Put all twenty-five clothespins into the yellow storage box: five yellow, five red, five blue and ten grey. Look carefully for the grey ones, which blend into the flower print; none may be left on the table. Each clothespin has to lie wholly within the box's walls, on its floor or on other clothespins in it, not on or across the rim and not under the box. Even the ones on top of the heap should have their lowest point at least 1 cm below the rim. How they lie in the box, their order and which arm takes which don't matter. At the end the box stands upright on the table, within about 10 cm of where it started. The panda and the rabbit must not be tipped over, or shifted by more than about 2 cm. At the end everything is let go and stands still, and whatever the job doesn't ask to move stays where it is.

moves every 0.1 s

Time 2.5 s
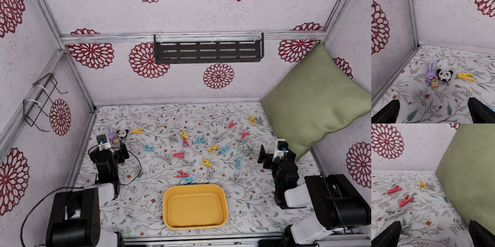C550 R595696379512516598599494489088 L418692380471527592595500530087

R489502500493499496460 L505503498494500498460
R477504500486498492460 L510506496488500495460
R467503501481496489474 L513506495484499493474
R467502502479496487494 L514501495483498493494
R472512499474497486500 L513504493481497492500
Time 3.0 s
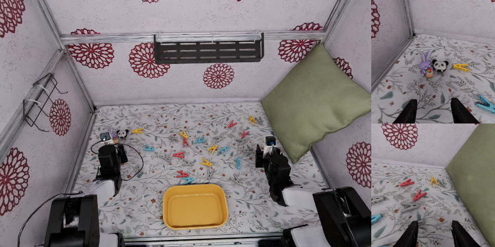C550 R583694380506528596599485498043 L423694380474542587596498529043

R474520495471498484500 L513511489479497492500
R474521493471496484500 L512514486477497492500
R474517492472495484500 L513513484477496492500
R474515493473494485500 L513510485478496493500
R473516493473493485500 L514509485478496493500
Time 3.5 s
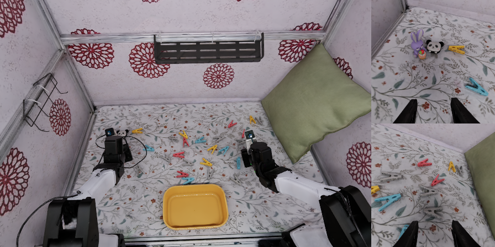C550 R571698379504553585595472513043 L428697378478563575595496531043

R472518492473491486500 L513513483477496493500
R472517490473490486500 L513516482476496493500
R472514490474489487500 L514517481475496493500
R470512490475488489500 L515516481476497493500
R469512488474486490500 L516514482476497492500
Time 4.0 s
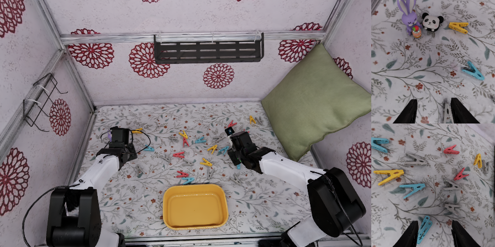C550 R556702379504576565587465536043 L434701374483583554593496535043

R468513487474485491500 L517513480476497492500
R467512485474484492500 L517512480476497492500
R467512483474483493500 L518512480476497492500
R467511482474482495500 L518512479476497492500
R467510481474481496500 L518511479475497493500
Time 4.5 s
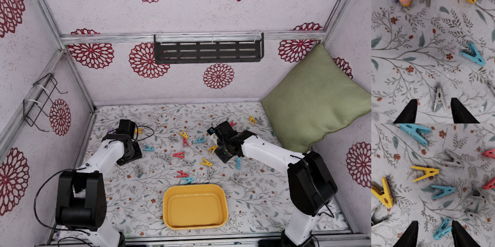C550 R542705378500591542575472560043 L440705372490595531592497539043

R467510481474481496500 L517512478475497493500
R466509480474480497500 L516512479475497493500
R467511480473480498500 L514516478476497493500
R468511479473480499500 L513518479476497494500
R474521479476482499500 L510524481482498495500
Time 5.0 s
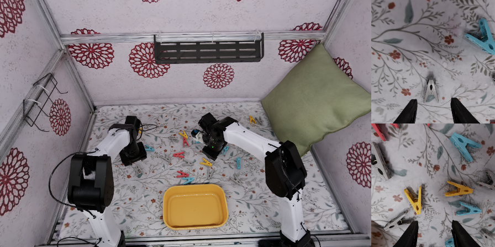C550 R528708377495598518560489579043 L445712370498600507591499542043

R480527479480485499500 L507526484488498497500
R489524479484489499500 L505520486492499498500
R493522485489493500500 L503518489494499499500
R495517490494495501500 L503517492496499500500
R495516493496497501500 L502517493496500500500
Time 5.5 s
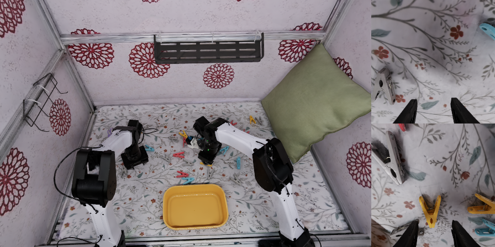C550 R525716374495600505552498585043 L446718368500600502590499543043

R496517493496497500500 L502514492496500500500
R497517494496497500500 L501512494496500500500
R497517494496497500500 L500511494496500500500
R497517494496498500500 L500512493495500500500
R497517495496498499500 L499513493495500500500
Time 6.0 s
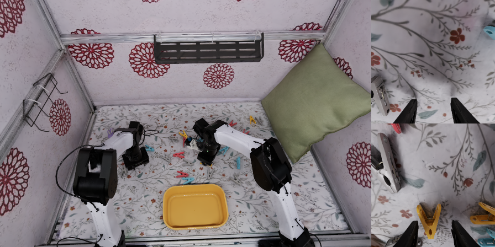C550 R524720375494600505552498586043 L446721369500600503590499543043

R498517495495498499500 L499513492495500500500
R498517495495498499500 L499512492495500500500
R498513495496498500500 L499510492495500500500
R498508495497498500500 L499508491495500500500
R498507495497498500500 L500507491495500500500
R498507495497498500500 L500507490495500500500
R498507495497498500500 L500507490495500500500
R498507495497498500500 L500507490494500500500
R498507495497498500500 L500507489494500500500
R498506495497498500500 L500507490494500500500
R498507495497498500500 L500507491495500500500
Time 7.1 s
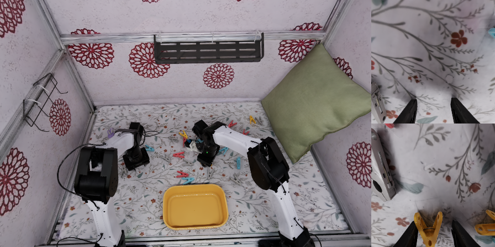C550 R524723375495600504551499586043 L446723370500600503590499543043

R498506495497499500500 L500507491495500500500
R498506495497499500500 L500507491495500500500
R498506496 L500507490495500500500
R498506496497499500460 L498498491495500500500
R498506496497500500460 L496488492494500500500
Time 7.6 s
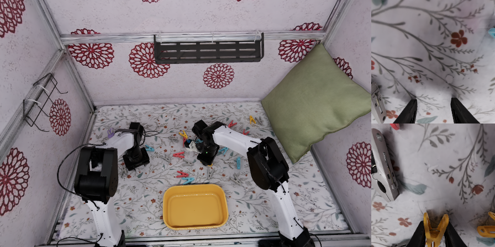C550 R524723375494600503550500587019 L446723369500600503590499543043

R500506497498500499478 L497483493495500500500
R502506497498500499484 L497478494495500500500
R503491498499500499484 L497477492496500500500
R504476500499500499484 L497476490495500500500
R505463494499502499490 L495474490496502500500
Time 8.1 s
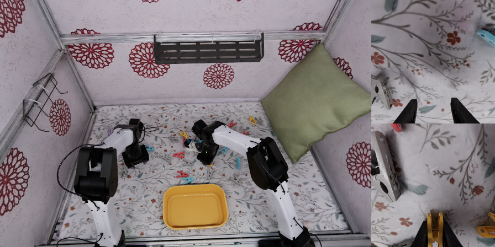C550 R523723375494600502550501587016 L446719370500600501590500543043

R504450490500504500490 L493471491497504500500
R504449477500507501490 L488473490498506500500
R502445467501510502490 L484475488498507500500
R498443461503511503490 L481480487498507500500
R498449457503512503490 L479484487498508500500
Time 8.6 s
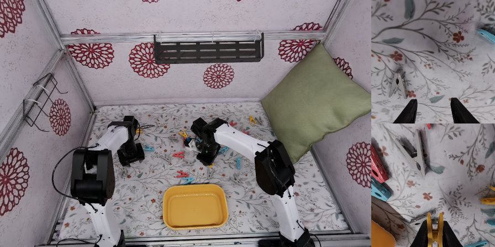C550 R522711366494600501554502584016 L442713369499600500593500538043

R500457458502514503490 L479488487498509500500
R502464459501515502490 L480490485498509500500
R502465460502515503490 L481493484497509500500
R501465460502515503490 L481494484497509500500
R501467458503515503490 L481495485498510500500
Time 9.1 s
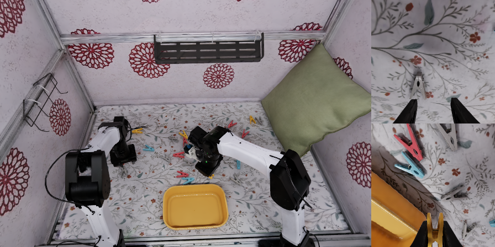C550 R521703349494600501564504577016 L434713367499600500595501530043

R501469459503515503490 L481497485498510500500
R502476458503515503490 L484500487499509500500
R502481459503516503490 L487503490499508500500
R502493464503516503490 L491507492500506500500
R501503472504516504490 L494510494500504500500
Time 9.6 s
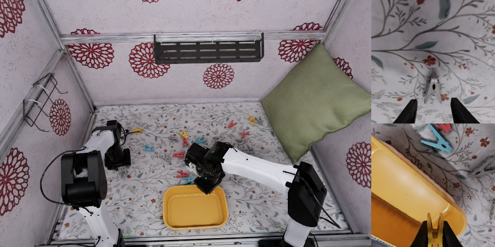C550 R520701331494600500572505569016 L429716364500600499598501522043

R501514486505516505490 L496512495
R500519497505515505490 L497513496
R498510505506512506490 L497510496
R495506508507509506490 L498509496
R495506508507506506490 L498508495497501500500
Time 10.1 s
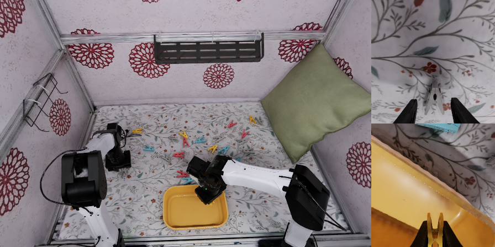C550 R521711327493600500580506560016 L429719365499600503598500521043

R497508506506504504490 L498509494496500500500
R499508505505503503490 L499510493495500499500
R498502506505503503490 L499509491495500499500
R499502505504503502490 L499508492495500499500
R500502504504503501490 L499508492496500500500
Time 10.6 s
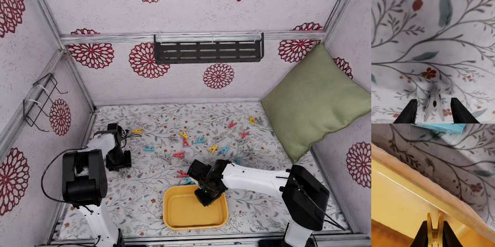C550 R520715328490599502580507559016 L429721366499600503598500521043

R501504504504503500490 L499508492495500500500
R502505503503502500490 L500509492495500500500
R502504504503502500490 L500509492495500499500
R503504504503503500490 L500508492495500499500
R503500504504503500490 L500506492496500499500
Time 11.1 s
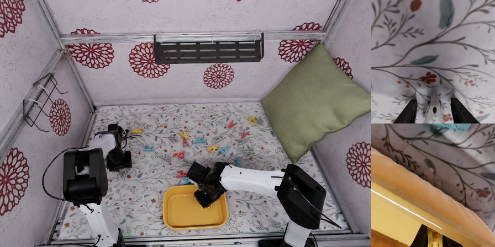C550 R519719328490599502580507559016 L429722367499600503598500521043

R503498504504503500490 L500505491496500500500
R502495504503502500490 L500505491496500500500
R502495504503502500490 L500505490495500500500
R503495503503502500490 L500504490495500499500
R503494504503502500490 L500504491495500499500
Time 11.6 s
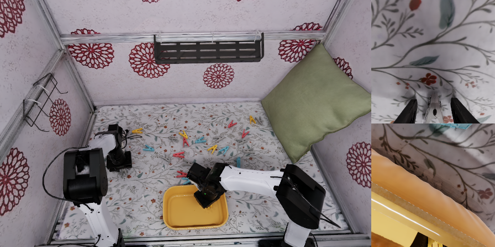C550 R519720328490599502581507559016 L429723367499600502598500521043

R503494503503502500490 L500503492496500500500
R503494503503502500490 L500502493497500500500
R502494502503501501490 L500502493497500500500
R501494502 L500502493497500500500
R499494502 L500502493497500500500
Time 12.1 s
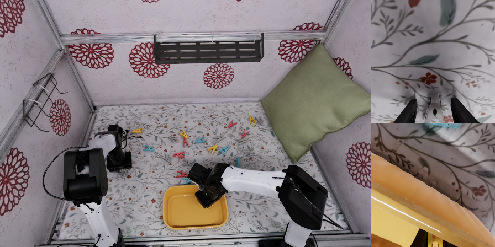C550 R520719328490599504582506558016 L429723366499600502598500521043

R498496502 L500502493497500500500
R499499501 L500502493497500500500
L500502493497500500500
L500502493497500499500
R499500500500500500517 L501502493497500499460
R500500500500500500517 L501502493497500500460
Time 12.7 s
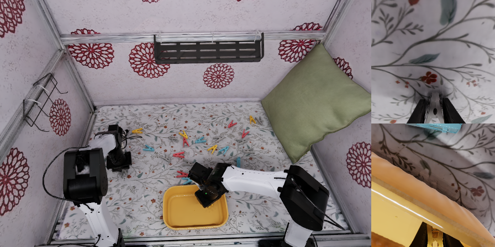C550 R520719328489599505582506558024 L429723366500600501598500521020

R500485501500500500514 L500502495497500500479
R500471503 L500502495498500500482
R499457505 L500487498498500500482
R498449507502501502500 L500472501498500500482
R500453511503501501511 L507461497
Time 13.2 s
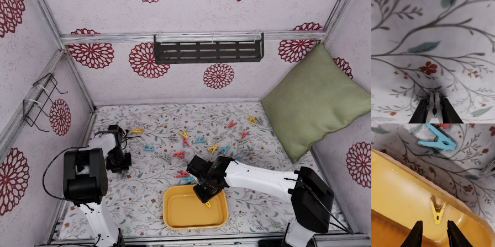C550 R517706330486599508581507558034 L429721363501600496598500521018

R504460515503502500511 L514453501
R503474527504502500506 L525458494505500499490
R501485537504502501500 L534461490507500499490
R499496543505501501500 L537466489508499499490
R495505546505501501500 L538474486507498498490
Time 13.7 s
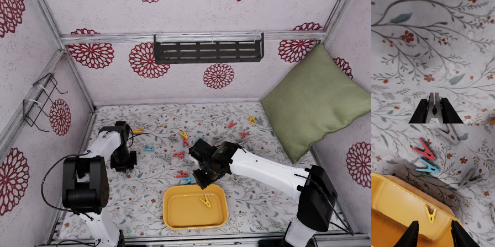C550 R517696341481597515584508554042 L439711358500600495598501518018

R491512546505500501500 L537478486506497498490
R488513548506500502500 L537478487507496497490
R487511550507499503500 L538477488507496497490
R486510552508500504500 L539476488508496496490
R486511552508500505500 L539477487508496496490
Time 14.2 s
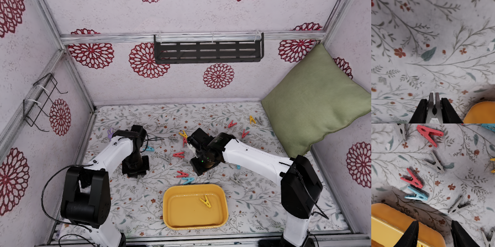C550 R514700357479595521585507552042 L453707350501600496599500517018

R486512552508500505500 L539478486507496496490
R486512553508500505500 L539478486507496496490
R486512553508500505500 L539478486506495496490
R486512553508500505500 L538479485506495495490
R486512553507500505500 L538479484506495495490
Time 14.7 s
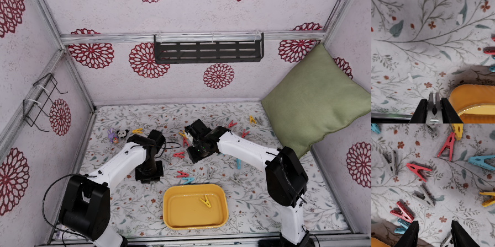C550 R510704374475592529586508551042 L468703342501600497599499517018

R486512553507500505500 L539479484506495495490
R487513553507500505500 L540480484506495495490
R488513552507499505500 L541483484506495494490
R489514552507499506500 L541483486507495494490
R489514552507500506500 L540490488508495493490
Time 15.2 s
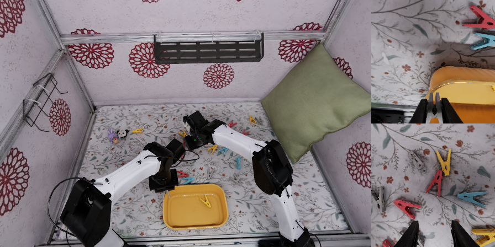C550 R506707392471588538587508549042 L482702332501600497599500516018

R490515552507500506500 L540498490508495492490
R487517550507499506500 L534510496508495492490
R486519546506499506500 L527519500507495492490
R489517534504498505500 L521514506507495492490
R489521526503498504500 L521513509507496492490
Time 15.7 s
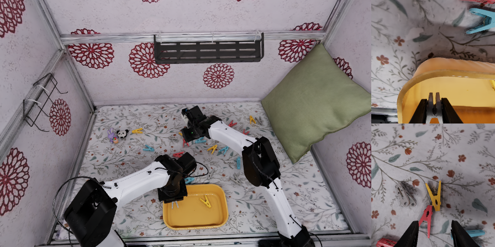C550 R502711407468583545588509547042 L489709326503600499598498519018

R489522522502498503500 L522512510507497493490
R488523522502498503500 L521514509506498493490
R490523520501498502500 L519512508505499494490
R492523515 L518508509505499494490
R493519513 L518504509506499494490
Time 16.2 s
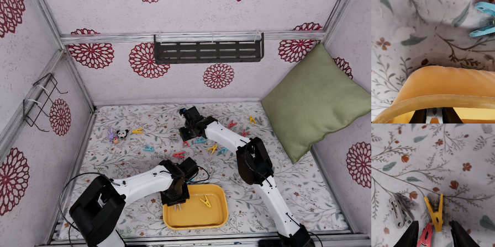C550 R499716412466582546587509548042 L490716326503600499598497520018

R494518510 L517503508505499494490
R494519509 L515503507505499494490
R494521508 L515503507505499495490
R494522507 L515503507505499495490
R495521505 L515500507505500495490
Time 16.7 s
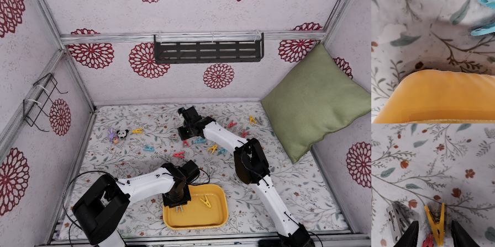C550 R497718415465581547587509548042 L492719326504600500598496520017

R497519503498498500500 L513498508505500495490
R498516502 L512496508504499495490
R498515502 L512495508504499496490
R497515502 L511495507504499496490
R498515502 L511494507504500496490
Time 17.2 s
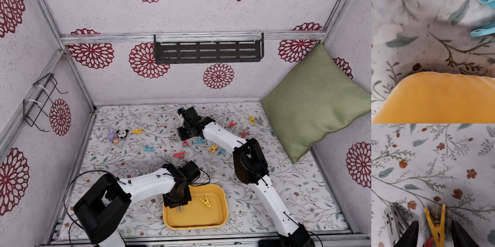C550 R497719416465581547587510548042 L493720326505600501598495521017

R498514501 L510494507504500496490
R499510500 L508494506504500497490
R499502502 L506495505503500497490
R500502501 L505495504502500498490
R501502501 L503495504
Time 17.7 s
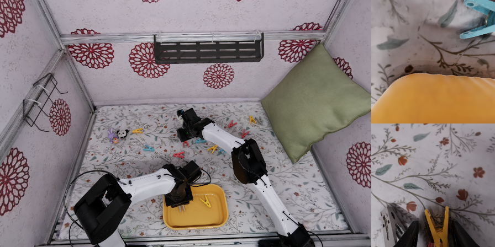C550 R496722415464582545586510549042 L495720327508600503598492520016

R502502501 L502495503
R502502501 L501497502
R502502501 L499498501
R502502501 L499498501
R502502500 L499498500
R501502500
R501502499
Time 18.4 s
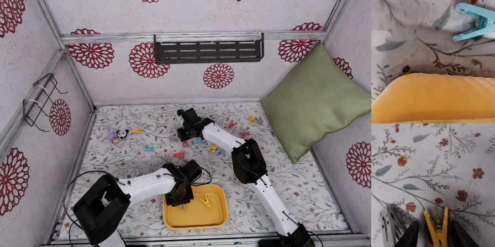C550 R496722416464581545586511549042 L495719328509600504597491520016

R501502499
R501502499
R501502499
R501502499
R501502499
R501502499
R501502499
R501502499
R501504499499500499460 L500500500500500500516
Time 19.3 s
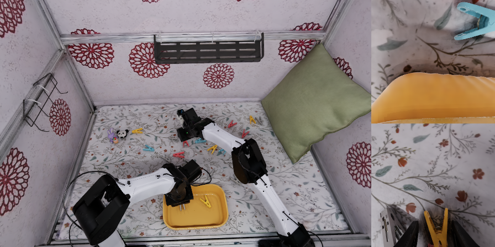C550 R496722416464581546586511549032 L495719328508600504598491520017

R501506499499500499460 L500500500500500500516
R501505499499500500479 L498486503500500500514
R501506498499500500484 L495472507
R498491501501500501484 L493460509501503500500
R497477504503500502484 L489456510501505500500
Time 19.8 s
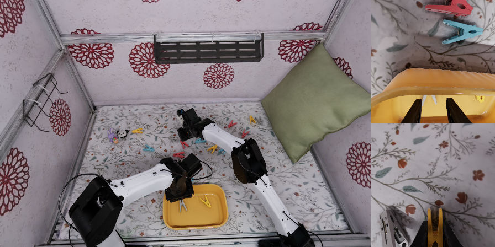C550 R496722416463581546586511550016 L496709331511599506597488520031

R496463504505500503490 L484460509501510502511
R495448505507500505490 L480465510501515503511
R495437496508500506490 L475477518501518504506
R495425487509500506490 L472487525502519504500
R495427488509500506490 L479497518501515503500
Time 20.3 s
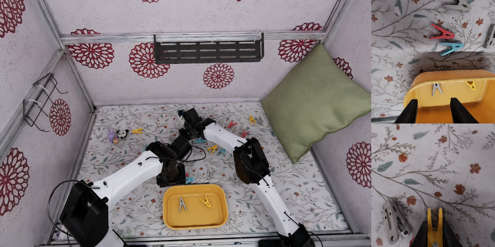C550 R498719413464582545586510549016 L489696339511599510599488506041

R493430483509500507490 L481503520501517503500
R494444475506500506490 L481506524502519502500
R496458461503500503490 L478508534503520502500
R494460458503500503490 L477511539503520501500
R493456459504500504490 L480513539503522501500
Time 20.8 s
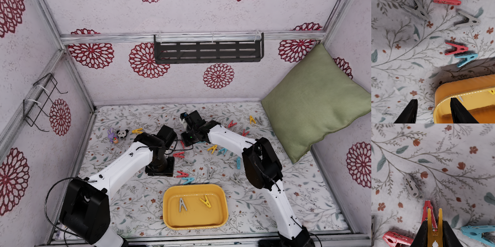C550 R501713400465584543586510550016 L478697349509599511599492488041

R494453462504500505490 L482513540504523500500
R496452464505501505490 L483512541505523500500
R497455463504502504490 L483512541505523499500
R497459461503502504490 L484512542505523499500
R497462459503501504490 L483512542505523499500
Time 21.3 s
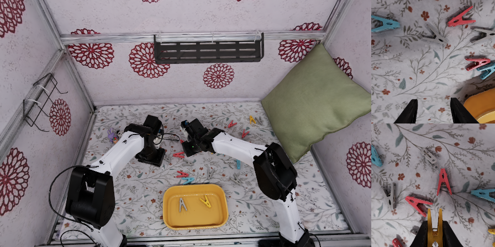C550 R502708383466585540586511550016 L467699364509599514594497467041

R499465458502501503490 L484512542505523499500
R501466458501501503490 L484512542505523499500
R501466458501502502490 L483513542505523499500
R503468457500502502490 L483513542505523499500
R504470455500502501490 L483514541505523499500
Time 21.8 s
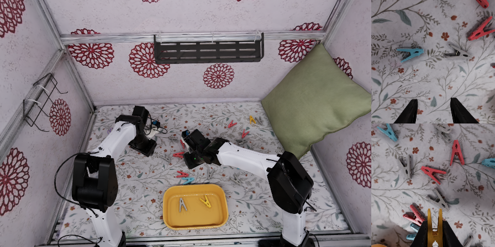C550 R504704366468587536586511550016 L457701379509598518584502446041

R505472455500502501490 L483514541506523499500
R506473455499502501490 L483514541506522499500
R506474455499502501490 L482515541505522499500
R507475455499503501490 L482515542505522499500
R508476454499503501490 L481516541505522499500
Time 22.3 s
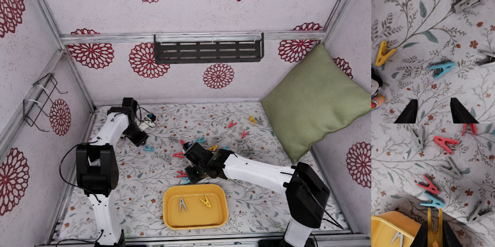C550 R506702350470590532586511551016 L448703393511597522571508430041

R509478454499503501490 L480517537504522499500
R509480455498503501490 L480518535503522499500
R509486457498503500490 L480518535503522499500
R509492458498503500490 L481519534503522499500
R508506468498503500490 L483523533502521499500
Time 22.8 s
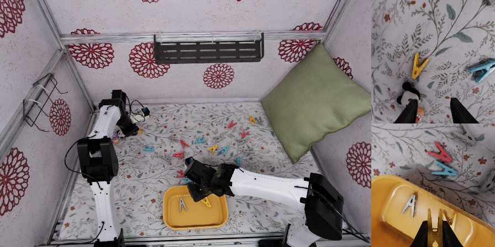C550 R510703331473593527586510550016 L436704410512595528552518417041

R506515479499503500490 L486526530502521499500
R502508492500503502490 L494526519500516498500
R496506498502502504490 L501532511498512497500
R491506500503502505490 L506534507497509496500
R493511500503501504490 L508535509498506496500
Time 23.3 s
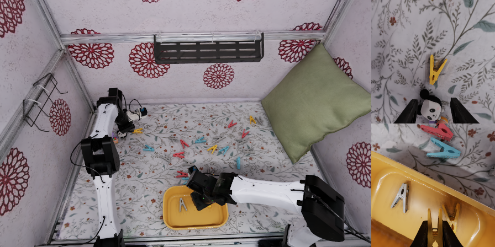C550 R513711327476594524587510548016 L432709418513595529539522411041

R493510499503501504490 L508535509498505496500
R492505500503501504490 L509532508499504495500
R491501501504501505490 L510528509500503495500
R490499502504500504490 L510525509500503495500
R492500501503500503490 L511525508500502495500
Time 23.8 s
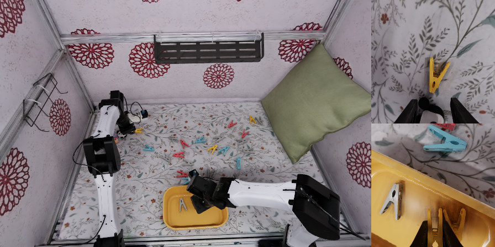C550 R513717327475594525587510548016 L431714419513595528538521410041

R493499501503500503490 L511527507499502495500
R494500500503500503490 L512527506499502495500
R495498500503500503490 L512526506499502495500
R494495500503500503490 L511524505499502495500
R493493500503500503490 L510522504499502495500
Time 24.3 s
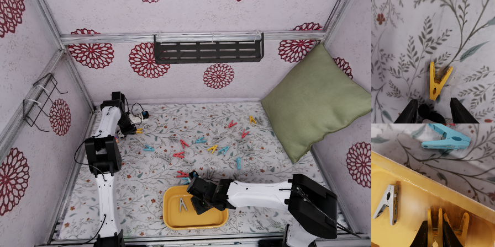C550 R512720327474593525587511548016 L432717420513595528537521410041

R493492500503500502490 L510520503499502495500
R494492500 L510520503499502495500
R495492500 L510520503499502495500
R495492500 L509519501498502496500
R496492501 L506514500498501497500
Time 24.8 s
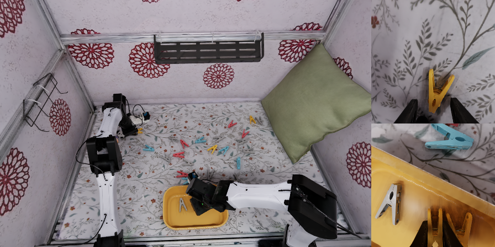C550 R512720326474593526587510549016 L434721421516595527537520409041

R496492502 L504506499
R497492502
R497493502
R497494501
R498495501 L499501499
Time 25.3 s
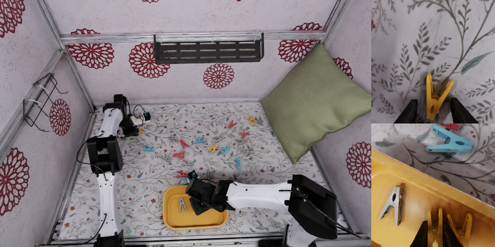C550 R511719327474593527587511548016 L435722422518595527537519409041

R499495500 L499501499
R500497500 L499501499
hold
hold
hold
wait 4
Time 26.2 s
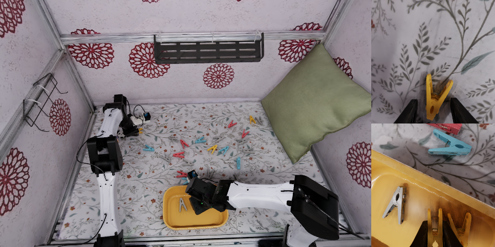C550 R511718327473592527587511548016 L435722422518595527537519409041

R500501500499500500516 L499502499500500500460
R500500500499500500516 L499504499500500500460
R500486500499500500514 L499504499500500500479
R500471499 L499505499500500500482
R501458500500497499512 L499490496500500500482
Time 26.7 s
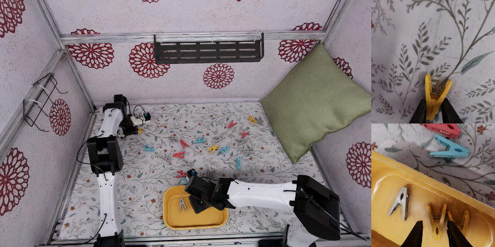C550 R510713327473592527587511548034 L435722422518595527537519409018

R503453500500494498512 L498475492500500500482
R511463509501489494506 L497462487
R520476518500484490500 L496448484
R525492525500483488500 L496435482
R523500524499482489500 L496425484505500501490
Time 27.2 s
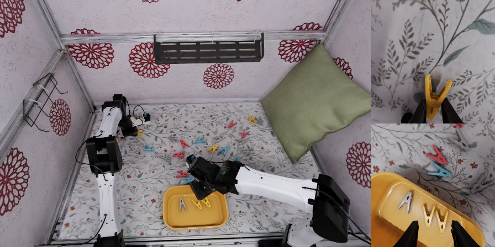C550 R513698335473592529582506557042 L435718416519596520537512408018

R518506521499480490500 L502425481507500501490
R514509521499480491500 L508433474507500501490
R513511523499480491500 L516450467505500501490
R512512523499481491500 L522465466505500501490
R512512523499481492500 L527476470505500501490
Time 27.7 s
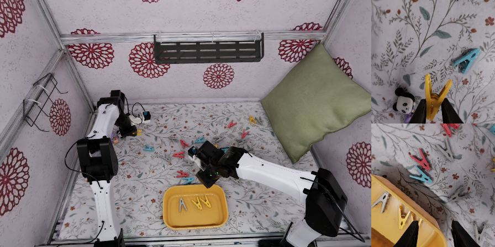C550 R519698346477594527570497571042 L440704403519596519536511407018

R511512523498481493500 L527479473507500501490
R512512524498481493500 L524477477508499501490
R511512524498481493500 L522475477509498501490
R511513523498481494500 L522474478510498501490
R511514522498481494500 L523475476509498501490
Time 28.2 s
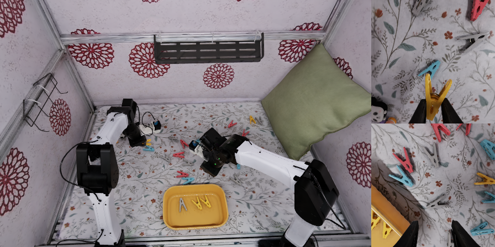C550 R524699357480595525556490582042 L452703389519597517535509407018

R511514523497481494500 L524477475508498501490
R511514523497481494500 L524479475508497501490
R511514523497481494500 L524481473507497501490
R512515521497481494500 L523481472507497501490
R512516521497481495500 L523481473507497501490
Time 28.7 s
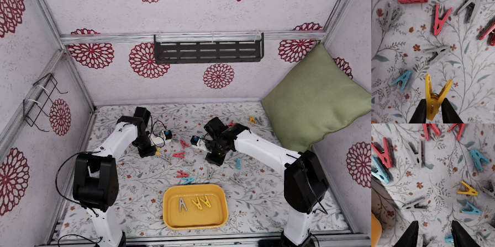C550 R529701369483596523539485591042 L464702375518597516534509406018

R512516521496481495500 L523482473507497500490
R512516522496481495500 L523483473507497500490
R511516522496481495500 L523484472507496500490
R512517520495481495500 L523484472507496500490
R513517519495481495500 L523484472506496499490
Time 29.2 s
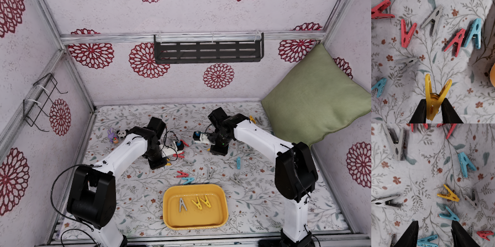C550 R533702381485596522520482596042 L476701361517597516533509406018

R514518519495481495500 L523484473506496499490
R515518519494482496500 L523485473506496499490
R515518519494482496500 L523487472506496499490
R515519519494482496500 L523487471506495499490
R515519517493481496500 L523487471505495498490
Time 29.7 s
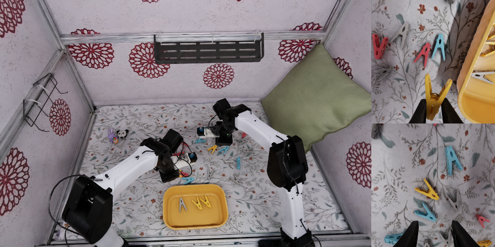C550 R539703392487597520502480598042 L488700347516598515532509406018

R514520516493481496500 L523487472505495498490
R514520516493481496500 L522488472505495498490
R515521515492482496500 L521489470505495498490
R514524515492482496500 L520495471504495498490
R513527514492482496500 L519500473504494498490
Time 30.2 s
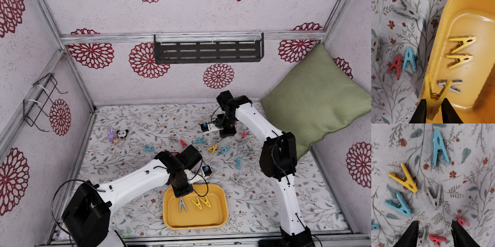C550 R543704403489597520484479596042 L499700335516598515531509405018

R510535508491485497500 L514512481504494498490
R507540503491488498500 L511520489505494497490
R504536496491492499500 L507516499505495497490
R501534495492494500500 L507515504506496496490
R500530496493496501500 L509514507506497496490
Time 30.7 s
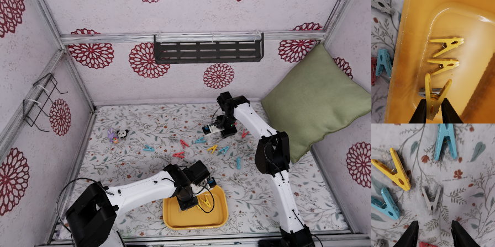C550 R545711408491598516471482594042 L503708326514598513533508406018

R499530497494498501500 L508516505506497496490
R498531497494498501500 L507514504506498497490
R499527497495499502500 L507506506506498497490
R498527496494499501500 L506503507506499496490
R498528494494499501500 L506503507506499497490
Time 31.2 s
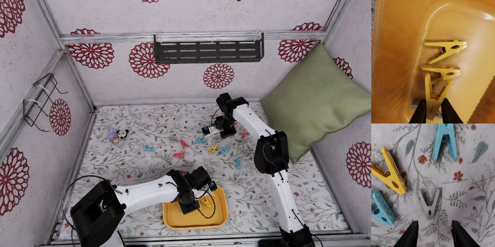C550 R545714409491598516471482594042 L504714326515598514535509407018

R498529494493498501500 L504504505505499497490
R498529494493499501500 L503505505505499498490
R497530493493499501500 L503505505505499498490
R496529494494499501500 L503505505504499498490
R496525494494499501500 L503503505504499498490
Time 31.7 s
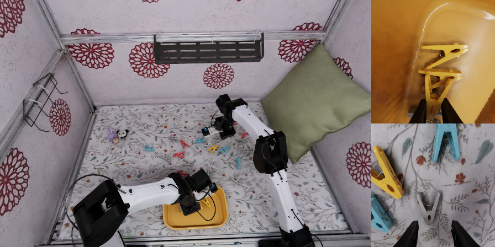C550 R545716410491598516471482594043 L506717326516597516535509407018

R498525493494499501500 L502502504504499498490
R499525492493499501500 L500502503503499499490
R499524492493499501500 L498502503503499500490
R499524491493499501500 L498502502
R499524491493499501500 L498502502
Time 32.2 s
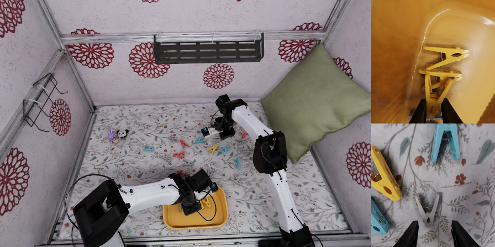C550 R545718410491598515471483594043 L507717326517597517536510407018

R499521491494499501500 L497502502
R499515493495499501500 L496502501
R499506496 L496502500
R498501499 L495501500
R498501499 L495501500
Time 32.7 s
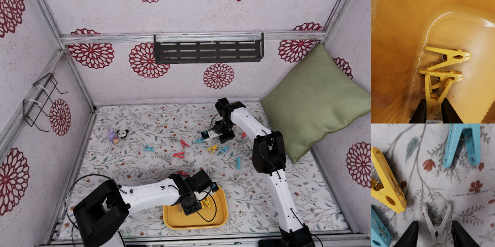C550 R544722408491599511470486594042 L507718327518597519536511407018

R498502499499499501460 L495501499500500501515
R499504499499500501460 L495501499500500501515
R500503500500500500479 L496486501500500501513
R501503501501500499482 L501467505
R501489504504500500482 L502451508502502499500
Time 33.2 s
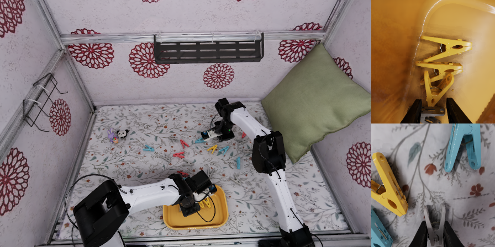C550 R544723408489599510470487594018 L505717325514598516535510407031

R501474508506500501482 L501441510503503499500
R499460507509500502490 L488445515502506501511
R497445507512501503490 L476454519501509504511
R495441494512501503490 L468470522500511505506
R493438481512501503490 L466480522500513505500
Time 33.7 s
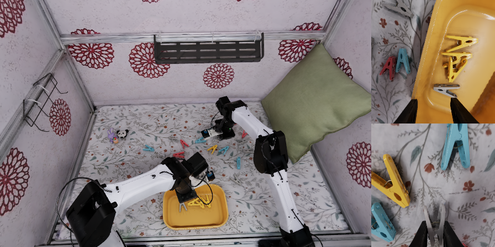C550 R544718406488598512470484594018 L499704333510598516531513406042

R492446470509501502490 L469484521500514504500
R487455468509501502490 L473484522501515502500
R486466467507502502490 L476484523501515501500
R489473466506503501490 L477486524501515501500
R490472467506503501490 L478489525501515501500
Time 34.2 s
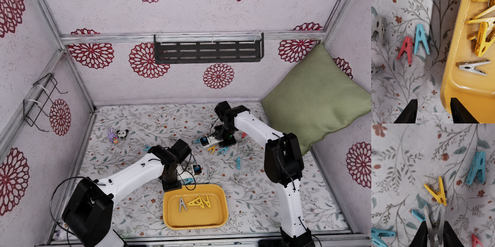C550 R540710389487598512468485593018 L486703342505599514519513403042

R491470467506504502490 L478494525500515501500
R491469467507504502490 L479499525499515502500
R492470466507504501490 L479501526499515502500
R492472465506504501490 L482500528499515502500
R492474465506504501490 L484498531500515501500
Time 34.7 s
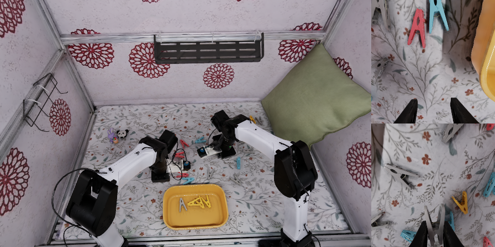C550 R536706373486599510467486593018 L475706351501599510506510401042

R493475465505504501490 L487497534500515501500
R494476465505504500490 L487497535500515502500
R495476464505504500490 L487496536499514502500
R496477462505505500490 L486497536499514503500
R497478461505505500490 L485496534499514503500
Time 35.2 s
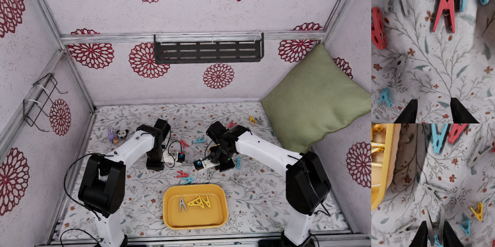C550 R532703358486599508466487593018 L470709364499600509494508401042

R498479462504505500490 L484496533499514504500
R498481462504505499490 L483496532498513504500
R499484461504505499490 L482496532498513504500
R499486460503505499490 L482497531497513504500
R500487460503506500490 L482497530497513504500
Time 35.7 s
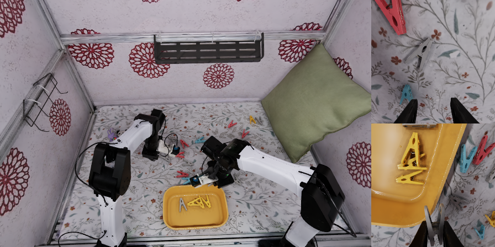C550 R529700340486599507465489593018 L464710378495600507481506402042

R499488462504506500490 L482497530496513505500
R500491462504506500490 L482497530496513505500
R500501467504506500490 L483503527496512505500
R501509474504506500490 L484509522495511504500
R502507487505506501490 L487508511495508503500
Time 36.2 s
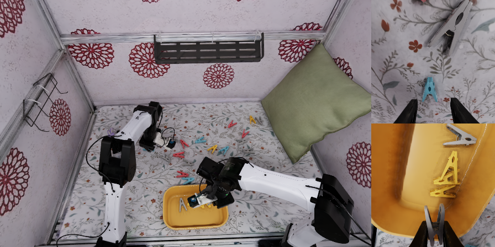C550 R527704322490599503465494593018 L459714392491599505468502405042

R499508496506506503490 L490510505496506502500
R497507502507506504490 L492510501498504501500
R497509501507505504490 L494510502
R497507502508504504490 L494513502
R497501504508503504490 L494510502
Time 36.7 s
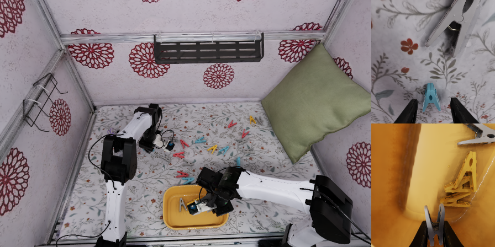C550 R527711319490599503467494594018 L458719392489599504464499407042

R497499506507503504490 L495509502
R497498506507503504490 L496507503
R498500505507503503490 L497507503
R499501503506503502490 L497509502
R499501503506502502490 L497509502
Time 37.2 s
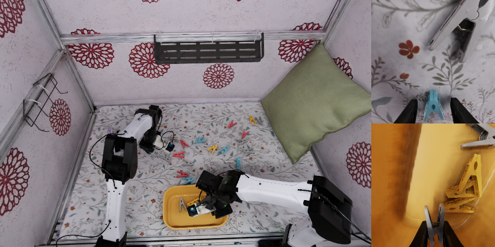C550 R526713318488599504468492594018 L458722393489599504464500407042

R499502504506502502490 L497508502
R500501504506503501490 L497506501
R500499505506503501490 L497504500
R500497506506503501490 L497502500
R501497507506503501490 L497502500
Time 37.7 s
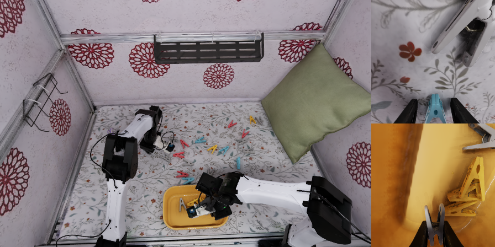C550 R526714317487599505468491594018 L458723394489599504464500407042

R501497506505503501490 L497502500
R502497506505502501490 L497502500
R501496505504502501490 L497502500
R500495504504501501490 L497502500
R499494503503501502490 L497502500
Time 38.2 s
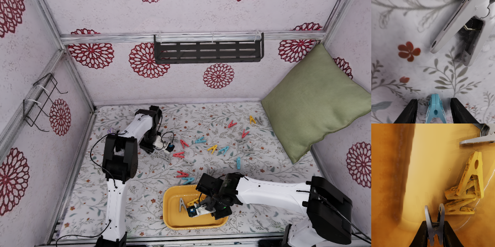C550 R527715319488599508470488595018 L457723394490599504463500407042

R499495501 L497502499
R499496500 L498502499
L499502499
L499502499
L499502499
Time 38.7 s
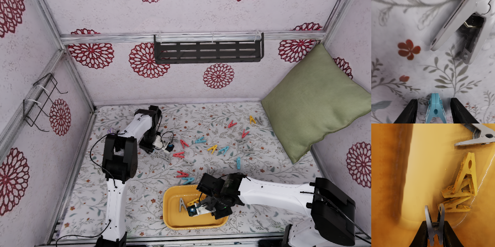C550 R526714319487599510470486595018 L457723394490599504463500407042

R500500500499499500515 L499502499499500500460
R500500500499499500515 L499502499499500500460
R502486505499499500513 L500499499499500500479
R504473511 L501496498499500500482
R505462518500498499512 L502481497499500500482
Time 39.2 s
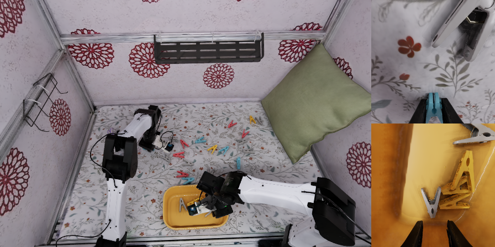C550 R527710320487599510470487595034 L457723394490599503463499407018

R507456523500497500512 L505466497500500500482
R513467528499494497506 L508454492
R518479532498492494500 L512446486
R519491532497491493500 L516452472501500498490
R516500530496490493500 L520452463503500497490
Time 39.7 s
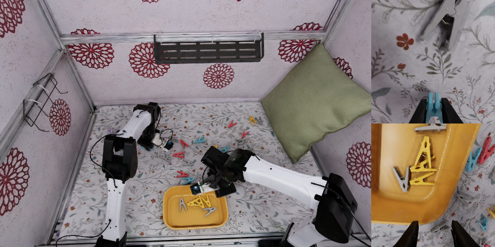C550 R530699335488598513468484593042 L457716391489599498464494407018

R514505527495490493500 L526453458505500496490
R512505527496490494500 L529457458506500495490
R511505529497490495500 L530464461507499495490
R511505529497490495500 L529470462507498494490
R512507530497490495500 L528471463507498494490
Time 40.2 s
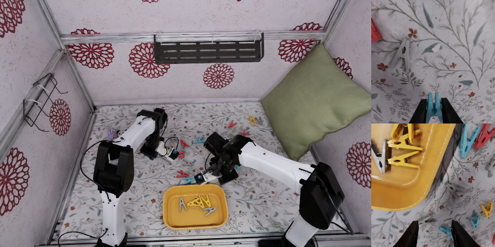C550 R534700346494599511460488591042 L464708373489599498462494408018

R511508531497491495500 L528471463507498493490
R512509531497491495500 L529470463507498492490
R513510531497491495500 L529471462507497492490
R514510531497491495500 L528472461507497492490
R515510531497491494500 L527473460506497492490
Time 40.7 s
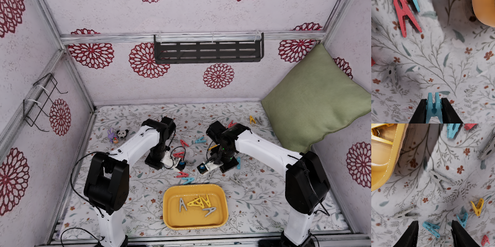C550 R537702360496599510453490587042 L472704359491600500462497408018

R516511531497492494500 L526474459506497492490
R517511530497492494500 L526475458506497492490
R518512528497492493500 L525477457505497493490
R519512528496492493500 L525479457505497493490
R519512528496492493500 L524482456504497492490
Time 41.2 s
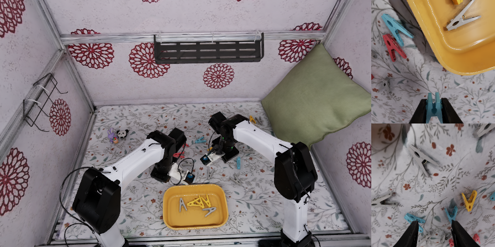C550 R541705372500600510446492584042 L480699344494600503461501408018

R520513528496492493500 L522484454503497492490
R521513527496492493500 L522485454503496492490
R521513526495492493500 L523486455503496492490
R520515527495492493500 L522488454503496492490
R520517526495492493500 L521490454503496492490
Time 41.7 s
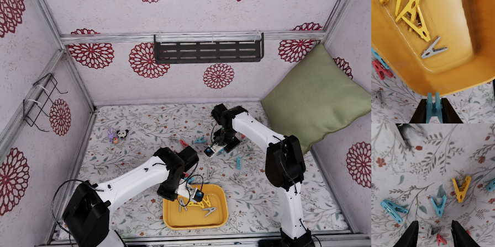C550 R545707385504599510440494580042 L488698327496600505460502408018

R519524521494493494500 L519499459503495492490
R517529516494493494500 L518506465503495491490
R514524508494495495500 L514505477502495492490
R511524504495496496500 L512508488503495491490
R509522503497498497500 L512508494503496491490
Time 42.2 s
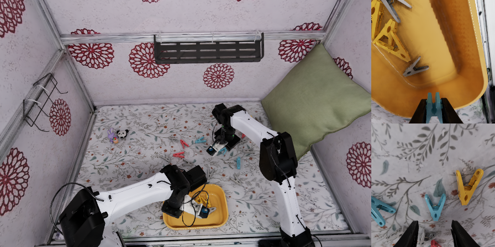C550 R548714390507599507436499577042 L491703317496600505461503408017

R508523504498498498500 L510511495503497491490
R509526502497499498500 L511508496503498492490
R510524500496499497500 L512502497503499492490
R509523500496500497500 L512500497502500492490
R509522500495500497500 L510501496502500493490
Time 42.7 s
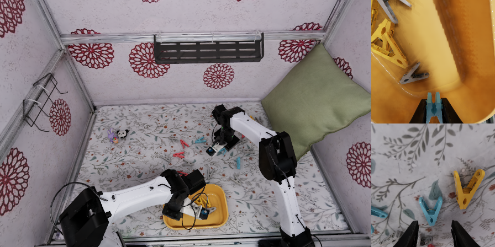C550 R548717392507599510435497576042 L492709317498600506464505407017

R508522499495500497500 L508504495501500494490
R508523499495499497500 L508504495501500494490
R508521500496500498500 L509504495501500494490
R507520500496500498500 L509504495501500495490
R508519499496500498500 L509502495501500495490
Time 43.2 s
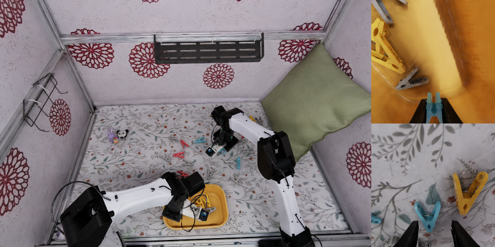C550 R547719393507599510435497576042 L491712317499600506464505407017

R508518497495500497500 L509499495501500495490
R509517496495500497500 L508496495501499495490
R509516496495500497500 L507495495501500495490
R509515496495500497500 L507495495501500495490
R509515496495500497500 L506495495501500495490
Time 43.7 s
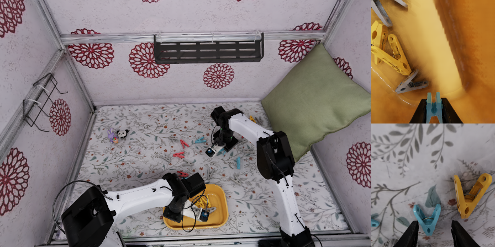C550 R548721393507599509435498576042 L492713316499600507463506407017

R508513496495499498500 L506495495501500495490
R507507497497499498500 L504494497501499496490
R504503498 L504494499501499496490
R503503498 L502496500
R502502498
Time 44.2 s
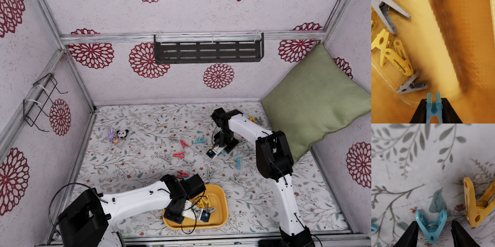C550 R549723393508599507434500576042 L494712315503600508464508407017

R502502498
R502502498
R502502498
R501502498499501500460 L499500500500500501515
R501502498499501500460 L500500500500500500515
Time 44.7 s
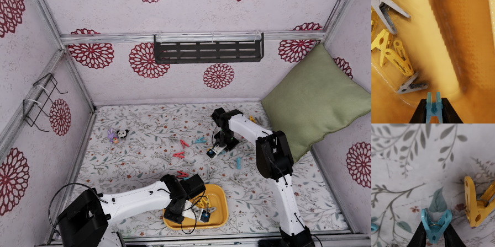C550 R549723393508599507434500575019 L494712315503600507464508407024

R501502498499501500479 L499486506500500500513
R500502497499500500484 L497472511
R498487497499500500484 L496462521500502500512
R497472497499500500484 L495458529500502500512
R495460492 L489470535498505501506
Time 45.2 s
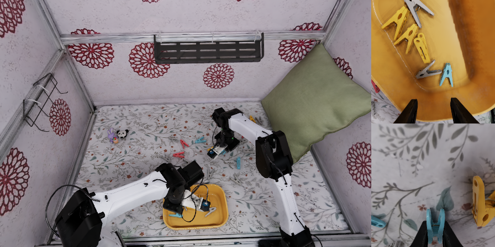C550 R550721391510599503435505575016 L494701323506599509467511406042

R491449490502501502490 L485483536496507503500
R488453478504502503490 L485496534495508504500
R485454468506503505490 L489501530495509504500
R482455462508503506490 L492502527496509503500
R477459462509503507490 L494501527497508501500
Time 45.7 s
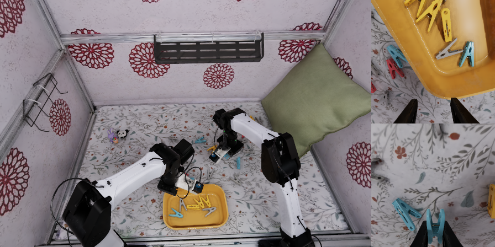C550 R552715380514599497436511576016 L489699335504600506464507407042

R475466466510503508490 L494502528497508501500
R476473467510504509490 L494503528497507501500
R476474466510504510490 L495504529497507501500
R475472467510505511490 L494506528496507501500
R473470467510505511490 L494507528496507501500
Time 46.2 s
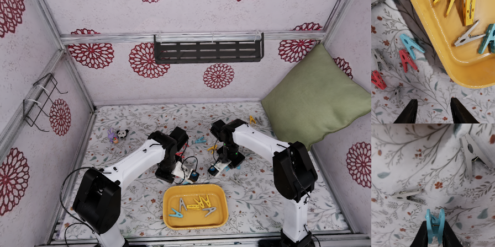C550 R549709361513599499438509578016 L485700348504600504459506409042

R473471467509505511490 L493508527496507501500
R473471465508505511490 L492509526496506500500
R473471464507505511490 L492509525496506500500
R469467466507505511490 L491510525496506500500
R467464468506505511490 L492510526496506500500
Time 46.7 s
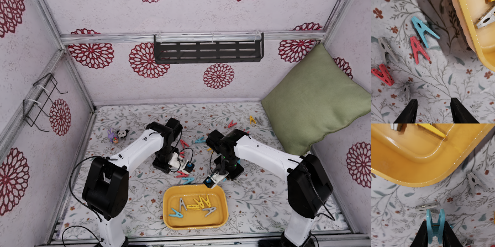C550 R542703347510599502440504580016 L482702358505600503456504410042

R464468467505505511490 L491511525496506501500
R462471466504506510490 L491511525496506501500
R459475466504506511490 L490511524496506501500
R458477466504506512490 L490512524495506500500
R457478467505507513490 L490512525495506500500
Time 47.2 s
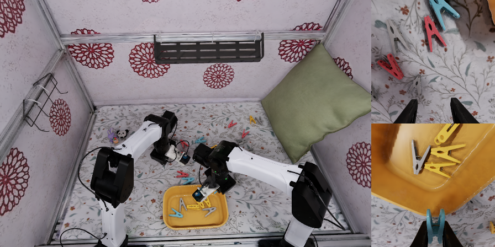C550 R532701333510600503442503581016 L479705369505600501452504412042

R457478467505507513490 L491513525495506500500
R456480467504507513490 L492516522495506500500
R455483468504507514490 L493519520494506500500
R459495472503507514490 L494525513494505501500
R463507477502507513490 L496529509495504501500
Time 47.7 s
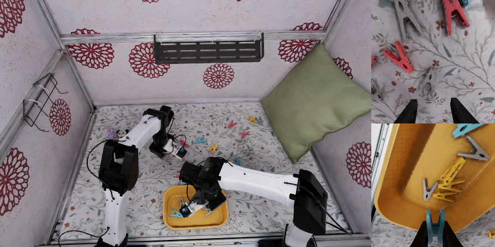C550 R521701320506600505445499583016 L476710378505600499449502414042

R470508486502506512490 L497524503495503500500
R475513490501505510490 L499523503497502500500
R476513492501503511490 L499524501497502500500
R477513492501502511490 L499526500497502500500
R477511492501501510490 L498526498496502501500
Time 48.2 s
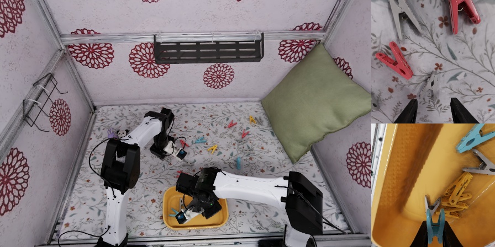C550 R519709317506600506449498586016 L477714380506600499447502415042

R477503494501500510490 L498522499496501501500
R478501494501500510490 L499519499496501500500
R480500494501500510490 L500519499496501500500
R481501493501500510490 L500519498496501501500
R481502493501500509490 L500520498495501501500
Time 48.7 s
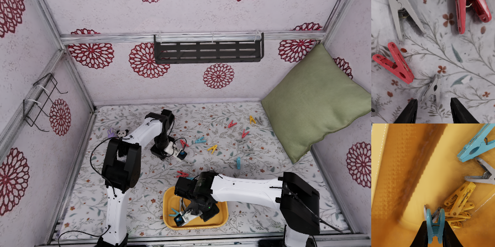C550 R517713316504600506449497586016 L477717380506600500447503415042

R481502493501500509490 L500521497495501501500
R481502494501500509490 L501520497495501501500
R482500494500500509490 L501518497496501501500
R482496495500500509490 L500515497496501501500
R483494495501500509490 L500514497496501501500
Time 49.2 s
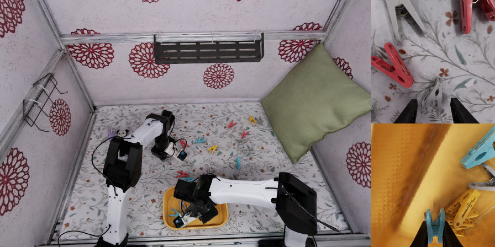C550 R516716316504600506449497586016 L477719381506600499447502415042

R483493495500500509490 L499514496496501501500
R484493495500500509490 L499514496496501501500
R484492495500500508490 L499514496496501501500
R486492495500500507490 L499512496496501501500
R490492497500500506490 L499508497
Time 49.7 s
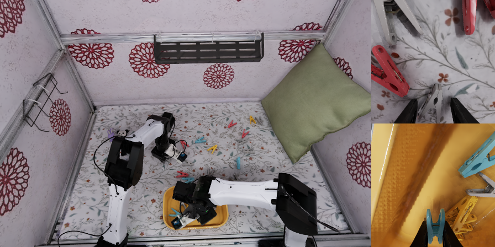C550 R514716314501600506449496586016 L477722380505600496447499415042

R493492499501500505490 L500502498
R496492501501500504490 L501499499
R498494501 L500498499
R500497500 L500498499
hold
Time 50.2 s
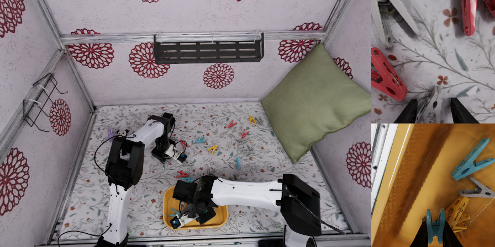C550 R512714314496600506449493586016 L477723380505600496447499415042

R502501500
R502501500
hold
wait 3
R501500500500500499516 L500500501500500500460
R501500500500500499516 L500501501500500500460
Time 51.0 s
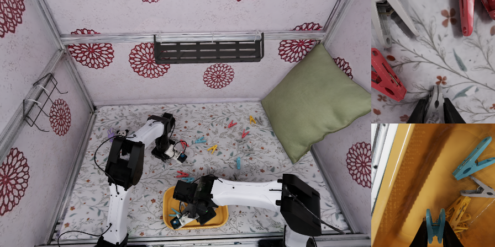C550 R513714314497600506449493586017 L477723380505600495447499415022

R504486504500500499514 L500501501501500500479
R507473508 L500502500500500500484
R510460512501499500512 L502487503504500498484
R511452516501499501512 L503472506508499497484
R519459522501498499506 L505459500510499496490
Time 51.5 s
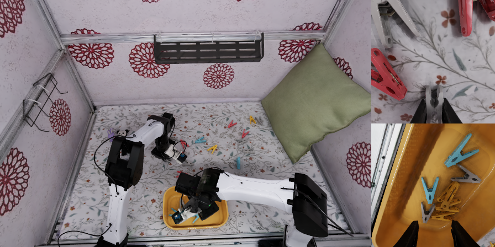C550 R514705316496600507449492586042 L477722380505600496447499415016

R527469525501497496500 L506448494512499495490
R534484528500495494500 L506454481510498495490
R536491530501494494500 L506466470507497496490
R535494533502493495500 L506480463504496498490
R535496533502493495500 L505486464503496498490
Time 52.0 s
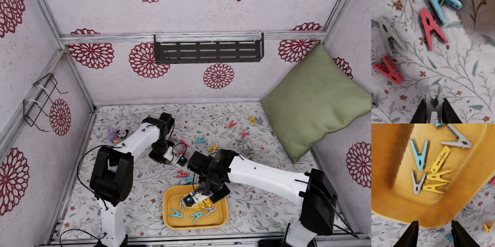C550 R526698329499600507448493585042 L478709368508600502446506416016

R537500533502493494500 L506486467503495498490
R538503532502493494500 L505484469504495497490
R537507532502492494500 L505482469505494497490
R536510532502492494500 L505482467504494497490
R527513535502492495500 L507481468504494497490
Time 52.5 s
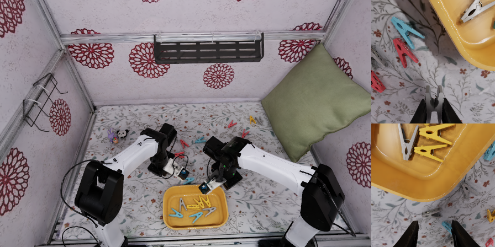C550 R539699341503600508444496583042 L479705352508600502448506415016

R520517538503492495500 L507480468503494497490
R510519543502492495500 L509476470502494498490
R503520547501493494500 L511472472501494498490
R497515552502493494500 L517476472501494498490
R494510553503494495500 L522480471501494498490
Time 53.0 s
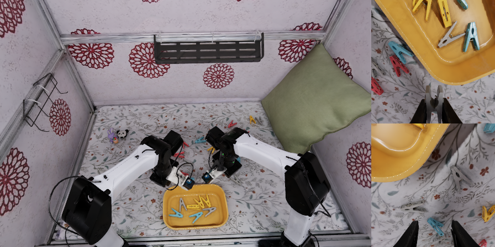C550 R541705356507599509439497579042 L485698339509600502450507414016

R495508551503494495500 L526485472502493498490
R498510549502495494500 L527488472502493498490
R501511546500495493500 L527491473502492498490
R502512544499495492500 L526493474502491498490
R503512543499495492500 L525497475502491498490
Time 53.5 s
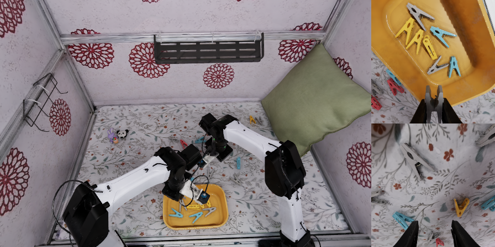C550 R536707375508599514435495576042 L496696326509600500450505413016

R503512542498495492500 L525501476503491498490
R504516540498496492500 L521513482503491498490
R505519538497496491500 L518522488504491497490
R508519524496497492500 L512519498504492497490
R511525514496497492500 L512518504505493497490
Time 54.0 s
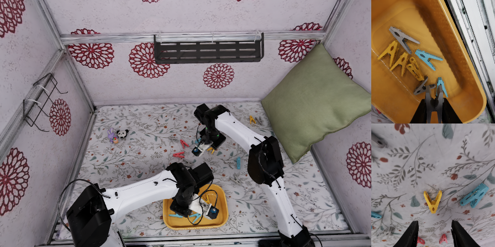C550 R532710391510598516432495573042 L502702315508600499454502411016

R514527506496498493500 L514517507506494496490
R513528507497499494500 L512520506505496497490
R512531509497499495500 L511520505505497498490
R511533508497500495500 L510516506505497498490
R511531507497500495500 L510512507505497498490
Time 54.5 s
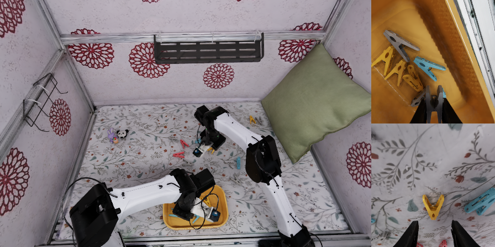C550 R533715392512598515431498572042 L504708315509600500456504410016

R509528506498500496500 L509510507505497498490
R509526505498500496500 L508510506504497498490
R509526505498500496500 L507511505504497498490
R509527505498500496500 L507511505504498498490
R510526504497500495500 L506509506504498499490
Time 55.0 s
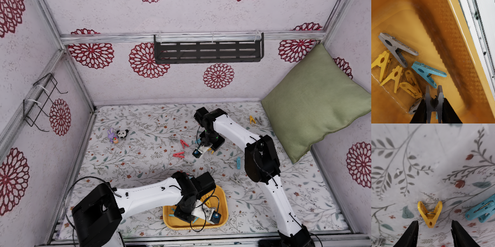C550 R533718393512598515431497572042 L505712314510600500456504410016

R510524503497500495500 L506506507504498499490
R510520503497500496500 L506503507504498499490
R510516503498500496500 L505502507504497499490
R510515503498500496500 L504502507504498499490
R510515503498500496500 L504502506503498499490
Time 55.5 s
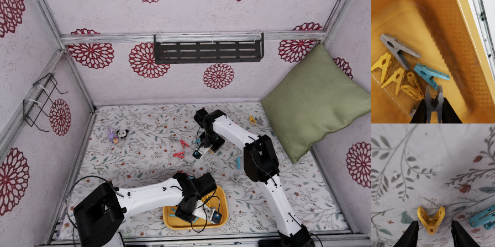C550 R533720394513598514431498572042 L505712315510599502457506410016

R508514503498500497500 L502501504
R506509502 L501501502
R502503502
R502503501
R502503501
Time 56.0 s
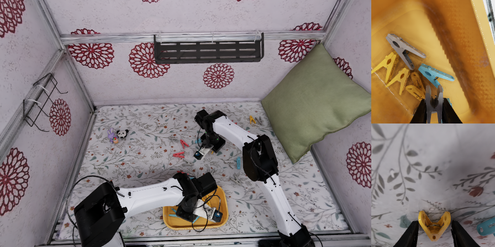C550 R535723394515598513431501572042 L506713316511599504458508409016

R501503500
R501503500
R501503501
R501503500500500499460 L499500499500500500516
R501503500500500499460 L499500499500500500516
R502501497499500499479 L496486504500500500514
R500500497499500500484 L493471508
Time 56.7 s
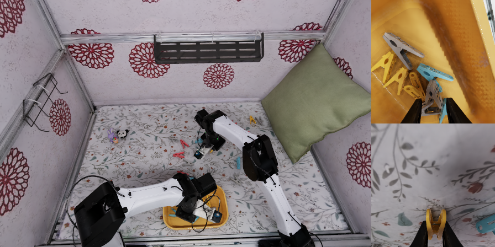C550 R536723395516598514431501572017 L506713316510599504458507409031

R498486494498500500484 L489459515500499499511
R495471493498500500484 L484452522501498498511
R495458487 L476459526500497498506
R495447481499501501490 L469470527499496499500
R499452467498502502490 L467481526498496500500
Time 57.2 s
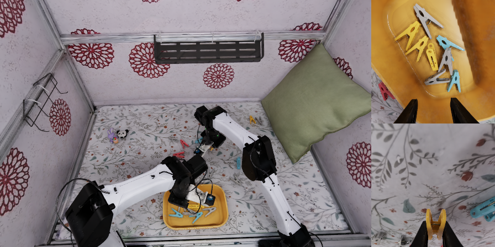C550 R536717394517598512431503572017 L497702326508600504466507406041

R501452458500503504490 L469486525498497499500
R502452453502504506490 L473486525499497497500
R497453455505504508490 L476486526499498496500
R493459459506504510490 L478488526500497496500
R492467458505504510490 L478490527500498496500
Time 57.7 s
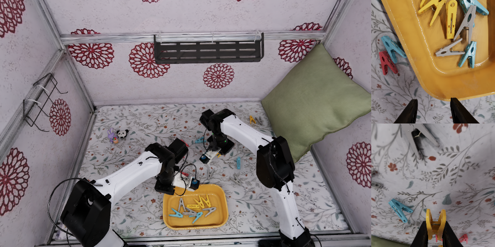C550 R542708378519598509434506575017 L484701336507600503475504403041

R492471457504504510490 L480498526499498497500
R491471456504504510490 L481504526499497498500
R488469456504504510490 L491507530499497498500
R487468455504505511490 L501506535500497497500
R484468455503505511490 L510503541501496497500
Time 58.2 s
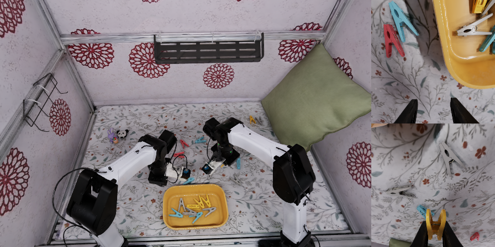C550 R543704364516598509437503578017 L477705345505600500482501402041

R482469454503505510490 L514501543501495496500
R478469455502505510490 L514499542501494497500
R476470453500506509490 L513499540501493497500
R476472452499506509490 L512498538500492497500
R477475450499507508490 L511498535499492498500
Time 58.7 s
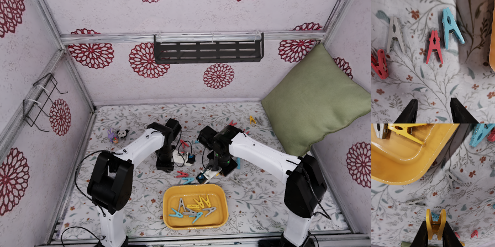C550 R536696350510599511440497580017 L483708363506600502489503401041

R478478449499507508490 L510499534498492499500
R479481448498507508490 L510499533497491499500
R481491451498507508490 L509500533497491499500
R482500454498508508490 L508500532497491500500
R487513465498507508490 L507505529497491500500
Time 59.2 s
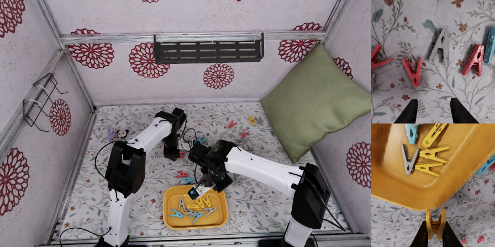C550 R529696336509599510443497582017 L488709377506600502497502400041

R488519477499507510490 L507510525497491500500
R490511487500506510490 L502509515496493500500
R488508491502504511490 L499513508497495500500
R486505493502502511490 L498513504498497500500
R489507492501501509490 L498514504
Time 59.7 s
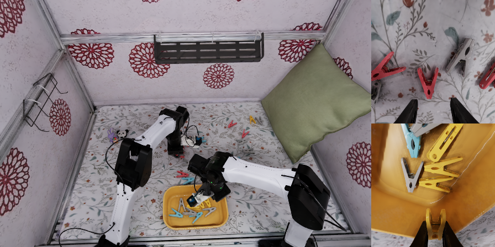C550 R529708331508599508448497585017 L490714383506600501503501400041

R489504492501501509490 L499517504
R489499492501501508490 L498515502
R490499491500500507490 L499514503
R490499491500500507490 L500511504
R492501490499500506490 L501511504
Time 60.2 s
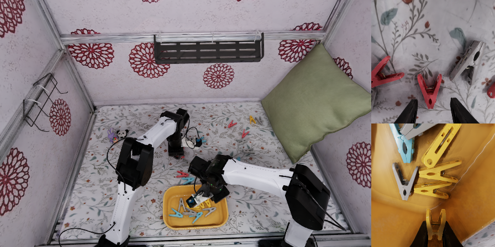C550 R528711332505599510449494586017 L491718384506600501503501400041

R493502489499500505490 L500512503
R492502489499500505490 L500512502
R492503489499500505490 L501512502
R493501489498500505490 L500510501
R493499489498500504490 L500508501
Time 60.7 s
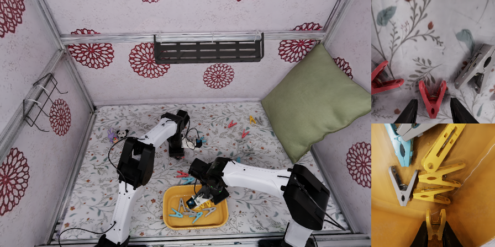C550 R528714332505599511449493586017 L491721385506600501504501400041

R493497489498500504490 L500505500
R493496489498500504490 L500504500
R493495489498500504490 L500504500
R494495489498500504490 L499504500
R495495491499500504490 L500503500
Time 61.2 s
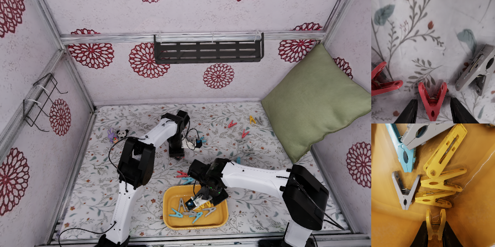C550 R527714330504599509449494586016 L491722385505600500504500400041

R497495494499500504490
R498494497500500503490
R497493500501500503490
R498495501
R499498501
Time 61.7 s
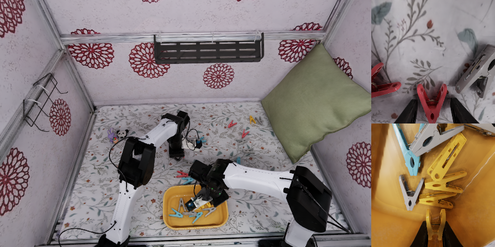C550 R526713329501600508449493586016 L491723385505600500504500400041

hold
hold
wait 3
R500499500500500500516 L499500501500500500460
R500499500500500500516 L499502501500500500460
R500484500500500500514 L499503500500500500479
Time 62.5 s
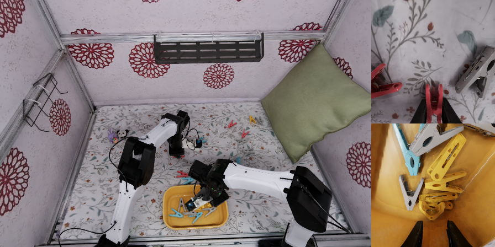C550 R526713329501600508449493586031 L491722385506600500504500400016

R500469500 L499503500500500500484
R506460501500504501512 L499488499500500500484
R512458501500507501512 L498473499500500500484
R524471499498515500506 L497459497
R531484498496522499500 L496451495
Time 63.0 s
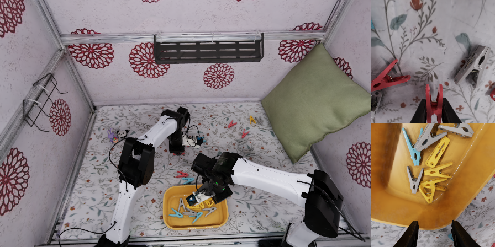C550 R528700329498599510455490589042 L492716386507600501504501400016

R534494500496527499500 L495453480
R535501500495529500500 L494455467
R535505498495530500500 L495461456500500499490
R534507499495530501500 L497466450
R531510500496530501500 L502472450503500498490
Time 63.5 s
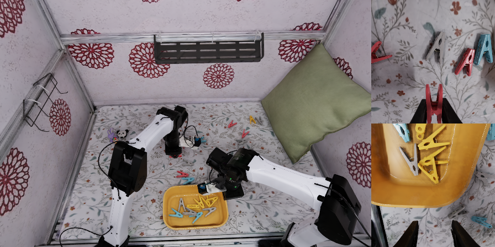C550 R539699330500600507484493599042 L489706375505600497506497400016

R528514501496530501500 L506478454505501497490
R524516507497530501500 L506481458506500496490
R521516512497530502500 L504482458506500496490
R517513519498530502500 L504481460506499496490
R515512523499530502500 L505481459506499496490
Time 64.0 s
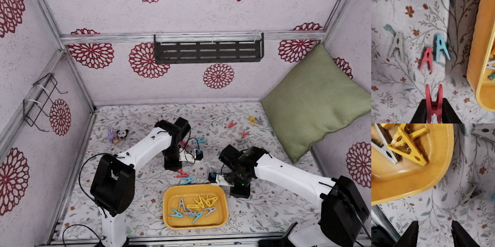C550 R550704333501600503524497597042 L490701355506600499505499400016

R514512524498529502500 L504483458505499496490
R514514525497529501500 L503486457505499496490
R513514526496529501500 L502490456504499496490
R511512528497529501500 L502493456504499496490
R509512529498530501500 L502505460504499496490
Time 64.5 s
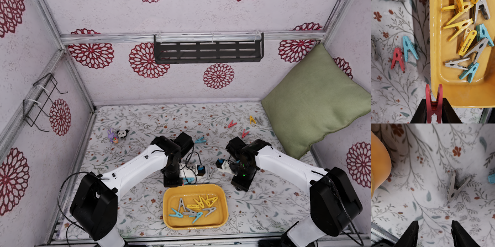C550 R556708341502600499557500582042 L491698337509600501504501400016

R507513529499529501500 L502514466504499496490
R505511521499522501500 L501513479504498497490
R503516516499515501500 L503515489504498497490
R501519513500509501500 L505514496505499496490
R501523512500507500500 L504516495505500497490
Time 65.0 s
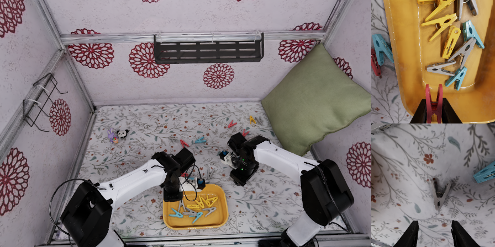C550 R557712347500600499573501569042 L491706328509600501506500400016

R503525509499506500500 L503513494505500497490
R503524506498505499500 L503509496505500497490
R503521505499504499500 L502506498505500497490
R501519505 L502504499505500497490
R501518504 L502504499505501497490
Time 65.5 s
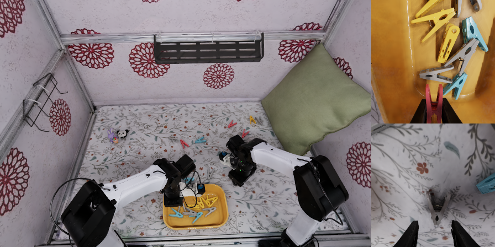C550 R556718349500600500575500566042 L491711326509600501506500400016

R501518504 L501504498505501498490
R501518503 L501504498505501498490
R502517502 L501503498505501498490
R503514501 L500501499504501498490
R503512500 L500498500504501498490
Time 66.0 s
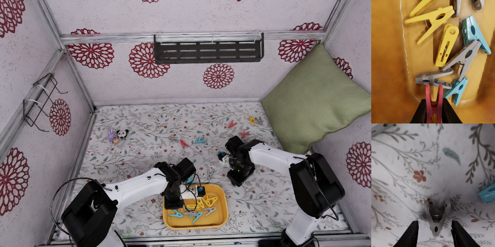C550 R556720350499600500575500566042 L491714325510600501506501400016

R504511499497501499500 L500497501504501498490
R504510499497501499500 L499497500504501499490
R504510498497501499500 L499497500504501499490
R503510498497501499500 L499497500503501499490
R503509498 L499497501
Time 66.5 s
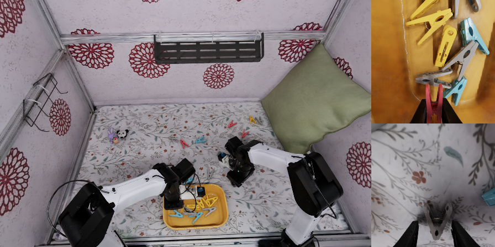C550 R556722350500600499575501566042 L491713325511599503505503400016

R502505499
R502502501
hold
hold
hold
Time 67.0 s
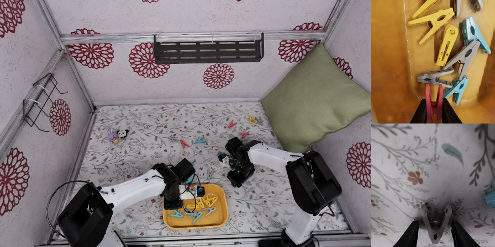C550 R557723350500600498576501565042 L491713326511599505505504400016

hold
hold
R500500500500499499460 L500500499500500500516
R500501500500499499460 L500500499500500500516
R500501500500499500479 L500486505500500500514
R500501500500500500484 L499472511
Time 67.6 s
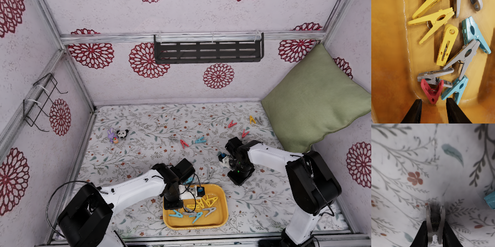C550 R556723350500600498576501565016 L491712326511599504505504400031

R500486499500500500484 L500461521501501500511
R500471499500500500484 L498457528502502500511
R495458496 L494469534502505501506
R490447494502500502490 L490484536501507504500
R483448486503500503490 L489498539500509505500
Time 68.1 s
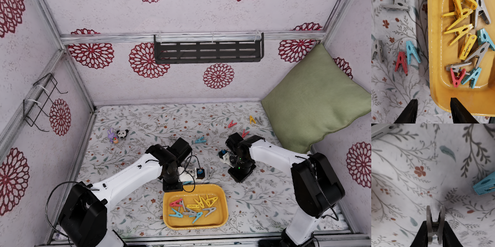C550 R556717350501600497576501565016 L492698337515598511504510401041

R479454478502500503490 L491504542500510505500
R477464473 L493505544502511504500
R478469475501501502490 L495503546503511503500
R479470478502502503490 L496504546503511503500
R478470479503502504490 L496504547504511503500
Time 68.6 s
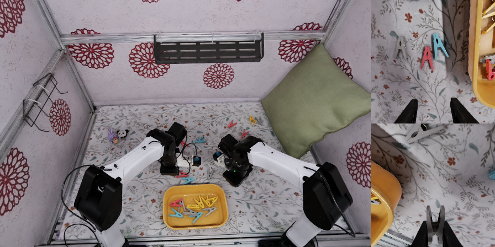C550 R548705340500600497575502567016 L488699356511599512493513401041

R477471479504502504490 L495505547503510503500
R476472479504503504490 L495506547503510503500
R476476479503503504490 L495506548503510503500
R475478479503503505490 L494507547503510503500
R475481478503503505490 L493507546503510503500
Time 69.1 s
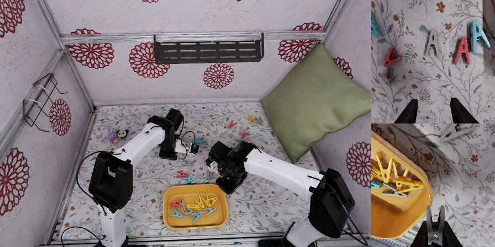C550 R539701331498600498574502567016 L487700374511598517482519404041

R474482478504503505490 L492508545502510503500
R473483478504503505490 L492508545502510503500
R473484479504503506490 L491510544502509503500
R473486480504503506490 L490511543501509504500
R473488481504503506490 L490511542501509504500
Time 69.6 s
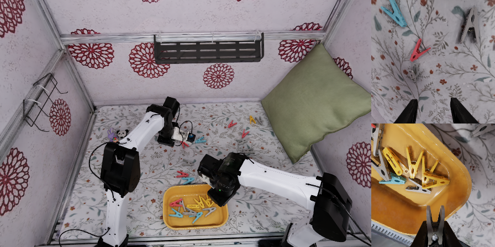C550 R532700322498600498574503567016 L484700391511597522473524407041

R474495483505503507490 L491516541501509504500
R474501486505503507490 L491521539500509504500
R478511490504503506490 L494532529499507504500
R484517492503503504490 L496539520497505503500
R489515496503503503490 L497536509496503502500
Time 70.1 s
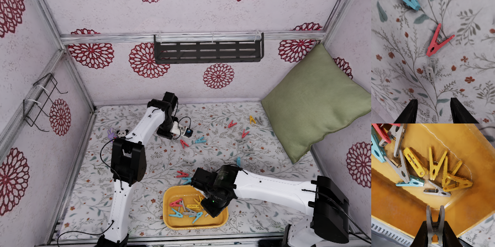C550 R525704315494600500575504566016 L483707404509597524463525411042

R489515498503502503490 L499531509
R489514499503502503490 L499527510
R489514498503501503490 L499526510
R491510499503501502490 L498526508
R492506499503500502490 L499527506
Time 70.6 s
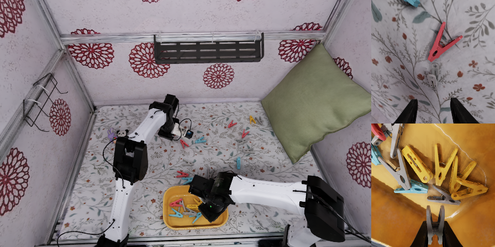C550 R523710313493600500576505565016 L483711407509596525462526411042

R492504500503500503490 L499528504
R494504500502500502490 L499527504
R495505500 L499527504
R495505500 L500527504
R495505499 L500527504
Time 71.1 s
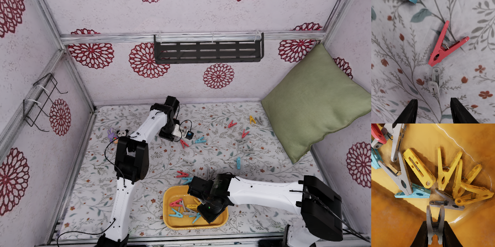C550 R522713313493600501576505565016 L484715408509597524462526411042

R496503498 L500524503
R496501499 L499520502
R496500500 L500516502
R497499500 L499515502
R497499500 L499515502
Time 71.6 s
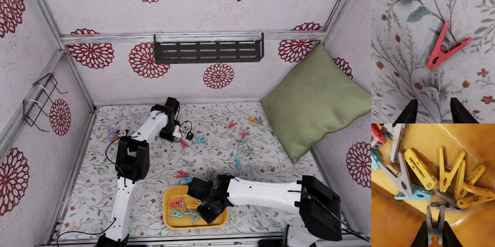C550 R521713313492600501576506565016 L484717408509597524462525411042

R497499499 L499515501
R498499500 L499513501
L499508501
L500501502
L500497503
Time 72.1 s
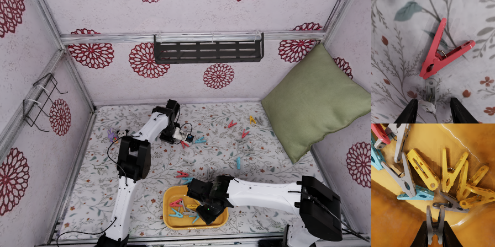C550 R521713312492600501576506565016 L484721408508597522462523411042

L500497502
hold
hold
hold
L500501498
L500501498
L500501498
L500501498
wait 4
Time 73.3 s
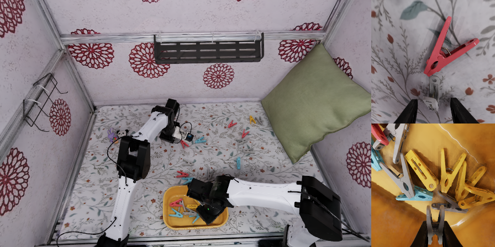C550 R521713313492600502576505565016 L484720409509597522462524411042

hold
hold
hold
hold
R500499500500500500517 L500501500501500500460
R500499500500500500517 L500503500501500500460
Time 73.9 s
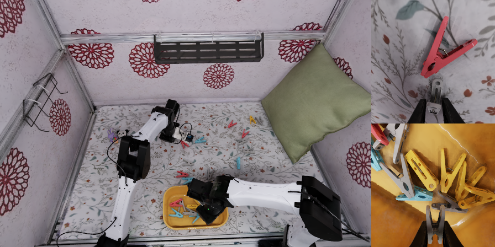C550 R521713313492600502576505565024 L484721408509597522462523411017

R503485504500500500514 L501503501501500500479
R507471509 L501503501500500500488
R512461516500502500505 L500488499500500500488
R514457523500505501505 L499473497500500500488
R521469529499509499500 L498460493
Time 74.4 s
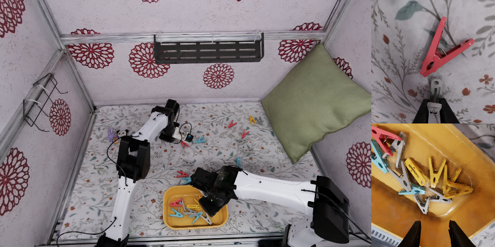C550 R523704317490599503578506563036 L484721408509597521462523410013

R527481530497511497500 L498448490
R527491529496511497500 L499449478
R523495526496510498500 L501447470
R518496525496509499500 L504453462503500498490
R516497525497509499500 L506463460503499498490
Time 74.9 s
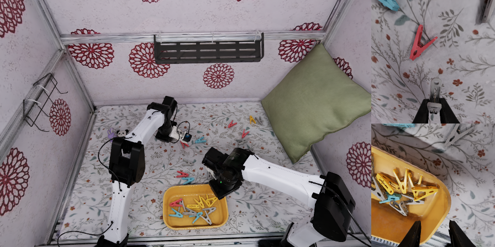C550 R534699330493600503588504546036 L481708397508598518462520410013

R515499526497509499500 L510474459503500498490
R515502526496510499500 L512480461503500498490
R516504526496510498500 L512479464504499497490
R516504527496510499500 L511476466506499497490
R516505527496510499500 L511475466506498496490
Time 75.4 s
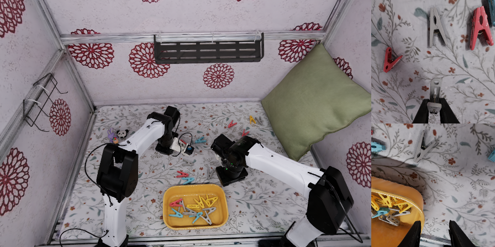C550 R541699341495600503595504532036 L483706379508599515461517409012

R516505527496510499500 L510476465506499496490
R516506526496509499500 L510477465505498497490
R516506526496509499500 L509479464504498497490
R517507526496510499500 L509480464504498497490
R518507526497510499500 L508481462504498498490
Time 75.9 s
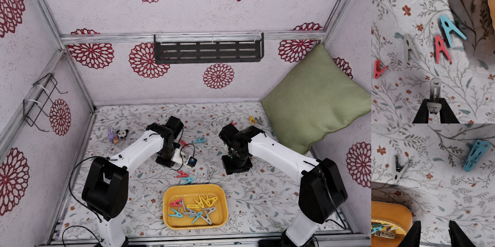C550 R547701350497600502598503518036 L486702365509598515461518410012

R519507525497510499500 L507481462504498498490
R519507525497511499500 L507482462504498498490
R518507527497511500500 L505483462503498498490
R519507527497512499500 L504485462503498499490
R520508526496512499500 L503487461503497499490
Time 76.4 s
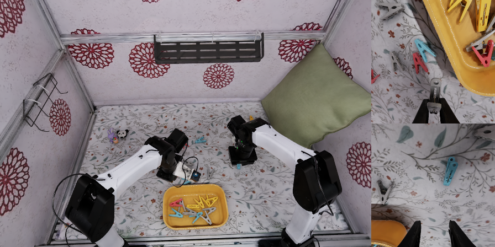C550 R555702361497600502600503503036 L489698347512598516460519410012

R520508526496513499500 L502488460503497499490
R519514524497512499500 L501490459502497500490
R517519521497512498500 L501491460502497500490
R512527515497508498500 L501493461502496500490
R507532513498505499500 L500494460502496500490
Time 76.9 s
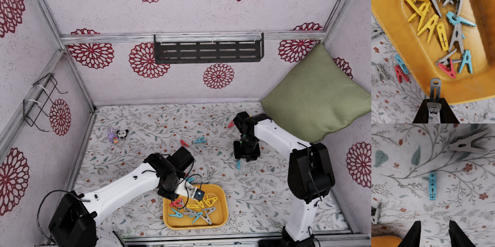C550 R561707368499600499600501490036 L492697329513598515459519411012

R503532510499503500500 L499501463502496500490
R503531506 L499506467502495500490
R503525504 L498506479503495500490
R503522505 L499509488504495499490
R503521504 L502509495505496498490
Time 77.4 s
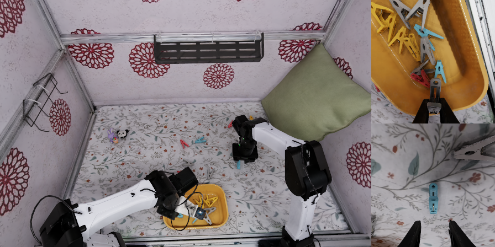C550 R561713370499600500599501490036 L491701317511599512459515410012

R503521502498502499500 L503510497505497497490
R503521501497502499500 L505508498505498497490
R503518501497502499500 L506502501505498496490
R502518502497502499500 L506500502506498496490
R502518501497502499500 L506499503506498496490
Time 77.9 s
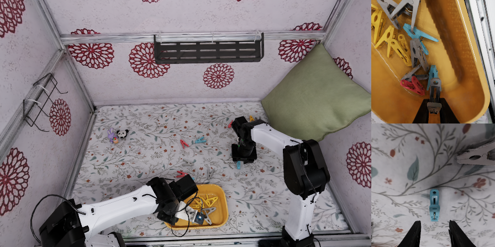C550 R561716371498600501599502489036 L491707314510599512461515409012

R502519501497502499500 L505500501505499497490
R502519500496502499500 L505501501505499497490
R501519500496501499500 L505501501505499497490
R501519500496501499500 L504502501505499498490
R501517500497501499500 L504499503505499498490
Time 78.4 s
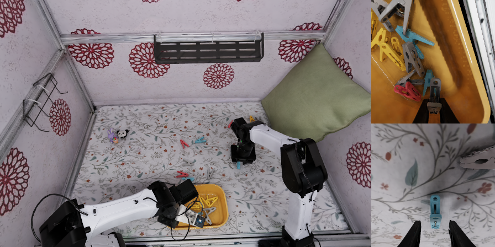C550 R561719371498600500599502489036 L491710313511599513461516409012

R501514499497501499500 L504496504505499498490
R501513499497501499500 L504495505505499498490
R502512498497501499500 L503495504504499498490
R502512498496501499500 L503495504504499498490
R502512498496501499500 L503495503504499498490
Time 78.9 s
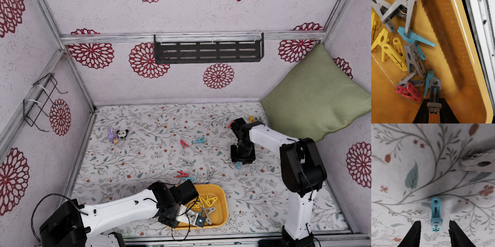C550 R561720372498600500599502489036 L491710313511598514462518409012

R501511498497501499500 L502495503504499498490
R501506499 L502496502503500499490
L500497502
hold
hold
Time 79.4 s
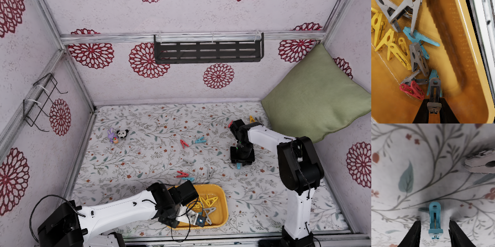C550 R561723371499600498599501488036 L492709314512598517463521410012

hold
hold
R501500500500500500464 L501499500500500500520
R501499500500500500464 L501499500500500500520
R501499499500500500485 L502486507500500500528
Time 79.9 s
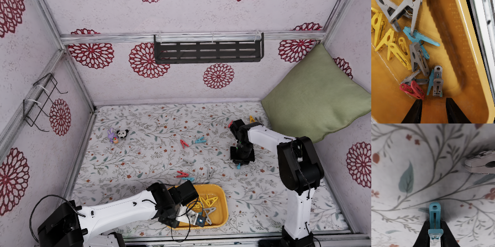C550 R561723371499600498599501488012 L492709314512598517463521410033

R501499500500500500489 L504473514500500500512
R500485499500500500489 L507466525499500500506
R500471498500500500489 L507468533
R497461491501502501490 L504485535494500504500
R495452485502504501490 L504497535492500506500
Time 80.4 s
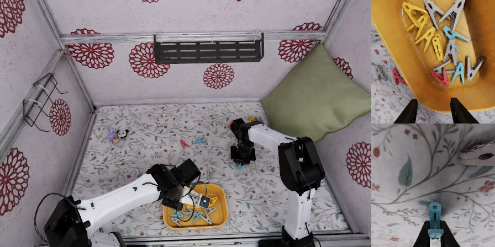C550 R561720370500600496599500487012 L495697325514597520467524409042

R491456473503506502490 L505503532491501506500
R489465464503508503490 L506503529492501504500
R486477455501508503490 L507503527493501503500
R486484453500509503490 L507503526493501502500
R485484456501510503490 L507506527493501503500
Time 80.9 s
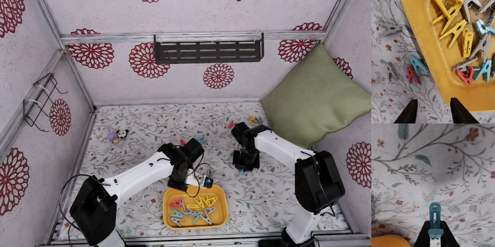C550 R559709356499600499598501478012 L498697341508598515469517406042

R484483458502510504490 L506508527493500503500
R481481460502510504490 L505510526492500503500
R480481460501511504490 L504512526492500503500
R477481461500511505490 L503514525492499503500
R476481461500511504490 L502516524492499503500
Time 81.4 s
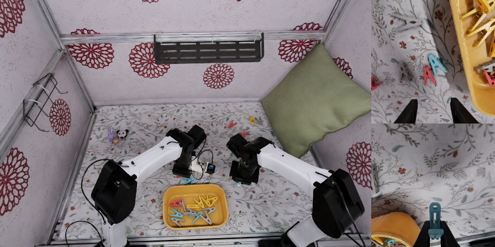C550 R554705342497600502595503469012 L500699352505599511471513405042

R472480465500512504490 L502517524492499503500
R469479468499512504490 L502517524492499502500
R467481470499513504490 L502518524492499502500
R464481473500513505490 L501518523492499503500
R461482475501513506490 L502519523492499503500
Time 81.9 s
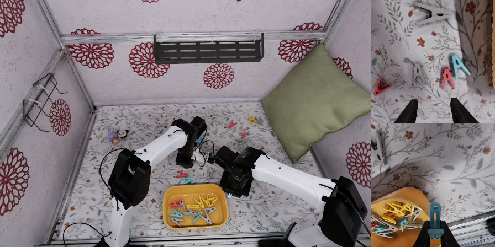C550 R541700328495600502591505459012 L502704366502600508475508404042

R460484475501513506490 L503521522492499503500
R461492476500513505490 L501527517492499503500
R463499479500512504490 L499532512492499503500
R474502486500510503490 L497527504492500503500
R481509494501507503490 L497526500493501502500
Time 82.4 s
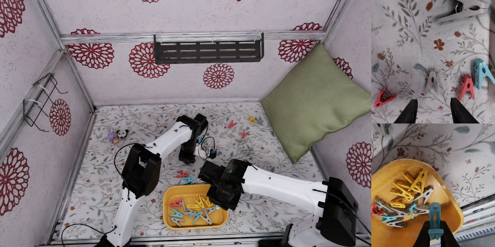C550 R530700319494600501586506450012 L504711373500600504477504403042

R486511498501505504490 L498524499495501501500
R489517498501503502490 L498524499496501500500
R491518497 L498527498495501500500
R491515498 L498527498495501501500
R493511499 L499525498495501501500
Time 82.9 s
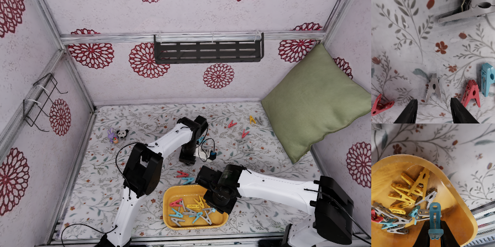C550 R528706318492600502584508446012 L504715374500600504477504403042

R494509499 L499524498495501501500
R495509499 L499523497495501501500
R495509498 L499523496495501501500
R496510498 L499523496495501501500
R496507498 L499522495494501501500
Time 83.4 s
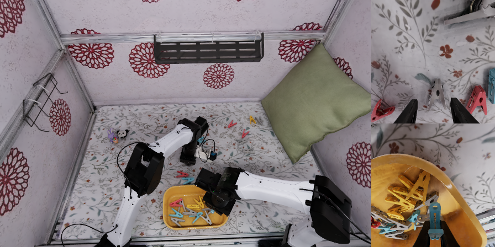C550 R527710318491600502583509445012 L505718375500600505477504403042

R497504499 L498521494494501501500
R497501499 L498519494494501501500
R498500498 L498517494495501501500
R498500498 L498516494495501501500
R499501498 L497516494494500501500
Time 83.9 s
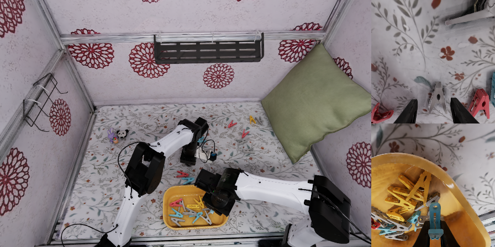C550 R526710318491600503583509445012 L505719375500600504477504403042

R499500498 L498515494495501501500
L498510495496500501500
L498503497
hold
L498498500
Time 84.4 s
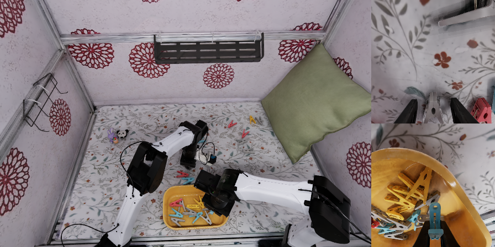C550 R526710318491600503584509446012 L505723373499600500476499403042

L498498500
L498498500
L499498500
hold
hold
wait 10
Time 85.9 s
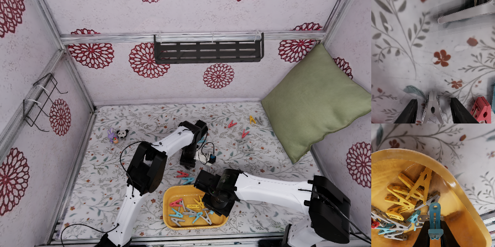C550 R526710318491600503584509446012 L504723373499600499476499403042

R500500500500500500521 L500499500500500500460
R500500500500500500521 L500499501500500500460
R502485503500500500517 L501500501501500499479
R505471506 L502500502501500499484
R511463517500502501511 L502485502501500499484
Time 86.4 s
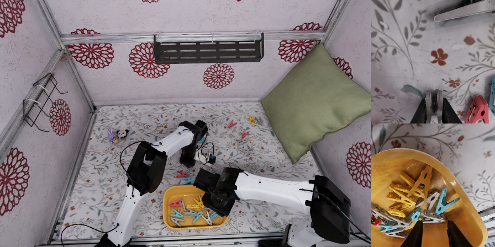C550 R526707318491600503584509446034 L504723372498600498476498403016

R518462524500504502511 L501470502501500499484
R528473531499507502506 L497458497
R530482532498509501500 L492453491501500499490
R528488532497510502500 L483460479501500499490
R525490532497510503500 L478465473501500498490
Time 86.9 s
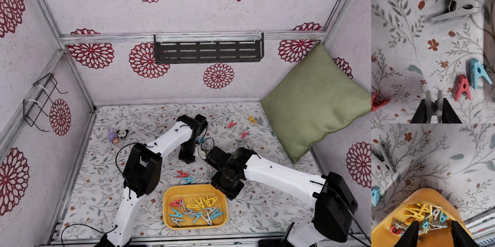C550 R536701332492600504574508433042 L502711370499600499476499403016

R524494533497511504500 L476475471501500497490
R523498533497511503500 L479483475502501497490
R523501533497511503500 L483489479503501496490
R521501534497511504500 L486491480503501495490
R521501535498511504500 L488489480504501495490
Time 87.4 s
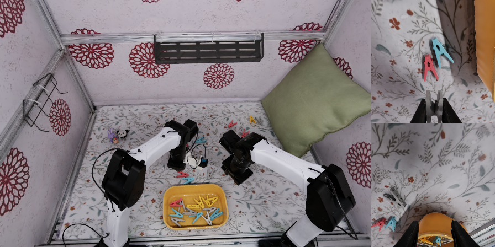C550 R547702346493600502559506420042 L492705358499600499477498403016

R521501537498511504500 L489487480504501495490
R521501537498511504500 L492485478504501495490
R521502538499511504500 L495484477503501495490
R522502536499512504500 L502484475503501495490
R522502536499512504500 L508484474503501495490
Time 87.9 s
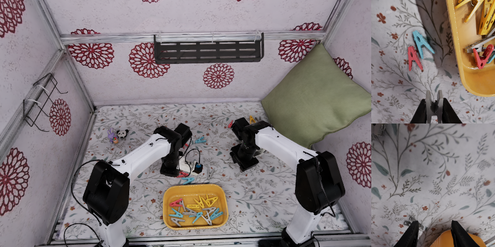C550 R557705361492600500543504410042 L488700349502600502476503403016

R523502536499512504500 L513487470502500496490
R525502535499513504500 L514490468501499496490
R526503532498514504500 L512494467500498497490
R526503531497514504500 L511497466500498497490
R526503531497515503500 L510502467501498497490
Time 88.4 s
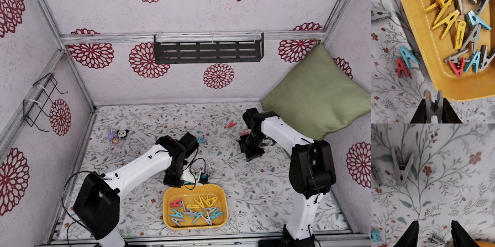C550 R568708376491600501526503404042 L493697337505600504474505403016

R526503531497515503500 L511505468501498496490
R525506530497515503500 L510513476501497496490
R523508529497515503500 L511518484502497496490
R515506519497511503500 L509516492502497496490
R508512510497508503500 L509516497502498496490
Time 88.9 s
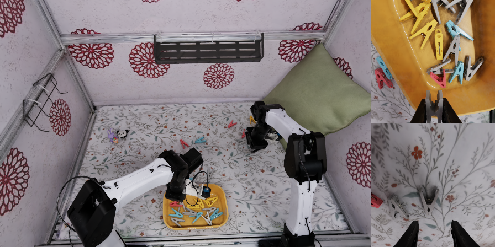C550 R576712388491600500510501401042 L494702328504600503475504403016

R503515504498505503500 L509513500503498496490
R501518504499504503500 L507514500502499496490
R501518504499503503500 L506513499502499497490
R500518503499502503500 L506511500502500497490
R499516503499502503500 L506510500502500497490
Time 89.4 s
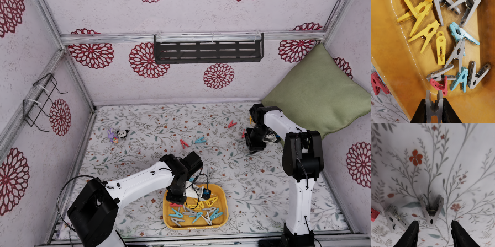C550 R577717389491600499507500400042 L495706328506600504476505403016

R499514503499502503500 L506509499
R498513502499502503500 L505509499
R498513501499501503500 L505508499
R497512501 L504509499
R497511500 L503509498
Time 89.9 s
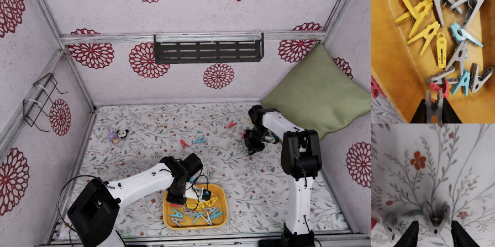C550 R576721391491600500507500400042 L495708328507600505476506403016

R497509500499501503500 L503508498
R498507499499501503500 L503506498
R499505498499501503500 L504505498
R499505498498501502500 L503505498
R499505497498501502500 L503505498
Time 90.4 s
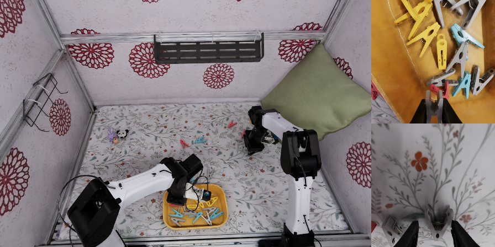C550 R576722391491600500506501400042 L496709328507600505476507403016

R499504498498501502500 L502504498
R499503498 L501503499
R499502498
hold
hold
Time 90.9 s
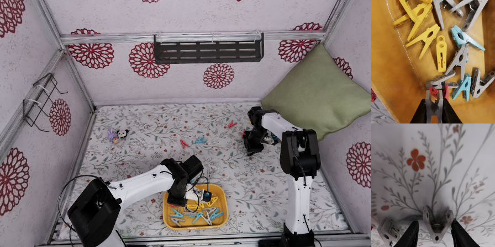C550 R576723391489599499506500400042 L496710328508600506476507403016

hold
hold
R500501499500500500460 L500500500499500501516
R500501499500500500460 L500500499499500501516
R500502499500500500479 L500486507499500500514
R500502499500500500484 L502472515
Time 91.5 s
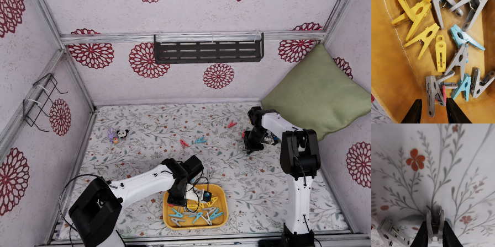C550 R576723391489599499506500400016 L496709328507600505477506403031

R502487500500500500484 L503464527501502499512
R503472500500500500484 L501464535502504500511
R498460494500496500490 L496478539502508503506
R494450492502492500490 L494490539502511506500
R484454482504487501490 L494499537503513506500
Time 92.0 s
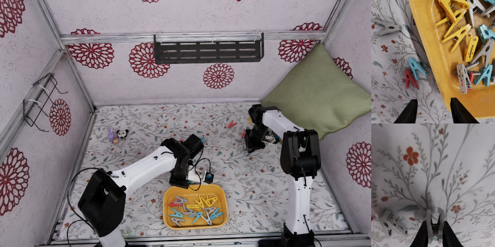C550 R576718388490599495507496400016 L499700343509599507473510404042

R476456475506482501490 L495501536504513506500
R468461471507479501490 L495500535505513505500
R464468469506478501490 L496499537506512505500
R466474470506478501490 L496499537506512505500
R469476471506478502490 L496500538506512505500
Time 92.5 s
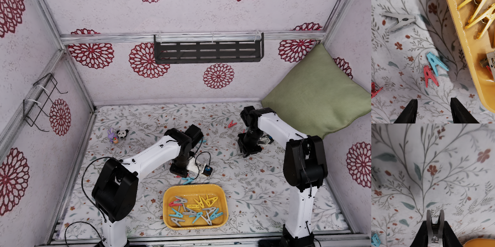C550 R564709375490599494530498405016 L499702355506599510460511409042

R469475472507478502490 L496501538506511505500
R468473474508478502490 L495501538506511505500
R467474474508478502490 L495501539506511505500
R467475473508479502490 L496500539506511505500
R468476472507479503490 L495500539506511505500
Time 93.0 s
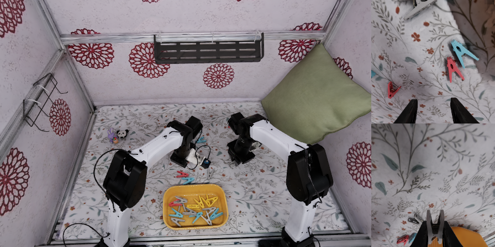C550 R552704363491599495553501415016 L499705368503599514450514415042

R469476472507479503490 L494501538506511505500
R469476471507479503490 L493502538505511505500
R469476470506479502490 L493502538505511506500
R469477469506479502490 L493502538505511506500
R469479469505479502490 L492502536504511507500
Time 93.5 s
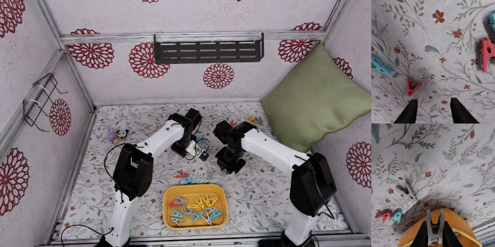C550 R539700350490599495573504432016 L499707382502598519440517422042

R470481468505480503490 L491502535504511507500
R470482468505480503490 L490503535504510507500
R470484467506480503490 L490505534503510507500
R469485468506480503490 L490507533503510508500
R471494470506480503490 L491513529502509507500
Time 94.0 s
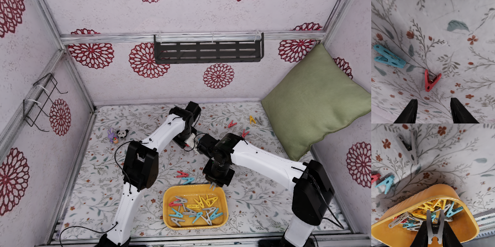C550 R527698337491599494586505450016 L499709394501597524432518429042

R474501475506481503490 L490518523502507507500
R483501487506486503490 L490515515501505506500
R488505497506491504490 L491514512501503504500
R491509503506495504490 L493511513502502503500
R493514504506496504490 L493510514503501502500
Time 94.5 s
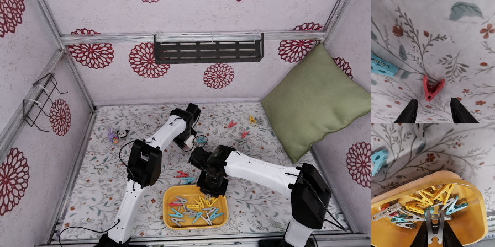C550 R522703328492599493593505463016 L498716398498597522427514433042

R493512505506497504490 L493511513502501502500
R492509506506497504490 L493511512
R491506506506497504490 L493510510
R491505506506497503490 L494508509
R492505505505497503490 L495506509
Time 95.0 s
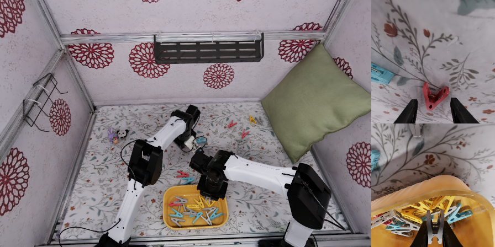C550 R522708328491599494593507464016 L498720400498597523426514434042

R493505505505498502490 L495506509
R494506505504498502490 L495506509
R495505505504498501490 L494506508
R495502505504498501490 L494504508
R495499504504498502490 L494502507
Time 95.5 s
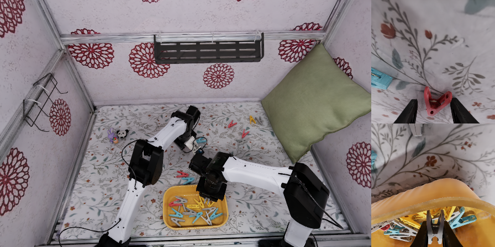C550 R521711328490599494593507464016 L499721400498597523426514434042

R496498504504498502490 L494501507
R496497504504498501490 L494501507
R496496504504498501490 L493501506
R496496504504498501490 L493501506
R497496503503498502490 L494501506
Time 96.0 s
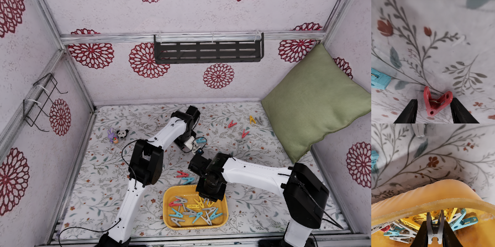C550 R521712329490599496593508465016 L498722401497597523426513434042

R498496503502499502490 L496500505
R498496502 L498499503
R499496501
R500496501
R500497501
R500497500
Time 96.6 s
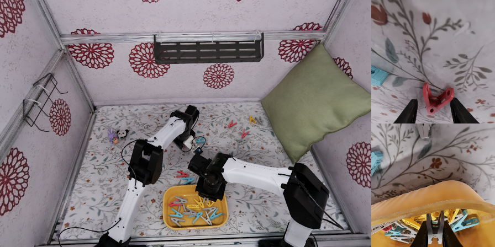C550 R520711329489599497594509466016 L497722402496597524426513434042

R500497500
hold
hold
hold
hold
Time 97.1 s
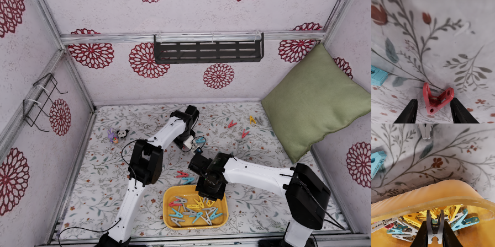C550 R520711329488599498594510467016 L497722402496597524426513434042

R500501500500500499516 L501501500500500500460
R500500500500500499516 L501503500500500500460
R505487506500500499514 L501504500500500500479
R509474511 L500505499500500500483
R514466520501501499512 L500490497500500500483
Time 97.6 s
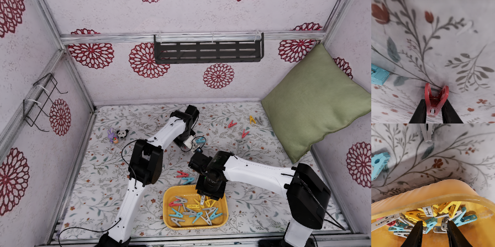C550 R520709330489599498594510467031 L497722403496597525426514434018

R520464528502502499512 L499476494500500500483
R527475531503503497506 L498462489
R531487532504504494500 L499450485
R531496533505504493500 L497448474500500499490
R530500536506505493500 L494445466
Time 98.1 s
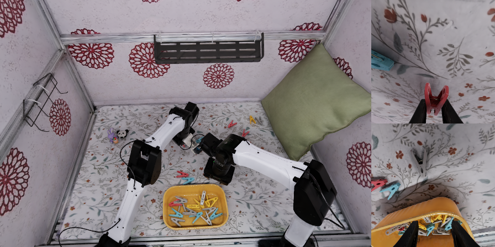C550 R530700344491600504591510461042 L496714399496597523426512434018

R528503539507505494500 L493453458500500497490
R528506541507505494500 L494465455500501497490
R527509542507505494500 L495477456500501497490
R525512544507505494500 L496484458500500496490
R523512546508505494500 L498483460501500495490
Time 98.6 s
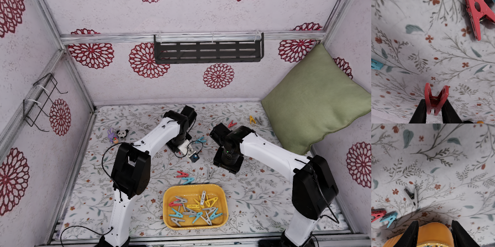C550 R541701357498599512588508453042 L491705383495598521424510435018

R521511548508505495500 L499480461501500494490
R520510550509505495500 L502478460502500493490
R519509551509505495500 L503479459501500493490
R517509551509506495500 L504481457501500494490
R516509552509506495500 L506481457500499494490
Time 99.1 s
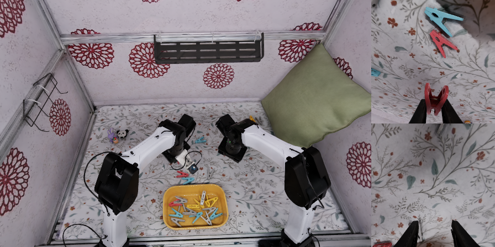C550 R548704372503598520585508448042 L490701369498598521424512436018

R514509553509506495500 L508482457500499494490
R514510553509506495500 L510481457499499494490
R513510553509506496500 L513482457498499495490
R513510553509506496500 L514482456498499496490
R513509553509507496500 L514485455497498496490
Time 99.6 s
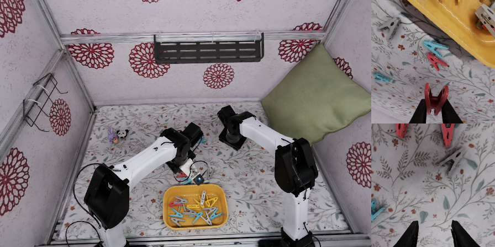C550 R552706392509595530580511442042 L497694354503597522423516439018

R513509554509507496500 L513487454496498497490
R513509553509507495500 L512489454496497497490
R514510553509507495500 L512491454496497497490
R515511552509507496500 L511498454497497497490
R516512552509507496500 L511503456497497497490
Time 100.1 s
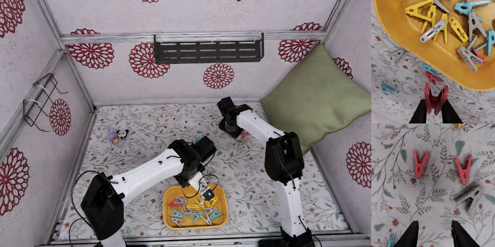C550 R555707411514591540576516437042 L505692339505598520422516440018

R517514551509508496500 L507516465497497497490
R516516548509507496500 L505523477498497496490
R512516535506506497500 L502519487499497496490
R512521527504504497500 L503515494500497495490
R511523523503503498500 L506512496501498494490
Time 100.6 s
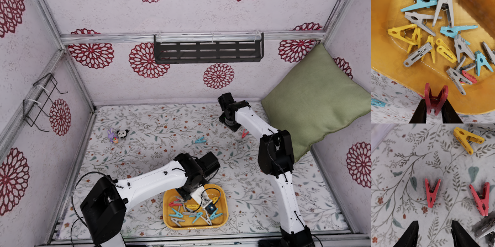C550 R558711424519587546573519434042 L506701332503598518422514438018

R511524522502503498500 L504515496500498495490
R510524520502502498500 L503514495500499496490
R509519516 L503508495500499496490
R507518513 L503508495499499497490
R506517513 L502508494499499497490
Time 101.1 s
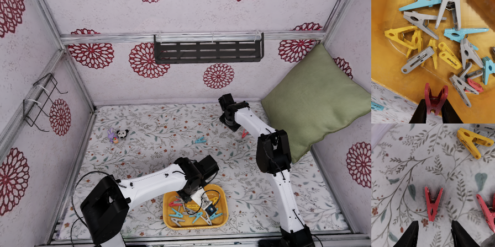C550 R560715427519586546572519434042 L506705332505598519423516438017

R506519514 L501509494
R506520513 L500511493
R507520513 L501511493
R507520513 L501511493
R506517512 L500510492
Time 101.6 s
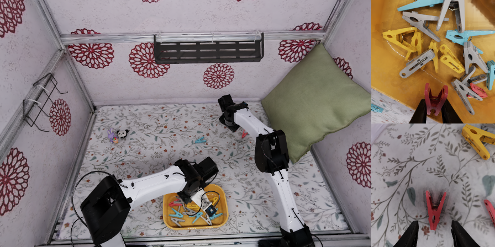C550 R560718429520586546573519434042 L507708333506598520424518438017

R506514510 L500508493
R506512508 L499507493
R506511508 L499506493
R506511508 L499506492
R506511508 L498506492
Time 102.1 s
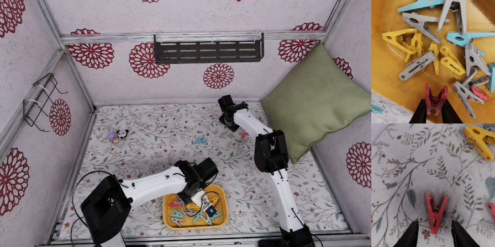C550 R560719431520586547572520434042 L507709332507598520424518438017

R505510506 L498505493
R504507504 L500502496
R501502502
hold
hold
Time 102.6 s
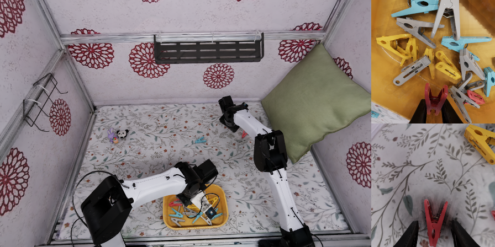C550 R561721432521586547572519433042 L506710331507598518424517437017

hold
hold
R500502500500500500460 L500499500500500500515
R500504500500500500460 L500499500500500500515
R500504500500500500479 L498485507500500500513
R500506499499500500482 L496472514
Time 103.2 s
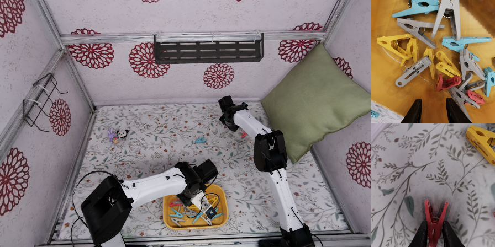C550 R561721432521585548572520434019 L507710331507598518424517437031

R498491494499500500482 L496464525500497498511
R497476491499500500482 L493463533500494496511
R495463485 L487478538498488495506
R492450481 L485492539497485493500
R489443473499498501490 L488502534496485493500
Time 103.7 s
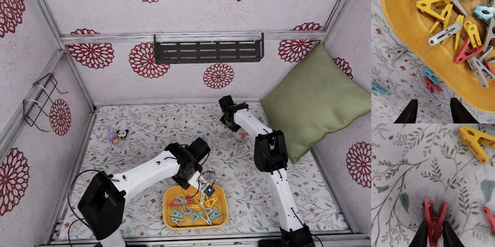C550 R562719429522587544572516433019 L503699344512597519435522427041

R487436467500495502490 L494505529496487493500
R483444458500492502490 L500504526497488492500
R482461450498490502490 L502502527499488491500
R481477448496489502490 L502501529499487491500
R480486452497488503490 L501501530499487491500
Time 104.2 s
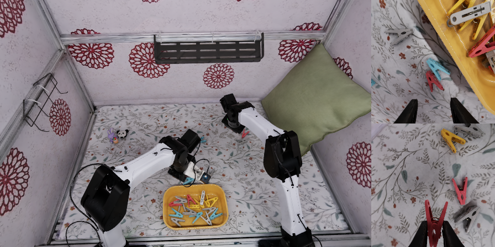C550 R560706414521588543577512438019 L500702353515597516450522417041

R479486454497488504490 L502501531499487491500
R479483454499487505490 L502502531499487491500
R478480454500487506490 L504501531499487491500
R479480453500487506490 L505501531499487491500
R479481454499487506490 L506501531499487491500
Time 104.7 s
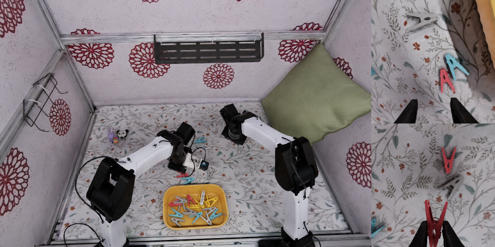C550 R557705396515590540585510447019 L499705362520596516465523409041

R479484453499487506490 L506501531498487491500
R480487451498487505490 L507501531498487491500
R480488449498487505490 L508500531498487491500
R480487450498487505490 L508500531498487491500
R480488450498488506490 L509500531498487491500
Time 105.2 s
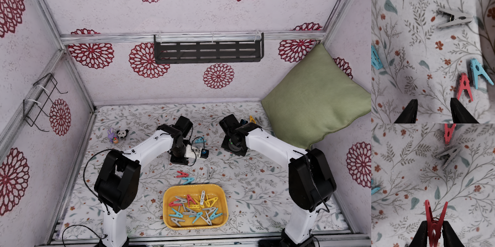C550 R552702380508592539591510459019 L501707372526595517482522404041

R480488450497488506490 L509501531497487491500
R479489449497488505490 L509501530497487491500
R478490448496487505490 L509501530497487491500
R479491446496487504490 L509501530497486491500
R478492446495488504490 L509500530497486491500
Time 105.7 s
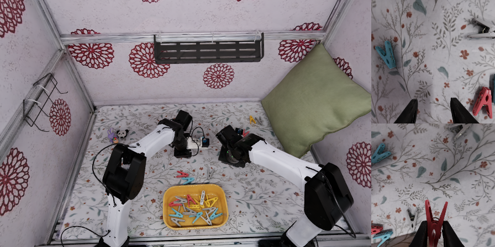C550 R545699366500592539595512472019 L504708380531594517497518402041

R477492446495489503490 L509500531496486491500
R476492447495489503490 L509501530496487491500
R478493447494490503490 L508501530495487491500
R479494448494491504490 L507503527495487492500
R480496448494492504490 L507503527494487492500
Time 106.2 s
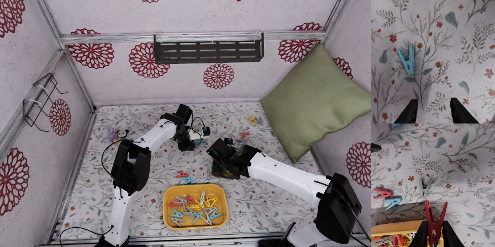C550 R535696350492593537598513488019 L508709390537591518514514402041

R480498448494492504490 L507503526494487492500
R480499448494492503490 L507503526493487492500
R481499448495492503490 L506506524493487492500
R482500449495492503490 L507508523493487493500
R483499450495492503490 L507512520493488494500
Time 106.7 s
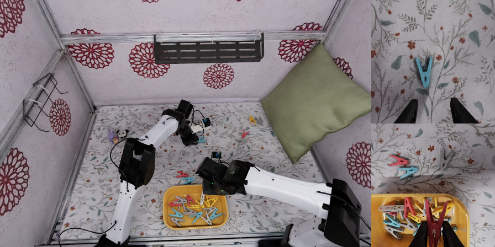C550 R524695333485593533599515502018 L511711399542589519529506405041

R484499451496493503490 L508515519494490494500
R484505453496493503490 L508518514496493496500
R486510456496493503490 L508519512497496497500
R494510470497496503490 L506513510499497498500
R497516478497499502490 L508509510
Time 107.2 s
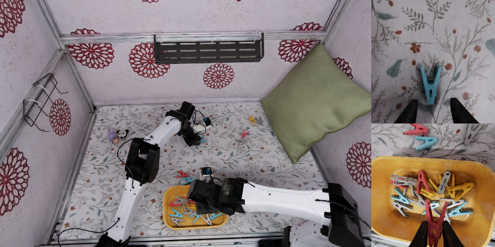C550 R516698318480594529598517514018 L514718403543589516538499407041

R497518483497501502490 L508507508
R497521483497501502490 L508507510502500498500
R497521484 L508508510
R500515487 L507506508
R501512489 L506505507
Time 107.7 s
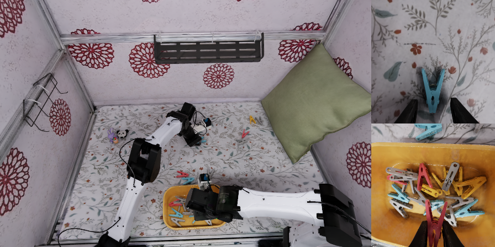C550 R514703315478594528597518514018 L515720404543589516539498408041

R501511490 L506503507502500498500
R503513489 L507504507503500498500
R503514489 L507505507503500498500
R504513489 L507506507
R504513490 L506509505
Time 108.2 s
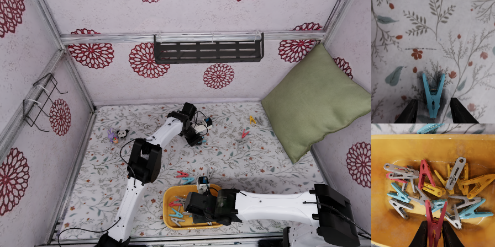C550 R512706313477593528597519514018 L516720405544588518539499408041

R504511491 L504510505
R505509492 L503509505
R506506493 L502508504
R507505493 L502507504
R508505493 L502506505
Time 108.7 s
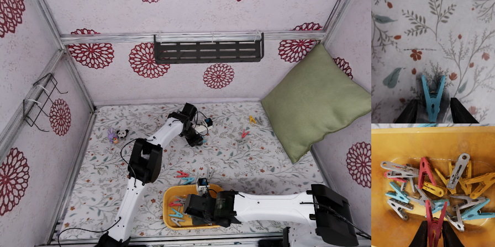C550 R512709312478594527597519514018 L517721405544588518539499408041

R507503493 L502506504
R504500496 L502505504
R502497498 L502502503
R501496499 L501500502
R501496499
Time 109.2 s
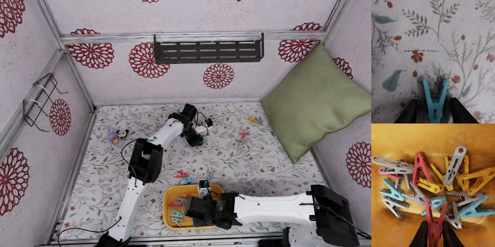C550 R513709311478594527597519513018 L517723406545587519539500408041

R501497499
hold
hold
hold
hold
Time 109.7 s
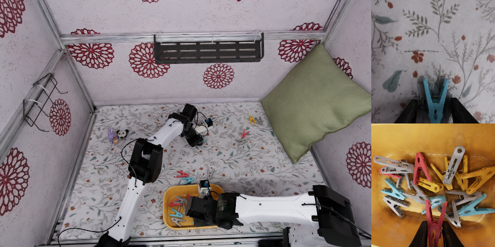C550 R514709311478594527597519513018 L517723406545587519539500408041

hold
hold
R499500500500500500514 L500501500500500500460
R499500500500500500514 L500502500500500500460
R504487507500500500524 L500503500499500500480
R508475514500500500512 L500503500499500500482
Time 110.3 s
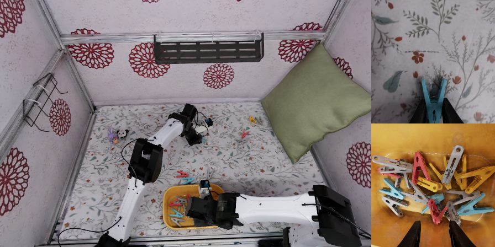C550 R514709311479594527597518513036 L518723406545587519539500408018

R513467524500501500506 L496488498499500501482
R514464532500502501500 L491474495499500501482
R519476536498503500500 L487461492
R522488535497504498500 L485450490
R523495535496504497500 L484442483
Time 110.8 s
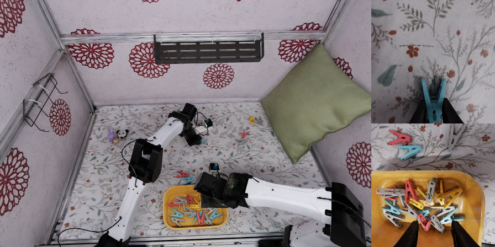C550 R523700325483594528599517504042 L516721403543589514539496408018

R520495535496504498500 L482433479503501499490
R518494536496503499500 L483439472504500500490
R517497537496503499500 L484453468503500500490
R518501537496504499500 L485470464502500501490
R518503537496504499500 L489479465502500502490
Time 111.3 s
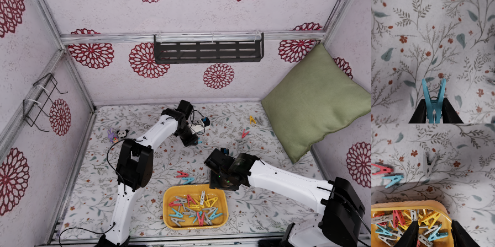C550 R532699340488595527599514492042 L511708392542590513538496408018

R518504537496504499500 L492479466504500502490
R517503539497504499500 L494475468505499501490
R517505539497504499500 L493473468506499501490
R517506539497504499500 L491472470506498500490
R518506539497504499500 L490474470506497501490
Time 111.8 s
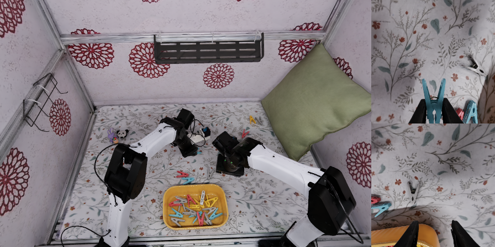C550 R541701355494596526598511481042 L509705377540591511536496407018

R518506540498505499500 L490477469505497501490
R519506540498505499500 L491479468505497501490
R519507540498505499500 L490480467504498501490
R520508540498505499500 L489480467504498502490
R521508540498506499500 L489480467504497502490
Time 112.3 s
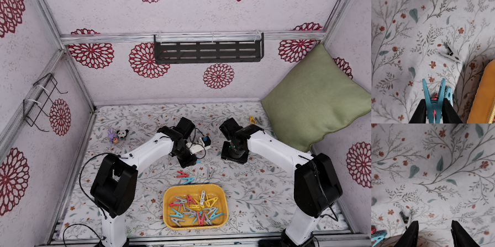C550 R549703370499597525595508471042 L508702363538592512536497407018

R522508540498506499500 L489482466504497502490
R523508541498506499500 L488483465504497502490
R523508541499506498500 L488485465503497502490
R524509540498506498500 L487485466503497502490
R526510540498506497500 L487487465503497502490
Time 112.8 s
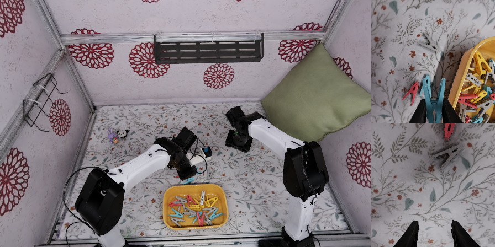C550 R557705385503597524592507461042 L507699349536593512536498407018

R528510540498507497500 L485489464502497502490
R530511539499507496500 L485492463502496503490
R531511537498507496500 L484493463502496503490
R531512537498507496500 L484496463502496504490
R532512538498508496500 L483497464501496504490
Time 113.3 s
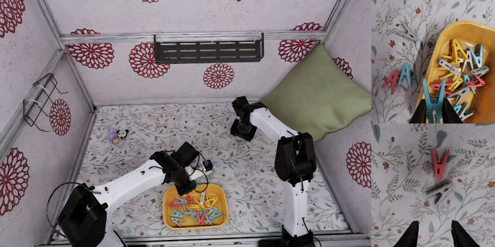C550 R566707401508597524587505451042 L505697334534593512535499406018

R531516536498508496500 L484504467501496503490
R529519532498508496500 L484510470501496503490
R522518520497506497500 L485509480502496502490
R517523513497504497500 L489509489503496501490
R514525509497503498500 L493508495505496499490
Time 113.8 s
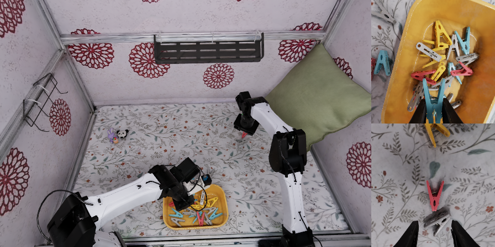C550 R573711411513597523584502446042 L503702324530595510535498406018

R513527511498502499500 L494509495505496498490
R513526513 L494508495504497498490
R511523513 L495504498504497498490
R509518513 L496501500505497498490
R506516513 L496501500505498498490
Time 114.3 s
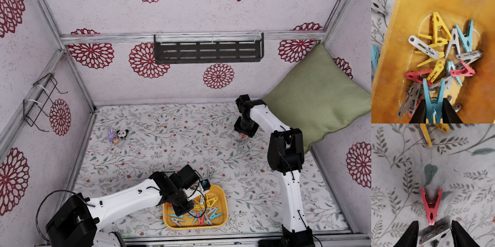C550 R575717412514597520583500445042 L502707321530595510537499407018

R506517512 L495501500505498498490
R506519511 L494501500504498499490
R506520511 L495501500504498499490
R507517510 L495499500504498499490
R507514509 L494498501504498499490
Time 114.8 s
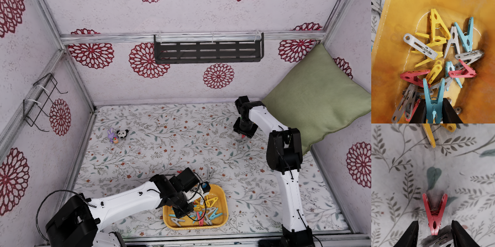C550 R575721414514597520583500445042 L502709320530595511537499407018

R507511508 L494497501504498499490
R507510507 L494496502504498499490
R507510507 L494496501504498499490
R506509506 L494496501504498499490
R504505504 L495496501503498499490
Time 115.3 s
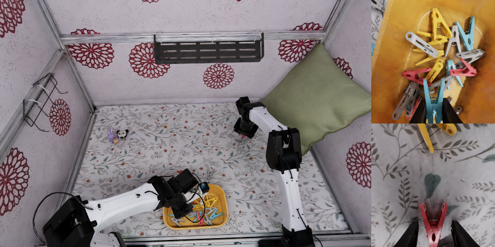C550 R576723415514597520583500444042 L501708320531594513538501407017

R501501502 L497498502
hold
hold
hold
hold
hold
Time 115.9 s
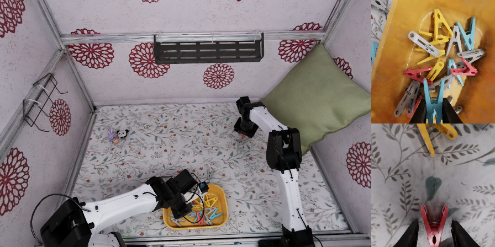C550 R576723416514597521583500444042 L501708320531594515538502408017

R500502499500500500460 L500500499500500500515
R500502499500500500460 L500499499500500500515
R500503499500500500479 L498488509500500500524
R500503498499500500484 L496477519500500500512
R499488496499500500484 L495472531500504502506
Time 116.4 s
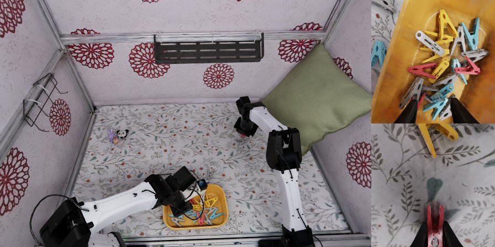C550 R576723416514597522583501444016 L500705324531594516540502409042

R498473494499500500484 L495472539500509503500
R497459493 L492487538498518507500
R496447493 L488500533497525511500
R493443487 L490505521496525510500
R491443480 L493504511496522508500
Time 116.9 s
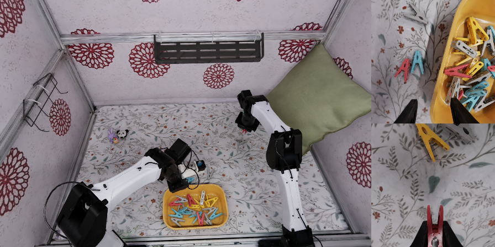C550 R576714416514597521583501444016 L497700340526595514529506404042

R487450469499502501490 L496502505497518505500
R482451464501502502490 L497502506497515504500
R476458458502503503490 L497503508496513503500
R474467457502503503490 L497504509496512503500
R474476459503504504490 L498505509496512502500
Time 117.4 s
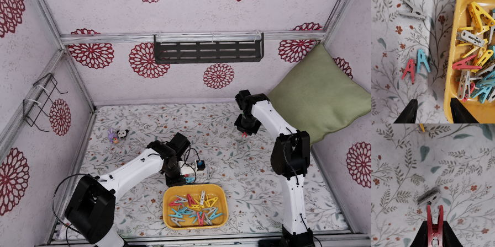C550 R571703401514598516583497444016 L494701344522597510512507401042

R474481462504504504490 L498505508496512502500
R475481463504505505490 L499505508496512502500
R474479464505505505490 L499505509496511502500
R473478464505505506490 L498506508496511502500
R473479462505505506490 L497507508496511502500
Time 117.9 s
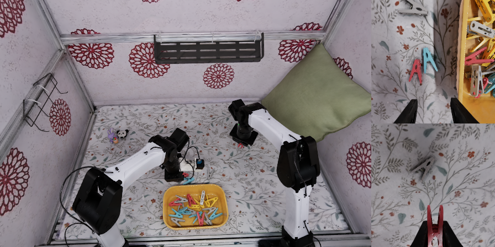C550 R563702386514598515581498442016 L493703349520598507501507400042

R473481461504505506490 L497507508495511502500
R474482460504505507490 L498507508495511502500
R474483460503505507490 L498508508495511502500
R475484459502505507490 L498509507495511502500
R474485459502506507490 L498509507495511502500
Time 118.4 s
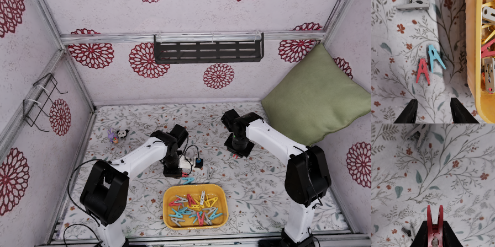C550 R556700373512598516580500440016 L492705353518598505491507401042

R475486457502506507490 L498509507495511502500
R475486456501506507490 L497510507495511502500
R476486456501506507490 L497510506495511502500
R477487456500506507490 L497512505495511503500
R479488453499506506490 L498512505495510503500
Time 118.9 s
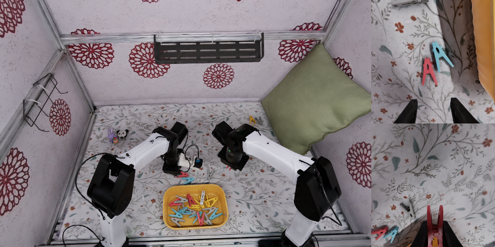C550 R546697356508598517579504438016 L492708358515599502479505402042

R480489453499506506490 L498514504495510503500
R480489452499506505490 L497515503495510503500
R482490451498506505490 L496516502495508503500
R483491451498507505490 L497516501495505502500
R484492451497507505490 L498516501496503501500
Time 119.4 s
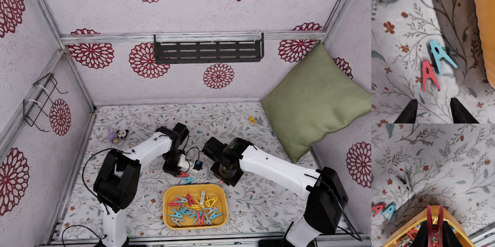C550 R537696341504598517577508437016 L492713359513599498471502404042

R485493451497507505490 L500517501497502501500
R485493452497507504490 L500519499497502501500
R486495451497507504490 L499522496496502501500
R488503455497508504490 L499523494495502502500
R491510459497508504490 L500522494495502502500
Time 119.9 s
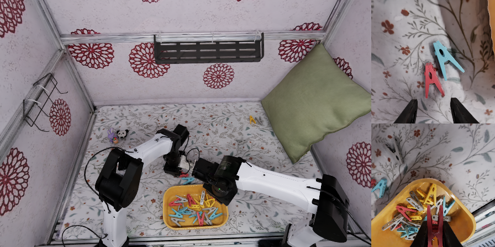C550 R529697325502599516576509435016 L492716360514599499471503404042

R496508472497507503490 L501518495496502501500
R497511483498506504490 L500516494496501501500
R498513490499505504490 L500515494495501502500
R500517490499503503490 L500514494495501502500
R499514490499502503490 L500514494495501502500
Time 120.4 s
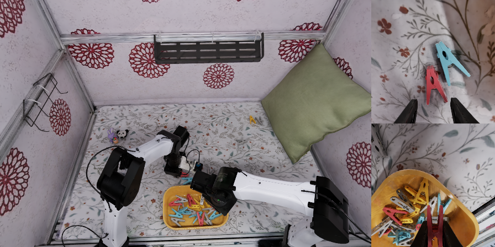C550 R529704320502599515573509432016 L493719361514599500471504404042

R497507492499501503490 L500512494495501502500
R498506493499501503490 L500512494495501502500
R499506493 L500513493495501502500
R501509492 L501513493495501502500
R501509491 L501513493495501502500
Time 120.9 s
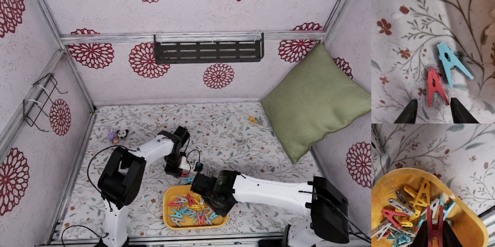C550 R528707320500599516572511432016 L493720361514599500471504404042

R501509491 L501513493495501502500
R502510491 L500513493495501502500
R502507492497501500490 L500512493495501502500
R502504492497501500490 L500511493495501502500
R502502492 L499511492495501502500
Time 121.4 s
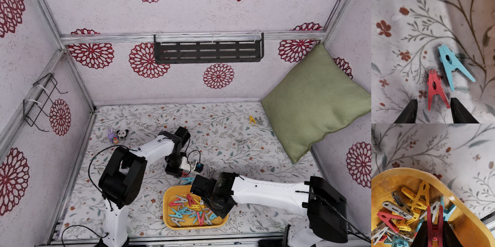C550 R527710320499599516572511432016 L493720361514599500470504405042

R503501491 L499511492495501502500
R503501491497501500490 L499511492495501502500
R503500492 L499509493495501502500
R502499494 L499506494496500501500
R502498496 L499501496
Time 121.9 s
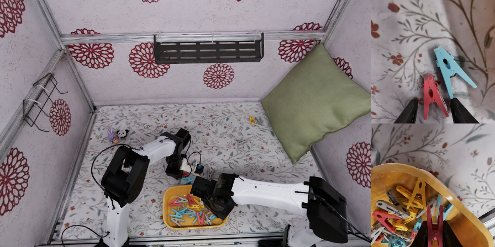C550 R527711319499599514572510431016 L493723360513599497470501405042

R502498498 L499500496
R502497499 L499500496
R501497500 L499500496
R501497500 L500500497
hold
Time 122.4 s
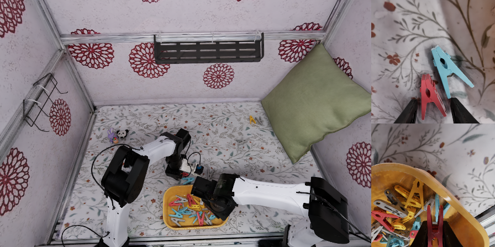C550 R528710318500599513572509431016 L493723359512599496470500405042

hold
hold
hold
hold
hold
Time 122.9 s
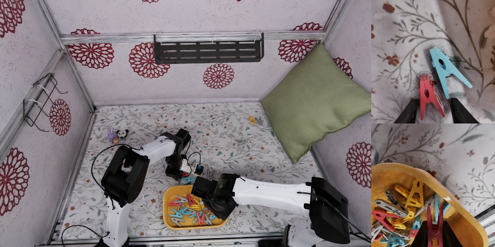C550 R528710318499599513572510431016 L493723359512599495470499405042

hold
R500500501501500499516 L500500500500500500460
R500500501501500499516 L500501501500500500460
R504487507501500500514 L500501501501500500477
R508474514 L500501502501500500485
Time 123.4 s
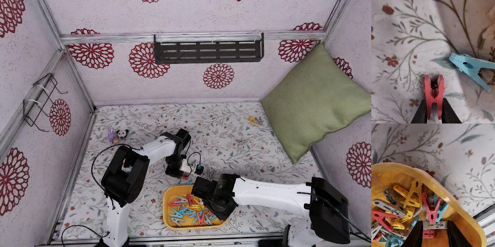C550 R529709318500599513572508431031 L493723359513599495470499405015

R513467525501502500512 L498486503501500500485
R514464534501502501512 L496472504501500500485
R519476538500503501506 L496458504
R522487538498504500500 L497446507503501499490
R522494538498504501500 L497444501504501498490
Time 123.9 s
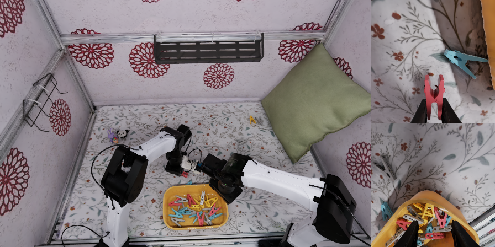C550 R536700331501599513565510425042 L493716359511599492470495405015

R519496540498504502500 L496443493505501498490
R516500540498504502500 L497450485505501498490
R515503541498504502500 L499457481506501498490
R515506542498504502500 L502465479506500498490
R515506543498504503500 L504471475506500498490
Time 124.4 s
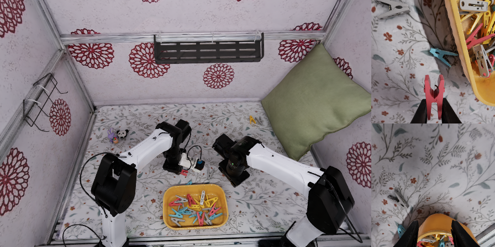C550 R545701346501599510556508418042 L493702353512599494469498405015

R514506545499504503500 L502476473505499498490
R514506546500504503500 L502479474505499498490
R514506546500504503500 L502480475506499498490
R514507546500505503500 L503482475506499498490
R515507547500505503500 L503484475507498498490
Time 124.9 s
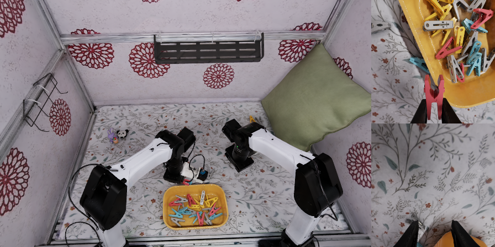C550 R553703361501600508547506412042 L495698340512599494468498405015

R516508546500505503500 L503486476507498498490
R517508546500505503500 L503488477507498498490
R518508545499506503500 L504489479508498497490
R519508545499506503500 L504490481509497497490
R521509542499506503500 L505490481509497497490
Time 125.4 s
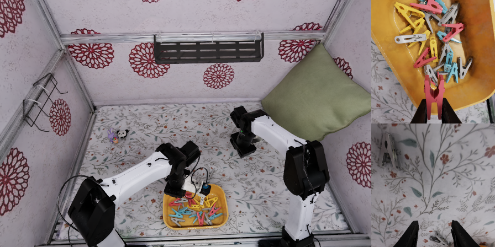C550 R560705379500600508537508407042 L496697327511599494468498405015

R523510539498506502500 L506491482509497496490
R524510538497506502500 L506493482509497496490
R523510539497506502500 L505499484509497496490
R524511538497506502500 L506503485509497496490
R523515535496507502500 L507509490509497496490
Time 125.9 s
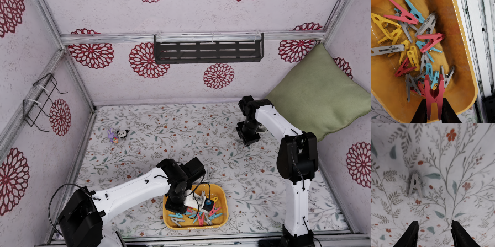C550 R569707395499600508527508404042 L497700315510599495468499405015

R521518533496506502500 L507512495509497495490
R515517522496504502500 L508507503509497494490
R510523512496503501500 L508504506509497494490
R506526506497501501500 L510502508509498493490
R504527508 L509503506508499494490
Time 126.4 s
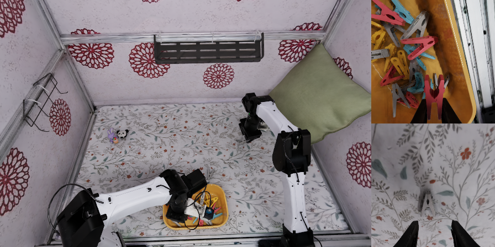C550 R573711401499600505522505403042 L497707311510599496469500405015

R504529509 L508502506508499494490
R504530508 L508499507508499494490
R503528507 L508498508508499494490
R503526507 L507497508507499494490
R502524507 L507497508507499495490
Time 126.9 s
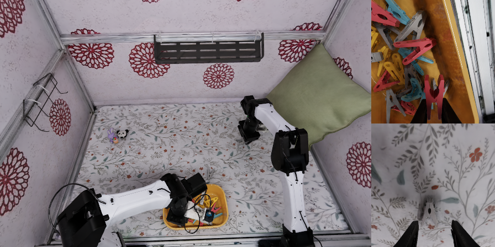C550 R573716403499600505522505403042 L498709310511599497470500405015

R502524506 L507497507507500495490
R501525506 L507497507507500495490
R501524505 L506498507507500495490
R502521504 L505496508507499495490
R502517503 L506494509507500495490
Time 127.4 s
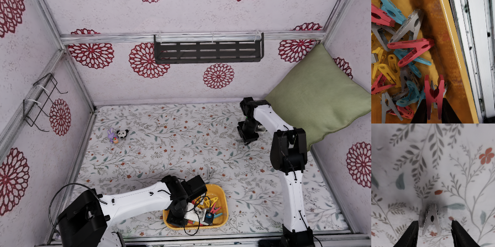C550 R573719404499600505522505403042 L498711309510599497470500405015

R502516503 L506493509507500496490
R502515502 L506493509507500496490
R502515502 L506492509507500496490
R502513502 L505493508506500496490
R502509501 L504494506504500496490
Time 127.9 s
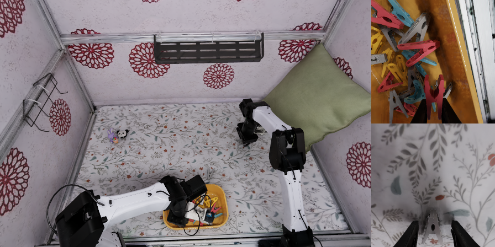C550 R573722404499600504522504403042 L499710311512599501470505405015

R502503501 L502497503502500498490
R502499501
hold
L499502499
L499501499
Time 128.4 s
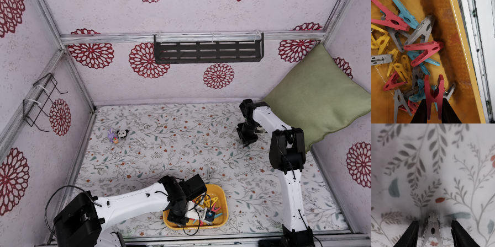C550 R573723404498600504522504402042 L499709312514599503470507405015

hold
hold
hold
R502500501500500500460 L500500499500500500517
R502500501500500500460 L500500499500500500517
R501500501500500500480 L501488508500500500514
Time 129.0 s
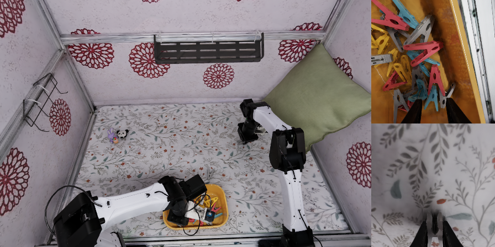C550 R573723404498600504521505402017 L499709312514599503470507405031

R500500501500500500484 L501475517
R500485499500500500484 L504469526499497500511
R500471498500500500484 L504471532497493500511
R497458493500499500490 L500485528492487503507
R494451488501498500490 L496495522488483505500
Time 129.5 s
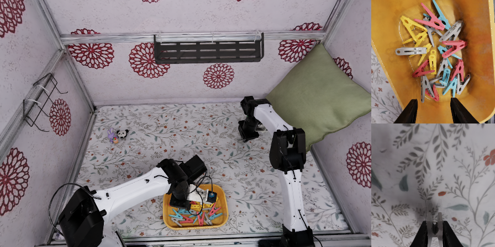C550 R573719405498600504521504402017 L501699323515599505480508402042

R488456475500495500490 L497499516487482504500
R481457467501492501490 L499499514488481503500
R475460462503491501490 L500498513489481502500
R469465461504489502490 L501498513490481502500
R467472463505489502490 L501499514490481502500
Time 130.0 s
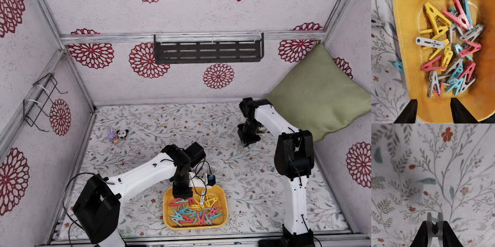C550 R568711391498600500529500404017 L500699331512599497502497400042

R469476466506489503490 L501499514490481503500
R471477468506490503490 L501500514490481503500
R471476468507490503490 L500500514490481503500
R470475468507490503490 L500501514490481503500
R470476467506490504490 L500501514490480504500
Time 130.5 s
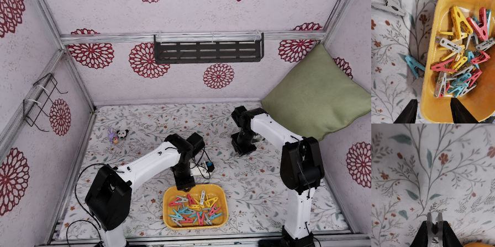C550 R560708377497600500539501408017 L500699337510599492522490403042

R471477467506490504490 L500503514490480504500
R472479466505491504490 L500504513490480504500
R472479464505491503490 L499505513490480504500
R471479464505491503490 L499506513490480505500
R472480463505492504490 L499508512490481505500
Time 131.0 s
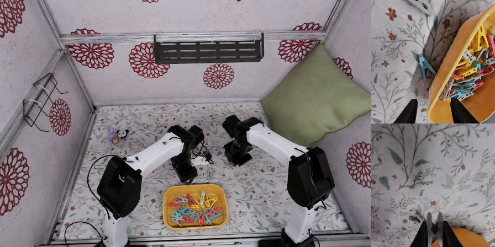C550 R549704361494600502553504415017 L500701345508599486546484413042

R473480463505493504490 L499510511490481505500
R474481462504494504490 L498512510490480506500
R474481462504494504490 L498513509490480506500
R474483461504494504490 L499514508490480506500
R475485461504494503490 L499515507490480506500
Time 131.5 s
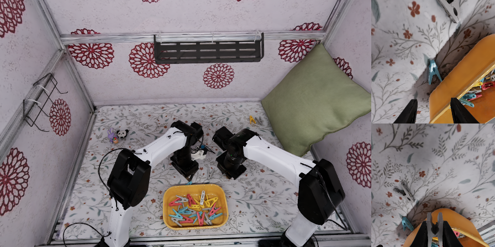C550 R540701348493600502562506422016 L500705349506598480563481425042

R475486461503494503490 L500516505490480507500
R475488461503494503490 L500518503490480507500
R477494462503495503490 L499521498492483506500
R480498464504495503490 L499523494493486505500
R486497476504498504490 L499519495494490503500
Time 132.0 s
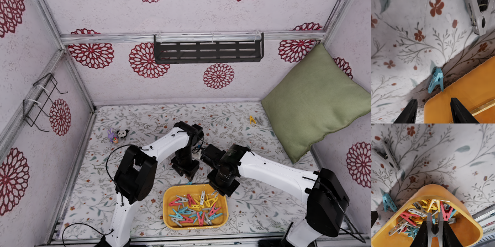C550 R531701331492600501572507431016 L500711350504597474578481441042

R489502484504500504490 L500521494495494502500
R491504490504502504490 L501521493496496501500
R491507490504502503490 L501522491496497502500
R490505490504502503490 L501519492497498501500
R492500495504502503490 L502514496497498501500
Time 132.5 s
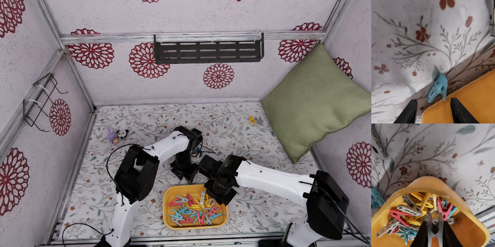C550 R528706326491600501572508431016 L500717349504596473581481444042

R495500497504502503490 L503513495497499501500
R496500498504502502490 L504511495497499501500
R497502496503501501490 L504513494497499501500
R496502496503501501490 L503514493496499501500
R497503496503501501490 L502515492496499501500
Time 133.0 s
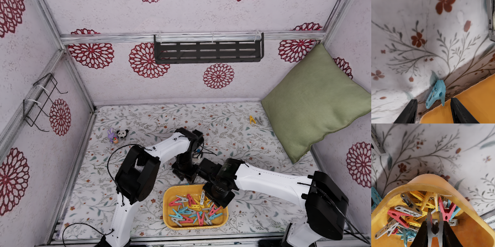C550 R527708325489599502571509431016 L501718349505597475581481444042

R497505495503501501490 L502515493496499501500
R498503496503501500490 L502513493496499502500
R498500498503501501490 L502511494496499502500
R499498500503501500490 L501510494496499502500
R500498500 L500509495496499501500
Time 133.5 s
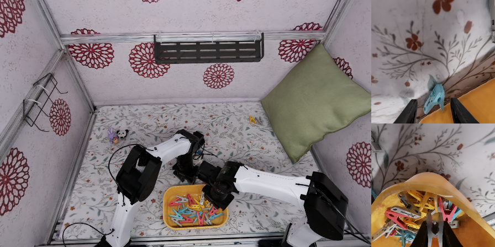C550 R526710324488599503571510431016 L502720348505597474581481444042

R500498499 L499508495496499501500
R500498499 L499508495496499501500
R500498499 L499507495496499502500
R501498500 L499505496497500501500
R501498500 L499502497
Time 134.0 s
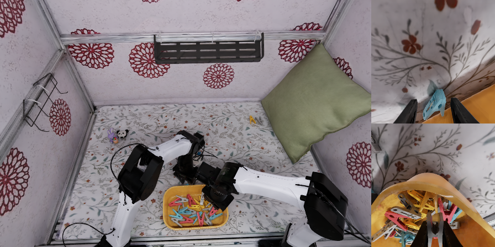C550 R526710324490599504571510430016 L502722348505596472581480445042

R501497500 L499500498
R500497500 L499500498
R499497500 L499500498
R499497499 L499500498
R499497500 L499500498
L499500498
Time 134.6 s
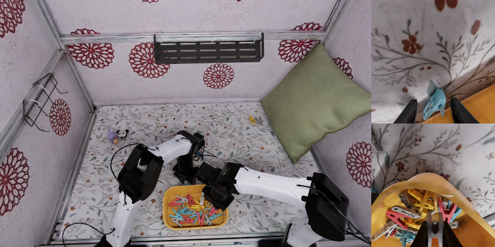C550 R526709324489599505571511430016 L502722348505596472581480445042

L499500498
L499500497
L499500498
R500499500500500501516 L499501498499500501460
R500499500500500501516 L499502498499500500460
R505487507500500501514 L499503498499500500479
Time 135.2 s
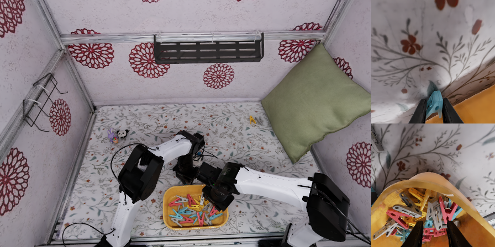C550 R526709324489599505571512430031 L502722347505596472581480446018

R510476514 L499502498499500500482
R515471523501498500500 L499492509502500497482
R518469531502496500500 L499481520506499494482
R522480533503491498500 L503468525509499491490
R525490534503487497500 L506456531512499489490
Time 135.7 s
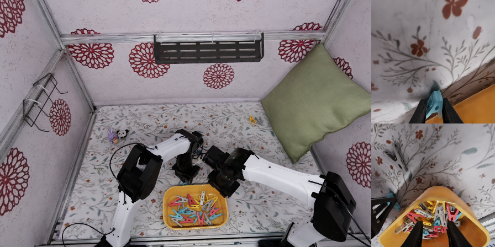C550 R532700335488599509571515431031 L502721350507596473582479447018

R525497536504485497500 L511447527514499488490
R523499538505484497500 L514442520514500488490
R521501540506484497500 L512444512513500489490
R520503541507483496500 L510449509511500490490
R519505543507484496500 L506455502509500493490
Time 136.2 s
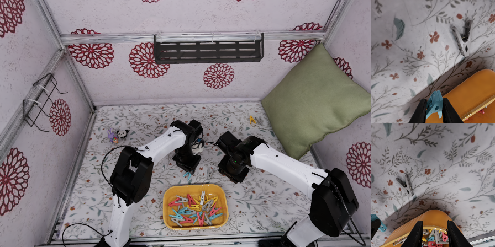C550 R542700347490599512580515442031 L505708356517597484580477445018

R519506545508484496500 L504457499507500495490
R518505547508484496500 L500458493506500497490
R519505547508484496500 L498459489506500498490
R518504548508484496500 L496462485506500498490
R519505548509484496500 L493465483506500499490
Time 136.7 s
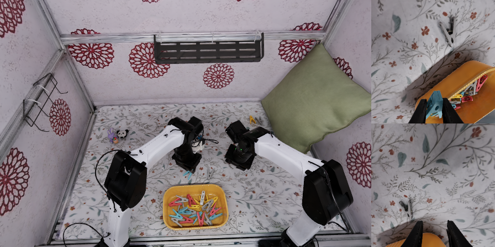C550 R550702360491598517587516454031 L505700353519597486580477445018

R519505548509484496500 L489471481505500500490
R520505548509484496500 L487475480504500501490
R520505549508485496500 L486479480504500502490
R520504550509485496500 L487480481505500502490
R520505550509485496500 L486481480505500501490
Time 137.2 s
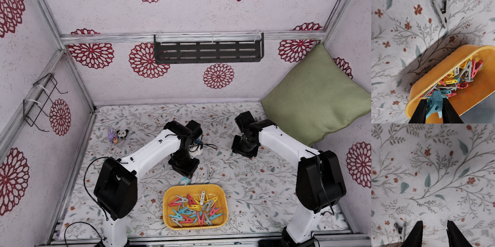C550 R559703377492597524594515470031 L502695343517598485580478444018

R520505549509485496500 L486482480505500501490
R521505549508485495500 L486484480506499501490
R521505550508485495500 L487485481506499501490
R521505550508485495500 L487487481506500501490
R521506549508485495500 L488488482506500501490
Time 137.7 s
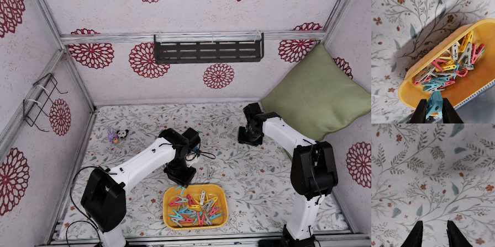C550 R568705392494595530598511485031 L498693333514598485580480444018

R521507548508486495500 L487490482506499501490
R521507548508486495500 L488491482506499501490
R522507548508486495500 L488493483506499501490
R522507549508486495500 L489495485506499500490
R522507548508486495500 L490501488506499500490
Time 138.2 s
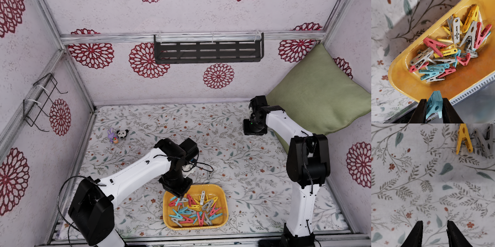C550 R577706408496593537600505498031 L494693324510598484581483444018

R522508548508486495500 L492505490507499500490
R522508547508486495500 L495509494507500499490
R522508547507486495500 L497512497507500498490
R522509547507486495500 L499513501508499497490
R520510544507486495500 L500513503508499497490
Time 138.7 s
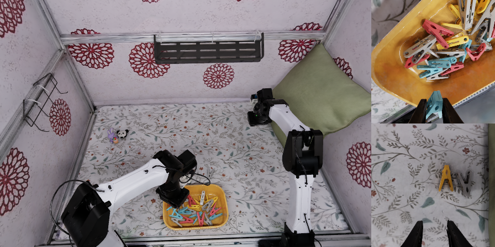C550 R585707423498590544599497510031 L490700318507598483581484444018

R513511530504489497500 L502506505508500496490
R509516525503490498500 L503502507508500496490
R505518524502491499500 L503500507508500496490
R504519524502492499500 L502500506508500496490
R505520521502493500500 L501500505507500497490
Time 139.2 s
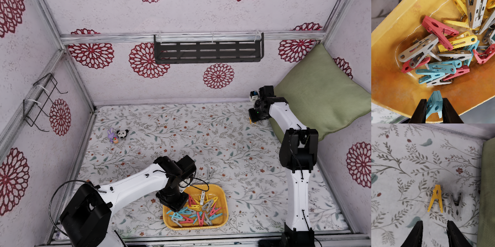C550 R589710433499588548598490520031 L490706317508598484581485444018

R505518514501495501500 L502497506507500497490
R503516512501496502500 L503496506507500497490
R502515513501497502500 L502496506507500497490
R500515514501497502500 L501497505506500497490
R500518513501498503500 L501497506506500497490
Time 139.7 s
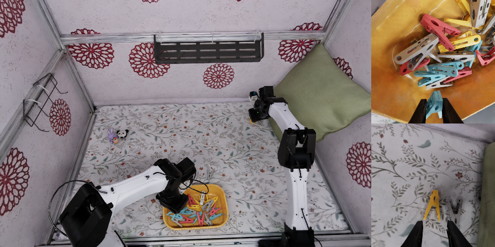C550 R591712435499588548597489522031 L490708316508598485581484444018

R500520511500498503500 L501496506506500497490
R500520511500498503500 L501496506506500497490
R500517511501498503500 L501495506506500497490
R500514508501498503500 L501494506506500497490
R500512507501498503500 L501493507507500497490
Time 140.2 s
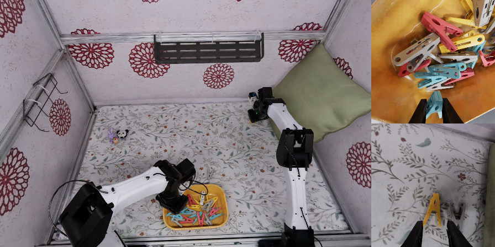C550 R591715437499588548597489522031 L490709316509598485581484444018

R500511507501498503500 L501493507507500497490
R500511507501498503500 L501492507506500498490
R500511507501498503500 L502492507506500498490
R500510507 L502493506505500498490
R500506506 L502495505504500498490
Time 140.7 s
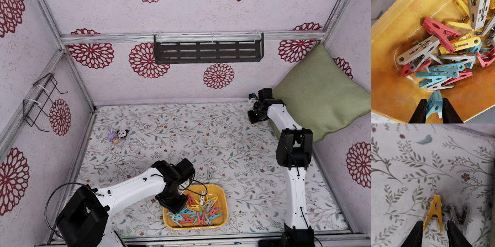C550 R591718438496588547597492523031 L490708317510599489581485444018

R500500504 L501497503
R499495504 L501499502
R499495503
R500496501
hold
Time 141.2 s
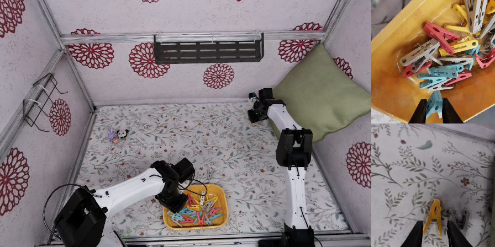C550 R590717439495587549597492524031 L490707317511599491581485443018

R500501498
R500501498
R500501498
R500501498
R500501498
R500501498
R500501498
R500501498
R500501498
R500501498
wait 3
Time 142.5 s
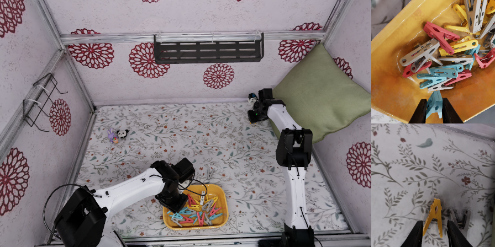C550 R590718439495587548597492524031 L490707317511599491581485443018

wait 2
R500503502
R499506504
R499509506
R499509506
R499511508
R499513508
R499513508
R499514508
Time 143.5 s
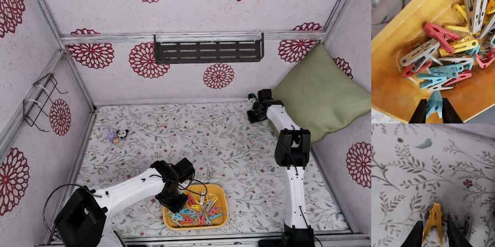C550 R590720440495587549597492524031 L490707317511599491581485443018

R499511506
R499508505
R499506503
R499506504
R499506504
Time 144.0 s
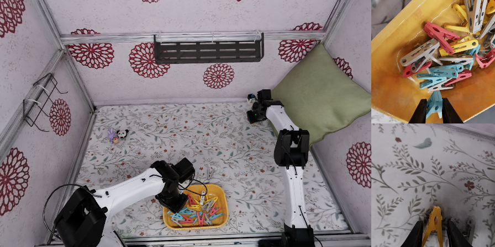C550 R590721441495587549597492524031 L490707317511599491581485443018

R500506503
R500505500
hold
hold
hold
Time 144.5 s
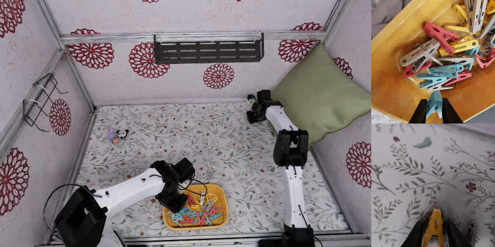C550 R590722442495587549597492524031 L490707317511599491581485443018

R500502500500500500469 L500500500500500500514
R500503500500500500469 L500499500500500500514
R500504500500500500483 L499488510500500500523
R500505499499500500484 L497477520500500500512
R500490496499500500484 L494475531500500501506
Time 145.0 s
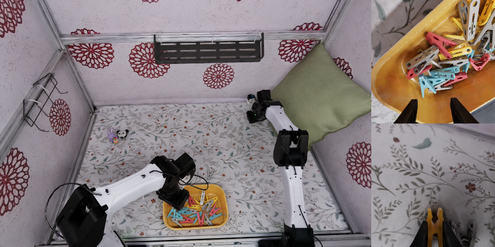C550 R590722442495587549597492524017 L492702322513599492581485444042

R501476492 L489480535499499502500
R500462487 L485492534498499505500
R499449483 L485499534498498505500
R495440475 L487502525499499504500
R491433471503498499490 L490502516499500503500
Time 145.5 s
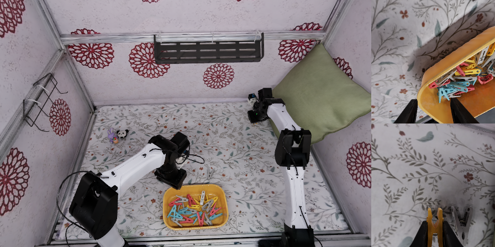C550 R590718438495589545597493524017 L489699337512599494585487448042

R485442465503497499490 L492501509
R479455464503496499490 L494501508499501502500
R473471462501494500490 L494501509
R471478464502494500490 L493502509499500502500
R473478466503494500490 L493502509500499502500
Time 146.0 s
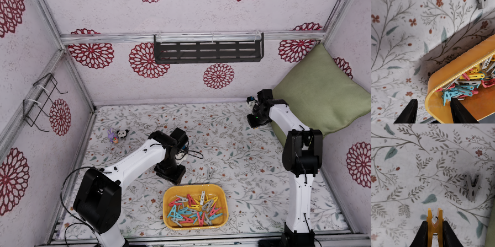C550 R584709420495592539596493529017 L488699342510599494585488449042

R474475467505495500490 L493503509
R474471469506495500490 L494503510
R474470468506496501490 L495503511500499502500
R474472468505496501490 L495503512
R474476466505496501490 L494503511
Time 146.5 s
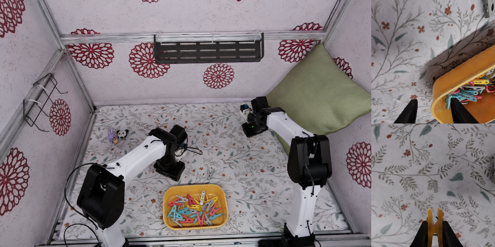C550 R574706405492592537593494536017 L487700346509599495586490450042

R474479464504497501490 L494503511500499501500
R475480463503497501490 L494503511
R475480464503497501490 L494504511500499501500
R476480464504497501490 L495504511
R476482462503497501490 L495504511500499502500
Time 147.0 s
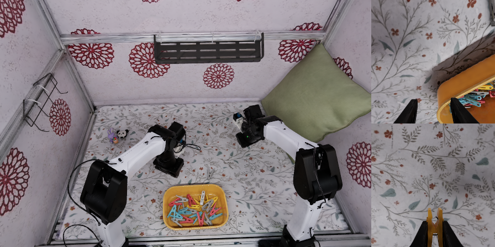C550 R565704391490593535591494541017 L486701350509600495587490452042

R476482462503497502490 L496504512
R476483462502497502490 L496505513
R477485460502497502490 L496505512500499501500
R477486459501498501490 L497506511
R478488457500498501490 L499505511501499501500
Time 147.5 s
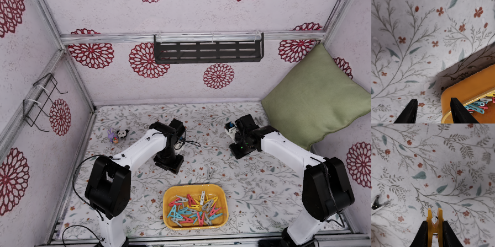C550 R554701374486593534587495548017 L486702354508600496588491453042

R479488457500498501490 L502505511
R481489456499498501490 L503505510501498501500
R481490456499498501490 L505505509
R481490456499499501490 L507505508
R482492455499499501490 L508505506501498501500
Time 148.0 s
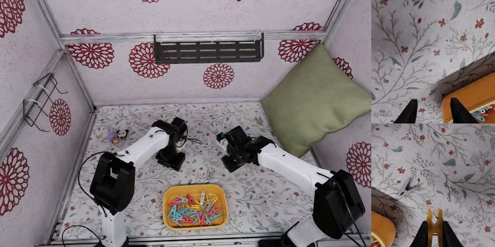C550 R543699359484593531584497554017 L487703358507600497589492454042

R483492455499499501490 L509505505501497501500
R484492456499499501490 L510505503500497501500
R484492457499499500490 L512505503
R484493457499499500490 L511505503500497501500
R485495457499500500490 L511505501500497501500
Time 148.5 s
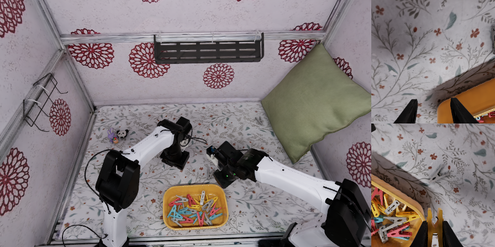C550 R534697344481594529580498559017 L491705360507600498589493456042

R486496457499500501490 L514505501501497502500
R487496458499500501490 L518505501501496502500
R486496459499500501490 L528507499502495502500
R486496459499500501490 L536508496502493502500
R487502461 L541509494502492502500
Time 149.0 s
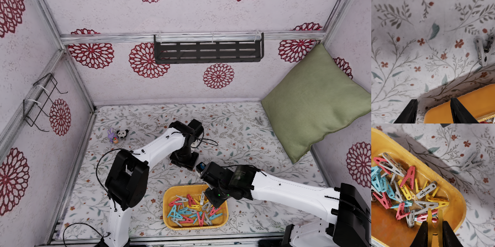C550 R524697325479595524576500565017 L502706359505600500591495458042

R487507464500501501490 L542508493502491502500
R491519471 L540508493502490503500
R493529478501504500490 L538508493502490503500
R495530487502504500490 L536511494502490504500
R495523492502504502490 L533513494502490504500
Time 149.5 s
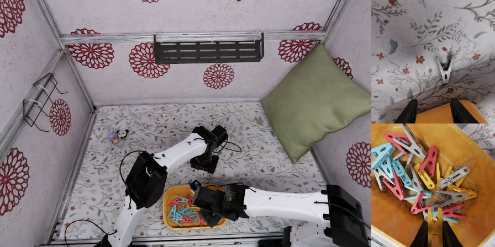C550 R520707313482596522575499566017 L522708357505600505593497464042

R495511498503504503490 L520512496501491504500
R497502501503503504490 L508518497500493504500
R499500502503502503490 L501522499499495504500
R502500501 L499525502500496504500
R503500501 L500526502500497503500
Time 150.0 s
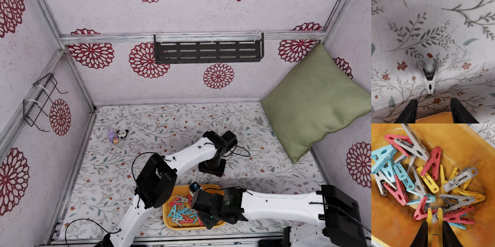C550 R519709313479595524577501564017 L528714356503600506595499469042

R504499500 L499524502500497503500
R503498500 L497521502500498503500
R502497500 L496521502500498503500
R500496500 L496521501499499503500
R499496500 L495521501499499503500
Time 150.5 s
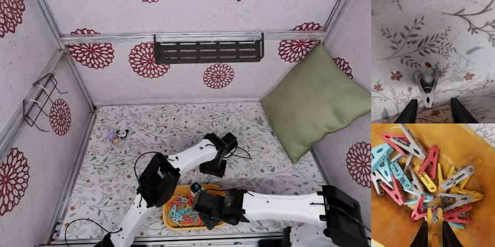C550 R519709313480595525577499564017 L529717358504600507595499470042

R500497500 L496521501499499503500
L495519501499499503500
L494516500499499503500
L493514499499499503500
L493512498499499503500
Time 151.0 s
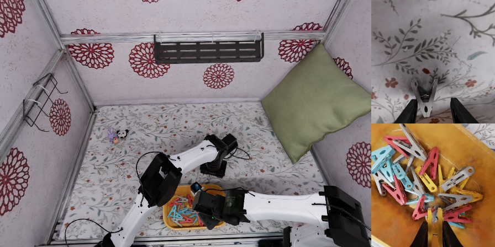C550 R519708313479594526577500564016 L530720358504600507595498470042

L492512498498499503500
L492511498498499504500
L493510498499499503500
L493510498499499503500
L494507499
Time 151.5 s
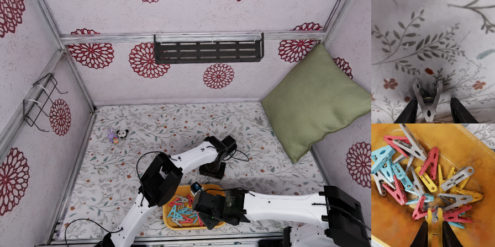C550 R519708313479594526577500564016 L528722358502600506596500470042

L498502501
L499500502
hold
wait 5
R500500500499500499516 L499500501500500500460
R499500500499500500516 L499501501500500500460
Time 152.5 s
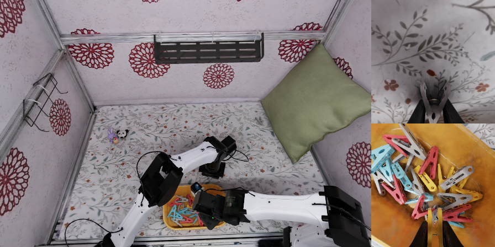C550 R519708313479594526577500564017 L528723358501600506596500471020

R509489497499500500520 L499501500499500500479
R517477494500500500507 L501501497499501500483
R529473491 L501486496499501500484
R537476489 L502471496499501500484
R544490488498500497500 L501457495
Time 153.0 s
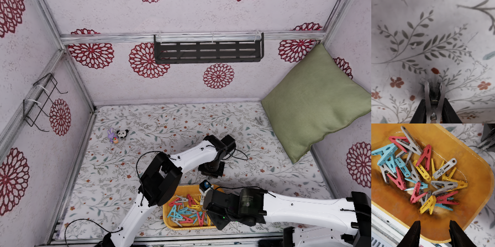C550 R526700311476593527577502564037 L527722358500600506596501472017

R549501487497500493500 L503446496
R550506488497500492500 L500444493
R549506487497499493500 L497443490
R547504494497499494500 L494448483498504501490
R546504501497499494500 L491453477498506501490
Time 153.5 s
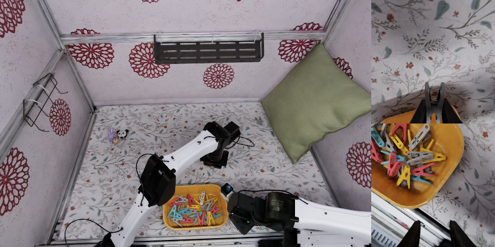C550 R544699307479594526577499563037 L529703360503600508596499472017

R539504515497499494500 L485465465498510502490
R533505524496497494500 L484465460499513499490
R526505531496495494500 L485463454501516496490
R520504533496493495500 L491464457504517492490
R514503535496491496500 L494472460504517491490
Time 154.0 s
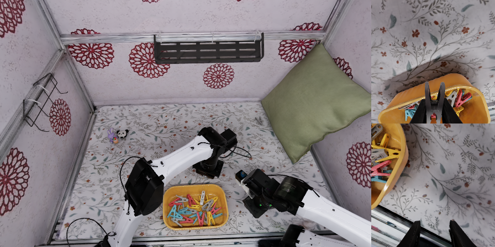C550 R561700320489597524582495557037 L519696344498600504592503460017

R509499539498490499500 L495480461504516491490
R505495544500491501500 L496484462503516491490
R504493546501491502500 L496485461503516491490
R500493537502491502500 L497487461503516491490
R497494527502492502500 L496490461503516490490
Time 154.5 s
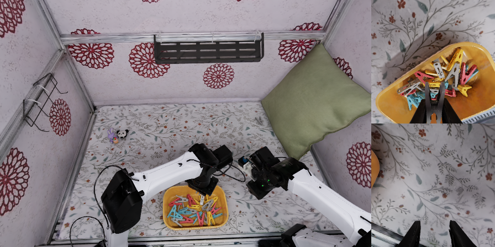C550 R567701334492598520580494560037 L513696329501600506584502445017

R493494515502493503500 L498501466503516491490
R493495510501495503500 L500508472502514491490
R493496508501497503500 L506505483502511491490
R493496508501498503500 L509506489502507491490
R493496508501499503500 L511504492502505491490
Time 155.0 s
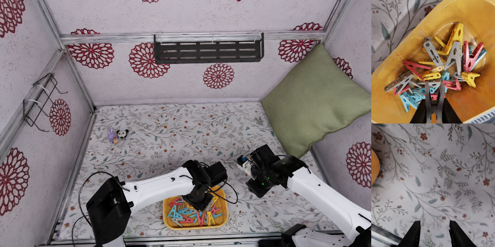C550 R566701335491598520577494563037 L510703321503600506577502437016

R493496508501499503500 L510505491502504492490
R495497507 L509503491501504492490
R497498504 L510496493501504492490
R498499502 L510494494501503492490
L510493493501503492490
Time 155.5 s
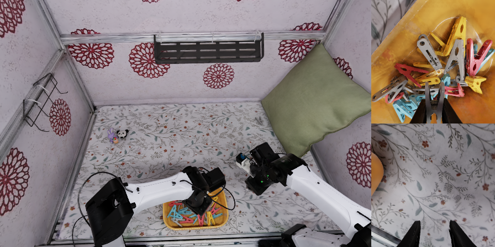C550 R565700337489597521577495563037 L509709320504600507576501435016

L508495492501503493490
L508496491501503494490
L507496492500502494490
L508495493500502494490
L508492494500502494490
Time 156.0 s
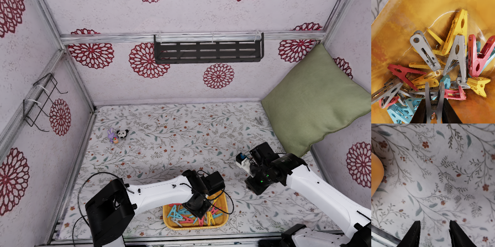C550 R565700337489597521577495563037 L509711318504600507576501434016

L508490495500502494490
L508490494500502494490
L507490494500502494490
L506489494500502495490
L506490495500501495490
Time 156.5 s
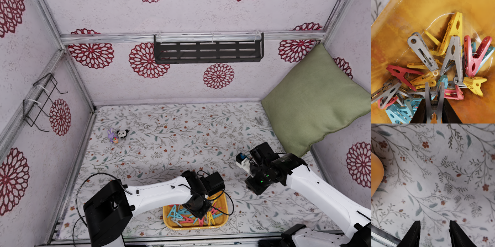C550 R565700337489597521577495563037 L510711318506600508575500434016

L505492497500501497490
L503497498
hold
hold
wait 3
R506501513500503499506 L501499501500500500516
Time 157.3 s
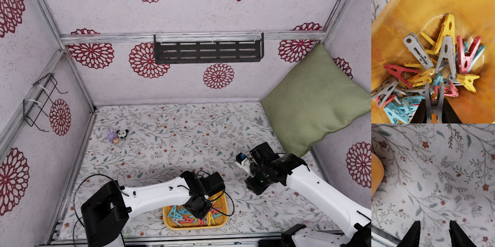C550 R565700337489597521577495563038 L511709317509599507575498433017

R511503527501506499506 L501499501500500500516
R516504538502508498500 L492487503500500500514
R517504543503507498500 L484475506
R516502544505507498500 L472470509501500500506
R517502545505507498500 L463470512502500500506
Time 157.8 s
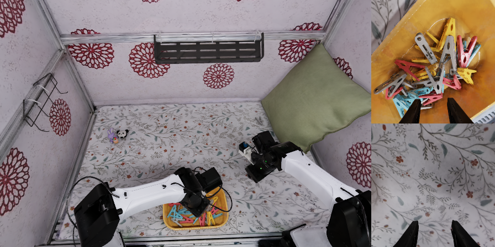C550 R569702349492597521583495555043 L509704318511599508575497434034

R517502544505507498500 L455482513502501502500
R518503544505507497500 L451495511502502504500
R518503544505507497500 L447506510502503506500
R519503544505507497500 L447509510503503506500
R520503544505508497500 L449506512504504505500
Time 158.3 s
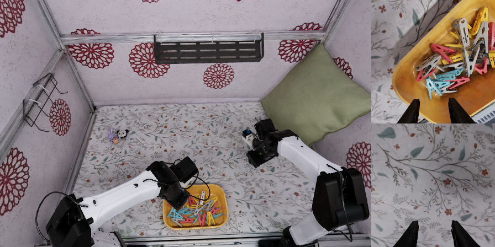C550 R575703368496597526589492545043 L490699323511599512577499436037

R520504544505508497500 L450504514505504505500
R520504543505508497500 L451504515505504505500
R520504543504509497500 L451506514505504505500
R521504543504510497500 L451506513504505505500
R521504543504510497500 L452506512504505505500
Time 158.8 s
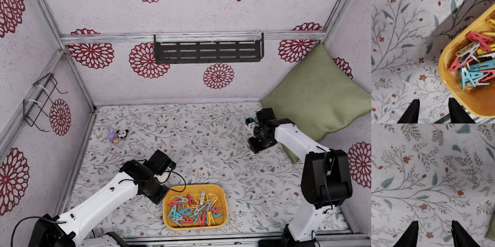C550 R580705385501595530593488536043 L472698329509598518578504438037

R521505542504511497500 L453505513504506505500
R522505541504511497500 L454506512504506505500
R522506541504511498500 L457506511504506504500
R522506540504511498500 L461506510504507503500
R523506540504512498500 L475506506503507502500
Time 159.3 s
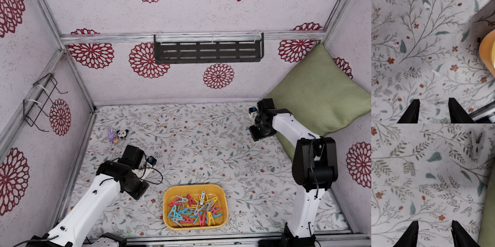C550 R586706401505594534595485526043 L455698334505597523579510440037

R523507540504512498500 L490506503501507501500
R524507539503512498500 L500505500500507501500
R525508537503512498500 L501505500500505500500
R526509535502512498500 L501506499500503500500
R526511534501512498500 L501506499
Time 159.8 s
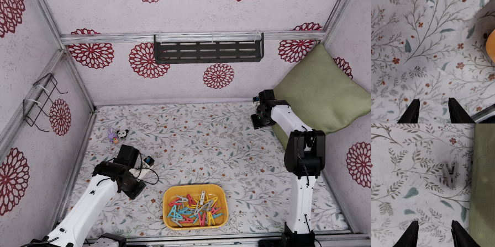C550 R593707421511591541598483512043 L452699335504597524576513436037

R525514533501511498500 L501505499
R523518530501511498500 L501502500
R518518516499509499500
R515522510498507499500
R513523506497505499500
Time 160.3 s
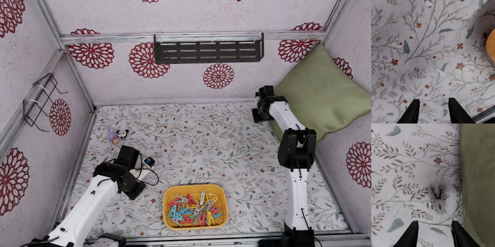C550 R597711432514589543598482504043 L452699335505597525575512435037

R513523508498504499500
R513523507498504499500
R511519502498504499500
R509516502498503499500
R508514502499503499500
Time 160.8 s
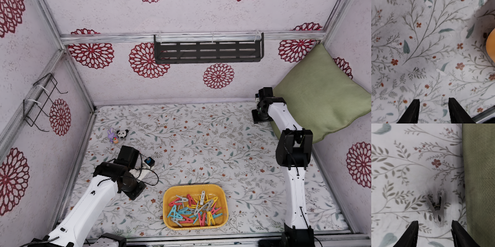C550 R599716435515590542598483503043 L452699335505597525575512435037

R508515503499503499500
R508517502498503499500
R508517504499503499500
R508517504499503499500
R508515501499503499500
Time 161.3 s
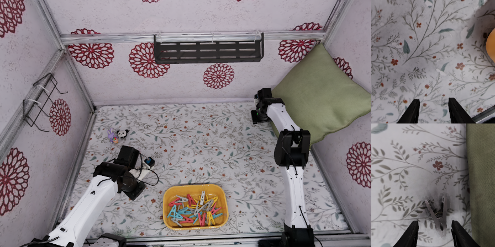C550 R599720437515590542598483503043 L452699335505597525575512435037

R508511501499503499500
R508508500499503499500
R508508500499503499500
R508509498499503499500
R508511497498503499500
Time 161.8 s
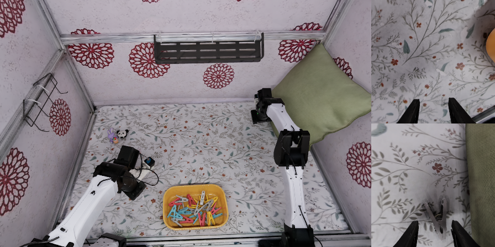C550 R599719437515589542598483502043 L452699335505597525575512435037

R507511497498503499500
R505510498
R502506499
hold
hold
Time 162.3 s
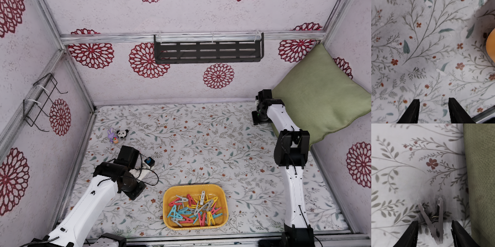C550 R601722437516590541598482500043 L452699335505597525575512435037

R500502500500499499460
R500505500500499499460
R499505500500499500479
R498506500500499500482
R498506499499499500482
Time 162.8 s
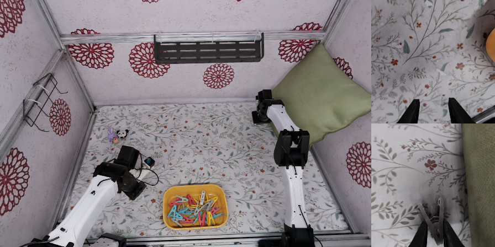C550 R601722437517590541598481500019 L452699335505597525575512435037

R498506498499499500482
R497491495
R496476493
R494463488
R491449484
R485441480
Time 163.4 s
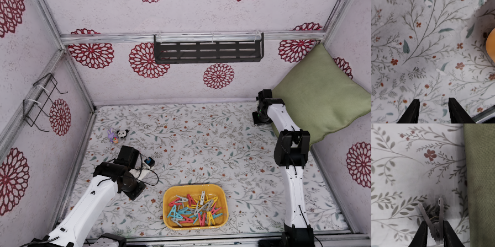C550 R602721434518592536598481500019 L452699335505597524575512435037

R479433476503499501490
R473438472504499502490
R465450470504498503490
R461467467503498503490
R462475468503498503490
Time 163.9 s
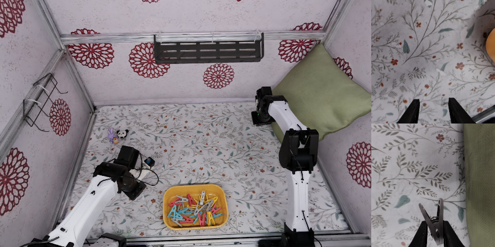C550 R593709421516593533598482501019 L452699335505597524575512435037

R463476471504499503490
R465473473506500503490
R465470474507500503490
R465469473507500503490
R466470473506500503490
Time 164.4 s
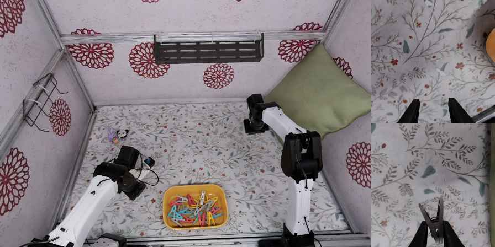C550 R581708407514594531599484502019 L452699335505597524575512435037

R466473471505500503490
R467476469505500503490
R467478467504500504490
R467477467504500504490
R468477468504500504490
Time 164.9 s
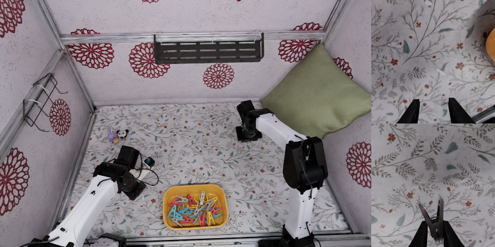C550 R570705395512595530599486503019 L452699335505597524575512435037

R468478467504500504490
R469480464503500503490
R469481463502501503490
R470481462502501503490
R471482461501501503490
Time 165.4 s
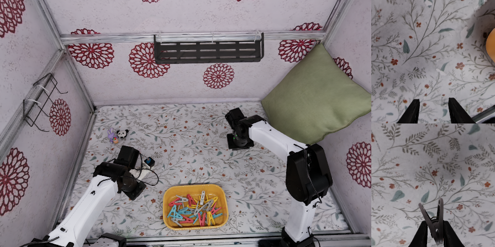C550 R557703382509595530599489504019 L452699335505597524575512435037

R472483460501501503490
R473484460500501503490
R474485459500501503490
R474485459500502503490
R475485458500502503490
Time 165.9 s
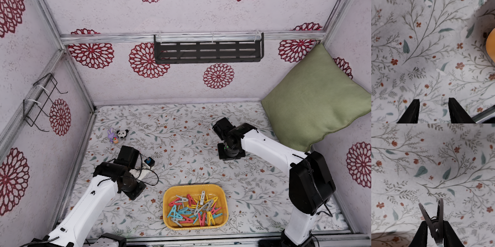C550 R545701369507596529600492504019 L452699335505597524575512435037

R475485459500502503490
R476486458500502503490
R477486458500502502490
R478486458499502502490
R479487459499502502490
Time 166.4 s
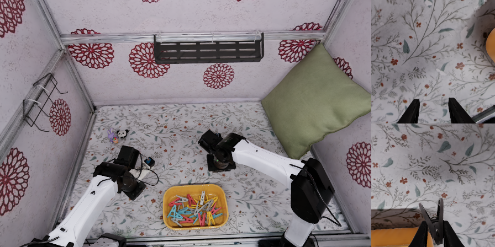C550 R534700356505596527600494505019 L452699335505597524575512435037

R479486460499502503490
R478485460500502503490
R476484460500501504490
R475483461501501504490
R475483463501502505490
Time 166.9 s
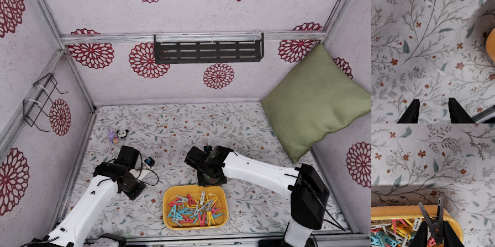C550 R523700340504597525600495506019 L452699335505597524575512435037

R475486464500502505490
R477491466500502504490
R485493475499502503490
R490504482
R495510487
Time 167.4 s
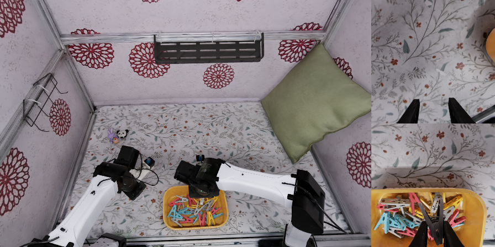C550 R515699331500597525600499504019 L452699335505597524575512435037

R495514488
R496515488
R498514489
R499512492
R500510493
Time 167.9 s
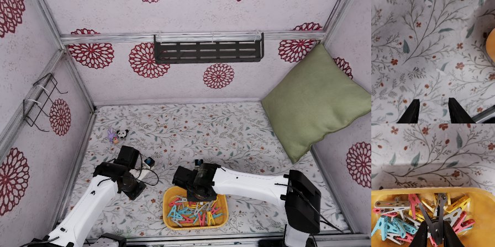C550 R514705329501597525600499503019 L452699335505597524575512435037

R500509493
R501509493
R501509493
R501507493
R501504493
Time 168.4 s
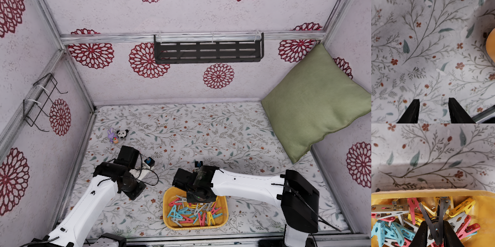C550 R513708329500597525600499502019 L452699335505597524575512435037

R502502493
R503501492
R503501492
R503499493
R501497496
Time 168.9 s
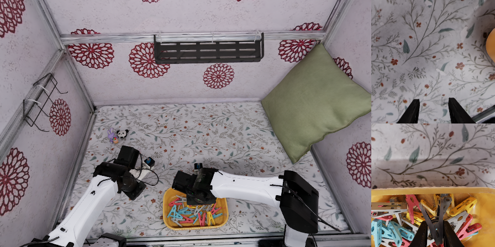C550 R513709328501597524600498504019 L452699335505597524575512435037

R502496498
R501496499
R501496499
R501496499
R500496499
R500497499
hold
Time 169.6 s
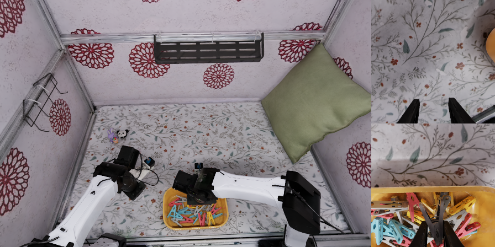C550 R513708328500597525600499504018 L452699335505597524575512435037

hold
hold
R500500500500500500514
R500499500500500500514
R510489500500500500518
R520478500500500500507
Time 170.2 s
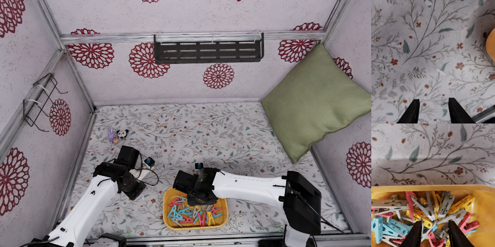C550 R514707327500597524600500504035 L452699335505597524575512435037

R533475501500499501500
R541477501499497501500
R548490503498495501500
R547498503497493501500
R543503502497491503500
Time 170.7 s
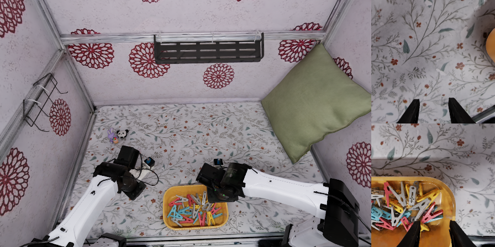C550 R532699327496597523600503506037 L452699335505597524575512435037

R536502503498490505500
R530501504499489506500
R524501504499490506500
R518502505499490505500
R509502504499492503500
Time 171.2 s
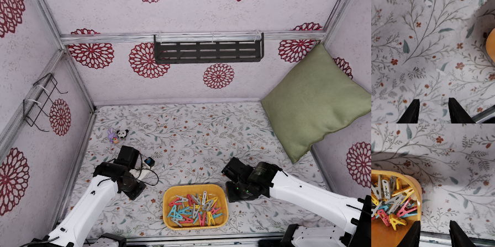C550 R545699327489597520599508512037 L452699335505597524575512435037

R506502504500493503500
R506502504500494503500
R509502504500495503500
R507501505500496503500
R506501504500496502500
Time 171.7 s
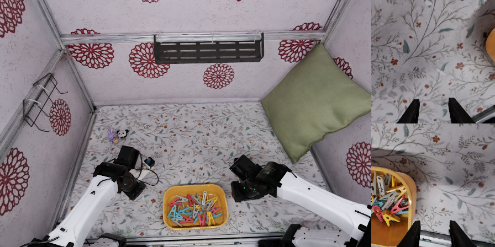C550 R550699327486597518598511517037 L452699335505597524575512435037

R506502504500496502500
R507502503500496502500
R506502503500497502500
R503502503500497501500
R500502503
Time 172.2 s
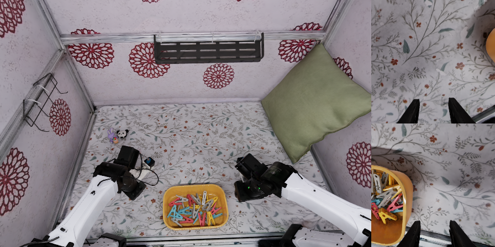C550 R552699327484597518597513519037 L452699335505597524575512435037

R500502503
R500502503
R500502503
R500502503
R499502503
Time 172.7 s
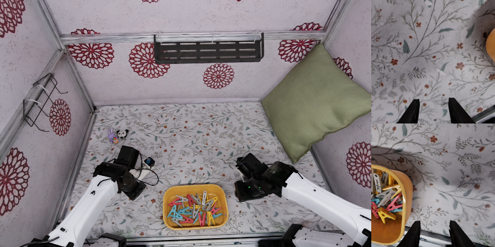C550 R552699327483597518597513520037 L452699335505597524575512435037

R499502502
R498502502
R499501502
hold
hold
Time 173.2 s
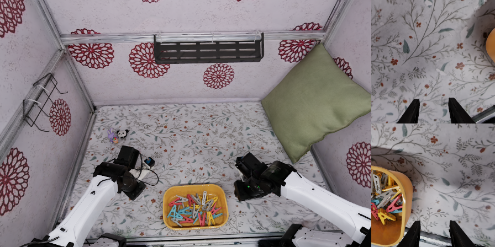C550 R552699328483597518597513521037 L452699335505597524575512435037

hold
hold
hold
hold
hold
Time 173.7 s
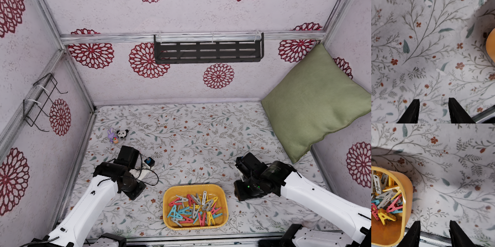C550 R552699328483597518597513521037 L452699335505597524575512435037

hold
hold
hold
hold
hold
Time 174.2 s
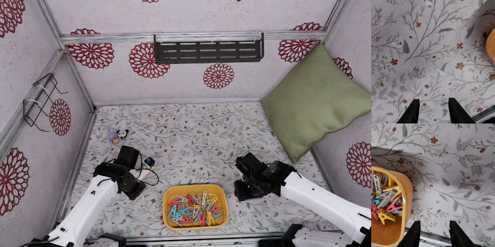C550 R552699328483597518597513521037 L452699335505597524575512435037

hold
hold
hold
hold
hold
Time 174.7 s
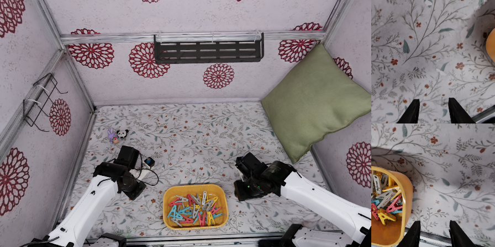C550 R552699328483597518597513520037 L452699335505597524575512435037

done
